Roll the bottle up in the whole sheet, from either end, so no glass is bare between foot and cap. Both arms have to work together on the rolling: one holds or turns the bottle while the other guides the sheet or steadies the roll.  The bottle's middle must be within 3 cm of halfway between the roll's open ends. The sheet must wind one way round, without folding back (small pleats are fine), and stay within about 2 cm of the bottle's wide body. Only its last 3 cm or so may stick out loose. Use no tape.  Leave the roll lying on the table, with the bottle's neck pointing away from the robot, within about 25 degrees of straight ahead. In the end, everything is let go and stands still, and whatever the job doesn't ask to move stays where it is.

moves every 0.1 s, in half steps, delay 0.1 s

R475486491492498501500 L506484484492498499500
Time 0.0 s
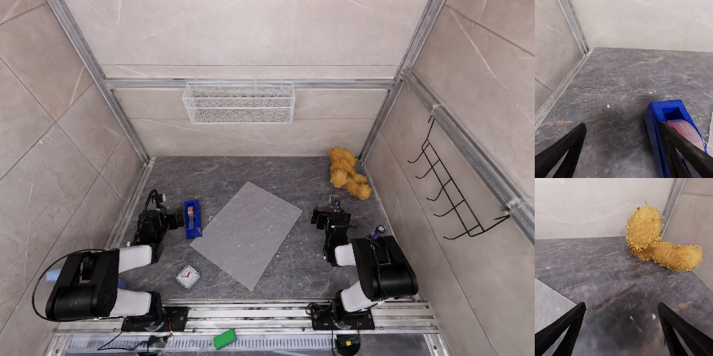C550 R570699377513536592599499486095 L406698375488544589599502512095

R449474485483494504500 L511468467486498497500
R432460481477492506500 L514450457482496496500
R428466481473496505500 L521446456481496494500
R431498471461500504500 L525464452473494493500
R441522466458502500500 L523486448468492495500
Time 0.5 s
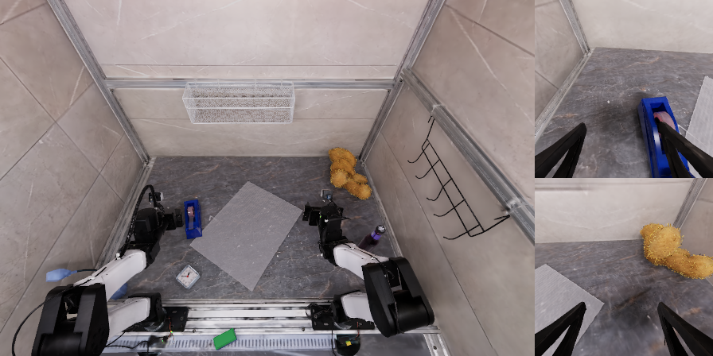C550 R555689375503542591600502495095 L409689368489550586599500512095

R443536464458504498500 L528504445466490495500
R443534468464506498500 L532512445468488497500
R441534472468506499500 L535512447472488497500
R438538476468508497500 L535510449476486498500
R438538478468508497500 L535506453478484498500
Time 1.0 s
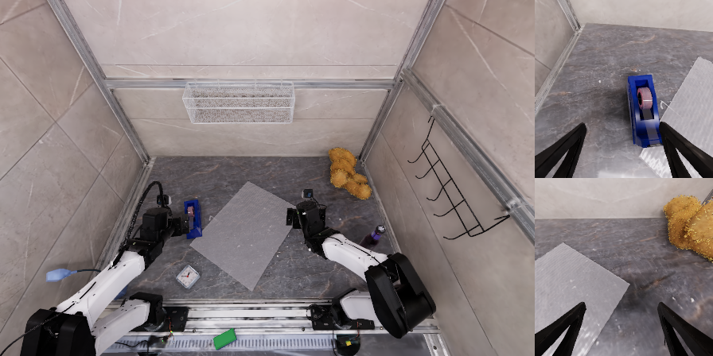C550 R539695370499561579600502499095 L419692359490566574599501512095

R438532480472508497500 L534504457480484496500
R438530480472508497500 L534502457482482496500
R440528478474506497500 L534506457482480498500
R442528480474506495500 L532510459482482498500
R466520482480506496500 L515504471488482501500
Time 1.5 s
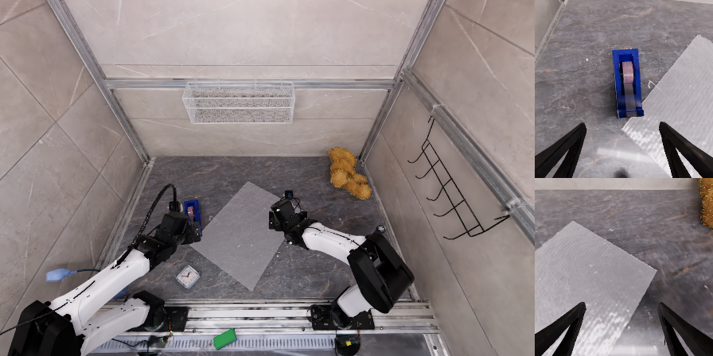C550 R524700368497572569600502501095 L429695351490575565599500514095

R473518485482508496500 L497496486494484501500
R477516486484506496500 L488488497500486502500
R471516487486504497500 L490484503502490502500
R473514487486502495500 L493482505504494502500
R481512488488502497500 L495482506504494502500
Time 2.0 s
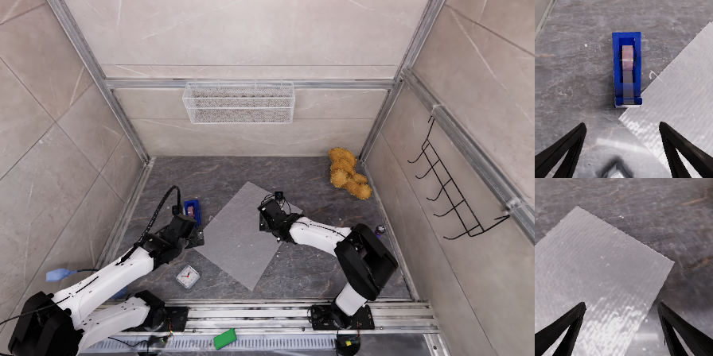C550 R516703366498579562600502501095 L430697347487579560598501520095

R485510490490502497500 L497486506
R485510490490502497500 L498492502
R485510492490502497500
R483510492490502497500
R487508493492502497500
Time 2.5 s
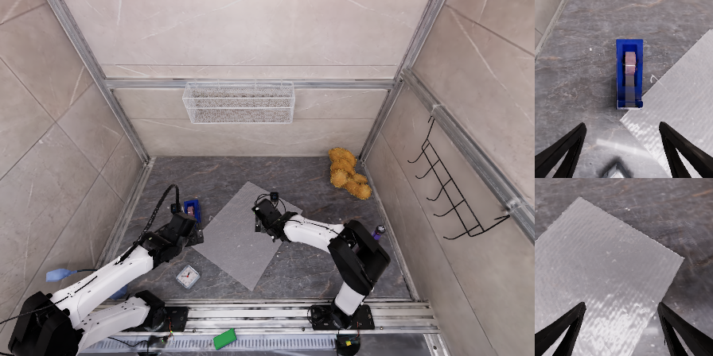C550 R512704365498581558600502500095 L430695348485578561597502522095

R491506493492502497500
R497506494494502495500
R500504496
R503504494
R502504496
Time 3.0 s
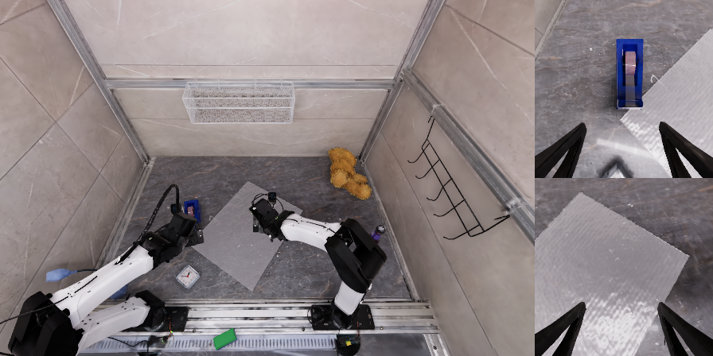C550 R511705365498582557600502500095 L430695348485578561597502522095

R500502496
hold
hold
hold
R504500500
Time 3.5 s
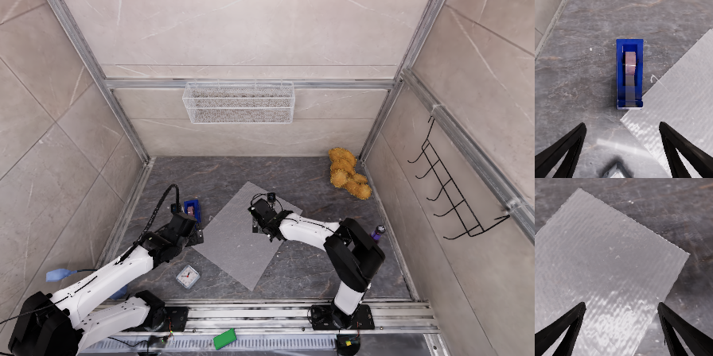C550 R511705364499583555600501500095 L430695348485578561597502522095

hold
R502498502
R502500502
hold
hold
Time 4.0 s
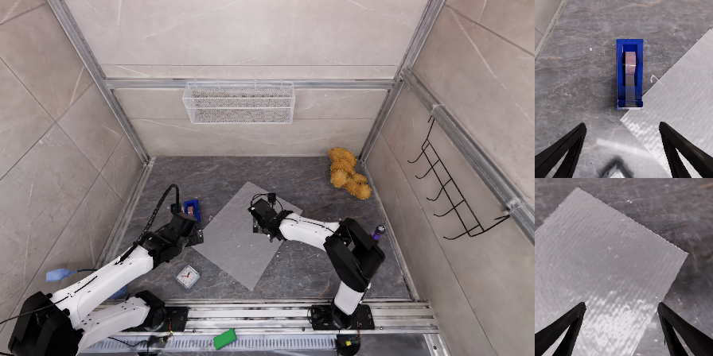C550 R511705364500583556600500500095 L430695348485578561597502522095

hold
R500522502 L511522515
R500546502 L517544530
R500560502 L514558540
R504566496 L508558541
R504550498 L498554538
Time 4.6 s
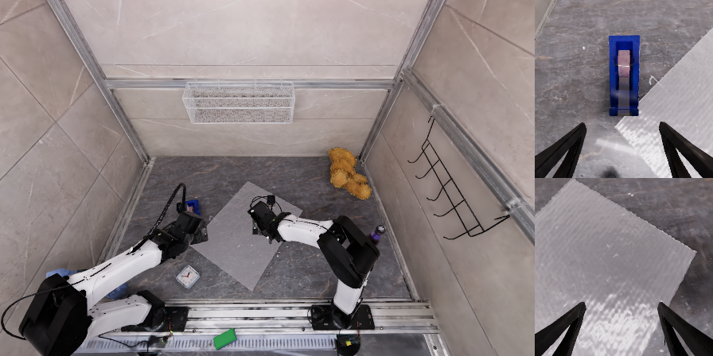C550 R511712364501584555600499499095 L432701353484578560597503522095

R502532502 L494550536
R500518502 L493540527
R502516500 L496536522
R504518496 L496532518
R509520495 L493534511
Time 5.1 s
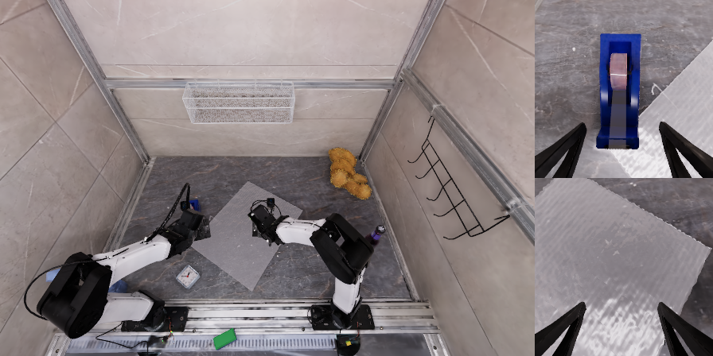C550 R510715365500582557600501499095 L432707360484577562597501523095

R509520493 L491534505
R509518493 L492532503
R509518493 L494528501
R509522493 L492524495498504500470
R511528493 L493520491496502500470
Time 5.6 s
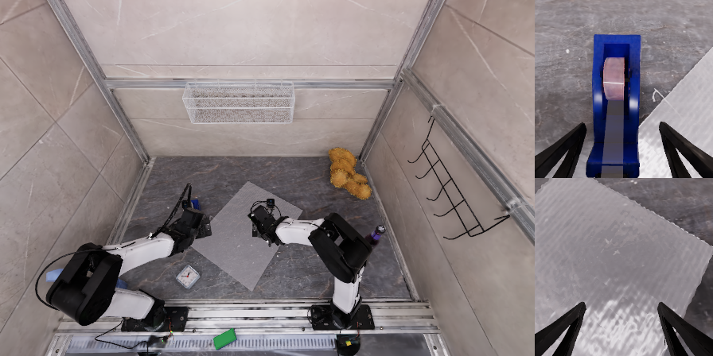C550 R510716365500582557600501499095 L432710362485577563597501522088

R511526491 L493520489496502500484
R511520491 L497518490
R511518491 L497518490
R511516491 L497516490
R511516491 L499512492
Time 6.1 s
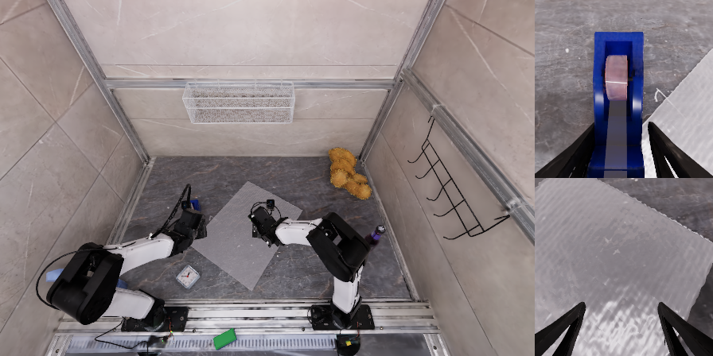C550 R510718365499582557600501499095 L431711362485577562598501522065

R511516489 L498506496
R509516489 L498504498
R509516487494498497500 L498504498
R509514487494498497500
R507514487492498497500
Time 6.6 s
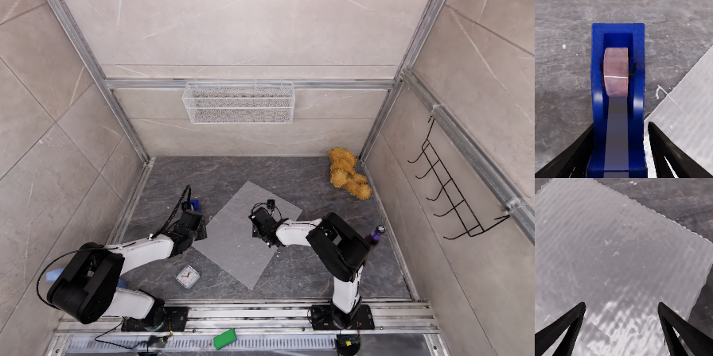C550 R510718366499580559600502499095 L431712361486578562598501521065

R505514486492498497500
R504514484492498497500
R504514484492496497500
R506514484492498497500
R505514486492498497500
R506514484490498497500
R520514484490498497500 L494498499
R532514481490498497500 L490498497
R544514478490498497500 L490498497
R557512478490498497500 L494496499
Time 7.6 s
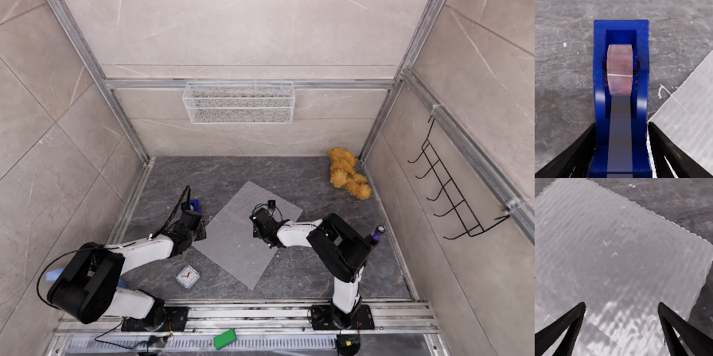C550 R511718366499580560600502499095 L430713361485578561598501522065

R565512474490498497500 L500492502
R571512473488496497500 L502492502
R569512473488496497500 L502492502
R561512476488494497500 L502492502
R549512477490494497500 L502492502
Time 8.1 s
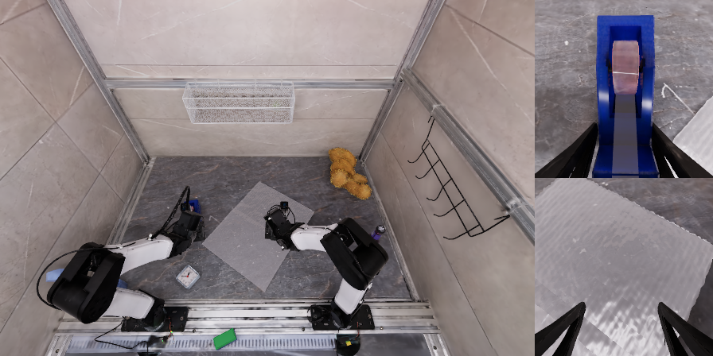C550 R525718364500580560600502497095 L429713360485578561598502522065

R532512479490494497500 L502492502
R528510479490494497500 L502494502
R526510479490494497500
R528510479490496497500
R528510479490496497500
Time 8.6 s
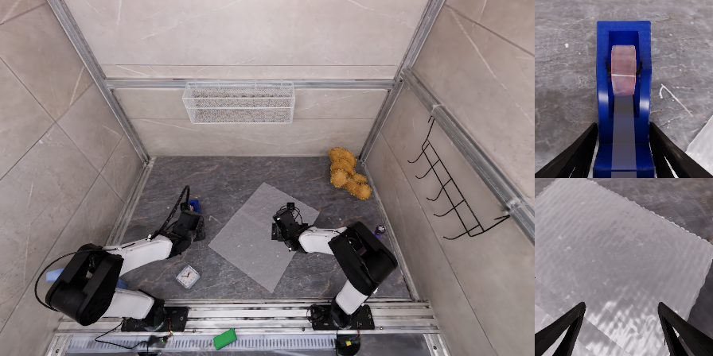C550 R530718363499580560600502498095 L430712361486578561598501521065

R526510481490496499500
R526510479490496499500
R526510481490496499500
R518510482490496497500
R512510483490496497500
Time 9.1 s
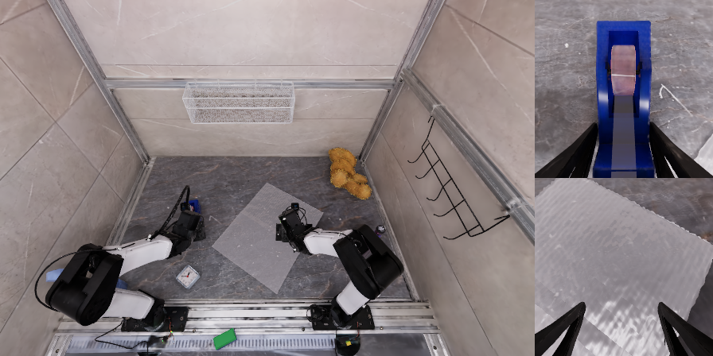C550 R533718363499580560600502499095 L430712361486578561598501521065

R508510483490498497500
R508510483490498497500
R508510483490498497500
R508510483490498499500
R508510483490498497500
R508510483490498497500
R505510486492498497500
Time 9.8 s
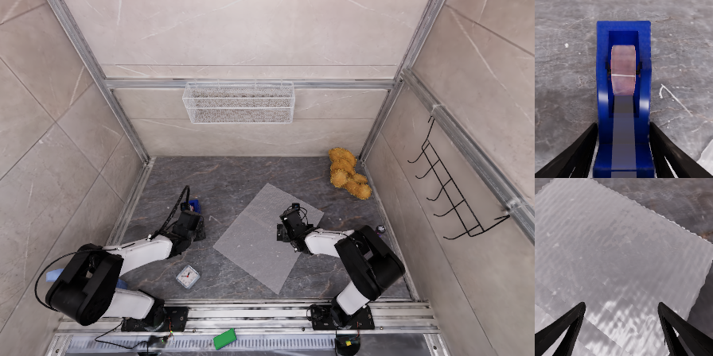C550 R534718362499581559600502499095 L430712361486578561598501521065

R505510488494498497500
R503510490
R503508490
R503510490
R503508490
R503508490
R503508490
R503510490
R503508492
R503508492
R503508492
R503508492
R505484494 L500500500500500500520
R506460499 L500500500500500500520
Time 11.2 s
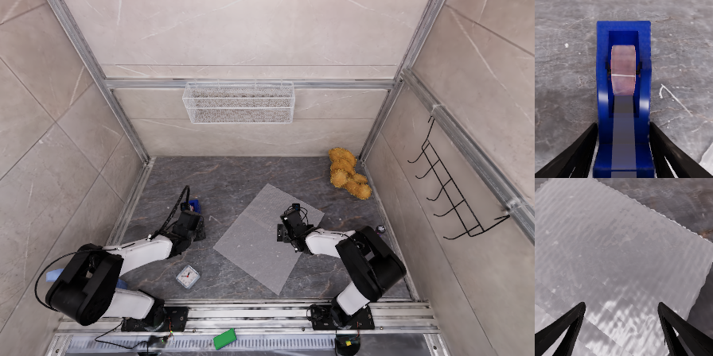C550 R534718361499581558600502499095 L430712361486578561598501521074

R519446496500508498500 L504476482500500500512
R526434503512518497500 L508454463
R520430518522520500500 L506448458
R525424527534530503500 L509446449
R533418531544538504500 L504450442493496505500
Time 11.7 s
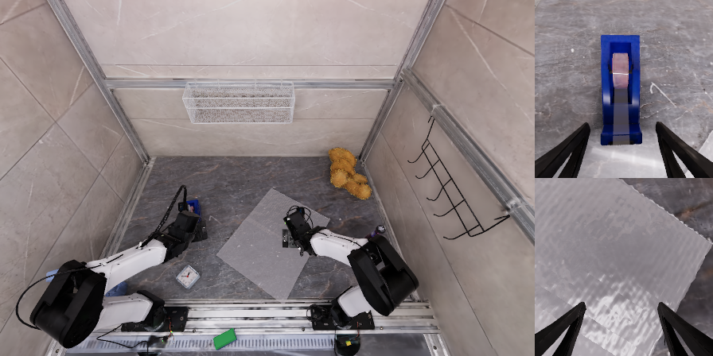C550 R541716352507588548600494496095 L432704356489576564598498520086

R526418537548538505500 L501458446493496505500
R532410539554542505500 L507464452488488501500
R537406536556546506500 L514476457482480496500
R549402529560552504500 L526488460475472489500
R554400526562556504500 L530498465471464487500
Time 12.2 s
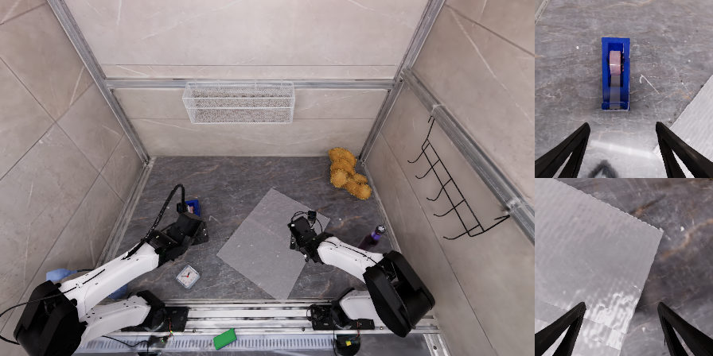C550 R552710347522582553596490475095 L438695349491579561597494523086

R556406522560556500500 L530510465467460485500
R559412516561556498500 L534512465466458482500
R557420512561554494500 L538512464466458478495
R557424510561552490500 L542512464466458478495
R556430508564552486500 L546512462466460478495
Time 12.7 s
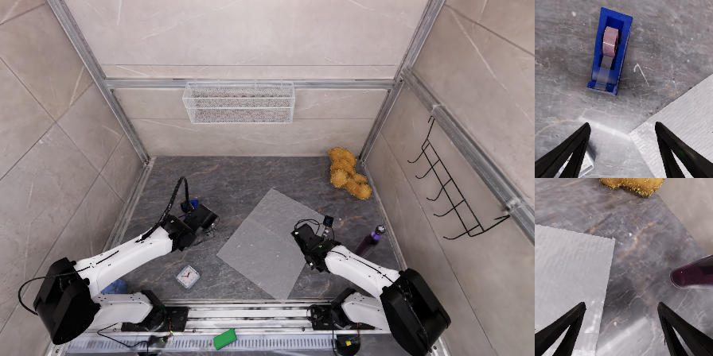C550 R565705341545570556585486449095 L446694347490589545588487545081

R556432506564552486500 L546512460464460478500
R556436504564550484500 L546512460464460478500
R556440502564548484500 L546512460464460478500
R550442501564544484500 L544512460464462480500
R542444506562538486500 L540512462468466483500
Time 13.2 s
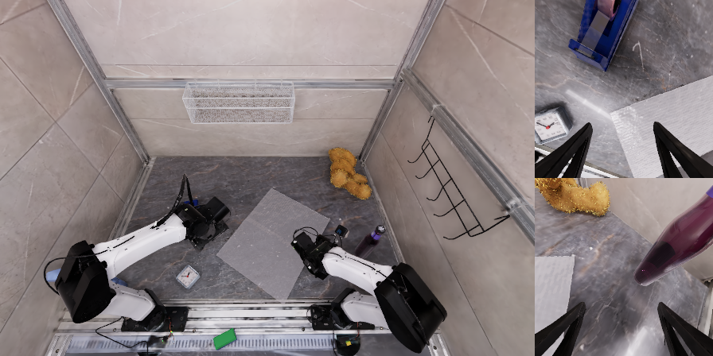C550 R576703334567554550568482429095 L456694344497595530575483564079

R533448511559532490500 L532512465469472487500
R516452522553522495500 L519510468477480492500
R512456523551518497500 L515510471478484496495
R508458525549514497500 L513510473480486496495
R505460527547512497500 L514508477482488498500
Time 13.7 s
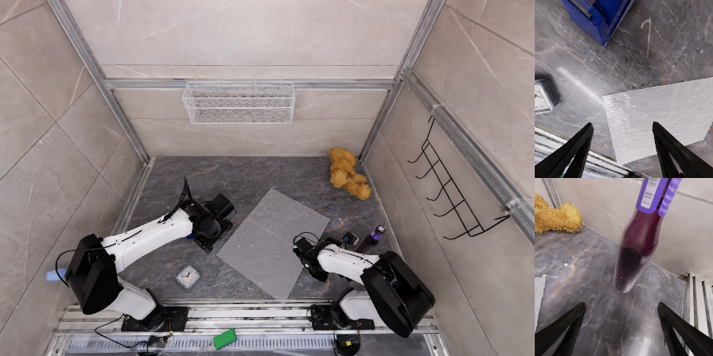C550 R584700330580542543553484417095 L462695341504598520563482576076

R503462526545510496500 L512510477482490498500
R503464528545510496500 L512508477482490498500
R503466528543508496500 L510510477482490498500
R501468528543508496500 L512510479484490500500
R495468532540504498500 L506510479486494503500
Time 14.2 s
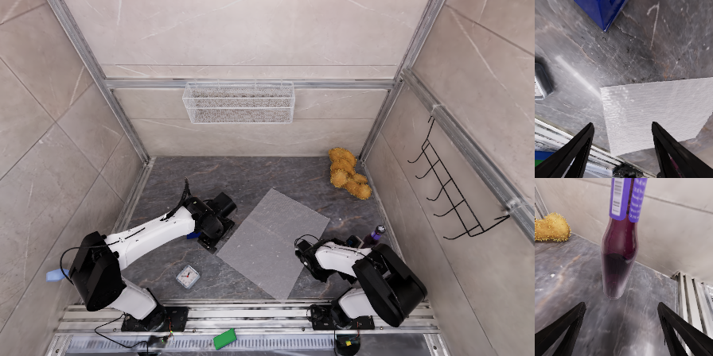C550 R587699327585536538545486412095 L465694340508599515557483581075

R490470535538500500500 L502510480488496503500
R486470541538498502500 L498508482489498505500
R486472541538496504500 L498508484489498505500
R484472541536496504500 L496508483489500507500
R484472543536496504500 L496508483489500507500
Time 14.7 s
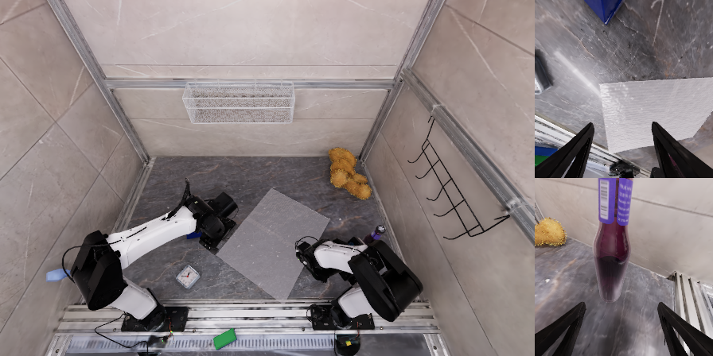C550 R589698326587533537542487410095 L466695340509599513555484582075

R484476541534496503500 L495508485491500505500
R486480535528496505500 L497506490494500503500
R490488523518498504500 L499502494
R495494512510498503500 L498502498
R497498506
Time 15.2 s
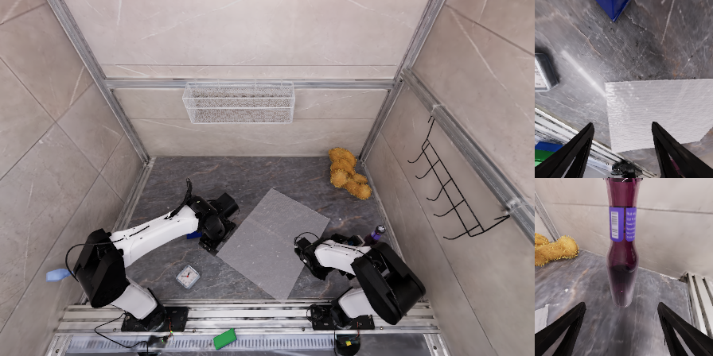C550 R587695331586529543544501410095 L465696338506599509555489583075

hold
hold
R500502496
R500502496
R500502496
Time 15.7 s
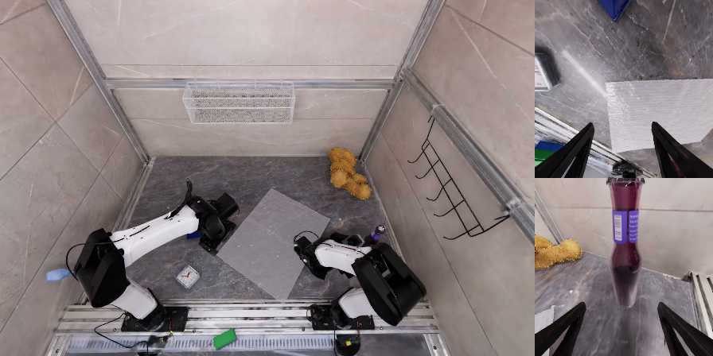C550 R586695332586528543544503410095 L465696338506599509555489583075

R500502496
R500502496
R500502496
R502502496
R502504496
R500504498
R521514506500502498500
R541522514500504496500
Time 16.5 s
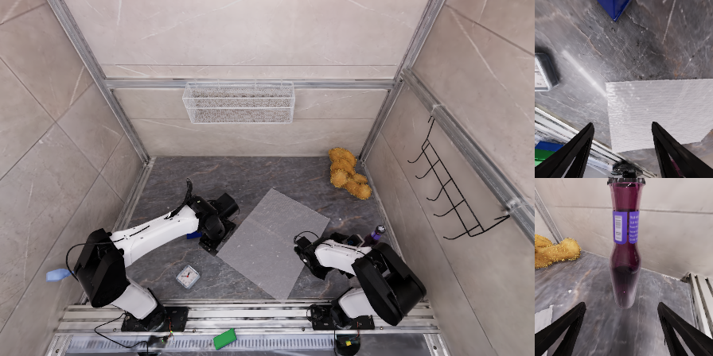C550 R587696331586529543544500410095 L465696338506599509555489583075

R541520516502504496500
R529506533509498495500
R520496544511496495500
R524494541511496493500
R514488538513496495500
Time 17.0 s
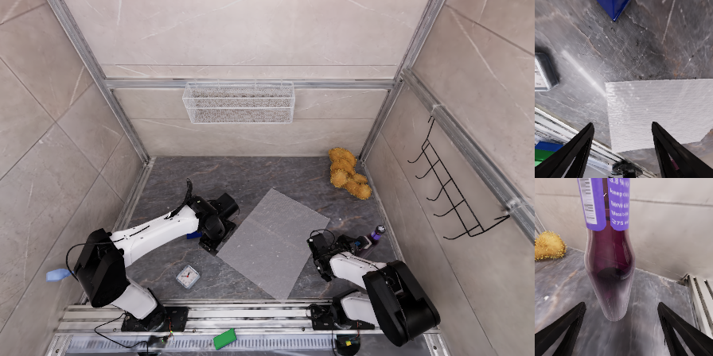C550 R595701331588529538541497409095 L466696338506599509555489583075

R511484535512496497500
R509482533514498499500
R511486527514500499500
R512492525514498501500
R512494523512498501500
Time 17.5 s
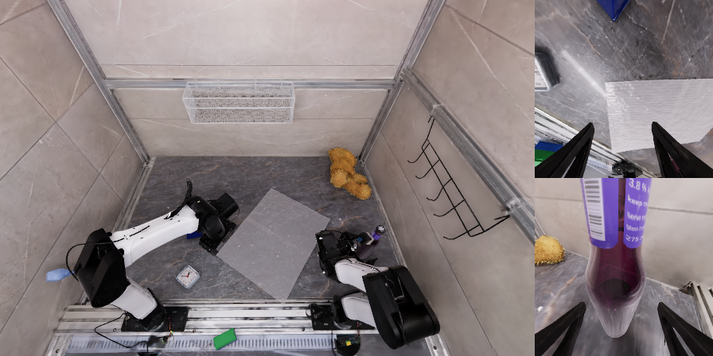C550 R599700334589525538541495409095 L466696338507599509555489583075

R512494523514498503500
R506492525514496503500
R502492520514496503500
R498492518514496503500
R497494514514498503500
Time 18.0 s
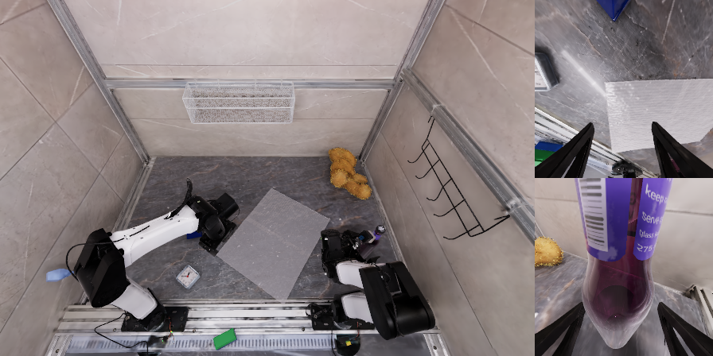C550 R601700336589524539541495409095 L466696338507599509555489583075

R499496510512498505500
R499496510512498505460
R499496508510498503460
R497494506510500503460
R498496504506500503480
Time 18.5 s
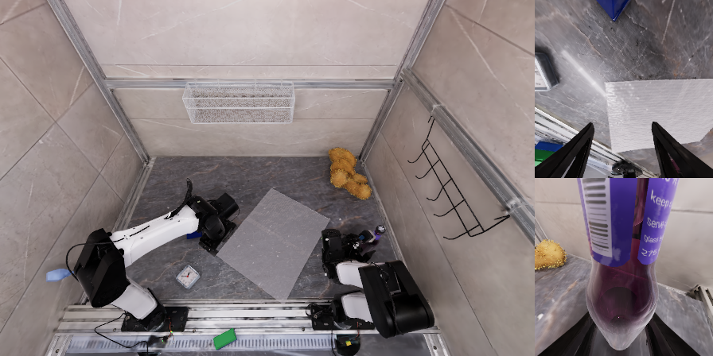C550 R601700337588524540542498409052 L466696338507599509555489583075

R500498504504500502487
R500498504504500500487
R500498504504500500487
R500498504
R500496502
hold
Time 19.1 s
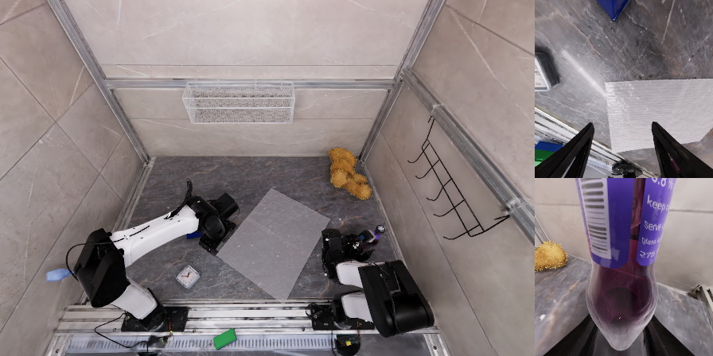C550 R601699337588524540542499409049 L466696338507599509555489583075

hold
hold
hold
hold
hold
R500470502
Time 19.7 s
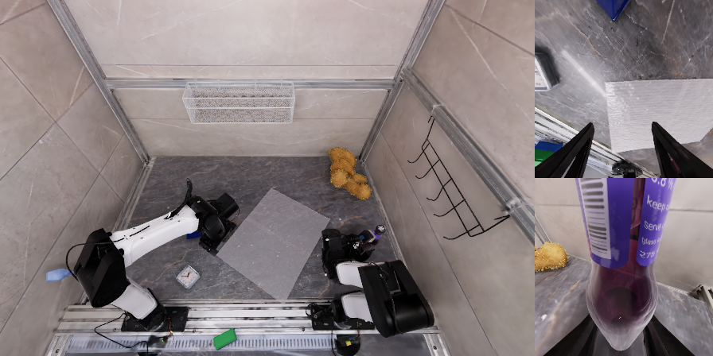C550 R601699338588524541542499409049 L466696338507599509555489583075

R500440504
R493424511498496504490
R488414521495494506490
R479436526485486511490
R474458523474478515490
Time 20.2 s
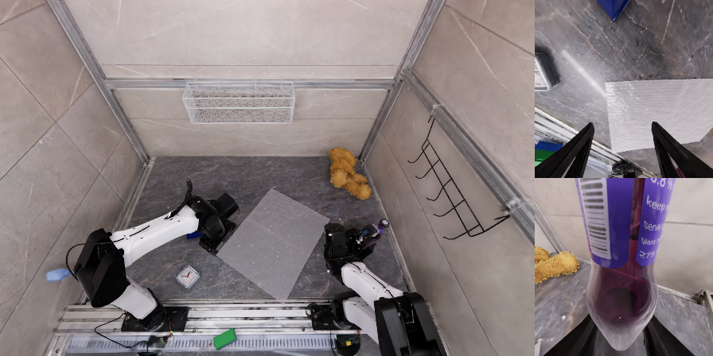C550 R599689341584529546547503412049 L466696338507599509555489583075

R465470525470472521490
R461468530472468523490
R458462534475466526490
R456460536477466526490
R456460534477464526490
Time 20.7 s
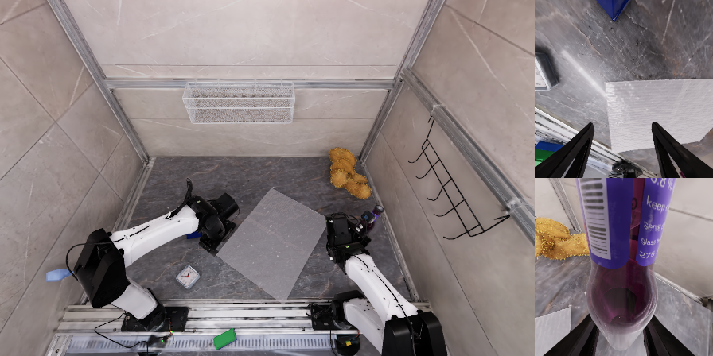C550 R592687346568550554563498422049 L466696338507599509555489583075

R454460534477464526490
R450462533477462524490
R446466533476458520490
R443470528476456516490
R441470526477454510490
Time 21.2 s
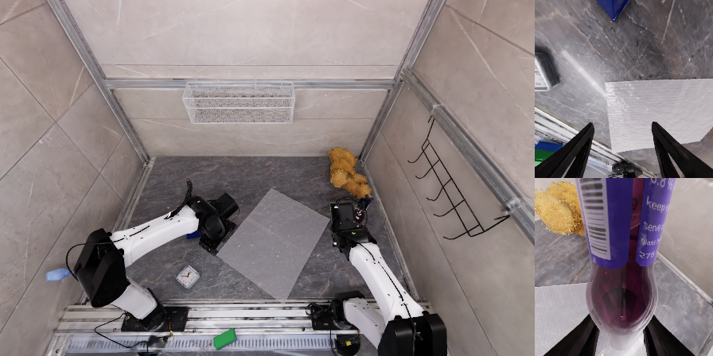C550 R582686351542572555580498440049 L466696338507599509555489583075

R437470524477452508490
R435470522479452506490
R432472521481450506490
R430472521481450506490
R430474519479450506490
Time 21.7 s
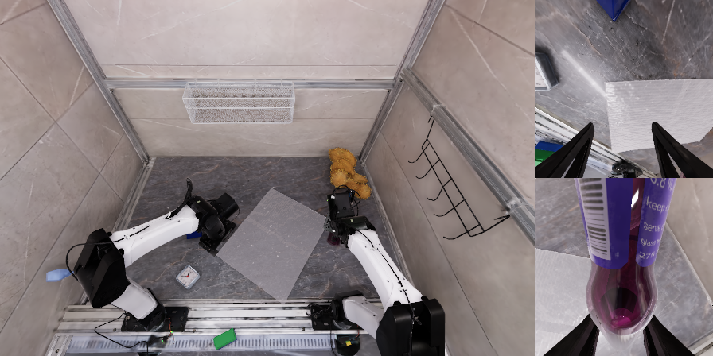C550 R572687352525583549592495462049 L466696338507599509555489583075

R430474519481450508490
R430474519481450508490
R430476515481448508490
R429478511479448510490
R427482507479448510490
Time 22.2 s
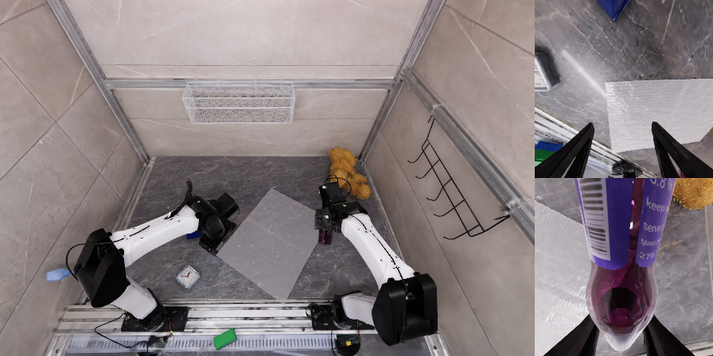C550 R559688354506593537600496492049 L466696338507599509555489583075

R426486501477448506490
R422490496478446504490
R421496488478446498490
R423502482478446496490
R426506474477448492490
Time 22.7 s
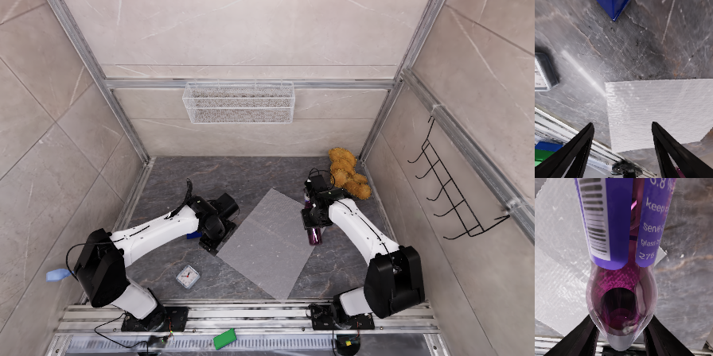C550 R547690354498597523598498519049 L466696338507599509555489583075

R428508473477448492490
R431508471477450490490
R433508469475450489490
R433510467473450489490
R435510467473450489490
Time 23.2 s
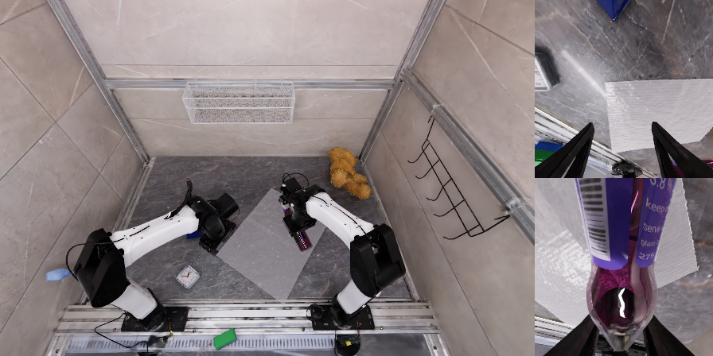C550 R531697350501600507586496550049 L466696338507599509555489583075

R440512462471450489490
R442514458469450489490
R450522457471456487490
R458528458473462485490
R480516462479472488490
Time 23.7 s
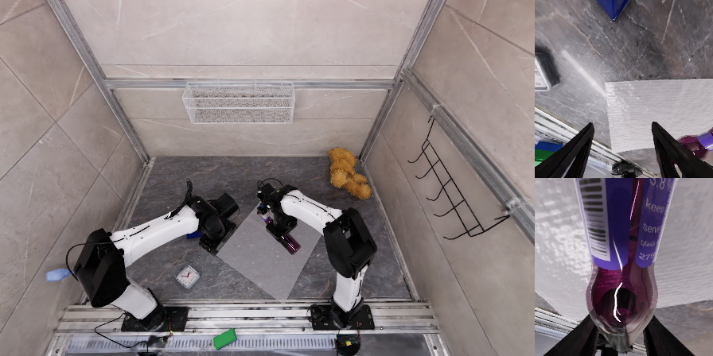C550 R518705347508600496569498572049 L466696338507599509555489583075

R487512467481478486490
R491508471483480488490
R489512473483482486490
R493510471483482486490
R498506476485486488490
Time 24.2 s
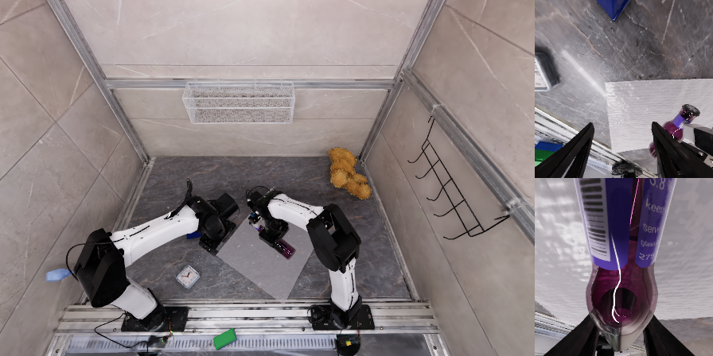C550 R514712344514599490562499579049 L466696338507599509555489583075

R502500480487488491490
R504498482489490491490
R504498482489490491490
R504500482491490491490
R504506482491490493490
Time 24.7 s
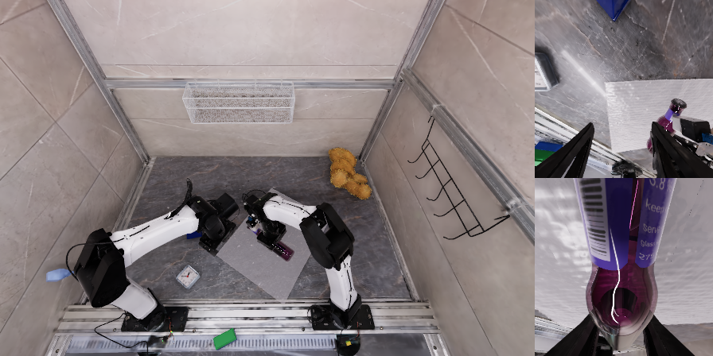C550 R514714343516598490560499580049 L466696338507599509555489583075

R504510482491492493490
R506508482488492495490
R506508482488492495490
R506508482488492495490
R506508482488494495490
R506506482490494495490
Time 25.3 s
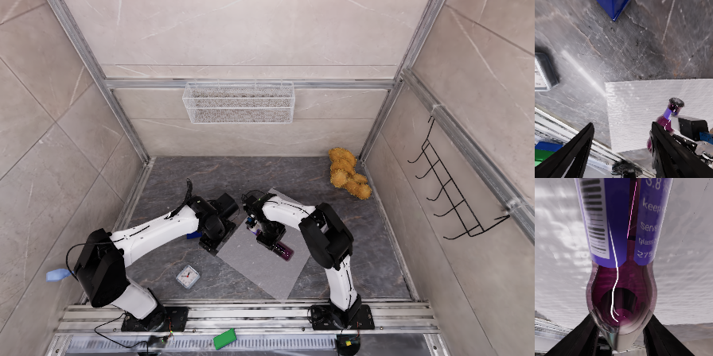C550 R513715343517598490559499581049 L466696338507599509555489583075

R506504484490494495490
R505502486492496495490
R505502486492496495490
R507502487492498495490
R507502487494498495490
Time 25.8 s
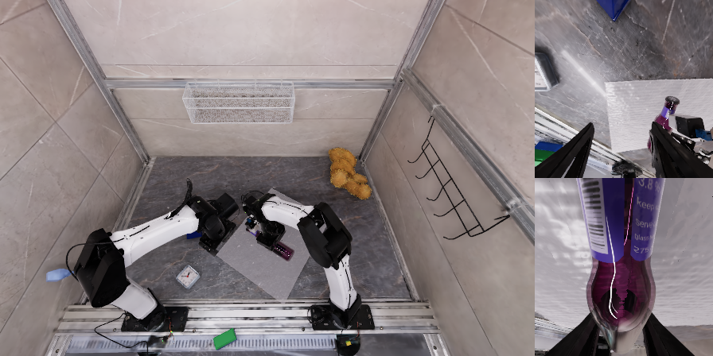C550 R513715343517598489557499582049 L466696338507599509555489583075

R507502487494500495490
R507502487494500495490
R507502487494500495490
R507502489494500497490
R507502489494500497490
R507502489
R507502489
R507502491496500498527
R507502491496500498527
R504500496498502500519
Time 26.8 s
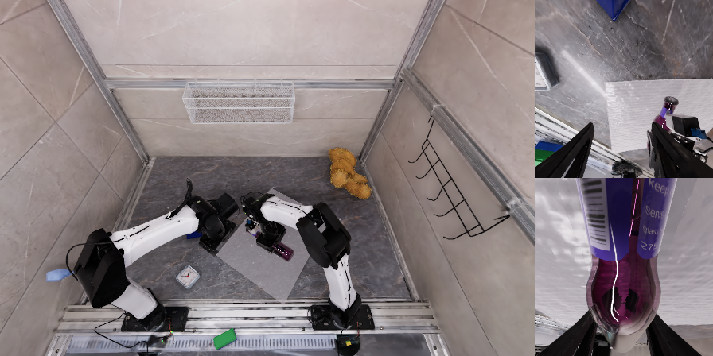C550 R514716341520597485556501583075 L466696338507599509555489583075

R501498508
R501498508
R501498510
R501498508
R501498508
R499468508 L509526489
R499440506 L518552478
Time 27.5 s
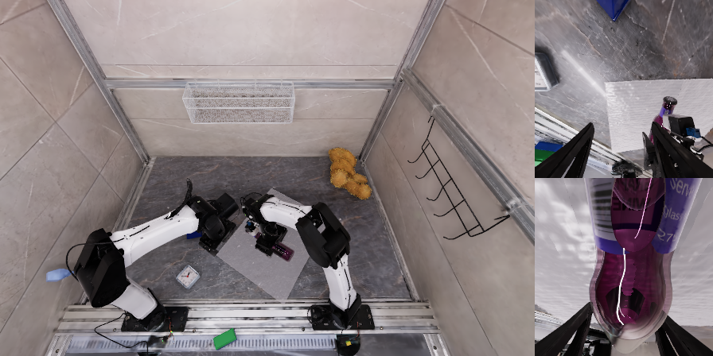C550 R514715340519597484556502583075 L466696338507599509555488583075

R501414506508500503500 L526576466
R496396516515500508500 L528586465
R500388520530498519500 L531586471502494500500
R506390519542496524500 L533586475504492500500
R514396518549496529500 L523568486506492499500
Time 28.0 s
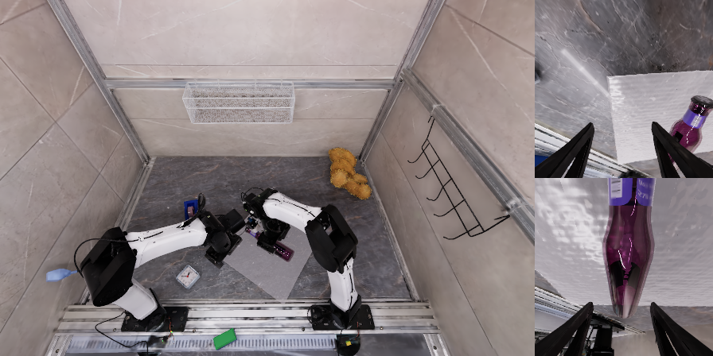C550 R517702338518598489556499583075 L471710330506600507558491581075

R516406520551494529500 L514552497506492499500
R501436528542496524500 L505530507504492498500
R495444534540496524500 L501524506504492500500
R492448535540496522500 L498526502502494502500
R497444532540496524500 L492528497500494504500
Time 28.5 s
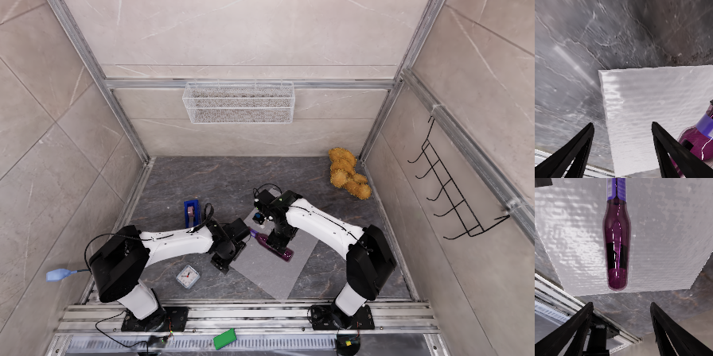C550 R522691337509599507554489584075 L474715330508599510556487582075

R491446533536498522500 L490526495498496504500
R486448535534498522500 L490524495
R486456535530498519500 L490522495
R489458531528498519500 L491524493
R489454531530498519500 L491524493497498506500
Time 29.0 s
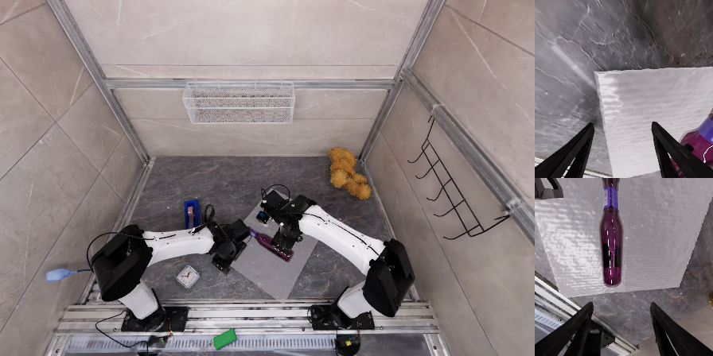C550 R524686337502598518553483583075 L474717330509599511555486582075

R489452531530500519500 L491524493497496506500
R487454531528500519500 L489522493497496506500
R487454531528500519500 L489522493
R487458531524500517500 L489520493
R485464529523500514500 L489520493
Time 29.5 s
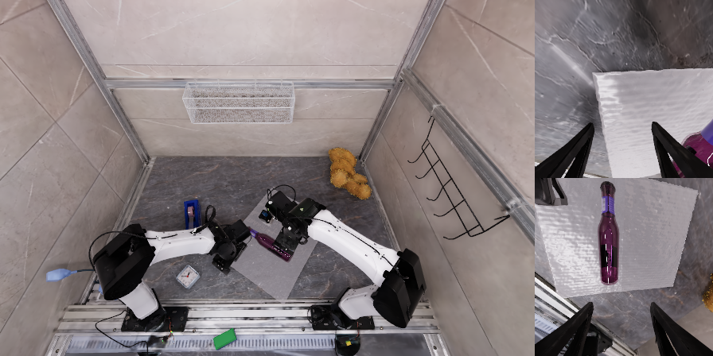C550 R526682337499597525552480583075 L474718330508599511555487582075

R483468530521500514500 L489520493
R483470530519502514500 L489520493
R481470528519502514500 L489520493497498506500
R481468528519502514500 L489520493497498506500
R483470526517502514500 L487520493497498506500
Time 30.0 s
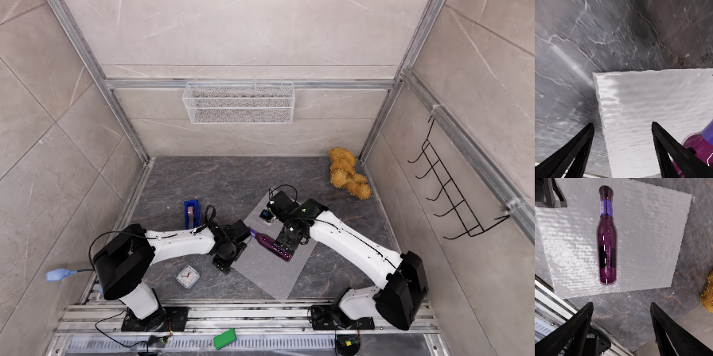C550 R525681338497596528553478582075 L474718330508599511555487582075

R486478521513500511500 L487518491497498506500
R488484515507500507500 L487518491497498506500
R491490509 L487520491497498506500
R496494504 L487520491497498506500
R498496502 L489518491
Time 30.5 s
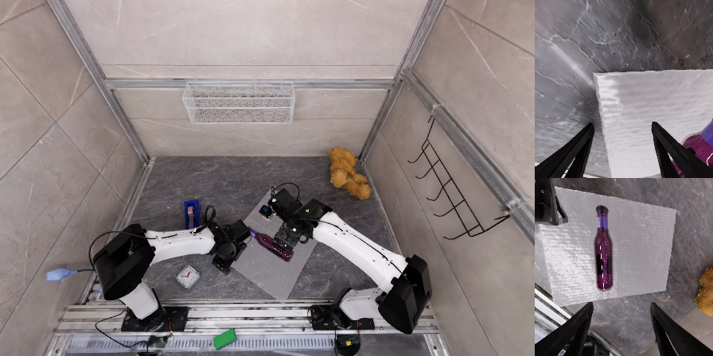C550 R524678341493594533554476581075 L474718330508599511554487583075

L487520491497500506500
L487520491
L489520491
L487520491
L489520491
L487520491
L489512493497500506487
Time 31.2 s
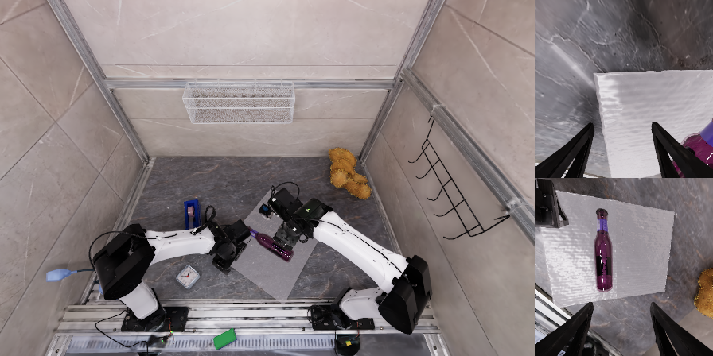C550 R524678341492594534554476581075 L474718330508599511554486583075

L490506495497500506487
L494506499500500504480
L498506504500500502487
L499504506500500502480
L501506508500500502486
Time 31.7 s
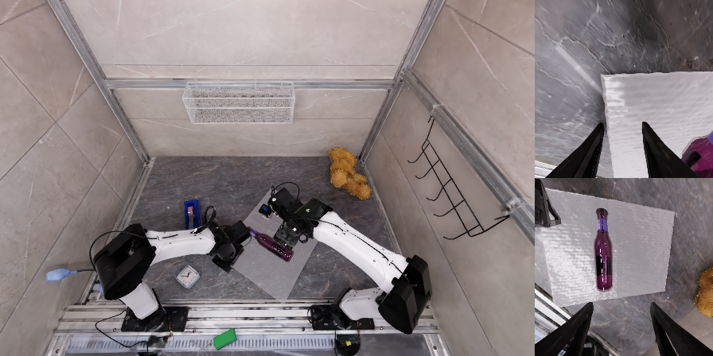C550 R524678341493594533554476581075 L473719329506599509555489583043

L503504506502500500493
L507502509
L509496513
L508490517
L512484519502500498495
L514478522502500498495
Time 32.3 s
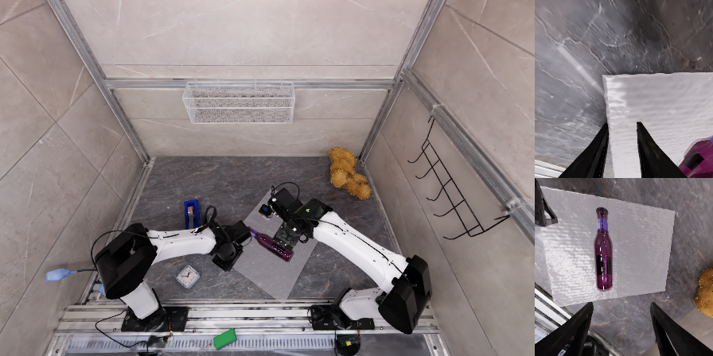C550 R524678341493594533554476581075 L473719329505600508555491583034

L517472526
L519468528
L516472522491500505500
L507482515478502516500
L501490506465502525500
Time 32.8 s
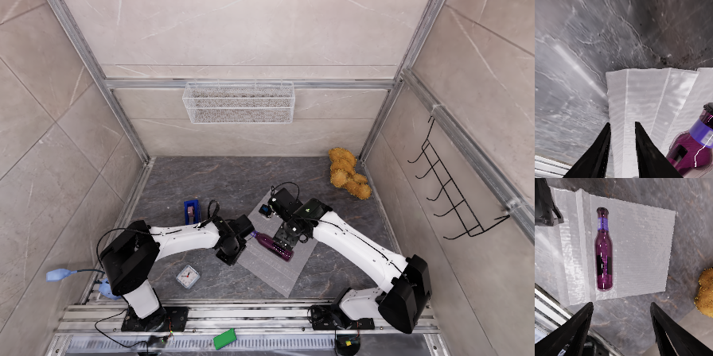C550 R524678341493594533554476581075 L477716335504600507554492584032

L492494495457502528500
L486494482451502529495
L481492474451502529495
L479488470462502520500
L477484470473502513500
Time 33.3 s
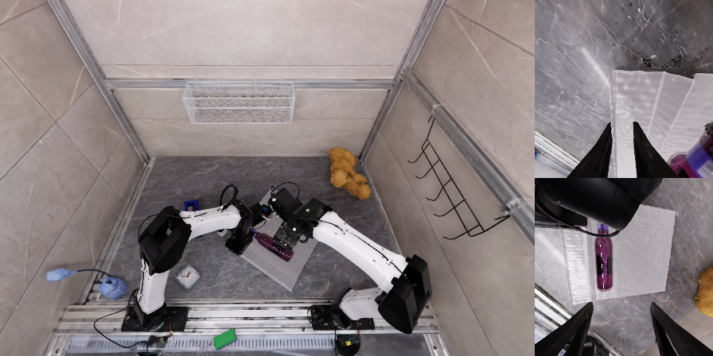C550 R524678341493594533554476581075 L479717338489598486554518583027

L477482470481500508493
L484484478487500505493
L491486485503500494491
L493488489516500485494
L497494494528500477495
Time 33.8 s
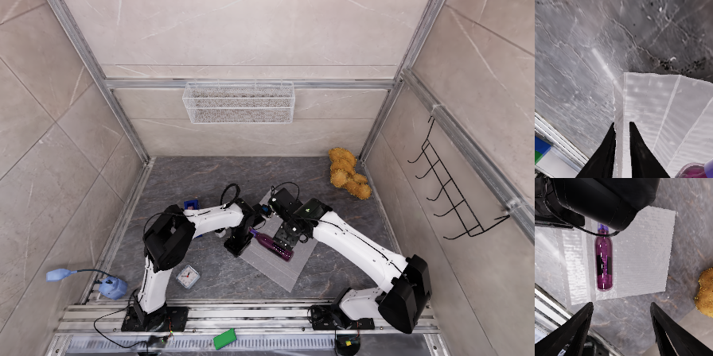C550 R524678341493594533554476581075 L475718334486597482553523581015

L506490505541500470500
L517494516546500466500
L524496523550500467500
L525494527537498474500
L527492527526498481500
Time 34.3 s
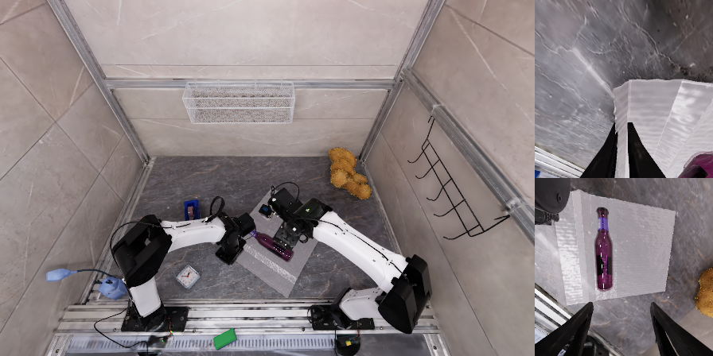C550 R524678341493594533554476581075 L473719332500600502556498583013

L524492521517498488487
L513492509511498491487
L504494498507498495500
L501494494504498496500
L500494496
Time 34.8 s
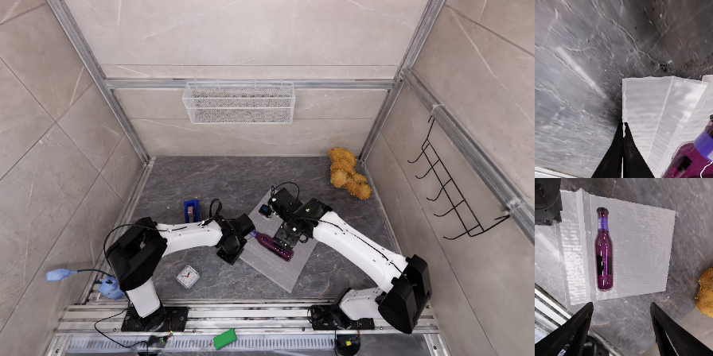C550 R524678341493594533554476581075 L476719335505600508555490583001

L500494496
L500494496
L500494496
L500494496
L502494496
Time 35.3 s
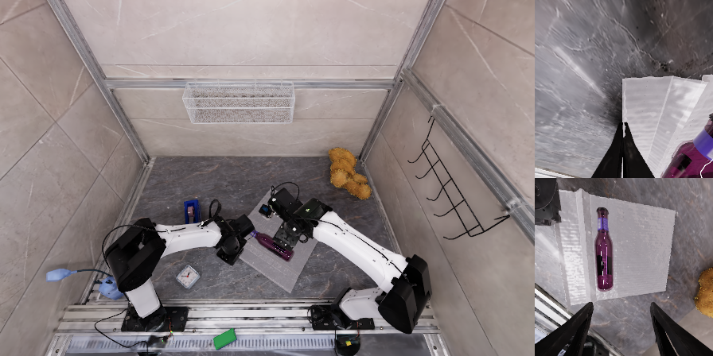C550 R524678341493594533554476581075 L475719334505599509555490583001

L502494500
L502494502
L502496502
L502496502
hold
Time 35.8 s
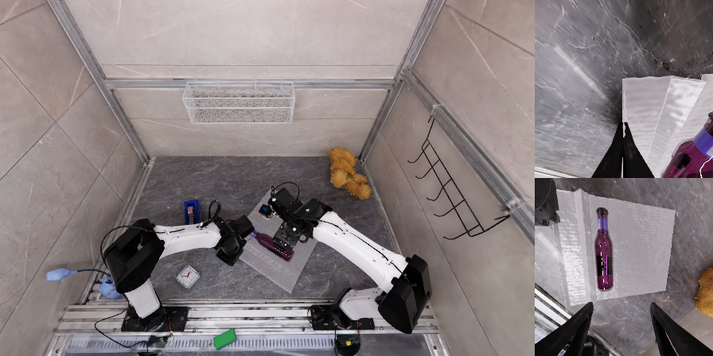C550 R524678341493594533554476581075 L475718334505599510555489583001

hold
hold
L502468500
L502438500496500502499
L502440502
L507430511494500501499
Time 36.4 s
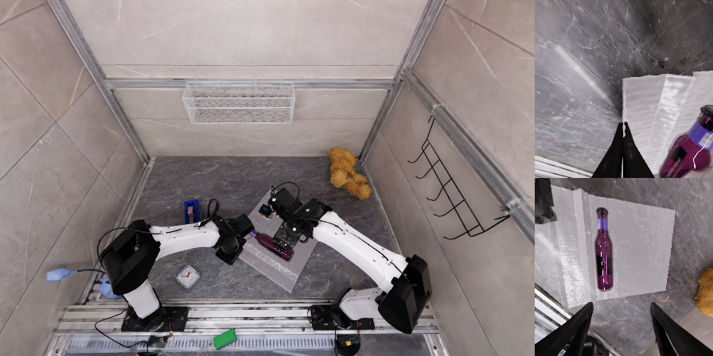C550 R524678341493594533554476581075 L476712335506599510554489583001

L507432513491500505499
L518426524489502507499
L525430535487502507499
L514466522485502509499
R496502498 L515486528485504511499
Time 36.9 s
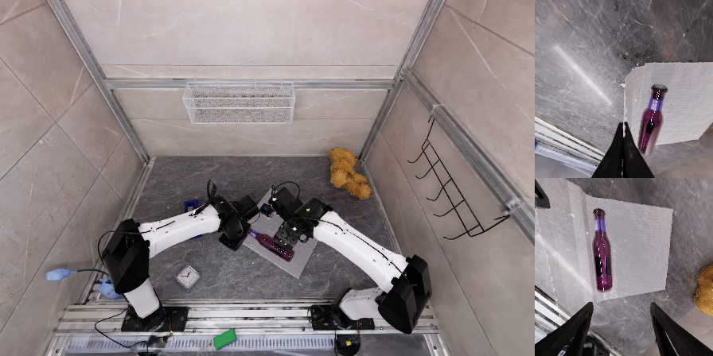C550 R525678342494594534557475578075 L480697340505600509554490584001

R491502491498492500500 L526486543489504507499
R487504489498490500500 L529490549494504503499
R480506480494482501500 L543496571502504496499
R471508469490472501500 L554502586509504493499
R467510465488468501500 L552506584511504491499
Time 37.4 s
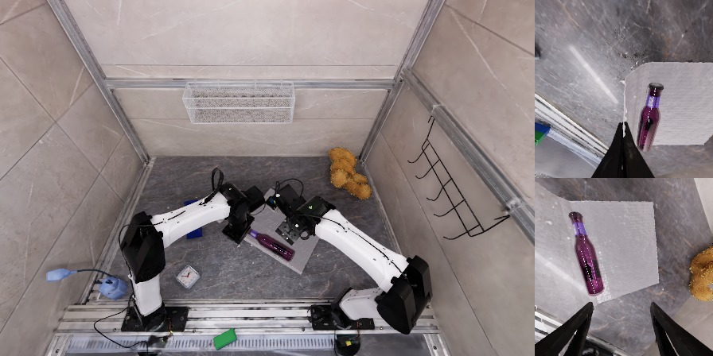C550 R526677343496593536559473576075 L484693346501600504553496584001

R486506482494486501500 L547522573509504493499
R506504499 L540534560507504495499
R512502505500506498500 L535532552504504496499
R497520492511508491500 L535544552509504493499
R478540476522508484500 L533552548513504489499
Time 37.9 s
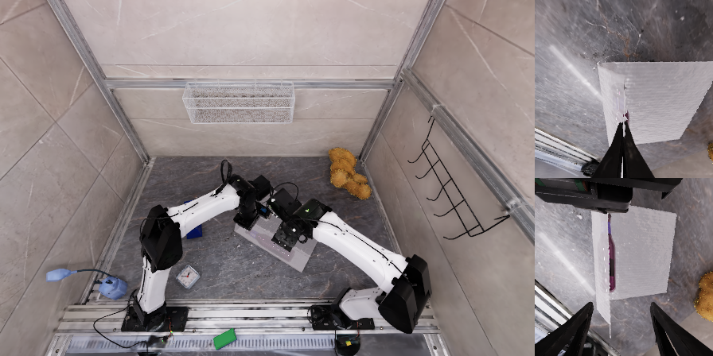C550 R523678340491594533552476582075 L491695357505599510553489584001

R471546469526508483500 L531556547515504489499
R466548474534512485500 L525550535509504493499
R469546489542516486500 L519534526505504494499
R474542495539518488500 L514526518502504498499
R483552504531518495500 L509528511
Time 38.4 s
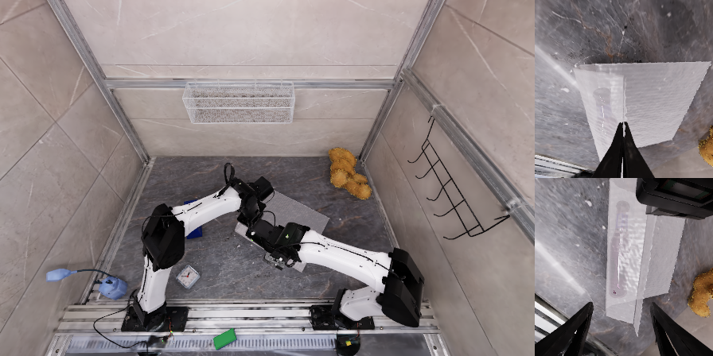C550 R515691329503590544541458581075 L494699362510598518552480583001

R492554515524518502500 L507528509
R500554518518518506500 L505528507
R500546522515514508500 L504526504
R499536528513510509500 L502516502
R501530528513508507500 L500506500
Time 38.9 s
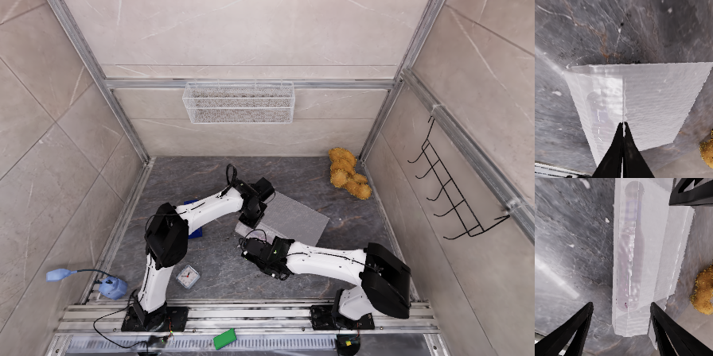C550 R515702329506587549545454577075 L495702363510598517553480583001

R501518526512508505500
R502514524510506503500
R504512522510506503500
R508516521508504501500
R510518519508504499500
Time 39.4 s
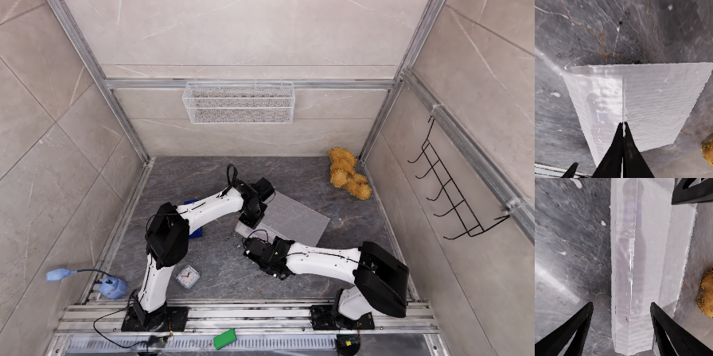C550 R515706332505586550547454575075 L495702363510598517554480582001

R510516519508504499500
R508516519508504501500
R508512517508504501500
R507506513506504501500
R505502511506504501500
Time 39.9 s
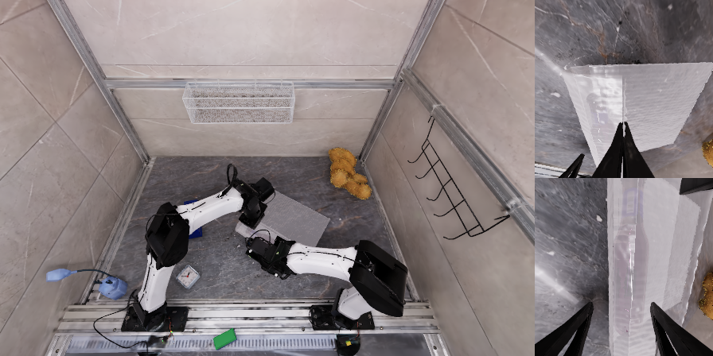C550 R516708334505586551547453575075 L495702363510598517554480582001

R505502511506504499500
R505502509506504499500
R505502509506504499500
R507500507506504499500
R507500507504504498500
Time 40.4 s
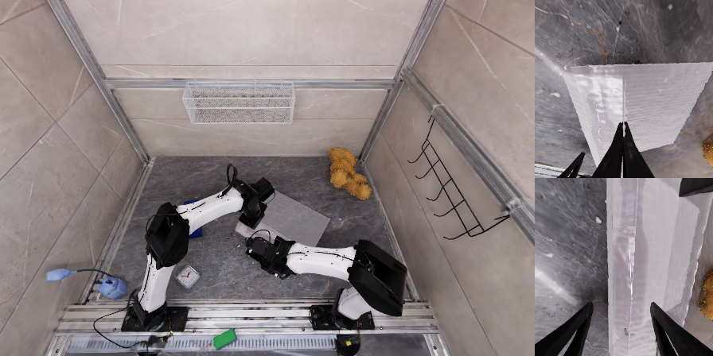C550 R516709334505585552547452574075 L495702363510598517554480582001

R506500505
R504500502
hold
hold
hold
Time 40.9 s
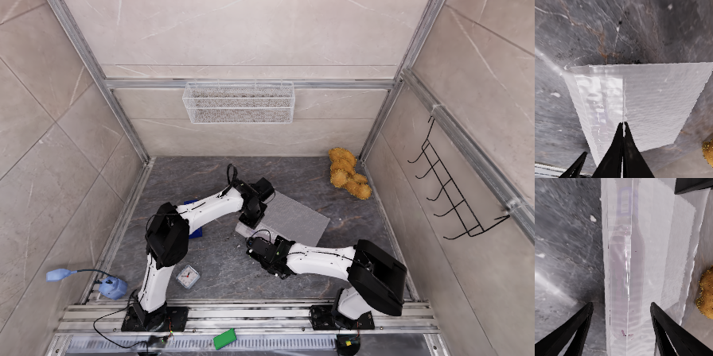C550 R517709335506584553547451573075 L495702363510598517554480582001

hold
L500500500500500500529
L500500500500500500529
L500500500500500500519
hold
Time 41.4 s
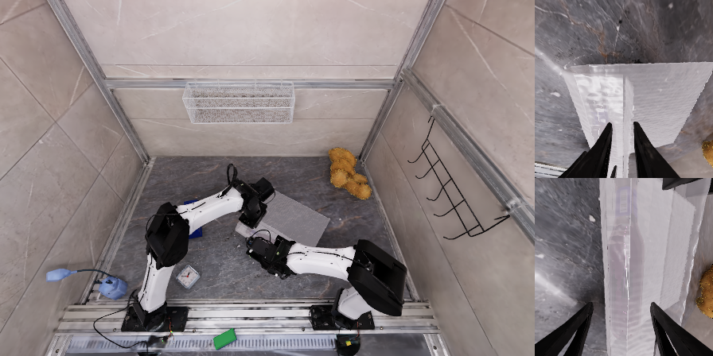C550 R517709335506584553548451573075 L495702363511598516554480582029

hold
hold
hold
hold
R503506506496500504500 L479478494502500500521
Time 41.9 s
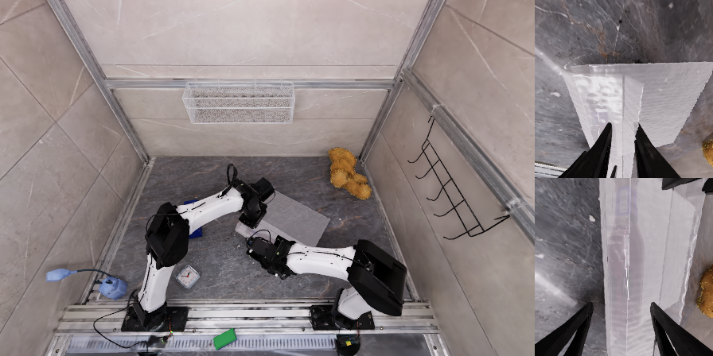C550 R517709335506584553548451573075 L495702363511598516554480582029

R507512515491500505500 L459458486502500500521
R506516519489498507500 L447442483502500498511
R500520518489496509500 L456436481520500486515
R496524516489492509500 L468446477534500477515
R493526511491492507492 L479472472543502470523
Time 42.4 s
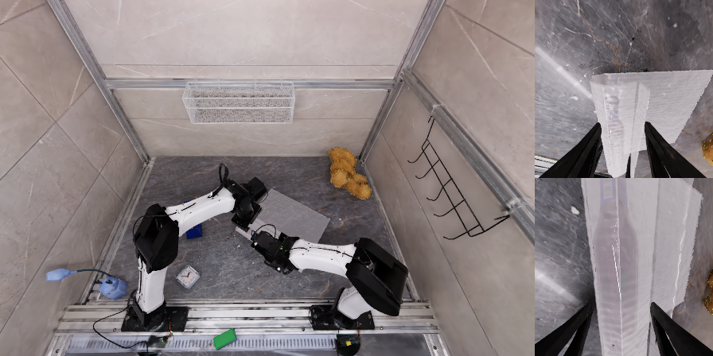C550 R520712338506587549552456573075 L486700358511598518553479582064

R491526509495492506492 L495480485552500465515
R487516507497492506495 L512482497560500460522
R487508505499492506500 L520476502565500458515
R488504503500494504500 L526462519552498463508
R490504501498494504500 L533448531539496470500
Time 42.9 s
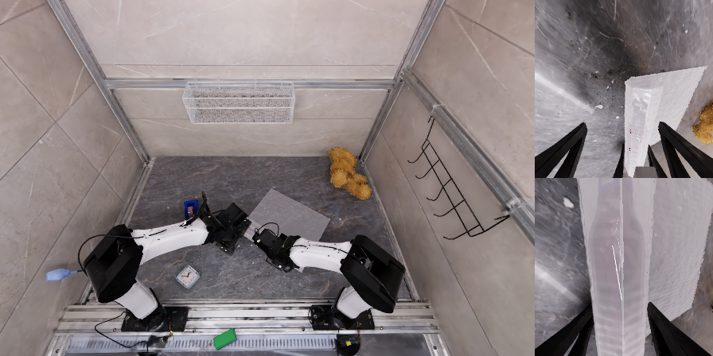C550 R520715339504588547551458575067 L479706348524589538551455573093

R490504499498496504474 L534442540528496477500
R488506497498496504474 L525452529522496484500
R492502499500498502486 L516460518515496487500
R492508495498498502488 L513464515513498489500
R492508495496498502489 L511468509509498491500
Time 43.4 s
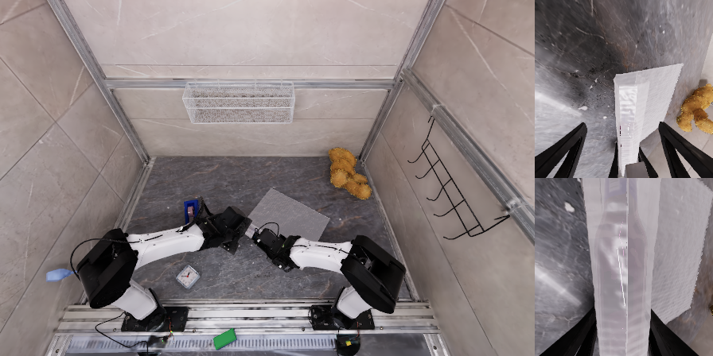C550 R520714340503588548551457575054 L483702352530583546547445569093

R493510493496498502489 L508480505507498495500
R493510493 L504492502
R493510493
R493500493483498510490
R493492491470498519490
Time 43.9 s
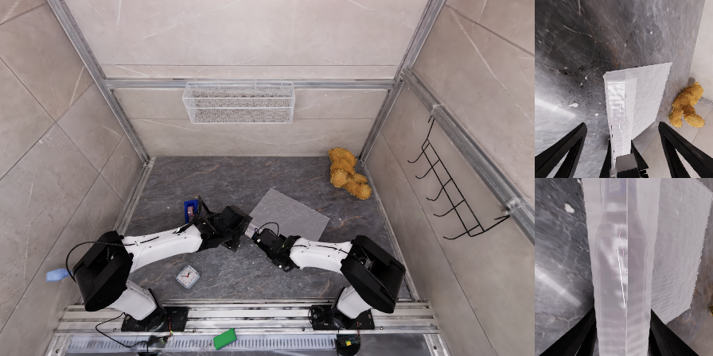C550 R519714340503588548551457575054 L484699353532581550544441567093

R491486489457498528490
R489478487453496531490
R486470482452494533490
R484464482454492534490
R482460482454492534490
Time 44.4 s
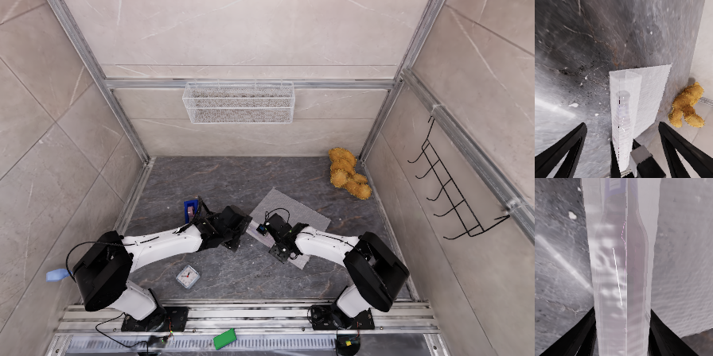C550 R520714340488597523559488580054 L484699353532581550544441567093

R481458486454490536490
R477462488456490536490
R475466487456490538490
R473468487458490540490
R474470483456488542490
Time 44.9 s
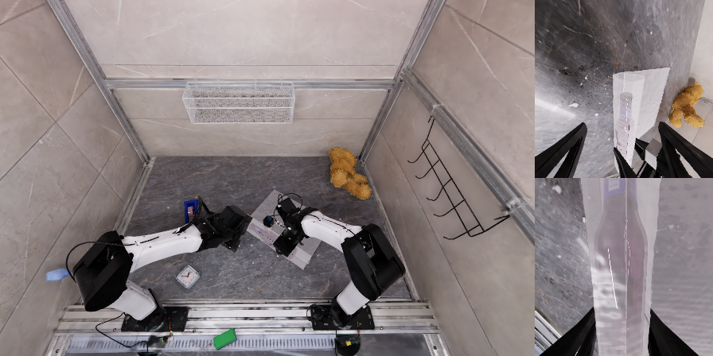C550 R521712340474596500560517578054 L484699353532581550544441567093

R476470481454488542490
R476468477454490542490
R477468474452490541490
R479466470450492541490
R481464468448494541490 L504506504
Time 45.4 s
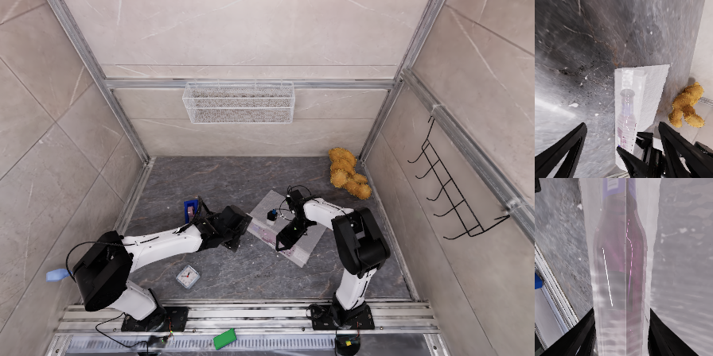C550 R519713342454585474552550570053 L484699353532581550544441567093

R483462466448494541490 L507512509
R485464466459494532490 L507510509
R485462466461494532490 L509514511
R487462469461496530490 L511516513
R486462475463498530490 L513516513
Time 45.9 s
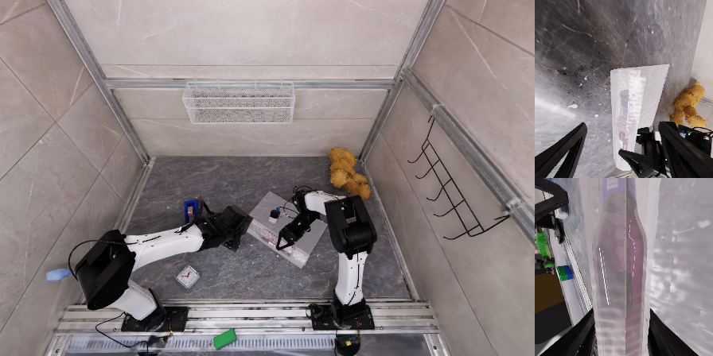C550 R519713341442569456541571557053 L484700354532581550544441568093

R486462477472500523490 L513516515
R488464479480500516490 L512514517
R490466481487498513490 L512514517
R489466485487500513490 L509510513
R489466485487500511490 L507508509
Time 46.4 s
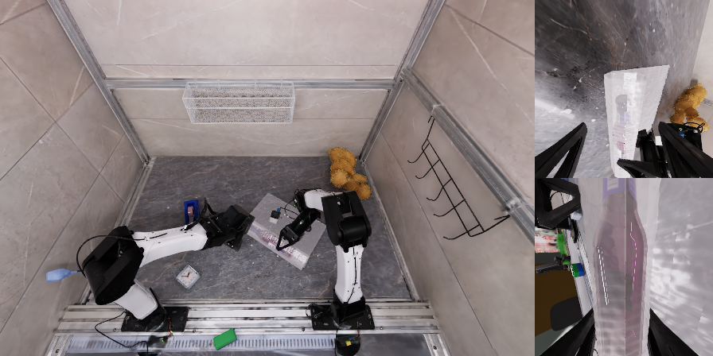C550 R519713340439562451537577551053 L486702356531581550544441568093

R487466487489500511490 L505506507
R489466489489502511490 L505506507
R489468491491504509490 L505506507
R488470495491504509490 L505506507
R488476497495504508490 L504506504
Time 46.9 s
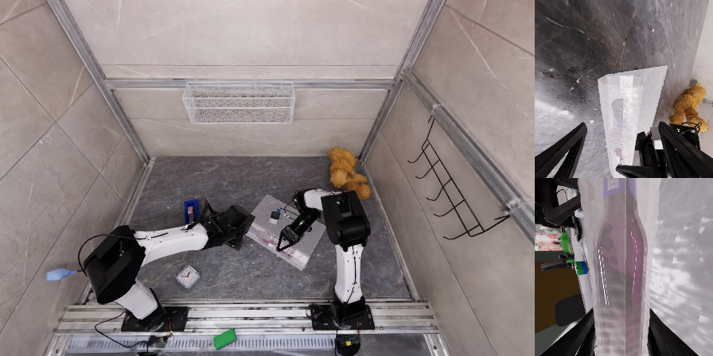C550 R519711338438559448535580548053 L486703356531581550544441568093

R492482501497502506490 L504504502
R496490500
R498494500
hold
hold
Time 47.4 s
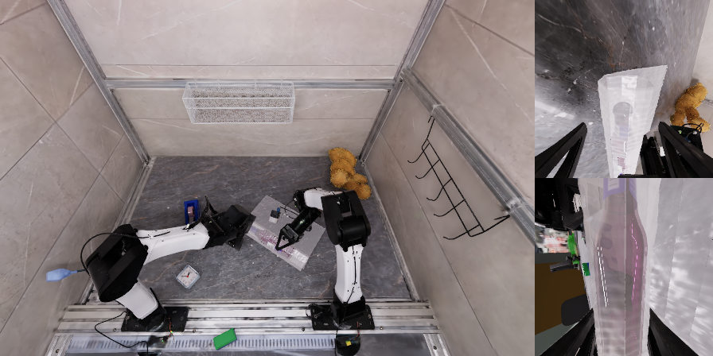C550 R518709338436556448534582546053 L487703357532581550545441567093

hold
L507514511
L512524519
L516530524
L512522519
L511514515
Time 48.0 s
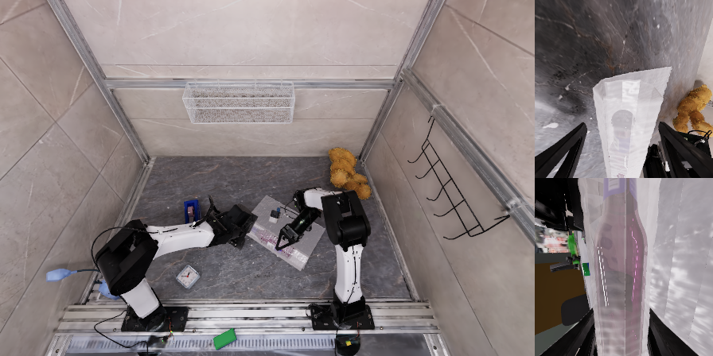C550 R518709338436556448534582546053 L488708359531582549545442568093

L511510513
L511512513
L509512511
L503510506500500498493
L502508502500500498493
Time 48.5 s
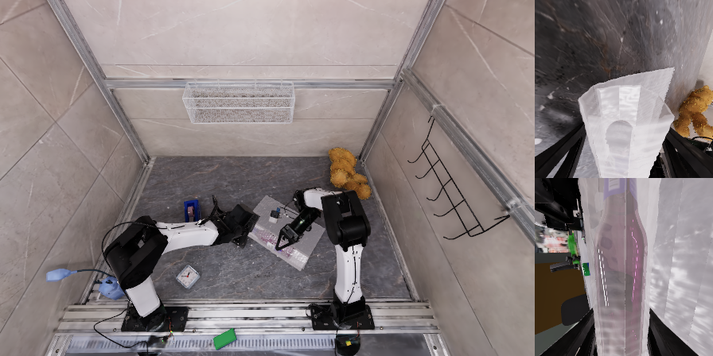C550 R517709338436556448534582546053 L490711362532581549545441568091

L498506498500500500491
L497510494500500500495
L493512489500500502491
L491514487498500502494
L489518487498500504463
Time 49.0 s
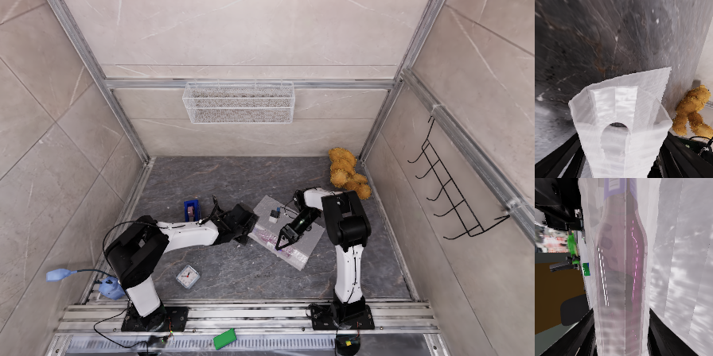C550 R517708338436556448534582547053 L490710363533580550544440567077

L489516487498500504466
L493512489498500502481
L493512489498500502488
L493512489498500502488
L493512489498500502488
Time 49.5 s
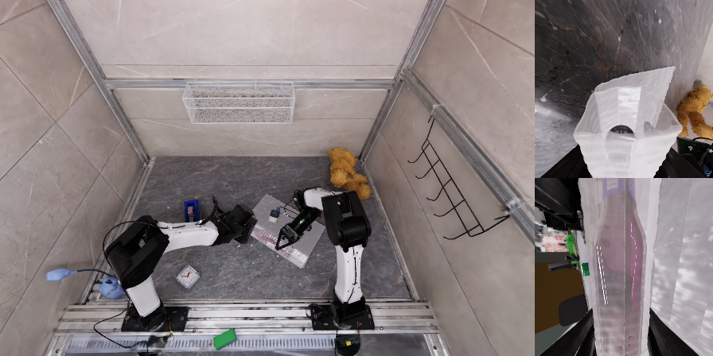C550 R517708338436557448533581548054 L490711362533580550544440567055

L493510489
L493510491
L491508491
L491506493
L491506493
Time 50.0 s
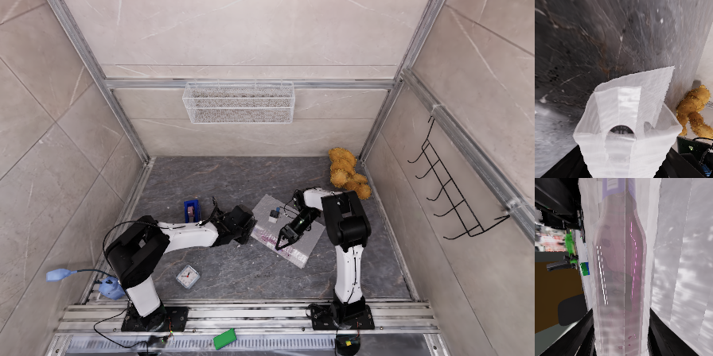C550 R517709338437558448534581548054 L490711362534579551543439567055

L491506493
L493506493
L493506493
L493506493
L492504495
L494504495
L494504497
L496504498
L496504498
L496504498
L496504498
L496504498
L496504498
L496504500
L496504500
L498504498
L498504498
L498504498
R498494498498502502514 L496504500
R497490494498502502514 L496504500
R500484498500502500525 L500500502502500500490
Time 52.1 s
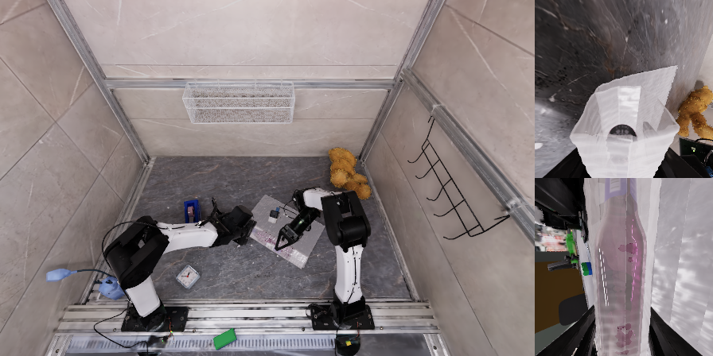C550 R517708338435555448532582547067 L488714360530583547546444569052

R506484501500498496515 L513488513507500495490
R518476516503496494518 L517482516496498500490
R529472531507494491511 L516482518485498507490
R524482525520494480506 L517486514473498513490
R522510504533490467500 L515490510468498517490
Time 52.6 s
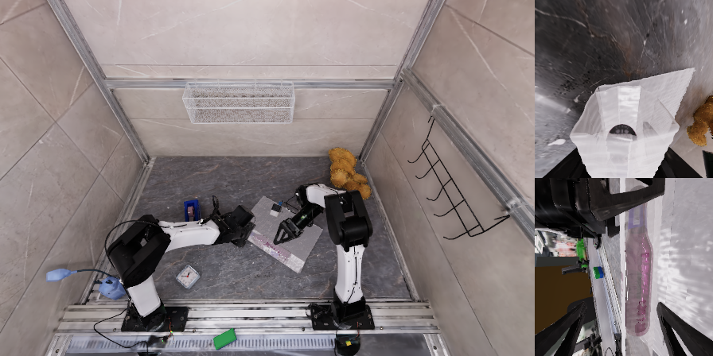C550 R517699342428550451530585543093 L487715359524589539551454573052

R519530490545488454500 L511490507464498516490
R517542494554488447500 L508490503462496518490
R519552508560492444500 L506490501462496518490
R520558522562496442500 L504488496460496520490
R521558528562500442500 L502488496460496520490
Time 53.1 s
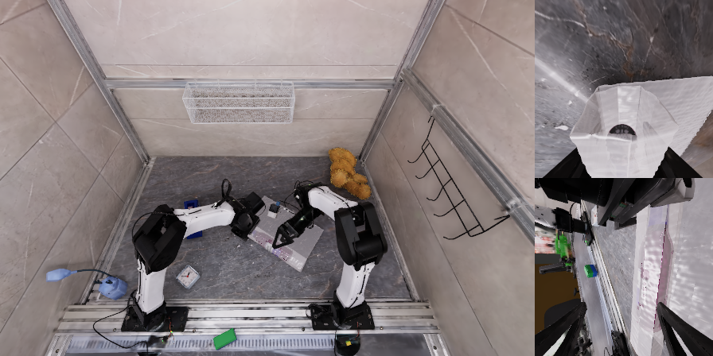C550 R516696336438568460538570561093 L488715359508598516556483581052

R519556532562502442500 L500486496460494522490
R520552536564506442500 L499486494460494522490
R521548546568508443500 L497484490458492522490
R519542552572510445500 L497484488470492515490
R518538556572512447500 L495484487481492508490
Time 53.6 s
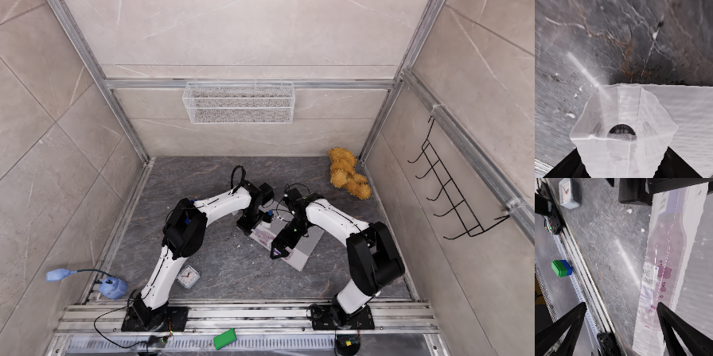C550 R515699331457587477546543578093 L489716361492599493558510581052

R518532560573514449500 L493484485490490503490
R518526564575518451500 L497484490492490499490
R519520570579520454500 L503484494496490498490
R517514572581520456500 L504486496496490498490
R513506574583520458500 L506486501498492496490
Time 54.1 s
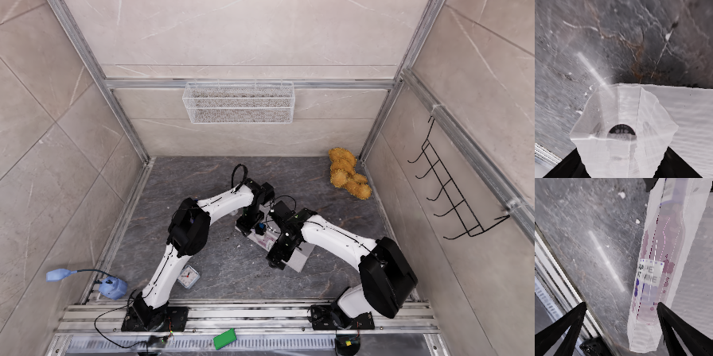C550 R515702328475597497548515587093 L487715359489599489557515581052

R510500575584522462500 L510488503499494494490
R506494575586522464500 L510490505501496494490
R505486575588522469500 L512492505501496492490
R508502583576522480500 L514494503501498492490
R511516590563522490500 L514496501501500492490
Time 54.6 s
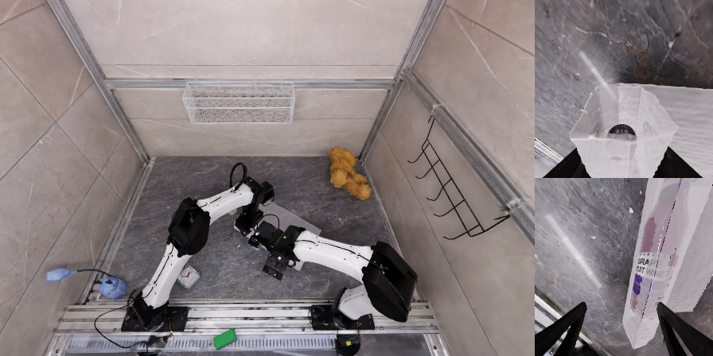C550 R516705326497597525543479588093 L486714359488599488554517583052

R511524594553522497500 L514496499501500492490
R507526589546520501500 L513496495499502494490
R506524575540518498500 L509496489496504496490
R507530565534514497500 L508494483494506497490
R510534557531514495500 L506494479494508499490
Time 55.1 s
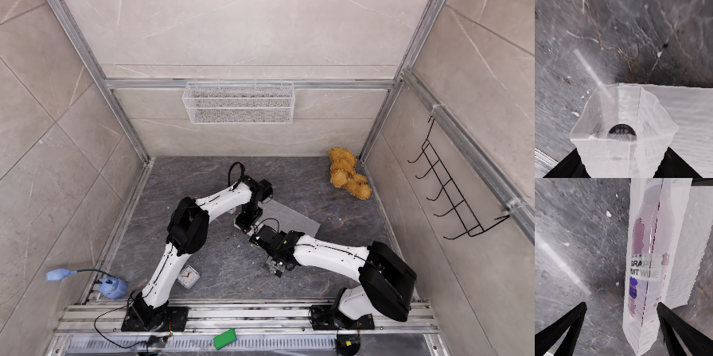C550 R517707333498593536547469583093 L486715362491599491551512585052

R510538555527512495500 L506494479494508499490
R511540553524514496500 L506494479492508499490
R509542549522514496493 L504494476492508499490
R508544545522514496493 L505494474492508501490
R506542539522512496491 L505494472492510501490
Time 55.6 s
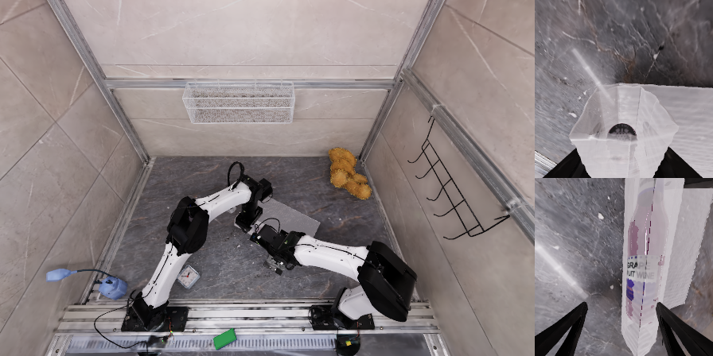C550 R518707335498592540547466581087 L486715363492599492550511586052

R503544532520512498495 L505494472492508501490
R501546528518512498491 L505494474492508501490
R498546524516510498494 L505494474492508501490
R498546522514510499463 L505494474492508501490
R496546518512510501465 L505494474492508501490
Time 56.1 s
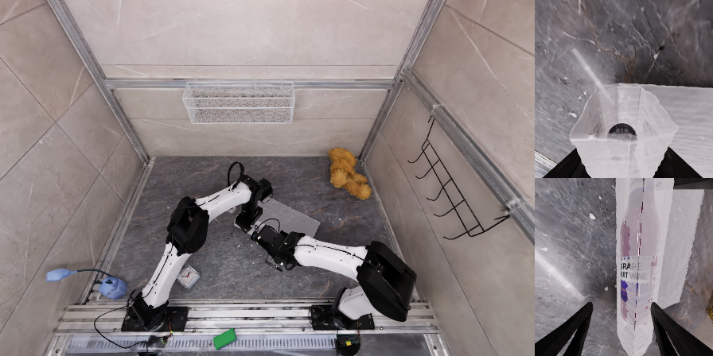C550 R519707338502589546548459578060 L486715363491599491550512586052

R491550507506506503482 L504494476492508499490
R486556497 L506494479494508499490
R486556497 L506494479494508499490
R486556497 L506494479494508499490
R486556497 L506494479494508499490
R486556497 L506494479494508499490
R486556497 L506494479494508499490
R486556497 L506494479494508499490
R486556497 L506494479494508499490
R486556497 L506494479494508499490
R486556497 L506494479494508499490
R486556497 L506494479494508499490
R486556497 L506494479494508499490
R486556497 L506494479494508499490
R486556497 L506494479494508499490
R486556497 L506494479494508499490
R486556497 L506494479494508499490
R486556497 L506494479494508499490
R486556497 L506494479494508499490
R500500500500500500500 L500500500500500500490
hold
R498506500
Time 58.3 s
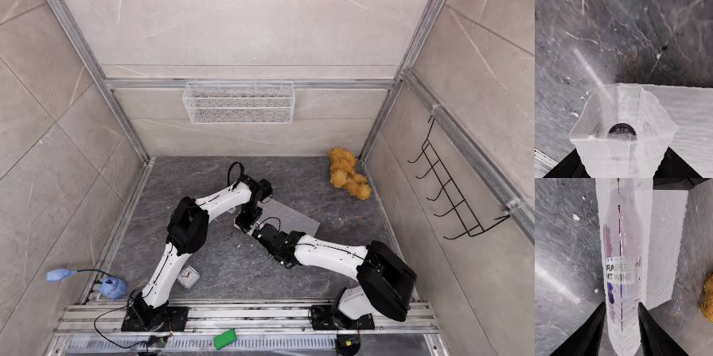C550 R520706339503589546548458577043 L486715362491599490551513585052

R495508514508504501500 L501500510
R494508523514506501500 L498500518504496496490
R493508525516506502500 L498500518504496496490
R493508527516506500500 L498500518504496496490
R493508527516506500500 L498500518504496496490
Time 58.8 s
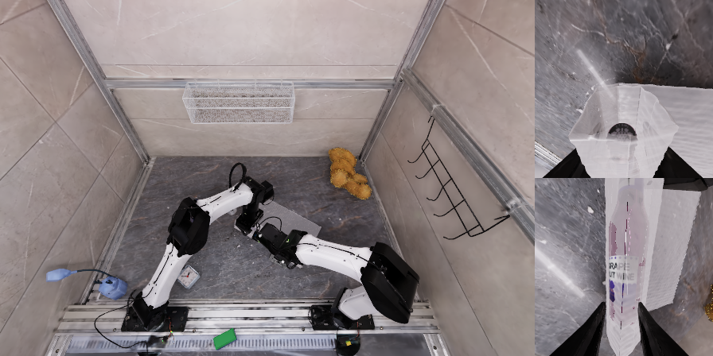C550 R520706336501591541546463580043 L487715360490599489552515584052

R493502527516508500522 L498500518504496496490
R493494527518508500522 L500500516504496496490
R496490538520510498537 L501500514504496498490
R499484552524510496525 L499500510
R494486564536516498517 L499500508
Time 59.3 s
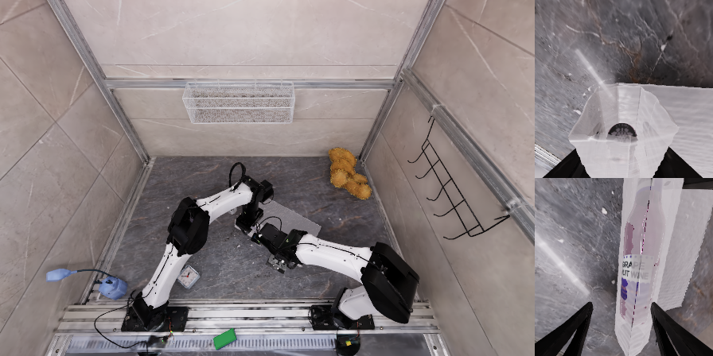C550 R519707333499594535545469584083 L487715361491599489553514584052

R479484570546520503505 L495502510504496502490
R477482568548520503500 L497502510506496503490
R479480566546520503500 L497502510506496503490
R487492571544518504500 L497502510506496503490
R490504577542516504500 L497502508506496503490
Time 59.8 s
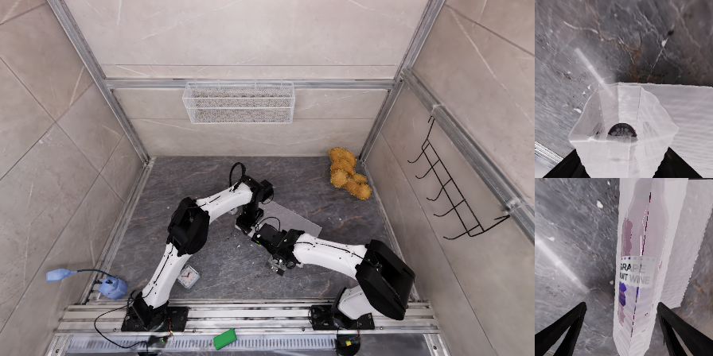C550 R520708334502593536546468582093 L487714360492599489553514583052

R494508576542516504500 L497502508504496502490
R497512574540514504500 L499502506
R499514566536514502500
R502518562534512501500
R502518557530512499500
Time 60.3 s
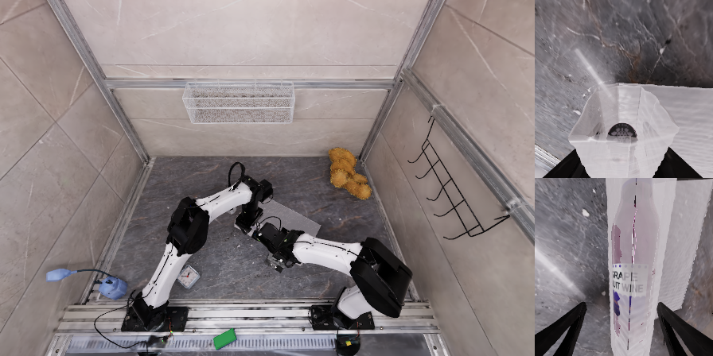C550 R519711338500591541549464580093 L487715361491599490552513585052

R499508552530510499500
R497502552532510501500
R497502552532510501500
R497498550532510501494
R495498546532512501494
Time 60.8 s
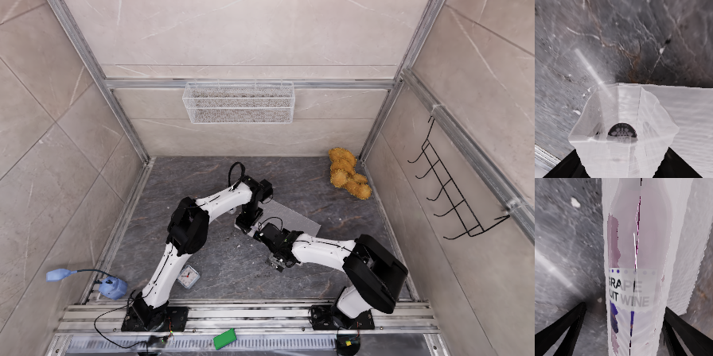C550 R520714340500591541549464580091 L487714361491599490552513585052

R494498544530512499491
R496498542530512499494
R494498538528512499490
R494498536528510499492
R493498533528510501462
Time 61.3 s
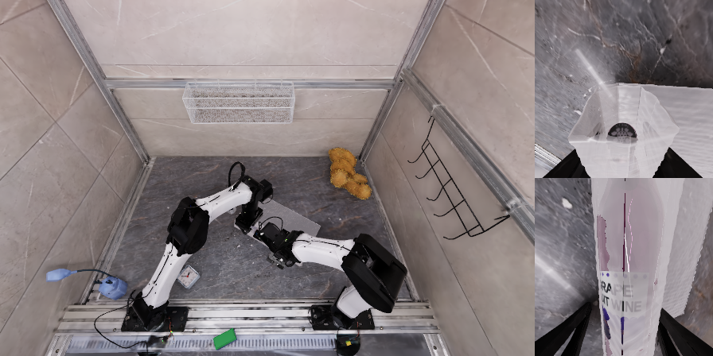C550 R521714341501590543549462578076 L486714361491599489552514584052

R493500533526510501465 L504502504
R489502527522508502478 L505502507
R489502527522508502479 L505502509
R489502527522508502479 L505502509
R489502527522508502490 L505502507
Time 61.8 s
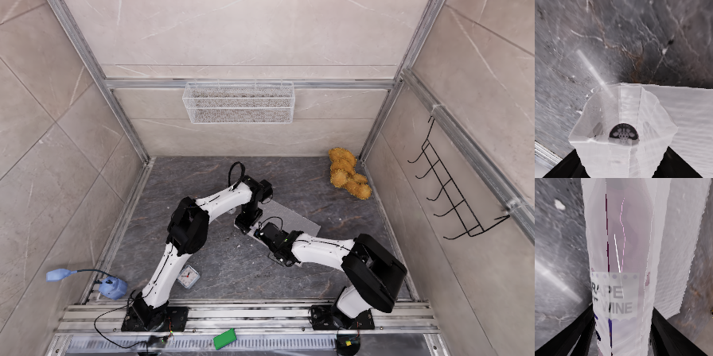C550 R521714342502590545550460577063 L486714361490599489553515584053

R489502525522508502490 L504502504
R489502525520508502490 L502502502
R489502525520506502490
R489502525520506502490
R489502525520506502490
R489502525520506502490
R489502525520506502490
R489502525520506502490
R489502525520506502490
R489502525520506504490
R489502525520506504490
R489502525520506504490
R487502525520506504490
R488502523520506504490
R488502523520506504490 L496500496502496500516
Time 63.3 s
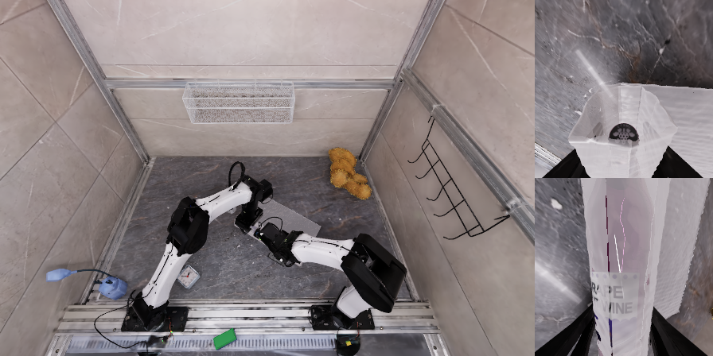C550 R521714342503589545550460576063 L486714361491599489553514584053

R488502523520506504490 L495500491502496500516
R487502525520506504486 L491488491500502500525
R487498527520506504487 L486474482498512502516
R485492525507506513487 L484456482496518504519
R486486523496506520487 L478446480493520507511
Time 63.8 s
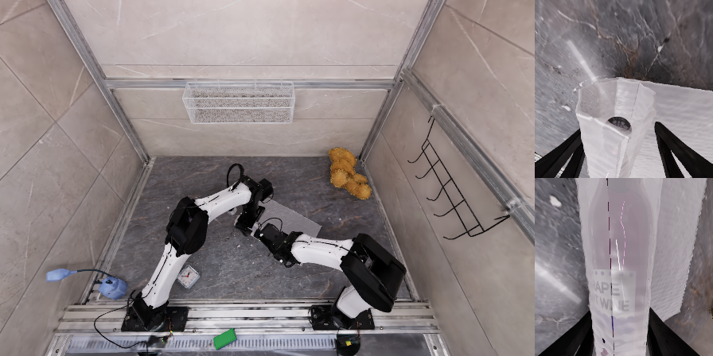C550 R521714342504589545550459576055 L489714363497600493543507590088

R484486520494506521490 L476450477491524509506
R480480518487504527490 L467460471501524506500
R480474516481504530490 L461472464512526501500
R478470516476502534490 L460478462522526496500
R478464518474502534490 L471480473533526491500
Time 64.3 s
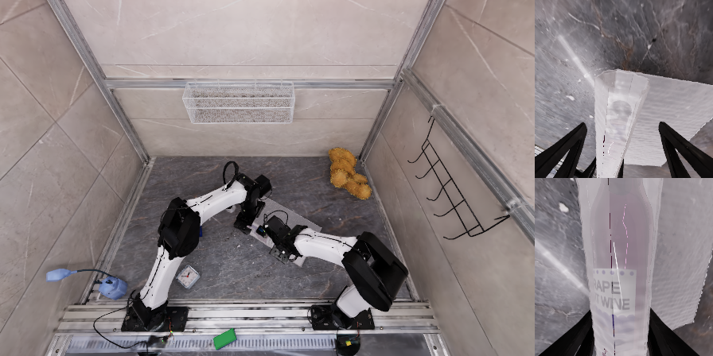C550 R521715341494595530556478580054 L489708362503600500542499591094

R477460524478500534490 L479488486539526490500
R477456530481500532490 L483494492541526490500
R478460538483498530490 L482498494543524492500
R478462542485498531490 L482498496545522492500
R477468546487498533490 L484496496547522493500
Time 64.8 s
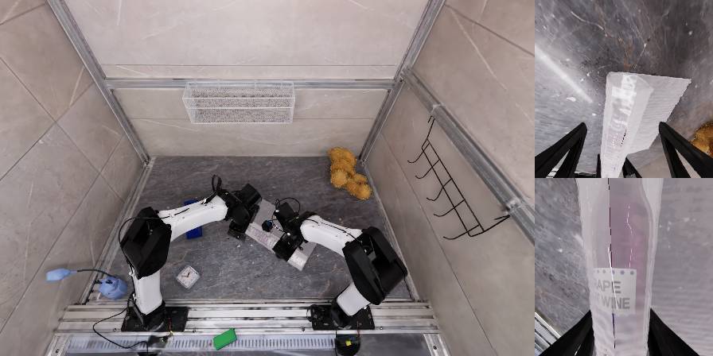C550 R520713337474597497559518579054 L487704359520595525540468586094

R477468546489498533490 L486494499549522493500
R477470546486498535490 L486492501549520495500
R477470544486496535490 L486492503551518495500
R478470542486496537490 L487496505540518504500
R478470540486496537490 L487502505527518513500
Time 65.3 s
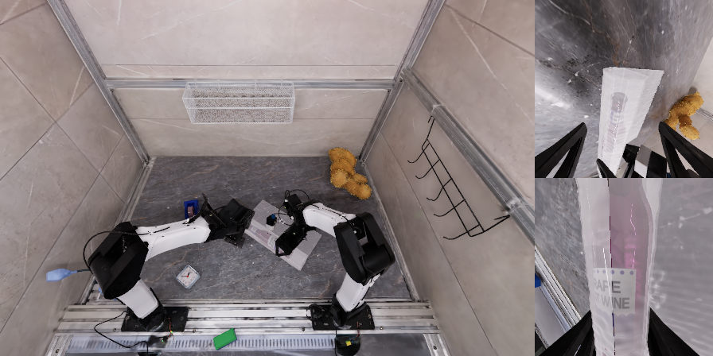C550 R520713337459588477556544570054 L487702358534582546533444576094

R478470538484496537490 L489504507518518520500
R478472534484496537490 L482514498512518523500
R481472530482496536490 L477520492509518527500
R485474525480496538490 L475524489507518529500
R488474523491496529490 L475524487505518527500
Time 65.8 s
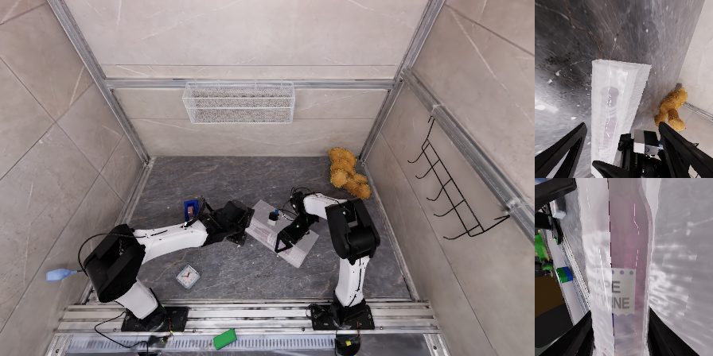C550 R518712339444572459546568557054 L488699360537577552531437571094

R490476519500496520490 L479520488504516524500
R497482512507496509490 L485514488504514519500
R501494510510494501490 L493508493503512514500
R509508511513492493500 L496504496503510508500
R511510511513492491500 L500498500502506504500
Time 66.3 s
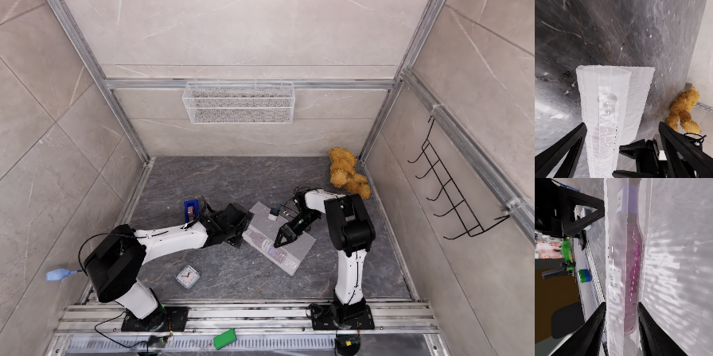C550 R515708340433560456536578551042 L485702358532580551541440568094

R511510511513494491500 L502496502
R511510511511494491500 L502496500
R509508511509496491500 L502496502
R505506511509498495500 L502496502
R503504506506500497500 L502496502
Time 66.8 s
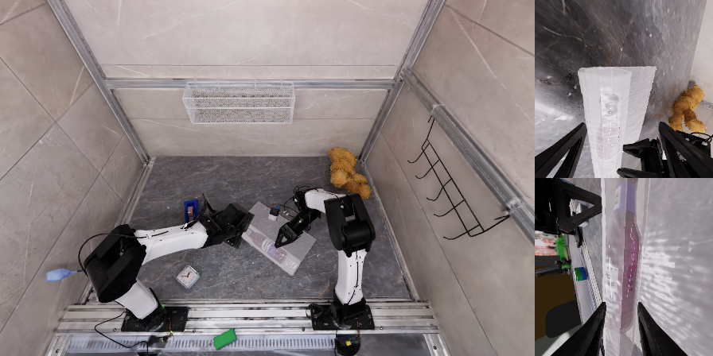C550 R517709341436563456537575554042 L485703358531580551543440567094

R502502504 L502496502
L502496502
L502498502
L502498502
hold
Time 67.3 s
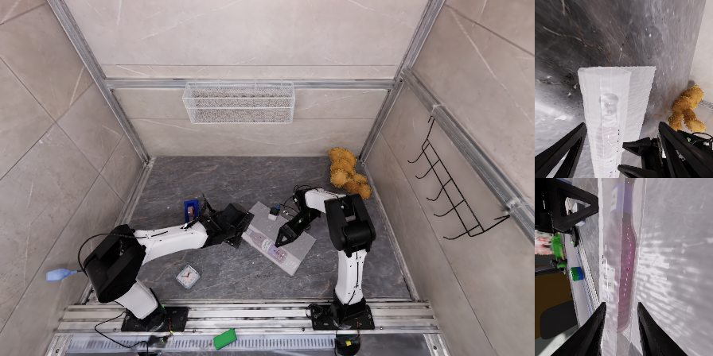C550 R517709342437565458537574556042 L485702358531580551543440567094

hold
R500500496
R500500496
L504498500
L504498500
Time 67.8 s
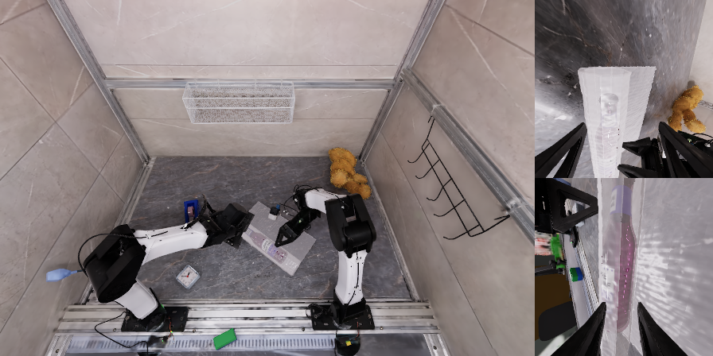C550 R517709342437565458538573556042 L485702358531580551543440568094

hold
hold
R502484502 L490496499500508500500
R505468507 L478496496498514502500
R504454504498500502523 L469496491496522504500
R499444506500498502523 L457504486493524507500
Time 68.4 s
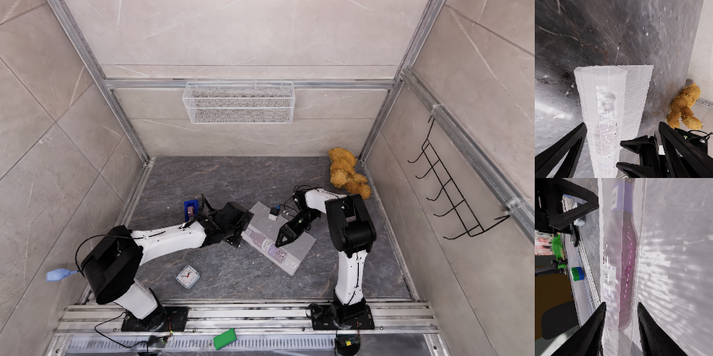C550 R517707341437565457538574555052 L484699359535579551543438566094

R496456502515500491515 L466516478493522509500
R492474495526500481500 L478524476491516509500
R491490493535502471506 L490526477493512509500
R488504497539504468505 L492524481493508507500
R491516507542508464506 L489522485493506507500
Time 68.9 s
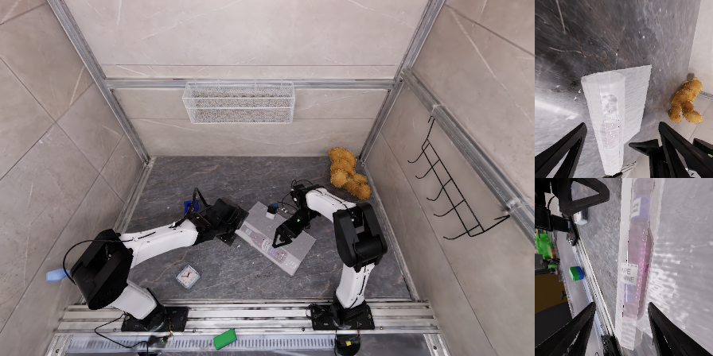C550 R515700338444576466544562566071 L481699358538579548548439563094

R492518515544510462500 L489522485493506507500
R492516521548512463506 L491520487495504506500
R491512525550512465500 L493514491
R493512525550514465506 L494508497
R493510527552514465500
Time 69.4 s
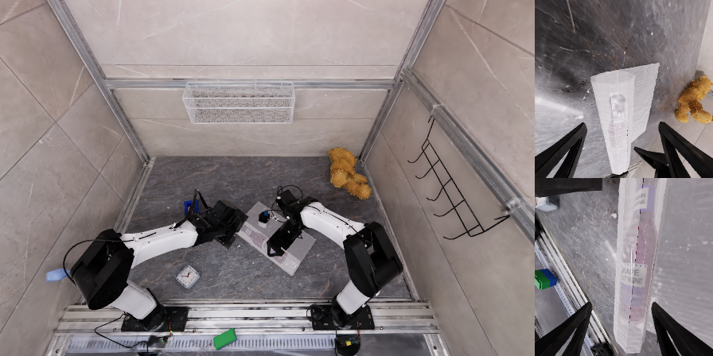C550 R513702334463592487554533578080 L480701356537582544552442563094

R493508527552514465506
R493504529554514465500
R493500531554516467506
R493498531553516469500
R497496534542516478500
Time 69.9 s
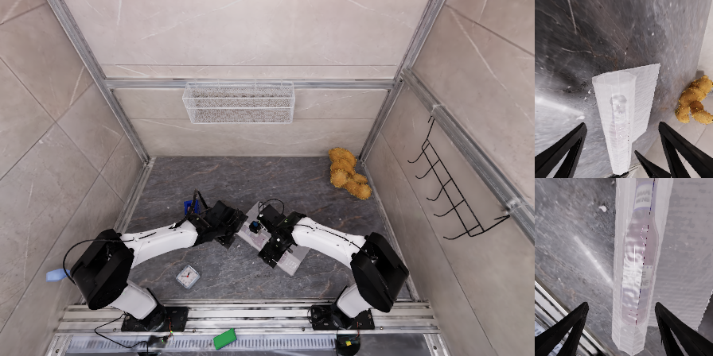C550 R510704332484598512558499582089 L479701356537582544552442563094

R497494532542514478500
R495494530545514476500
R493496527538512480500
R495498526527510489500
R501500532519512494500
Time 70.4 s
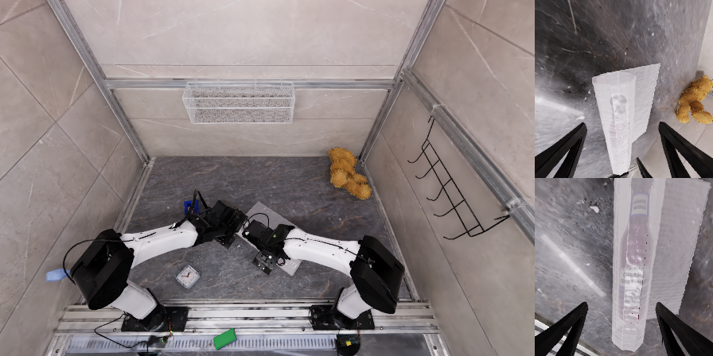C550 R509703331496595530557477579089 L479701356537582544552442563094

R499500530514510497500
R495500526512508499500
R494502523510506499500
R494502519508504499500
R495500514506502501500
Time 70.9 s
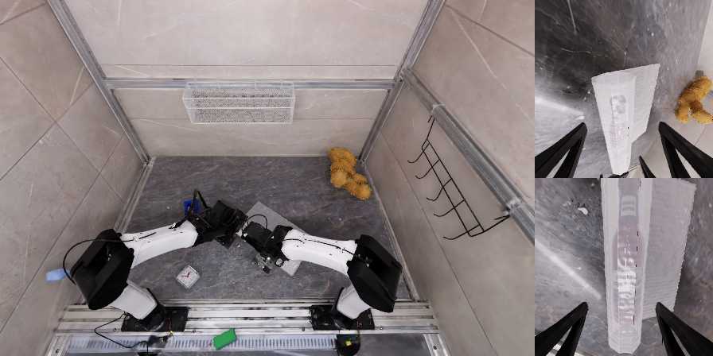C550 R510704334500594535560472575089 L480701356537582545552442563094

R495496510
R495494506
R498496504
R498496502
R498496502
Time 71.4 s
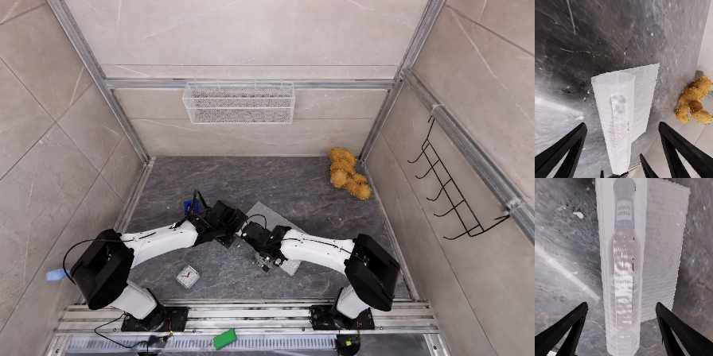C550 R509704335499593537560471574089 L480701356537581545552442563094

R498496500
R498496500
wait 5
R504520502
R505534507
R507544507
R512552503
R510550501
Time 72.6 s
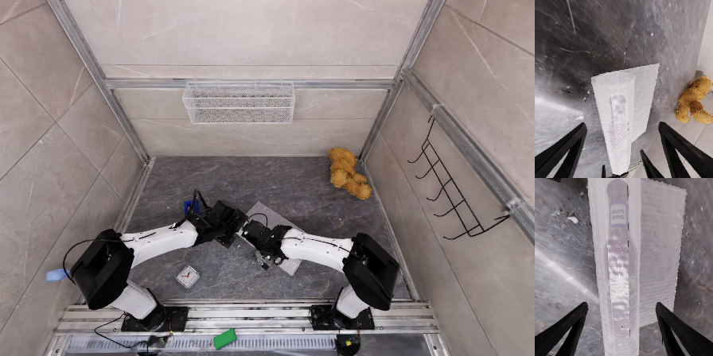C550 R509706337499592538562471573089 L480701356537581545552442563094

R508544501
R504538498
R506538497
R506538497
R509536495496496498494
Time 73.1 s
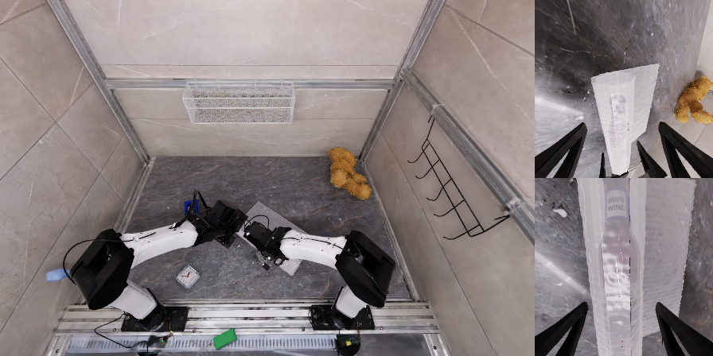C550 R510711339498592538562471573089 L480701356537581545552442563094

R509532495496496498494
R507528493496496498489
R507526493496496496492
R509526491496496496491
R509526491496498496495
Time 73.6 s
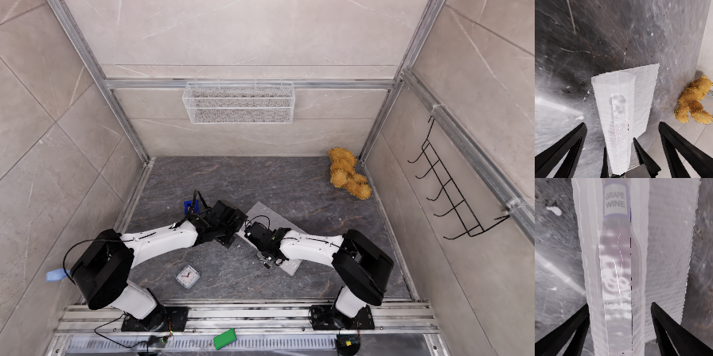C550 R510712339498592538562471573074 L480701356537581545552442563094

R511524491496498496467
R511522491496498496469
R513522491497498494484
R513524487497498494486
R513524487497498494486
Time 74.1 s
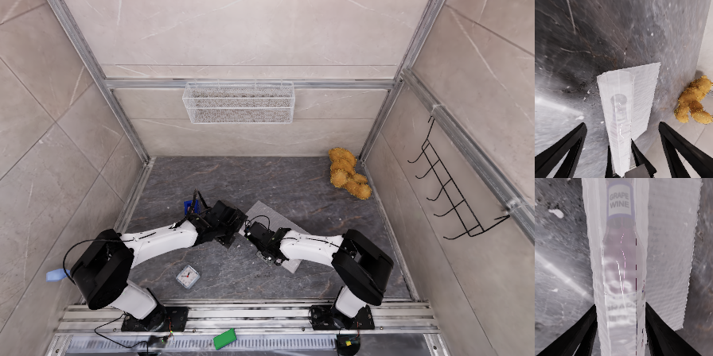C550 R510712340497592539562471573057 L480701356537581545552442563094

R513524489495498493486
R513524487495498493490
R513524487495498493490
R515524487495498493490
R515524487495498493490
R515524487495498493490
R515524487495498493490
R515524487495500493490
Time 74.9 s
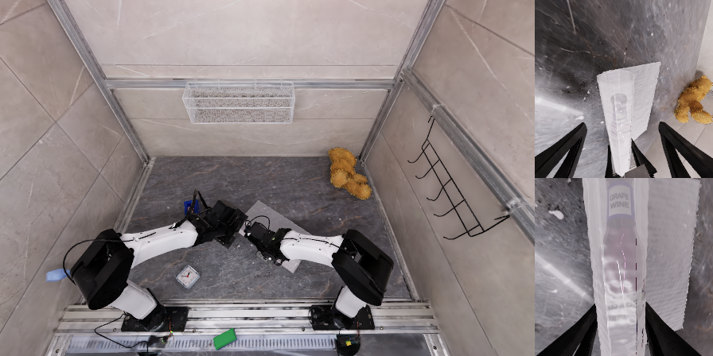C550 R509712340496592540561470573057 L480701356537581545552442563094

R516524485493500493490
R516524485493500493490
R516524485493498493490
R516524485493498493490
R516524485493500493490
R516524485493500493490
R516524485493500493490
R516524485493500493490
R517524488488500497514
R519526490484498500506
R519524490484500500507
R507508495490498503500
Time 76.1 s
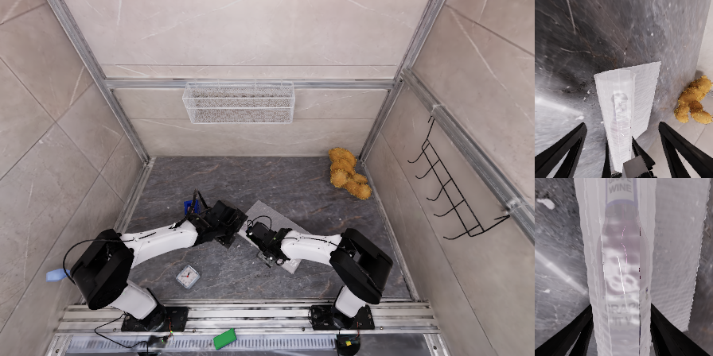C550 R511715340496593536562474574064 L480701356537581545552442563094

R503504492494498499500
R501500494
R499496494
R496496496
R496496496
R496494498
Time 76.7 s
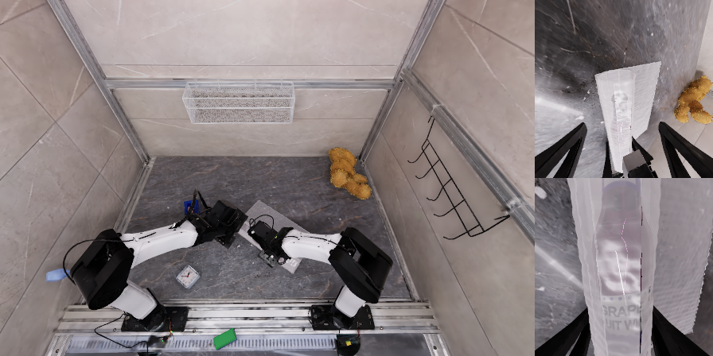C550 R512716339497594534562476574065 L480701356537581545552442563094

R496494500
R496494500
R496494502
R496494504
R496494504
R496494504
R496494504
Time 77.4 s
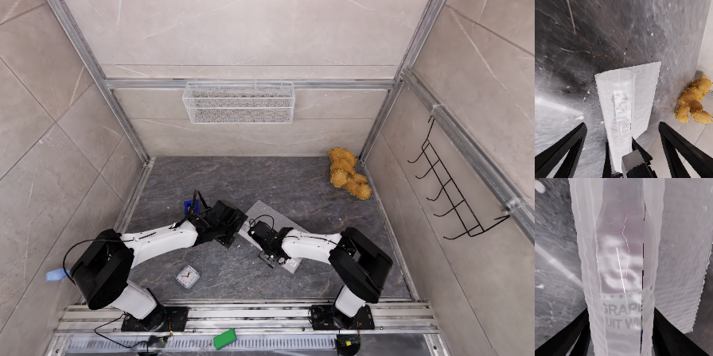C550 R513716339497594533562476575065 L480701356537581545552442563094

R496494504502500502492
R496494504502500502492
R496494504502500502495
hold
hold
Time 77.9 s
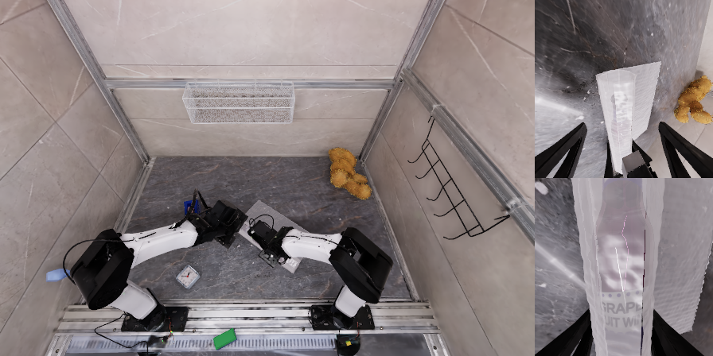C550 R512716339497595533562476575059 L480701356537581545552442563094

hold
R498498502502500502493
R498498502502500502493
R498500502502500502495
hold
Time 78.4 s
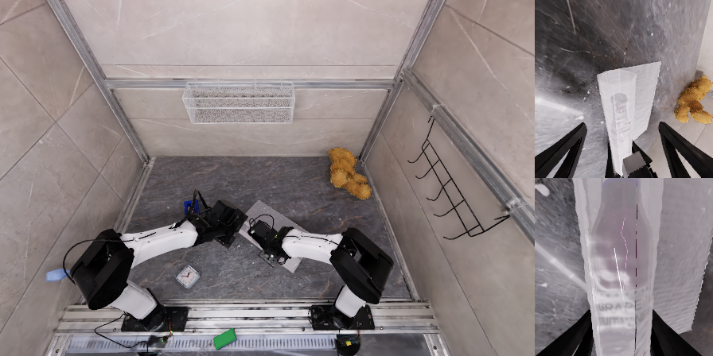C550 R512716339497594533562476575057 L480701356537581545552442563094

hold
R498502502502500502485
hold
hold
hold
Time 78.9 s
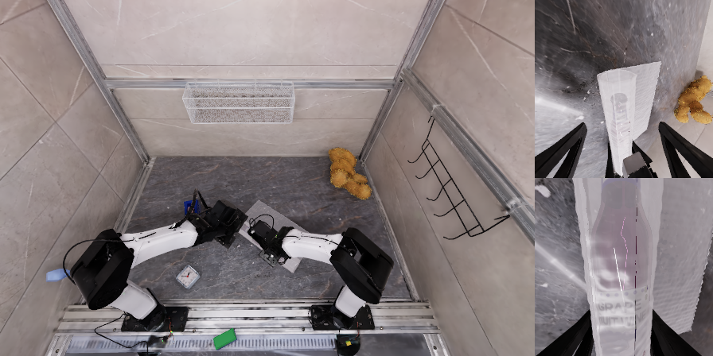C550 R512716339497594533562476575057 L480701356537581545552442563094

hold
hold
hold
hold
hold
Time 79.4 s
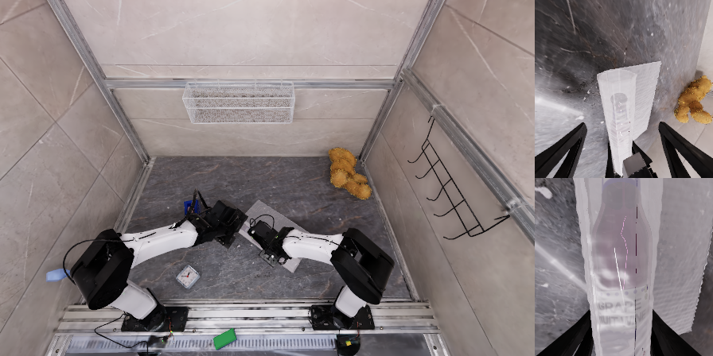C550 R512715339496594533561476575056 L480701356537581545552442563094

R498498498487500509490
R498494496476500518490
R495488493465500527490
R493484489459500530490
R488482483454498534490
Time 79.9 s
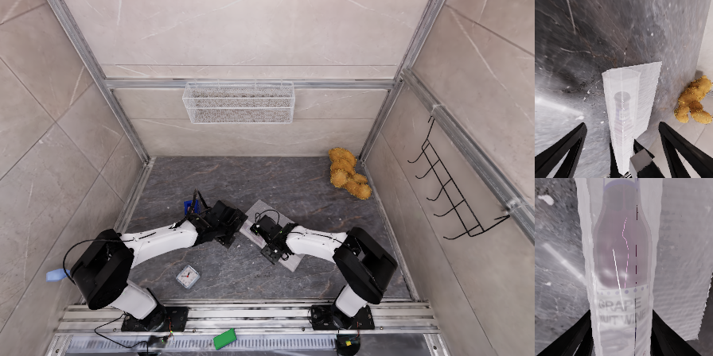C550 R513715340487596524564490576056 L480701356537581545552442563094

R484478476452496535490
R481478474452494535490
R477476474452492535490
R474478475452490537490
R474478475452490539490
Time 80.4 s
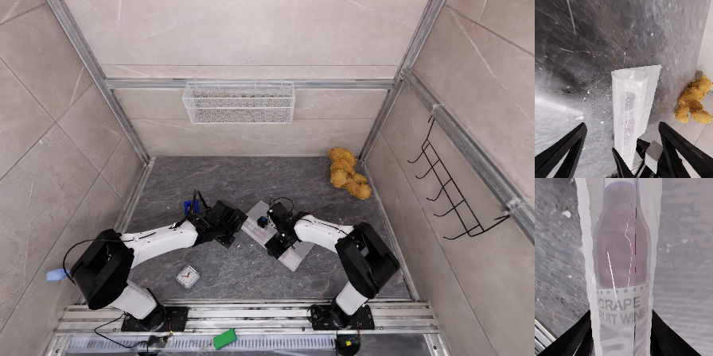C550 R513714340468595501566521572056 L480701356537581545552442563094

R477478474452490539490
R477478470450490539490
R475478467450490541490
R475476467449490543490
R477474466447490543490
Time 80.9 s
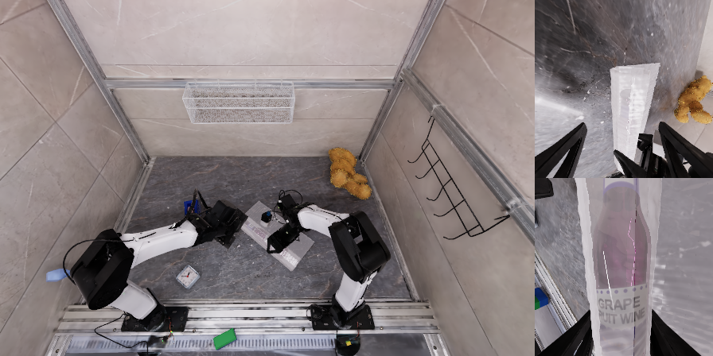C550 R512714340452586482560547565056 L480701356537581545552442563094

R480474464447490545490
R480472462445492545490
R482472462445492545490
R484474462456492536490
R486478464469494525490
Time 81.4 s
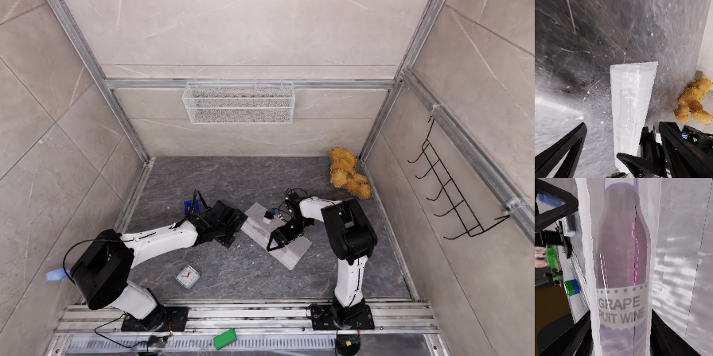C550 R510713340434565462545575549056 L480701356537581545552442563094

R489480467478494516490
R491480471483494512490
R491482471483494512490
R491482473483496512490
R490482477485496511490
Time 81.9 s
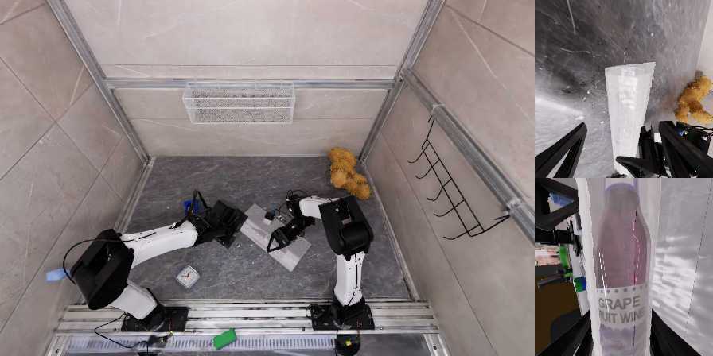C550 R510713337433561458541578547056 L480701356537581545552442563094

R492482483489498507490
R493484489491500505490
R496484496494502503490
R496484500494504503490
R498486502496504502490
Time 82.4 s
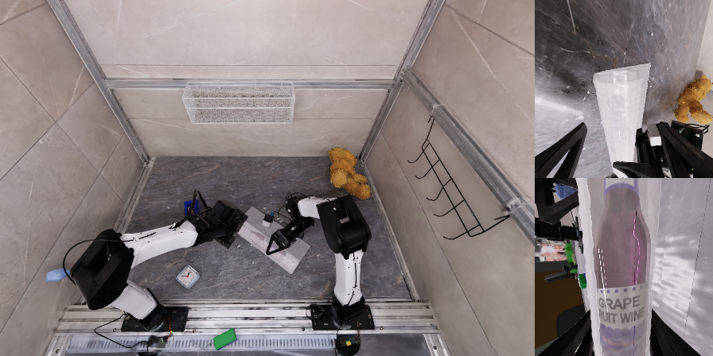C550 R509712335432558454538581545056 L480701356537581545552442563094

R498488504
R498492504
R498492504
R498494504
R498496504
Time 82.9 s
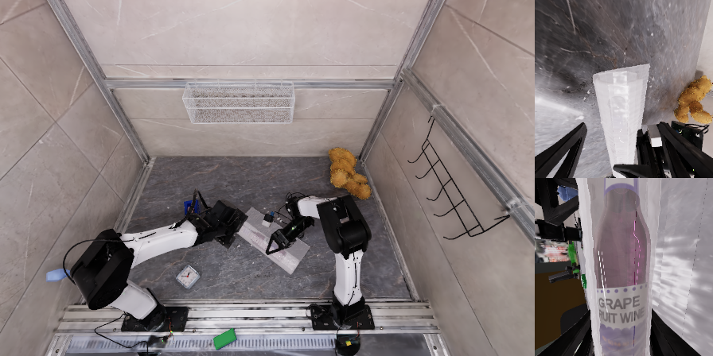C550 R509711335432556454538582543056 L480701356537581545552442563094

R500496504
R500496504
R500496504
R500496502
R500498502
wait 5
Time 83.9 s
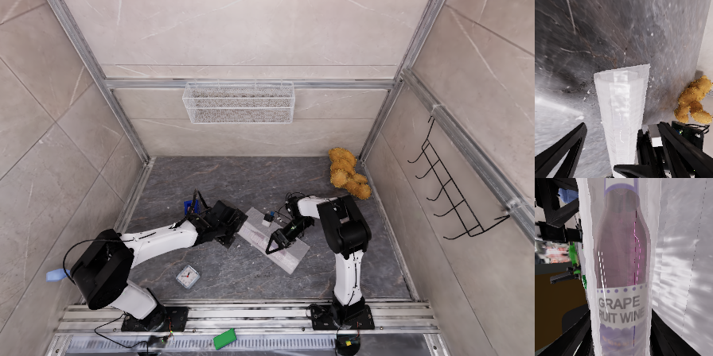C550 R509711335431556454538582543056 L480701356537581545552442563094

hold
hold
hold
hold
L505520507
L511534511
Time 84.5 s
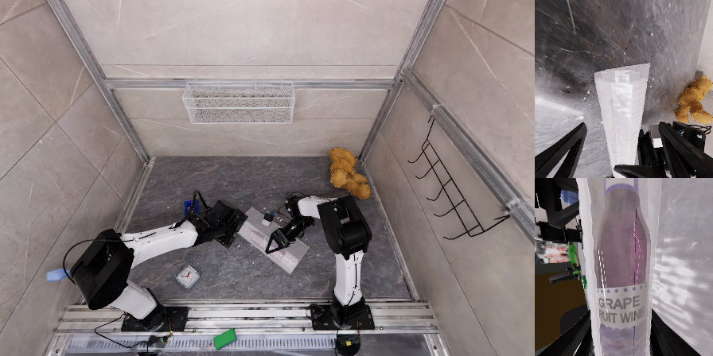C550 R508711335431556454538582544056 L480701357537581545551442563094

L513546515
L507542509
L507536509
L507530509
L507536509
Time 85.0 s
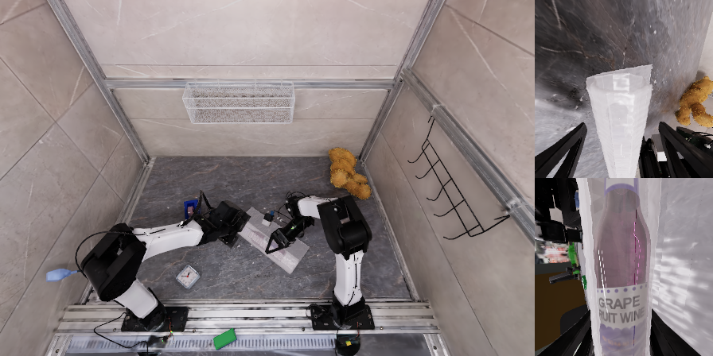C550 R508711335431556454538582544056 L482706360537581546551441563094

L505534507
L504524504
L504520504
L505522507
L504524504
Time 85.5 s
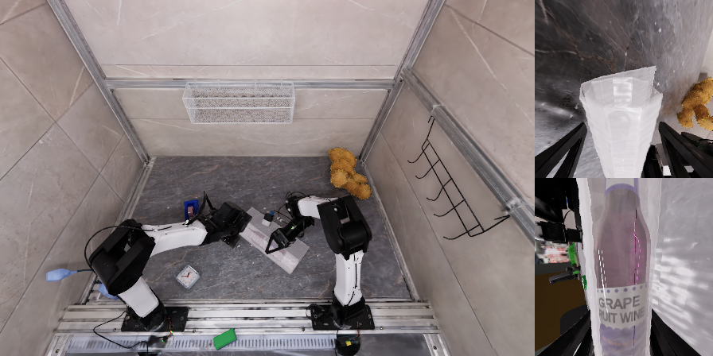C550 R508711335431556454538582544056 L483709361537581545551441563094

L504522504498500502490
L504516502498500502490
L504512502498500502486
L504510504500500502492
L504508504500500500488
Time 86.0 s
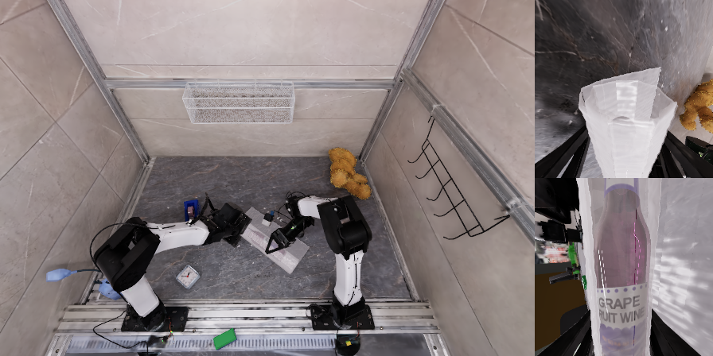C550 R508711335431556454538582544056 L483712361536582545552442563077

L504508504500500500491
L504506504500500500495
L504506502
L502504502
hold
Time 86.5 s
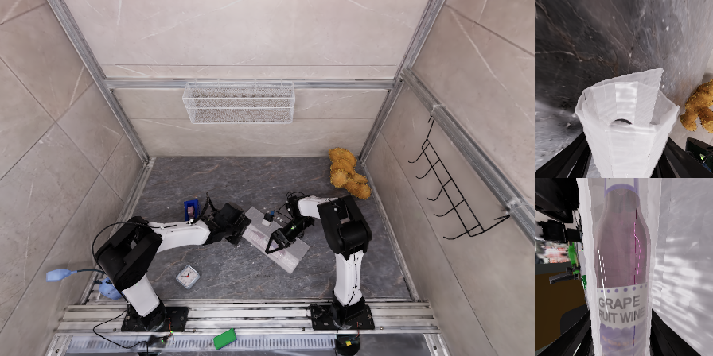C550 R508711335431556454538582543056 L484713361536582545552442563068

L500500500500500500493
L500500500500500500493
L500500500500500500495
hold
hold
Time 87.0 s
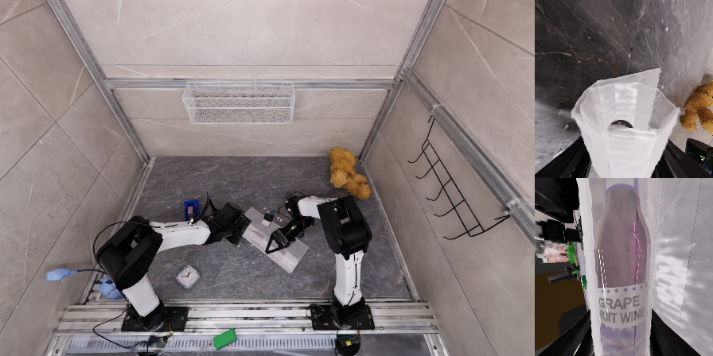C550 R508711335431557455538581544056 L484713362536582545551442563065

hold
L500502498498500500490
hold
hold
hold
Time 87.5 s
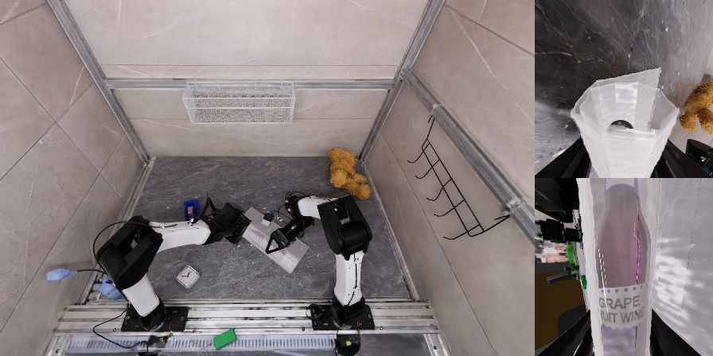C550 R508711336432557455538581545056 L484712362536582545551442564063

hold
hold
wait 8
R498496496496500502514
R497494494
R498488498498500502507
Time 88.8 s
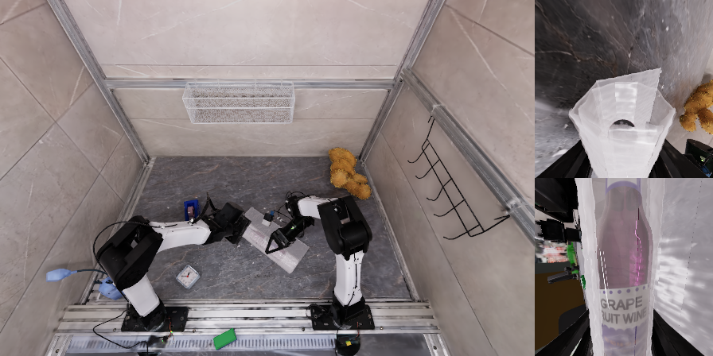C550 R508710335431556454538582543069 L484713361537582544551443564056

R502488504
R507482513502500498504 L496498500502500502494
R512474521504500498505 L496500500502498502494
R519466532506498499511 L496500502502498502490
R526464541508498499508 L494502499500498502490
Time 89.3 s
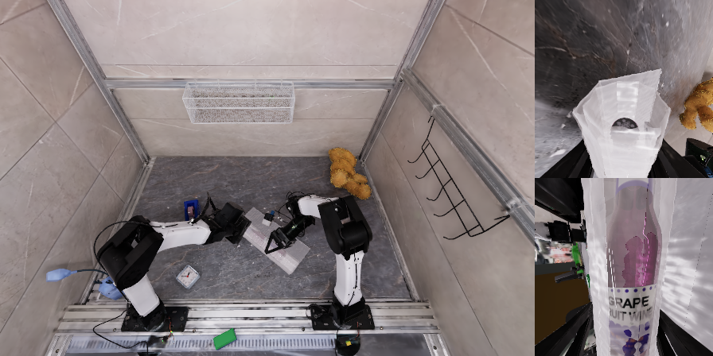C550 R509707335430554453538584540077 L485712362538581544551441563055

R522472538521498488508 L490508497488498515487
R515484526532496477500 L490514495475500526487
R512492519546494466506 L489522493464502535488
R512492519552496461500 L487524491460502538490
R508492519554498461506 L478530482456500542490
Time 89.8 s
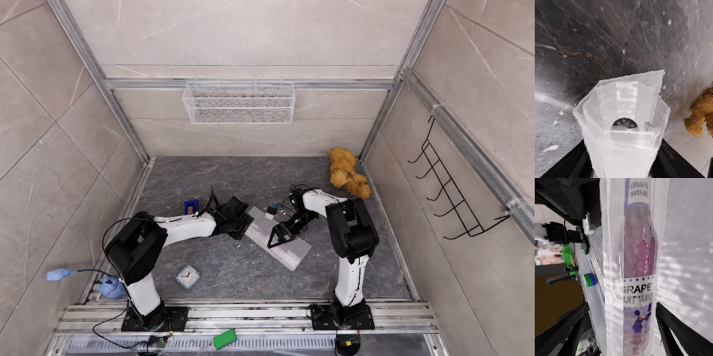C550 R512703338435564459544576548088 L487712363533587536554451568055

R504492524554500463500 L466536474453500546490
R498492524554500463500 L459536472453498550490
R491492525556502465500 L455534471453498551490
R493506525558504462500 L466516476453496546490
R503526528559506456500 L477510474452494539490
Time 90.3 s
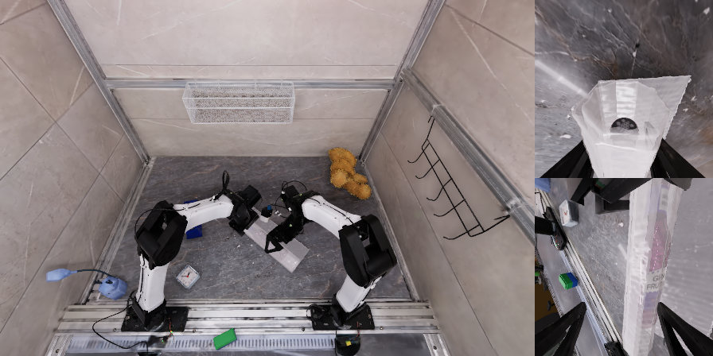C550 R511699335450583475552552567094 L486715363510599513565483574055

R506532537559510452500 L475506471452494539490
R508530541561512452500 L473504469450494539490
R507526547565514454500 L473504469463492528490
R506522543565514456500 L471504469474492519490
R502516540565512458500 L473506469481492512490
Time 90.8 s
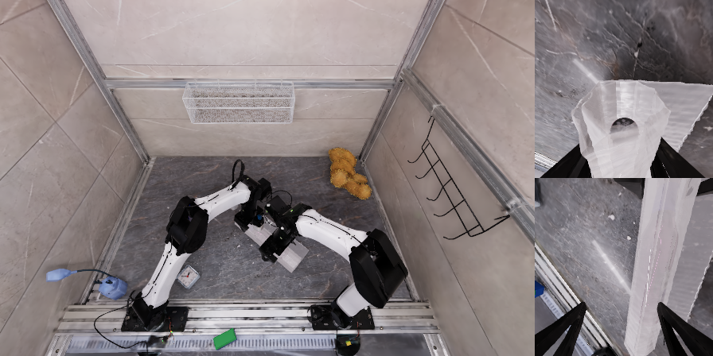C550 R510702332473596499558517580094 L486715363491599491566512574055

R504510545565514458500 L478506476485492511490
R505506549568516461500 L484506482487492507490
R505502551570516463500 L487506485489492505490
R506500557561518472500 L487506487491492505490
R506496563550518483500 L489506487491494505490
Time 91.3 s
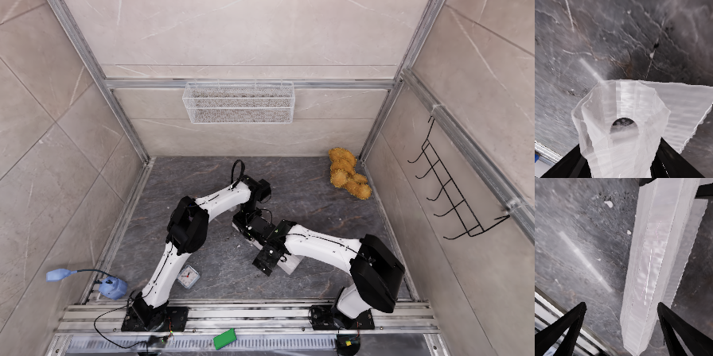C550 R508704328492598520555487583094 L484715362489599488564517575055

R507496567541518490500 L493506489494496503490
R506496565537516494500 L497506492
R504498561535514493500 L499506494
R502498559533514495500 L499506494
R500496556531512495500 L500506496
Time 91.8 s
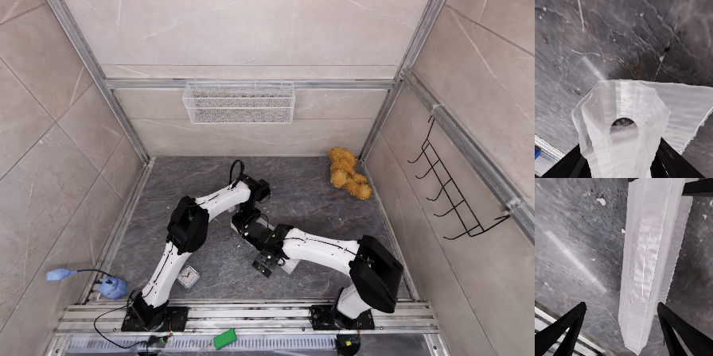C550 R509704330497597525557481580094 L483715361488598486562519576055

R499492550528510497500 L500506496
R500488542526508499500 L500506496
R503488534520506498500 L500504496
R504490524514504497500 L500504496
R505492515510502497500 L500504496
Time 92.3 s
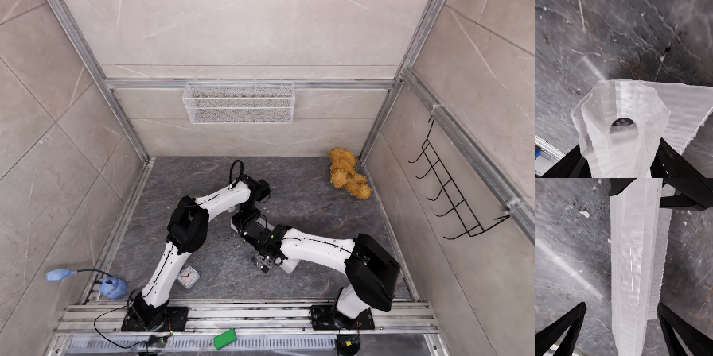C550 R509704335498594535560473575094 L483715361488598486562519576055

R505494509506500497500 L498504498
R504496502 L498504498
L500504498
L500504498
L500504498
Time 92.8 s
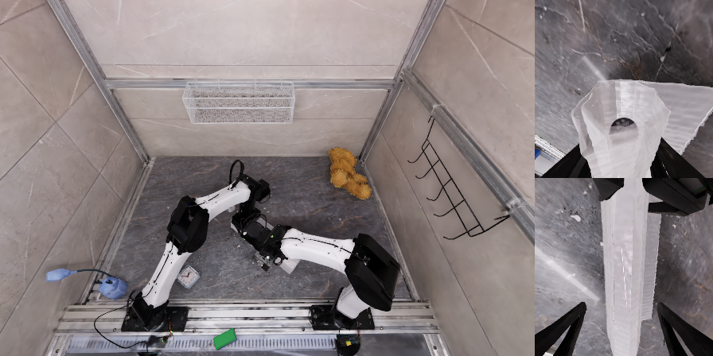C550 R509703336499593538561470574094 L483715361488598486562519576055

L500504498
R506518505 L500504498
R513532511 L500504498
R513536511 L500504498
R507536513 L500504498
R497532512 L500504498
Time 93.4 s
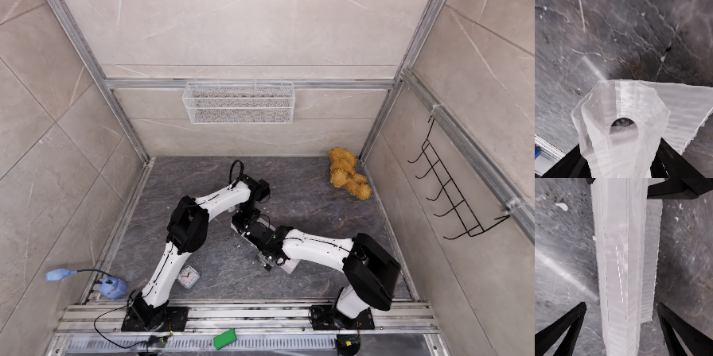C550 R512707337501593538561469573094 L483715361488598485562519576055

R495532510 L500504498
R495528506 L500504498
R493524505 L500504498
R495524506 L500504498
R496522504 L500504498
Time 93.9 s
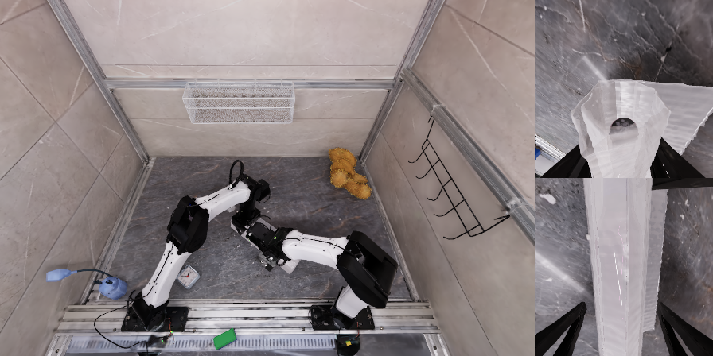C550 R513711339500592539561469573094 L483715361488598485562519576055

R496520502496498502493 L500504498
R496518502496496502493 L500504498
R496518502496498502489 L500504498
R498518500496498502492 L500504498
R496516498496496502489 L500504498
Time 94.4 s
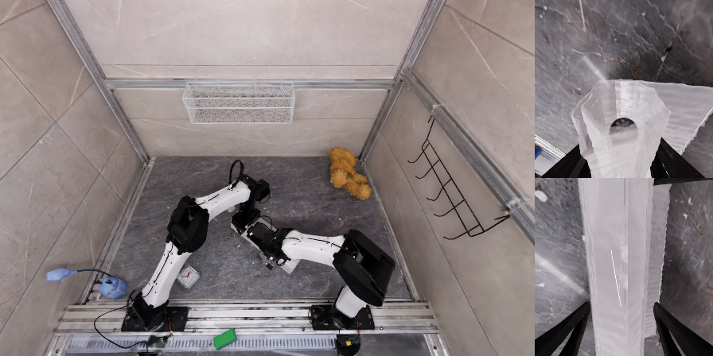C550 R513713340500592539561469573082 L483715361488598485562519576055

R498514498496498502493 L500504498
R500512500498498500490 L500504498
R502510502498498498493 L500504498
R504510502 L500504498
R504508504 L500504498
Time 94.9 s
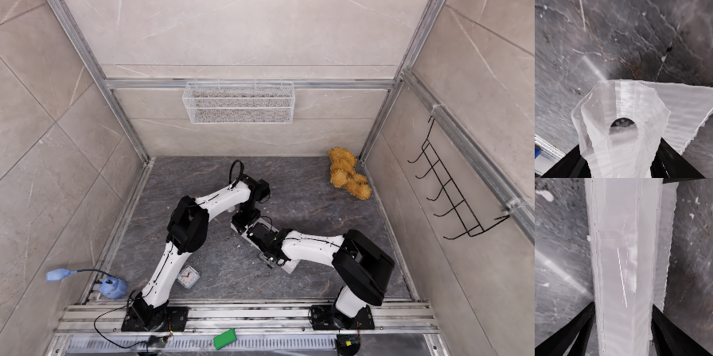C550 R512714339498593537561471574069 L483715361488598485561519577055

R504508504 L500504498
R504508502 L500504498
R504508502500500498493 L500504498
R504508502500500498493 L500504498
R504508502500500498493 L500504498
R502508502500500498504 L500504498
R504508502 L502504498
R504508502500500498490 L502504498
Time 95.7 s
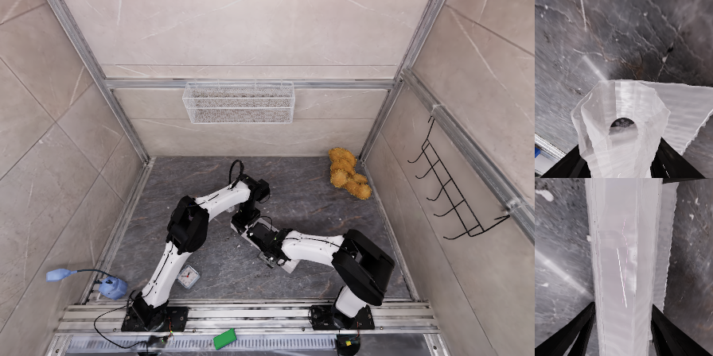C550 R512714339498593537560471574068 L483715361488598485561519577055

R504508502 L502504498
R504508502 L502504498
R504508500498502500491 L504506502
R504508500498502500492 L504506502
R502508500498502500492 L504506502
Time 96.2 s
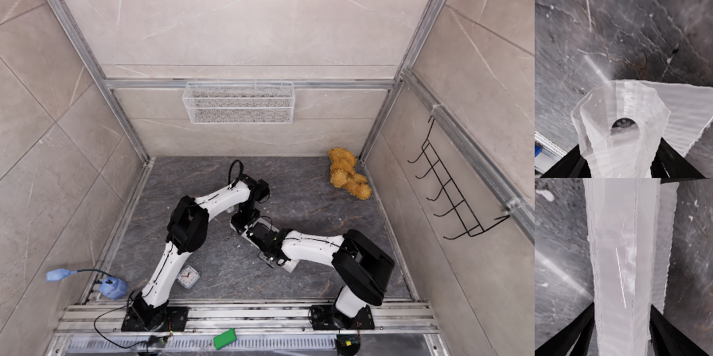C550 R512714339498593538560471575065 L482715360487598484560521577056

R504508500498502500487 L504506502
R504508500 L504506502
R504508500 L506506505
R504508500498502500493 L509504509504504496490
R504508500498502500493 L507504509504504496490
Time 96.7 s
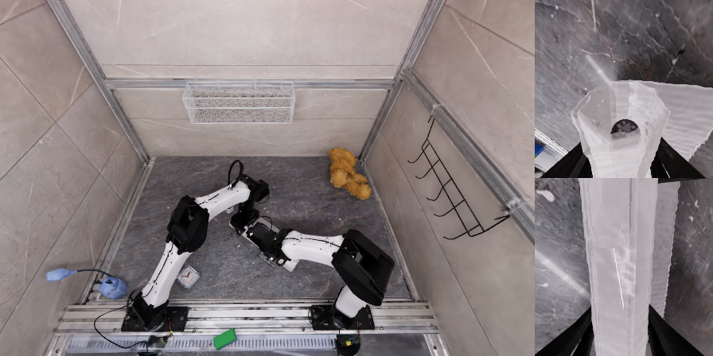C550 R512714339498593538559471575059 L481715360486598483560522577055

R504508500498502500493 L507504509504504496490
R504508500498502500483 L507504509504504496490
R504508500 L509504509504504496490
R504508500 L509504509504504496490
R504508500 L509504509504504496490
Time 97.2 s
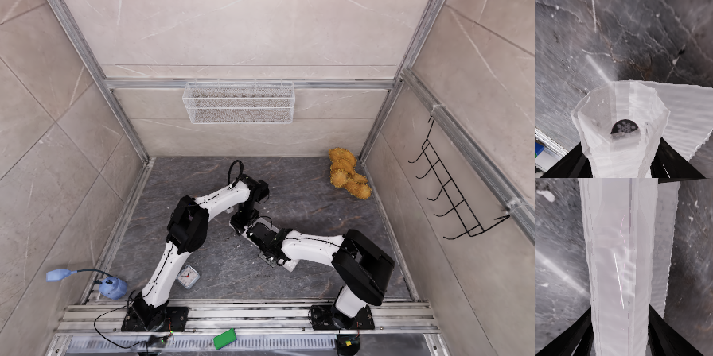C550 R512714339498593538559471575059 L481715359486598483560522577055

R504508500 L507504511504504496490
R504508500 L509504509504504496490
R504508500 L509504509504504496490
R504508500 L509504509504504496490
R504508500 L509504511504504496490
R504508500 L509504509504504496490
R504508500 L509504509504504496490
R504508500 L509504509504504496490
R504508500 L509504509504504496490
R504508500 L509504509504504496490
R504508500 L509504509504504496490
R504508500 L509504511504504496490
R504508500 L509504509504504496490
R504508500 L509504509504504496490
R504508500 L507504509504504496514
R504508500 L507504507504504496500
R504508500498504500494 L505498507504504496507
R506506501498504498495 L505480507504504496500
R506506501498504498490 L505468507504504496505
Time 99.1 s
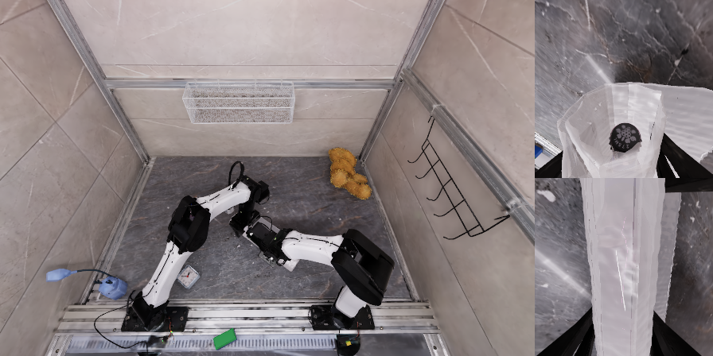C550 R512714339498593537559471575056 L481717360486597482560522577066

R506506501498504498489 L505456507504502496506
R504502498489504507486 L509440511504502496520
R502498496478504514486 L513424515507502495516
R495496489470506523486 L514402522515506487515
R484492480465508527490 L512386523522512482507
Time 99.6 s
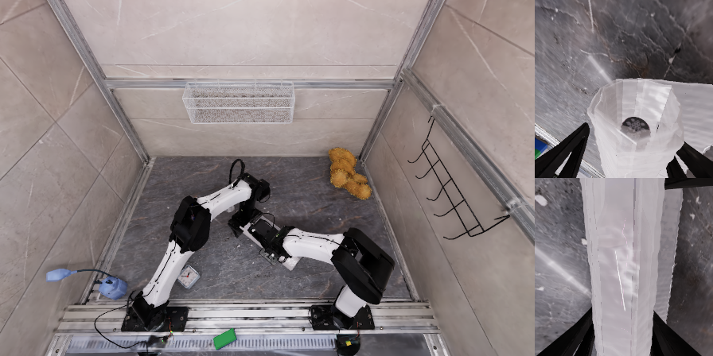C550 R512714341495594534563476574056 L482714360485597481561524576089

R473488473463510530490 L502396518526516477500
R465484468461514532490 L500394520533520471500
R461480468460518534490 L500396522537522468500
R459478472460522536490 L499402528540524466500
R460476476462524536490 L501414532540524464500
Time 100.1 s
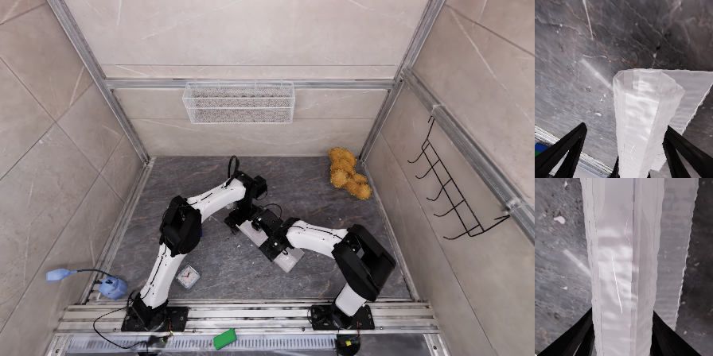C550 R509715339479597514571505570056 L481707360494599491571511570094

R460474478464526539490 L503424532540526462500
R460472480466528539490 L505428535538526462500
R457472484468530539490 L504426537540526462500
R457476488470532541490 L504424539540528460500
R457478492472534541490 L502424536538528460500
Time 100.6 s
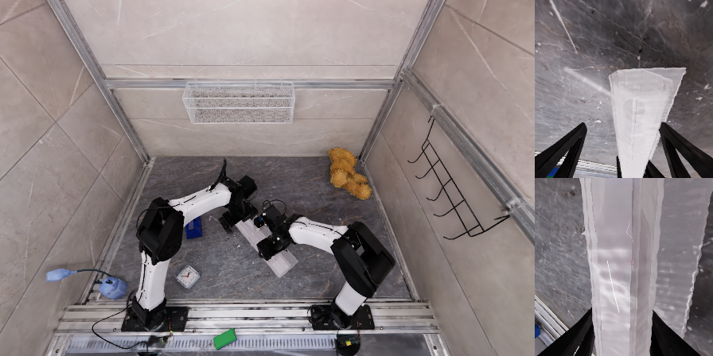C550 R504714336461592499575533557056 L479708362511599502580490559094

R458478494471536543490 L504426537538528460500
R454474495471536545490 L506432539536528459500
R456474494471536545490 L508436537536530459500
R456474496473536546490 L508438537534530461500
R460476498478536542490 L507436535534528461500
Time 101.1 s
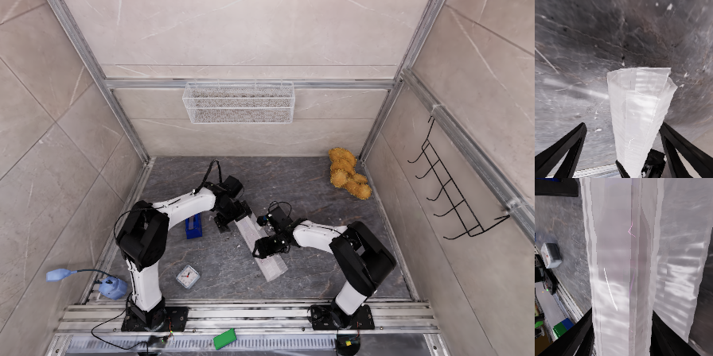C550 R497713334439579495572559537056 L478708364531595507584469544094

R466476501480534538490 L507434533532526465500
R472476503483530532490 L507430531531522469500
R473476505485528529490 L505428531531520471500
R473478507485528529490 L507430531531518471500
R471476507487526529490 L507434531529518471500
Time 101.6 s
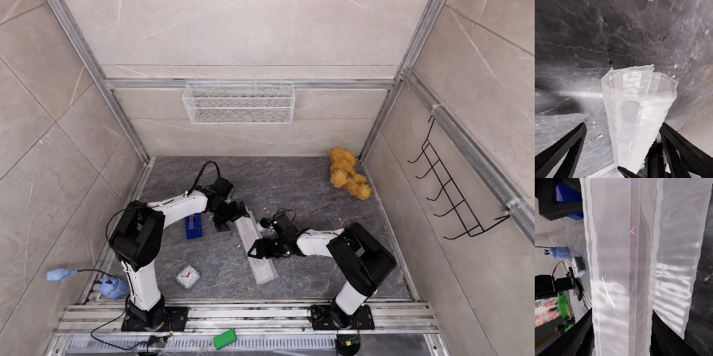C550 R493713333424565499563574522056 L477709366547588506583454532094

R473478505487522525490 L507436531528516477500
R479478506490516517490 L507436529526510483500
R483480504493510511490 L507436527525506486500
R488480503493508507490 L508438525523504488500
R488482501493506505490 L508438523521502490500
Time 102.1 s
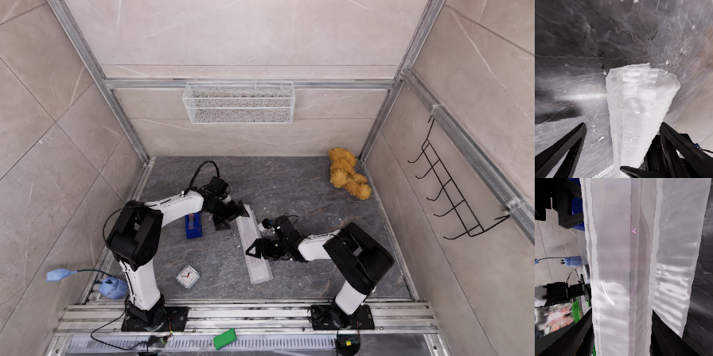C550 R491713334419559503559579516056 L477709367552585506581448526094

R488482501493506505490 L508438523521502490500
R492482501495504506490 L508440523521500492500
R492484497495502506490 L508448521517500492500
R494486495 L508464517513500493500
R495488493 L507482513508500497500
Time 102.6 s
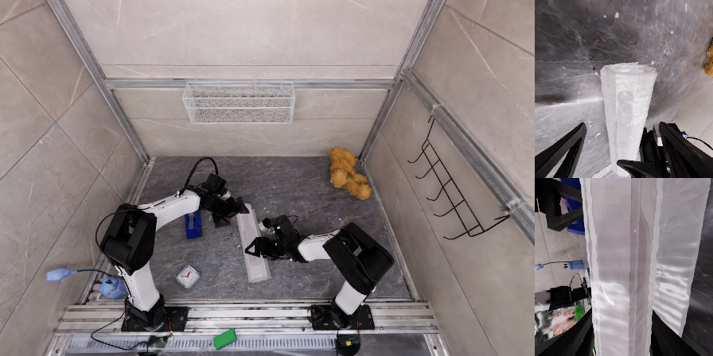C550 R490712335419558505558581511056 L478702368555583512580444522094

R496490496 L505492511
R496492496 L503494508
R498494496 L503494506
R496494496 L503496506
R496494496 L502496504
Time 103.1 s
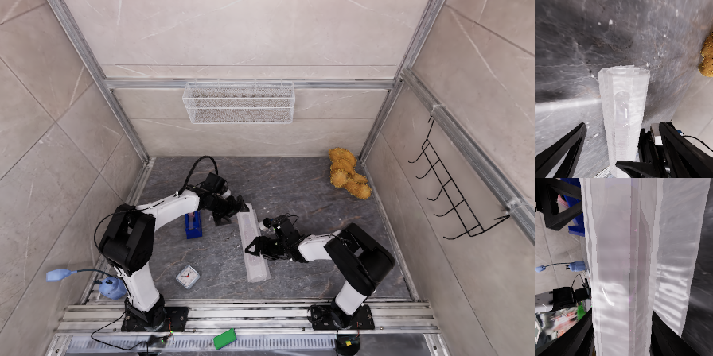C550 R490711335419558505558581510056 L478702369556582513579443521094

R496494498
R496496498
R496496498
R496496498
R496496498
R496496500
R498496500
R498496500
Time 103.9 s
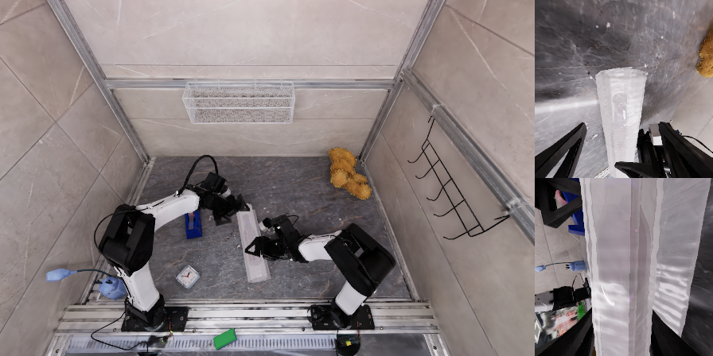C550 R490711334418558505558581510055 L478701370556582514579442521094

R498496500
R498496502
R498496504
R498498504
R498496504
R498498504 L510522501
R498498504 L516538504
R498498504 L519550506498500502500
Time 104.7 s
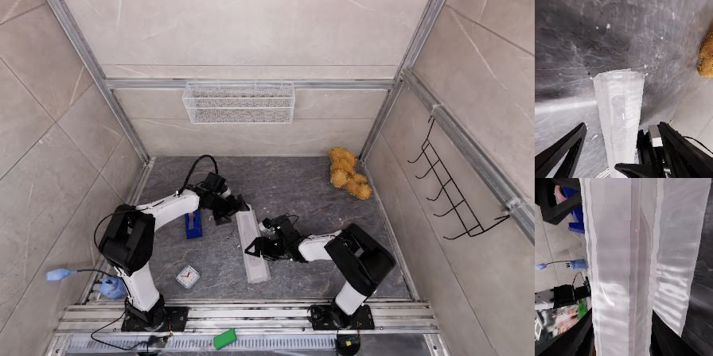C550 R490711334418557503557581510055 L479701371556581515579442520094

R498498504 L518558500494498503500
R498498504 L517564496490498503500
R498498504 L515556495492498503500
R500498504 L513552495492498501500
R500498504 L511548493492498503500
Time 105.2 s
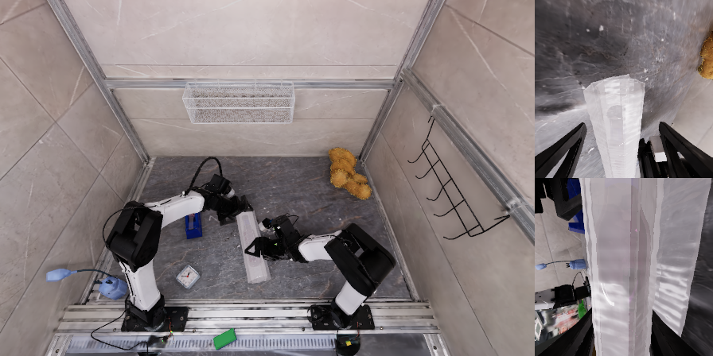C550 R490711334418557503557581510055 L482705372556581516579442519094

R498496504 L511548493492498503495
R498498504 L511548493492498503495
R500498504 L509546493492498503500
R500498504 L507542493492498503494
R500498504 L505538492492498501494
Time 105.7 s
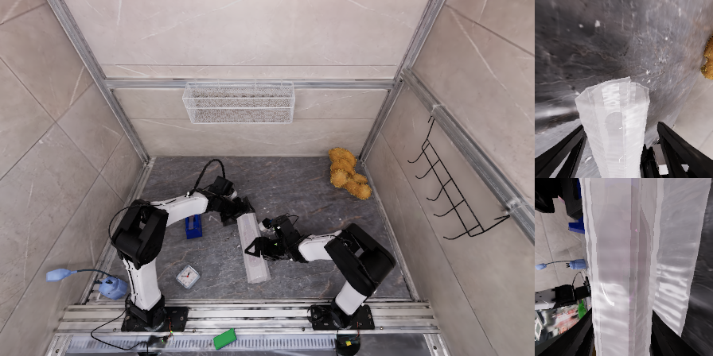C550 R490711334418557503557581510055 L484709373556581515579442519087

R500498504 L505536492494498501490
R498498504 L505536490494498501493
R498498504 L507534491494498501488
R498496502 L507532489494500499491
R498498502 L509530489494500499495
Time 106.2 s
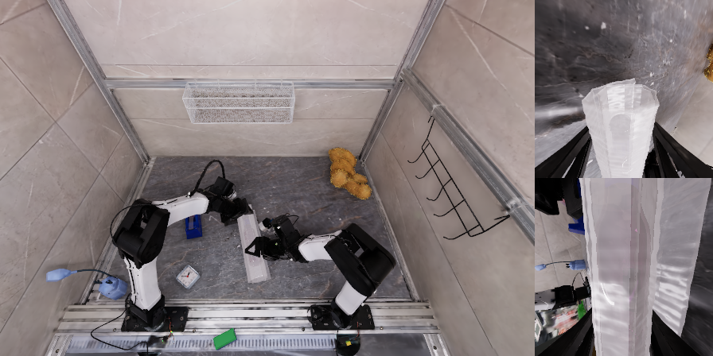C550 R490711334418557504558581510056 L483710373555582516580443520072

L509530487492500499500
L508530485492500499500
L505528486492500499500
R496498498 L503526486492500501491
R496498498 L502526484490500501491
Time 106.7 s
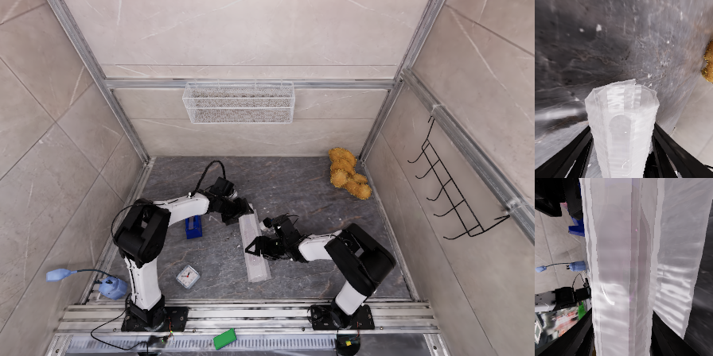C550 R491711335419558505558581509056 L484710374556581517579441519069

R496498496 L500524484490500503493
R496498496 L498526482490500503495
R496498496 L498526482489500505495
R496498496 L498526482489500505495
R496498496 L498526482489500505488
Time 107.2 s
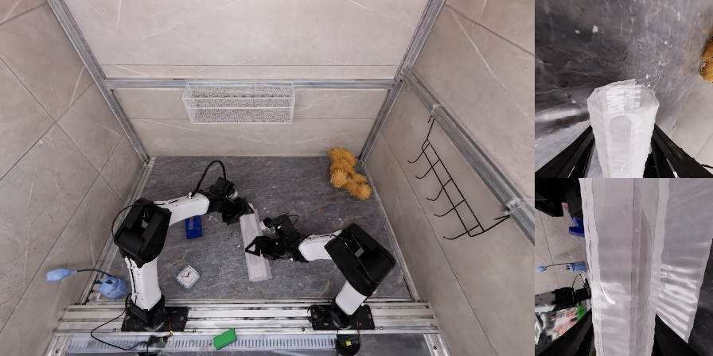C550 R491711335419558506558581510056 L485710374557580518578441518067

R496498496 L496526481489500505490
R497498494 L496526479487498505490
R497498494 L494528479487498507492
R497498494 L494528479487498507492
R497498494 L494528479487498507492
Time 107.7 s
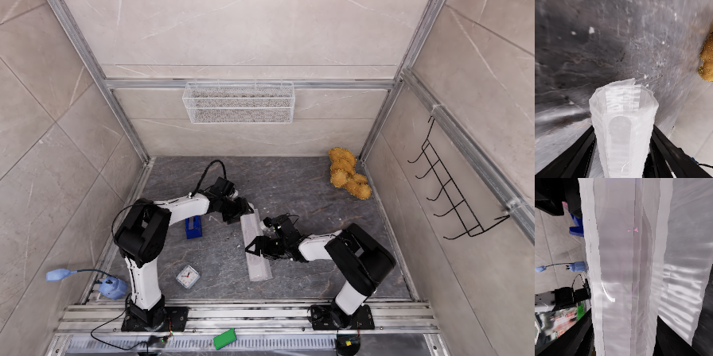C550 R491711335419558506558581510056 L485710374557580518578440517063

R497498494 L494528479487498507479
R497498494 L494528479487498507490
R497498494 L494528479487498507480
R497498494 L494528479487498507481
R497498494 L494528479487498507481
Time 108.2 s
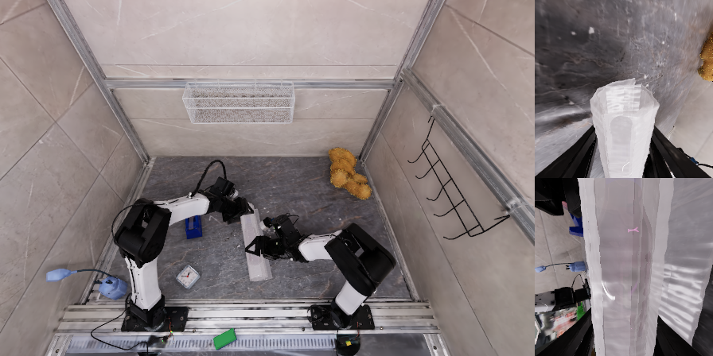C550 R491711335419558506558581510057 L485710374557580518578440517062

R496498496 L494528479487498507490
R496498496 L494528479487498507490
R496498496 L494528479487498507490
R496498496 L494528479487498507490
R498498496 L494528479487498507490
R498498496 L494528479487498507490
R498498496 L494528479487498507490
R498498496 L494528479487498507490
R498498496 L494528479487498507490
R498498496 L494528479487498507490
R498498496 L494528479487498507490
R498498496 L494528479487498507490
R498498496 L494528479485498507490
R498496496 L498518480487502507514
R498492498 L504510482487508507505
R498490498 L506502482487510507500
R504490517504506500490 L510480499496510500500
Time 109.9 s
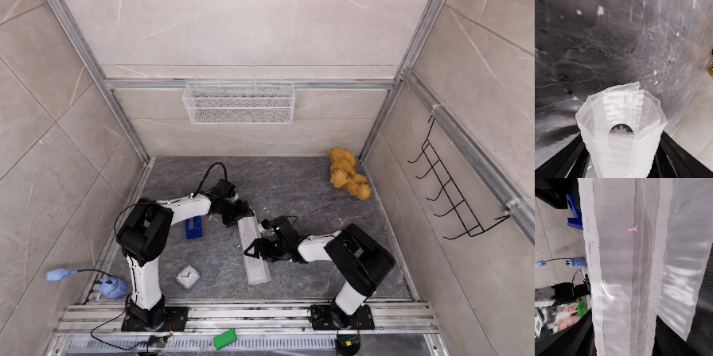C550 R489711332418557501557581512056 L485713371555583512580444520069

R507488527504510498490 L515476508504508496506
R509486529506510499490 L519480512507508495507
R509486531506512499490 L521480514507508495500
R511486533506514499490 L520484516509508495500
R511488533506514499490 L524488517509508495500
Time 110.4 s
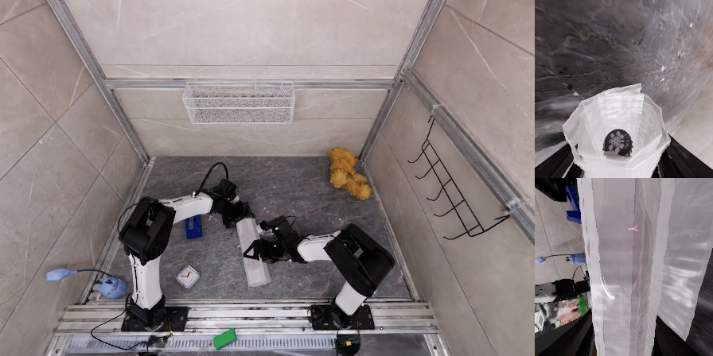C550 R489711331418557498557582512056 L485714370553584509582446522074

R511488533506514499490 L522488516509506493500
R511486533506514499490 L524490517509506493500
R511486533506514499490 L524492517509506493500
R509488533506514499490 L522492516509506493500
R507490531508512499490 L518492516509506495500
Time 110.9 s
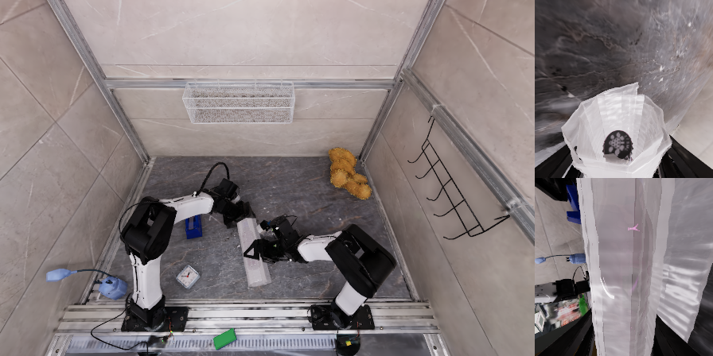C550 R490710331418557498557581511056 L486714371554584509581446521074

R503492528508512499490 L515492514507506495500
R503494526506510499490 L511494509504504496500
R504498522506510499490 L509494509504504496500
R504502521504508498490 L505494507502504498492
R505504515504508498490 L502494504502504500492
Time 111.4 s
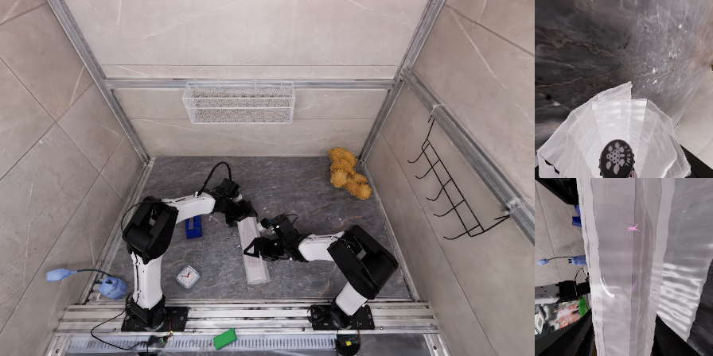C550 R489709333418557501557582512056 L488714372556582510581443518071

R503502510502506498490 L500494502500502500495
R501502506 L498492498
R501502506 L496492498
R502502504 L496494498
R502502504 L496494496500500500495
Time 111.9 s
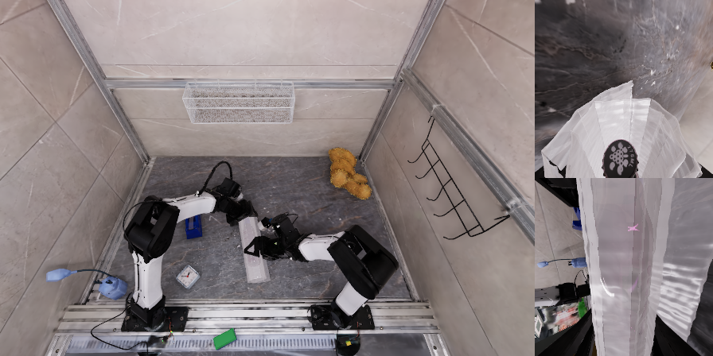C550 R490709333418557502557581512056 L489714373556582511581443516067

R502504504 L496496496498500500495
R502504502 L497496494
R502504502 L497498494498500502506
R502504500 L497498494
R502504500 L496498496498498502490
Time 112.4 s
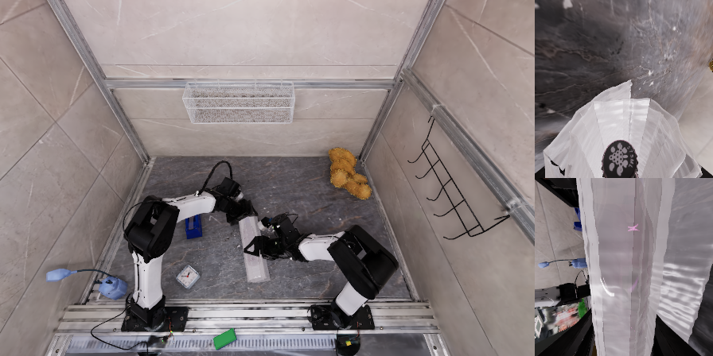C550 R489709334418557503557582512056 L489713373557582511580442516065

R502506500 L496498496
R504506500 L496500496500498502495
R504506500 L494500495
R504506500 L494500495
R504506500 L496500496
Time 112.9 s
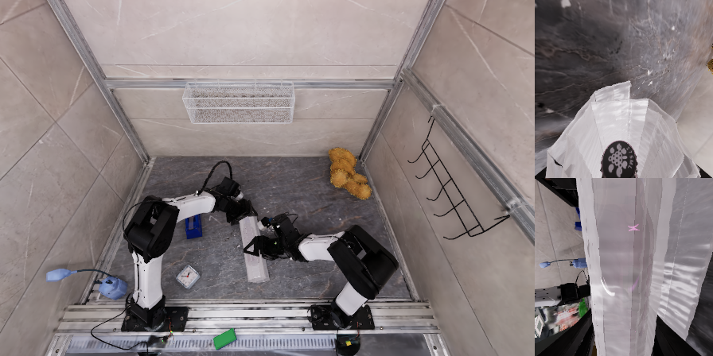C550 R489708334417556503556582512056 L489713373557581510580442516062

R504506500 L496502496500498502490
R504508500 L496502496
R504508498 L498504496
R506508501 L498504496
R506508501 L500504496
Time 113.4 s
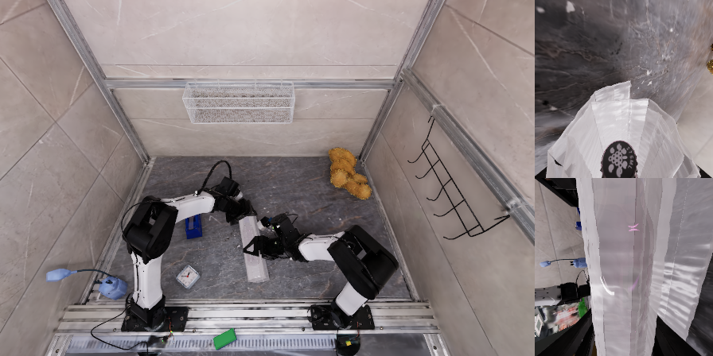C550 R489708334417556502556582513056 L488713373557581511580442516062

R506508501 L500504496
R506508501 L500504496
R506508501 L500504496
R506508501 L500504496
R504506500 L500504496
R504506500 L500502496
R504506500 L500502498
R504506500
R504506500
R504506500
R504506500
R504506500
R504506500
R504506500
R504506500
R504504500
R504504500
R504504500
R504510500 L498504498
R504514500 L498506498
R502518500 L498508498
R502522500 L498512498
R500518500500502498514 L498512498
R500514500 L498510498
R500506500498500498507 L500508498498502500494
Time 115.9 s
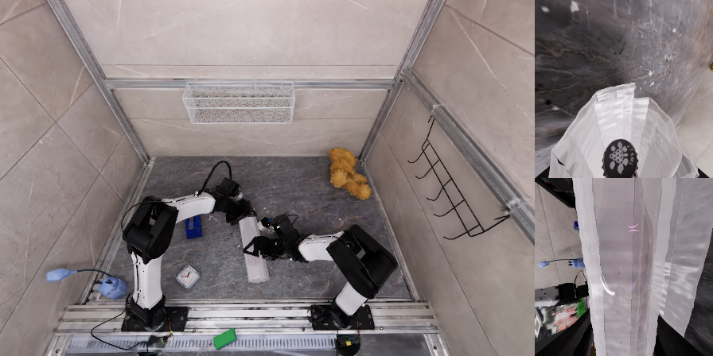C550 R490709335418557506557581513064 L487714372554584511582445517059

R496496479492490503500 L511494509501502490494
R503488472490488503504 L511492513501502488490
R511482469487486505505 L511494511501502488490
R522474466487484505511 L511494509499502490487
R526472462487480505508 L511494509499500490487
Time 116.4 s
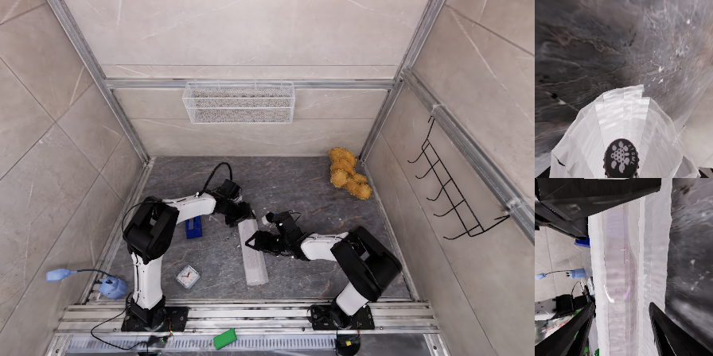C550 R494707341421559516561579510076 L487715371553584510583446516059

R529460457488480495511 L507500509497500508484
R529448453489484485507 L501504508495500526484
R521444450490484475506 L493510507494498544484
R519454450489484465500 L484514502494498556490
R516478445484484458500 L472516497494498562490
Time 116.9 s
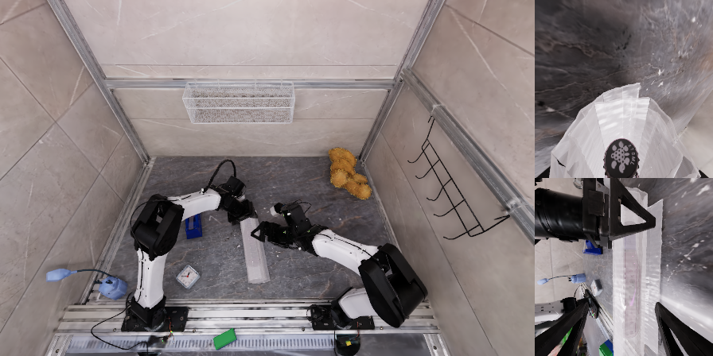C550 R501692345428565524569572512088 L490716372544590505588456517059

R512494439480482458500 L464514494494496560490
R511506435479480466500 L460512494495496552490
R508506439481480470500 L456510494495494548490
R504504440480480476500 L456508496496496544490
R496500443482480480500 L454506495496496544490
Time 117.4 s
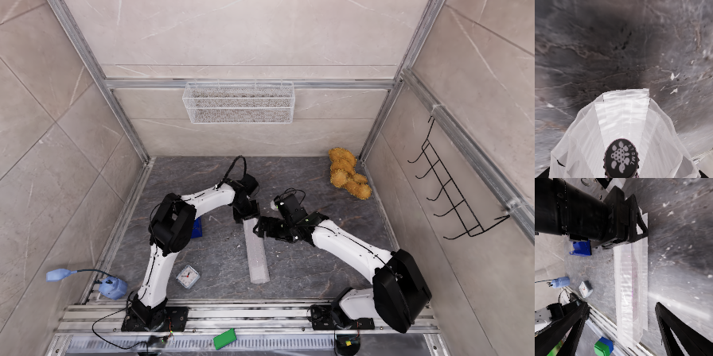C550 R504688344445580525583554511088 L490717373523597502596477517059

R493500447482480482500 L452506495498496542490
R491506447482480484500 L450504493498496540490
R487514448481480490500 L446502493497498550490
R485522448478480496500 L444502492494498562490
R483524450478480500500 L445498490491500569490
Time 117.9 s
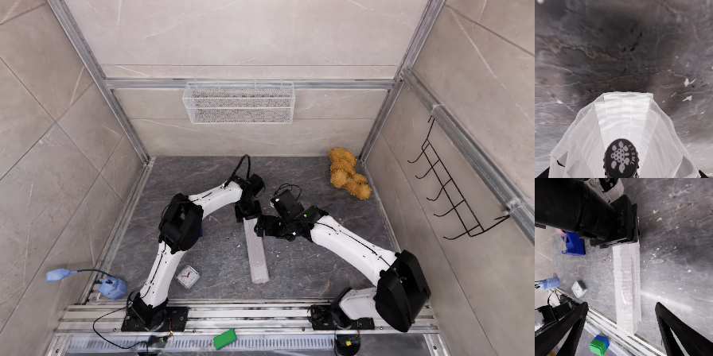C550 R506684343453584526588546511088 L489719373507600498598494519059

R479520452480480502500 L441494488491500573490
R479518454480480502500 L441490488494502560490
R478514458481482504500 L439492484495502546490
R481506468485486507500 L438496482496502536490
R482498476489490509500 L440496482495504534490
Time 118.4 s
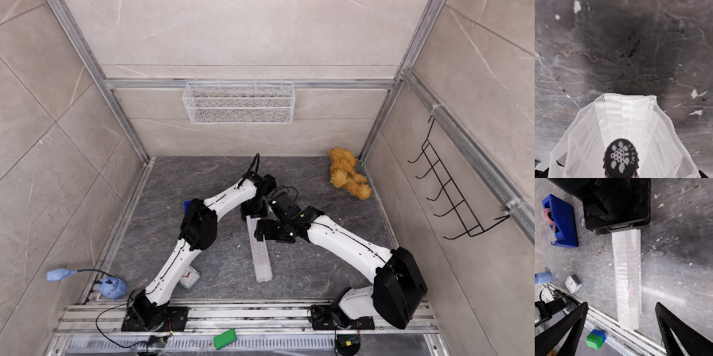C550 R505688339454587519589544513088 L490718374489599497597511521059

R485494484493494507500 L440496482495504532490
R489494491495496506500 L440496482495506532490
R494496495 L443498484495506530490
L449498483495506528490
L457498486496506524490
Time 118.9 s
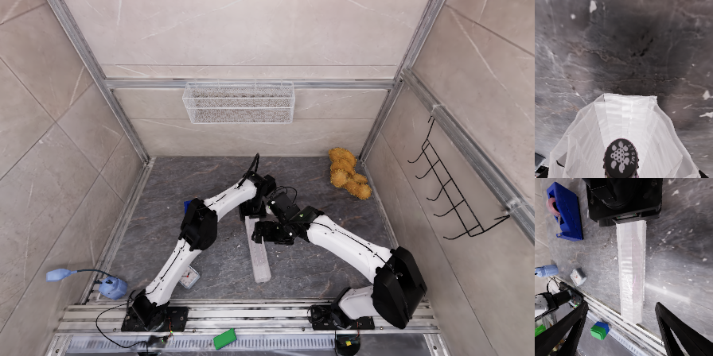C550 R503687337451586514587547515088 L487718373483599496596517520059

L467500489496504518490
R502502502 L479502494497502512490
L490504495
R502502502 L498504498
L502504498
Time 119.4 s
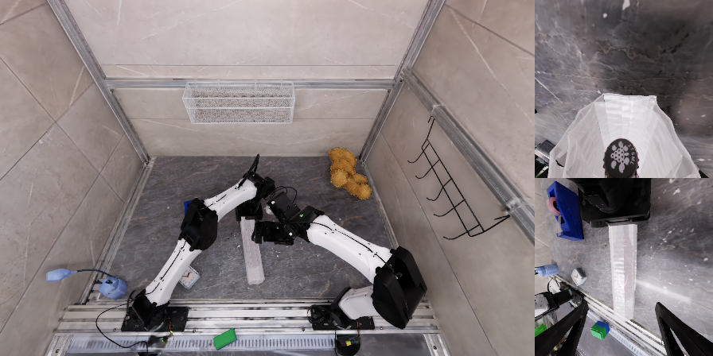C550 R503687337451586514587547515088 L482717371475597495595525519059

L502504500
L502504498
L502504500
L502504498
L502504500
L502504498
L502504500
L502504500
L502504500498500498514
L502504498
L504504498498500498496
L510508503500500496489
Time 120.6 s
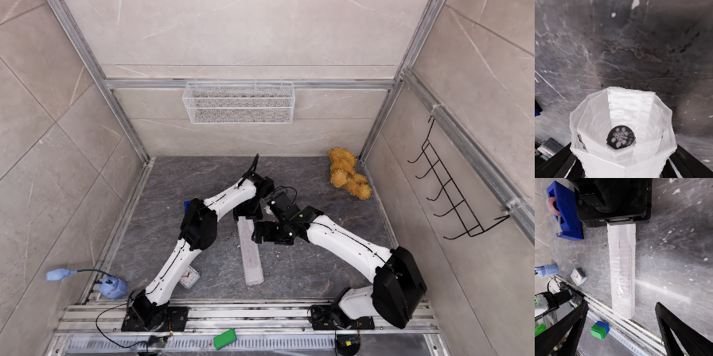C550 R503687337451586514587547515088 L481717371474596493594527518065

L511506507503500494495
L515508512505500492500
L515508514507500493500
L515506514507500493500
L515506514507500493504
L515506514507500493500
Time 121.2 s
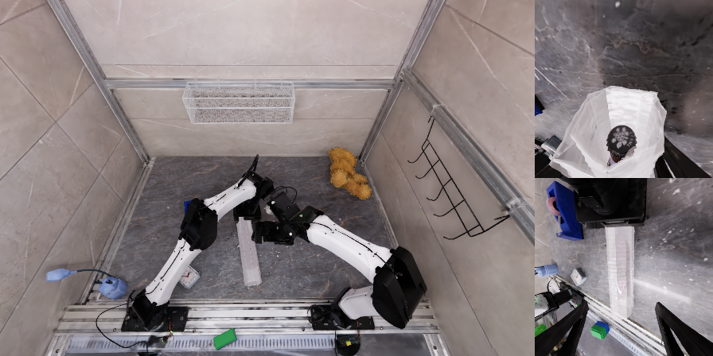C550 R503687337451586514587547515088 L480717370472596492594529518063

L515506514507500493500
L517506514507500493500
L517508514507500493500
L517506514507500493500
L517506514507500493509
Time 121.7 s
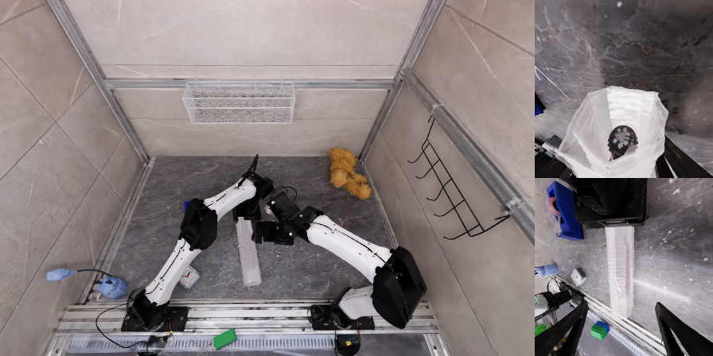C550 R503687337451586514587547515088 L480716370472596492594529518065

L517504514507500493509
L521504514507500491514
L525502515507500491510
L529492515510500483513
L536482518511500475508
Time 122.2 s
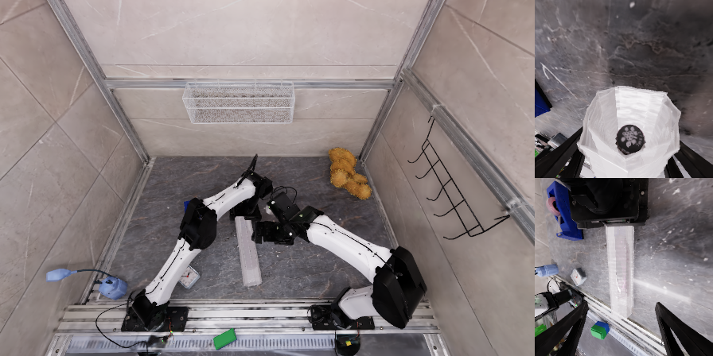C550 R503687337451586514587547515088 L478715369470595491593532517085

L540454518514500465506
L546426519517500455500
L538400522519500450500
L521374530524498446500
L496356540530496443500
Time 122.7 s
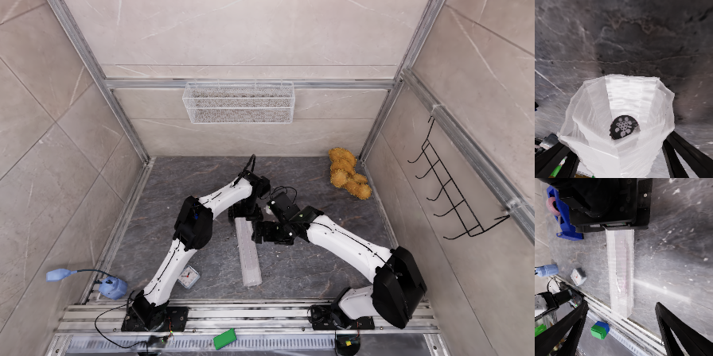C550 R503687337451586514587547515088 L481714367483598487597519516091

L475354546532496441500
L465362545532496439500
L467370545534498439500
L490396539531502455500
L509418535529504469500
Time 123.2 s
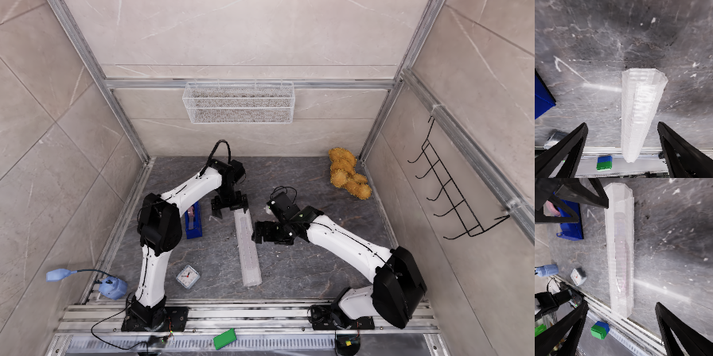C550 R503687337451586514587547515088 L470697369514599492597488523091

L521436530526504481500
L522442524524504484500
L516444522523502488500
L514444523523500488500
L512446521521500490500
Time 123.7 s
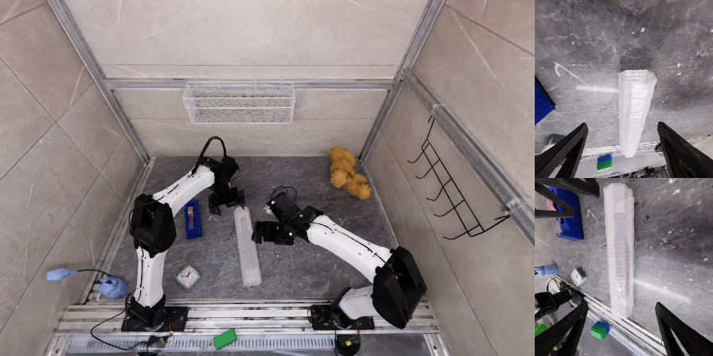C550 R503687337451586514587547515088 L471695371519598495596483521091

L509454515517500492500
L505472511511498495500
L503488508
L501498506
hold
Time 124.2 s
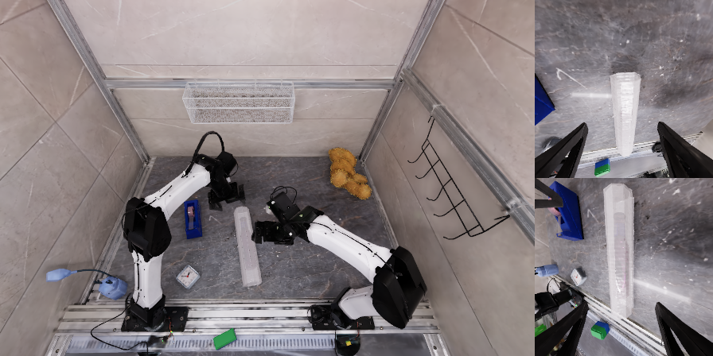C550 R503687337451586514587547515088 L472689373523597503595477519091

hold
hold
L498504500
L498506500
L498506500
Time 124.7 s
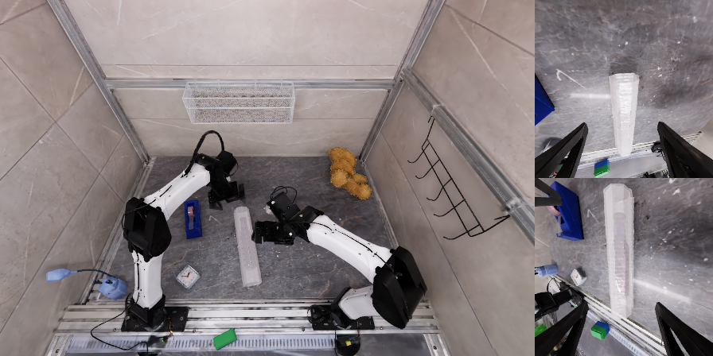C550 R503687337451586514587547515088 L472688373523597503595476519091

L498504500
L500504500
L500504500
L498504500
L500504500
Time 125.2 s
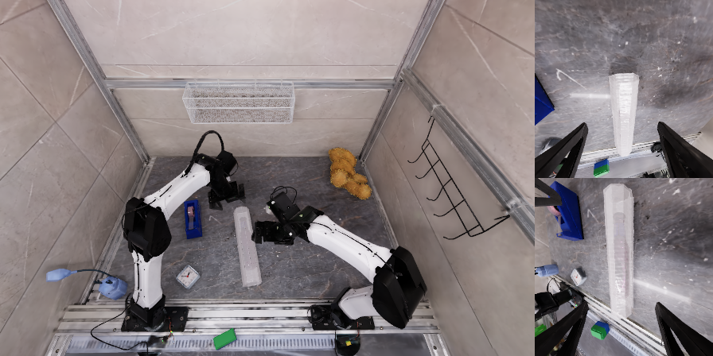C550 R503687337451586514587547515088 L472688373523597503595476519091

L500504500
L500504500
L500504500
L500504500
L500504500
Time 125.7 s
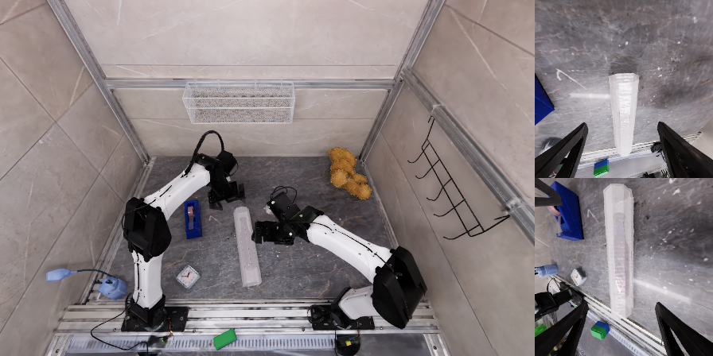C550 R503687337451586514587547515088 L472688373523597503595476519091

L500504500
L500504500
L500504500
done
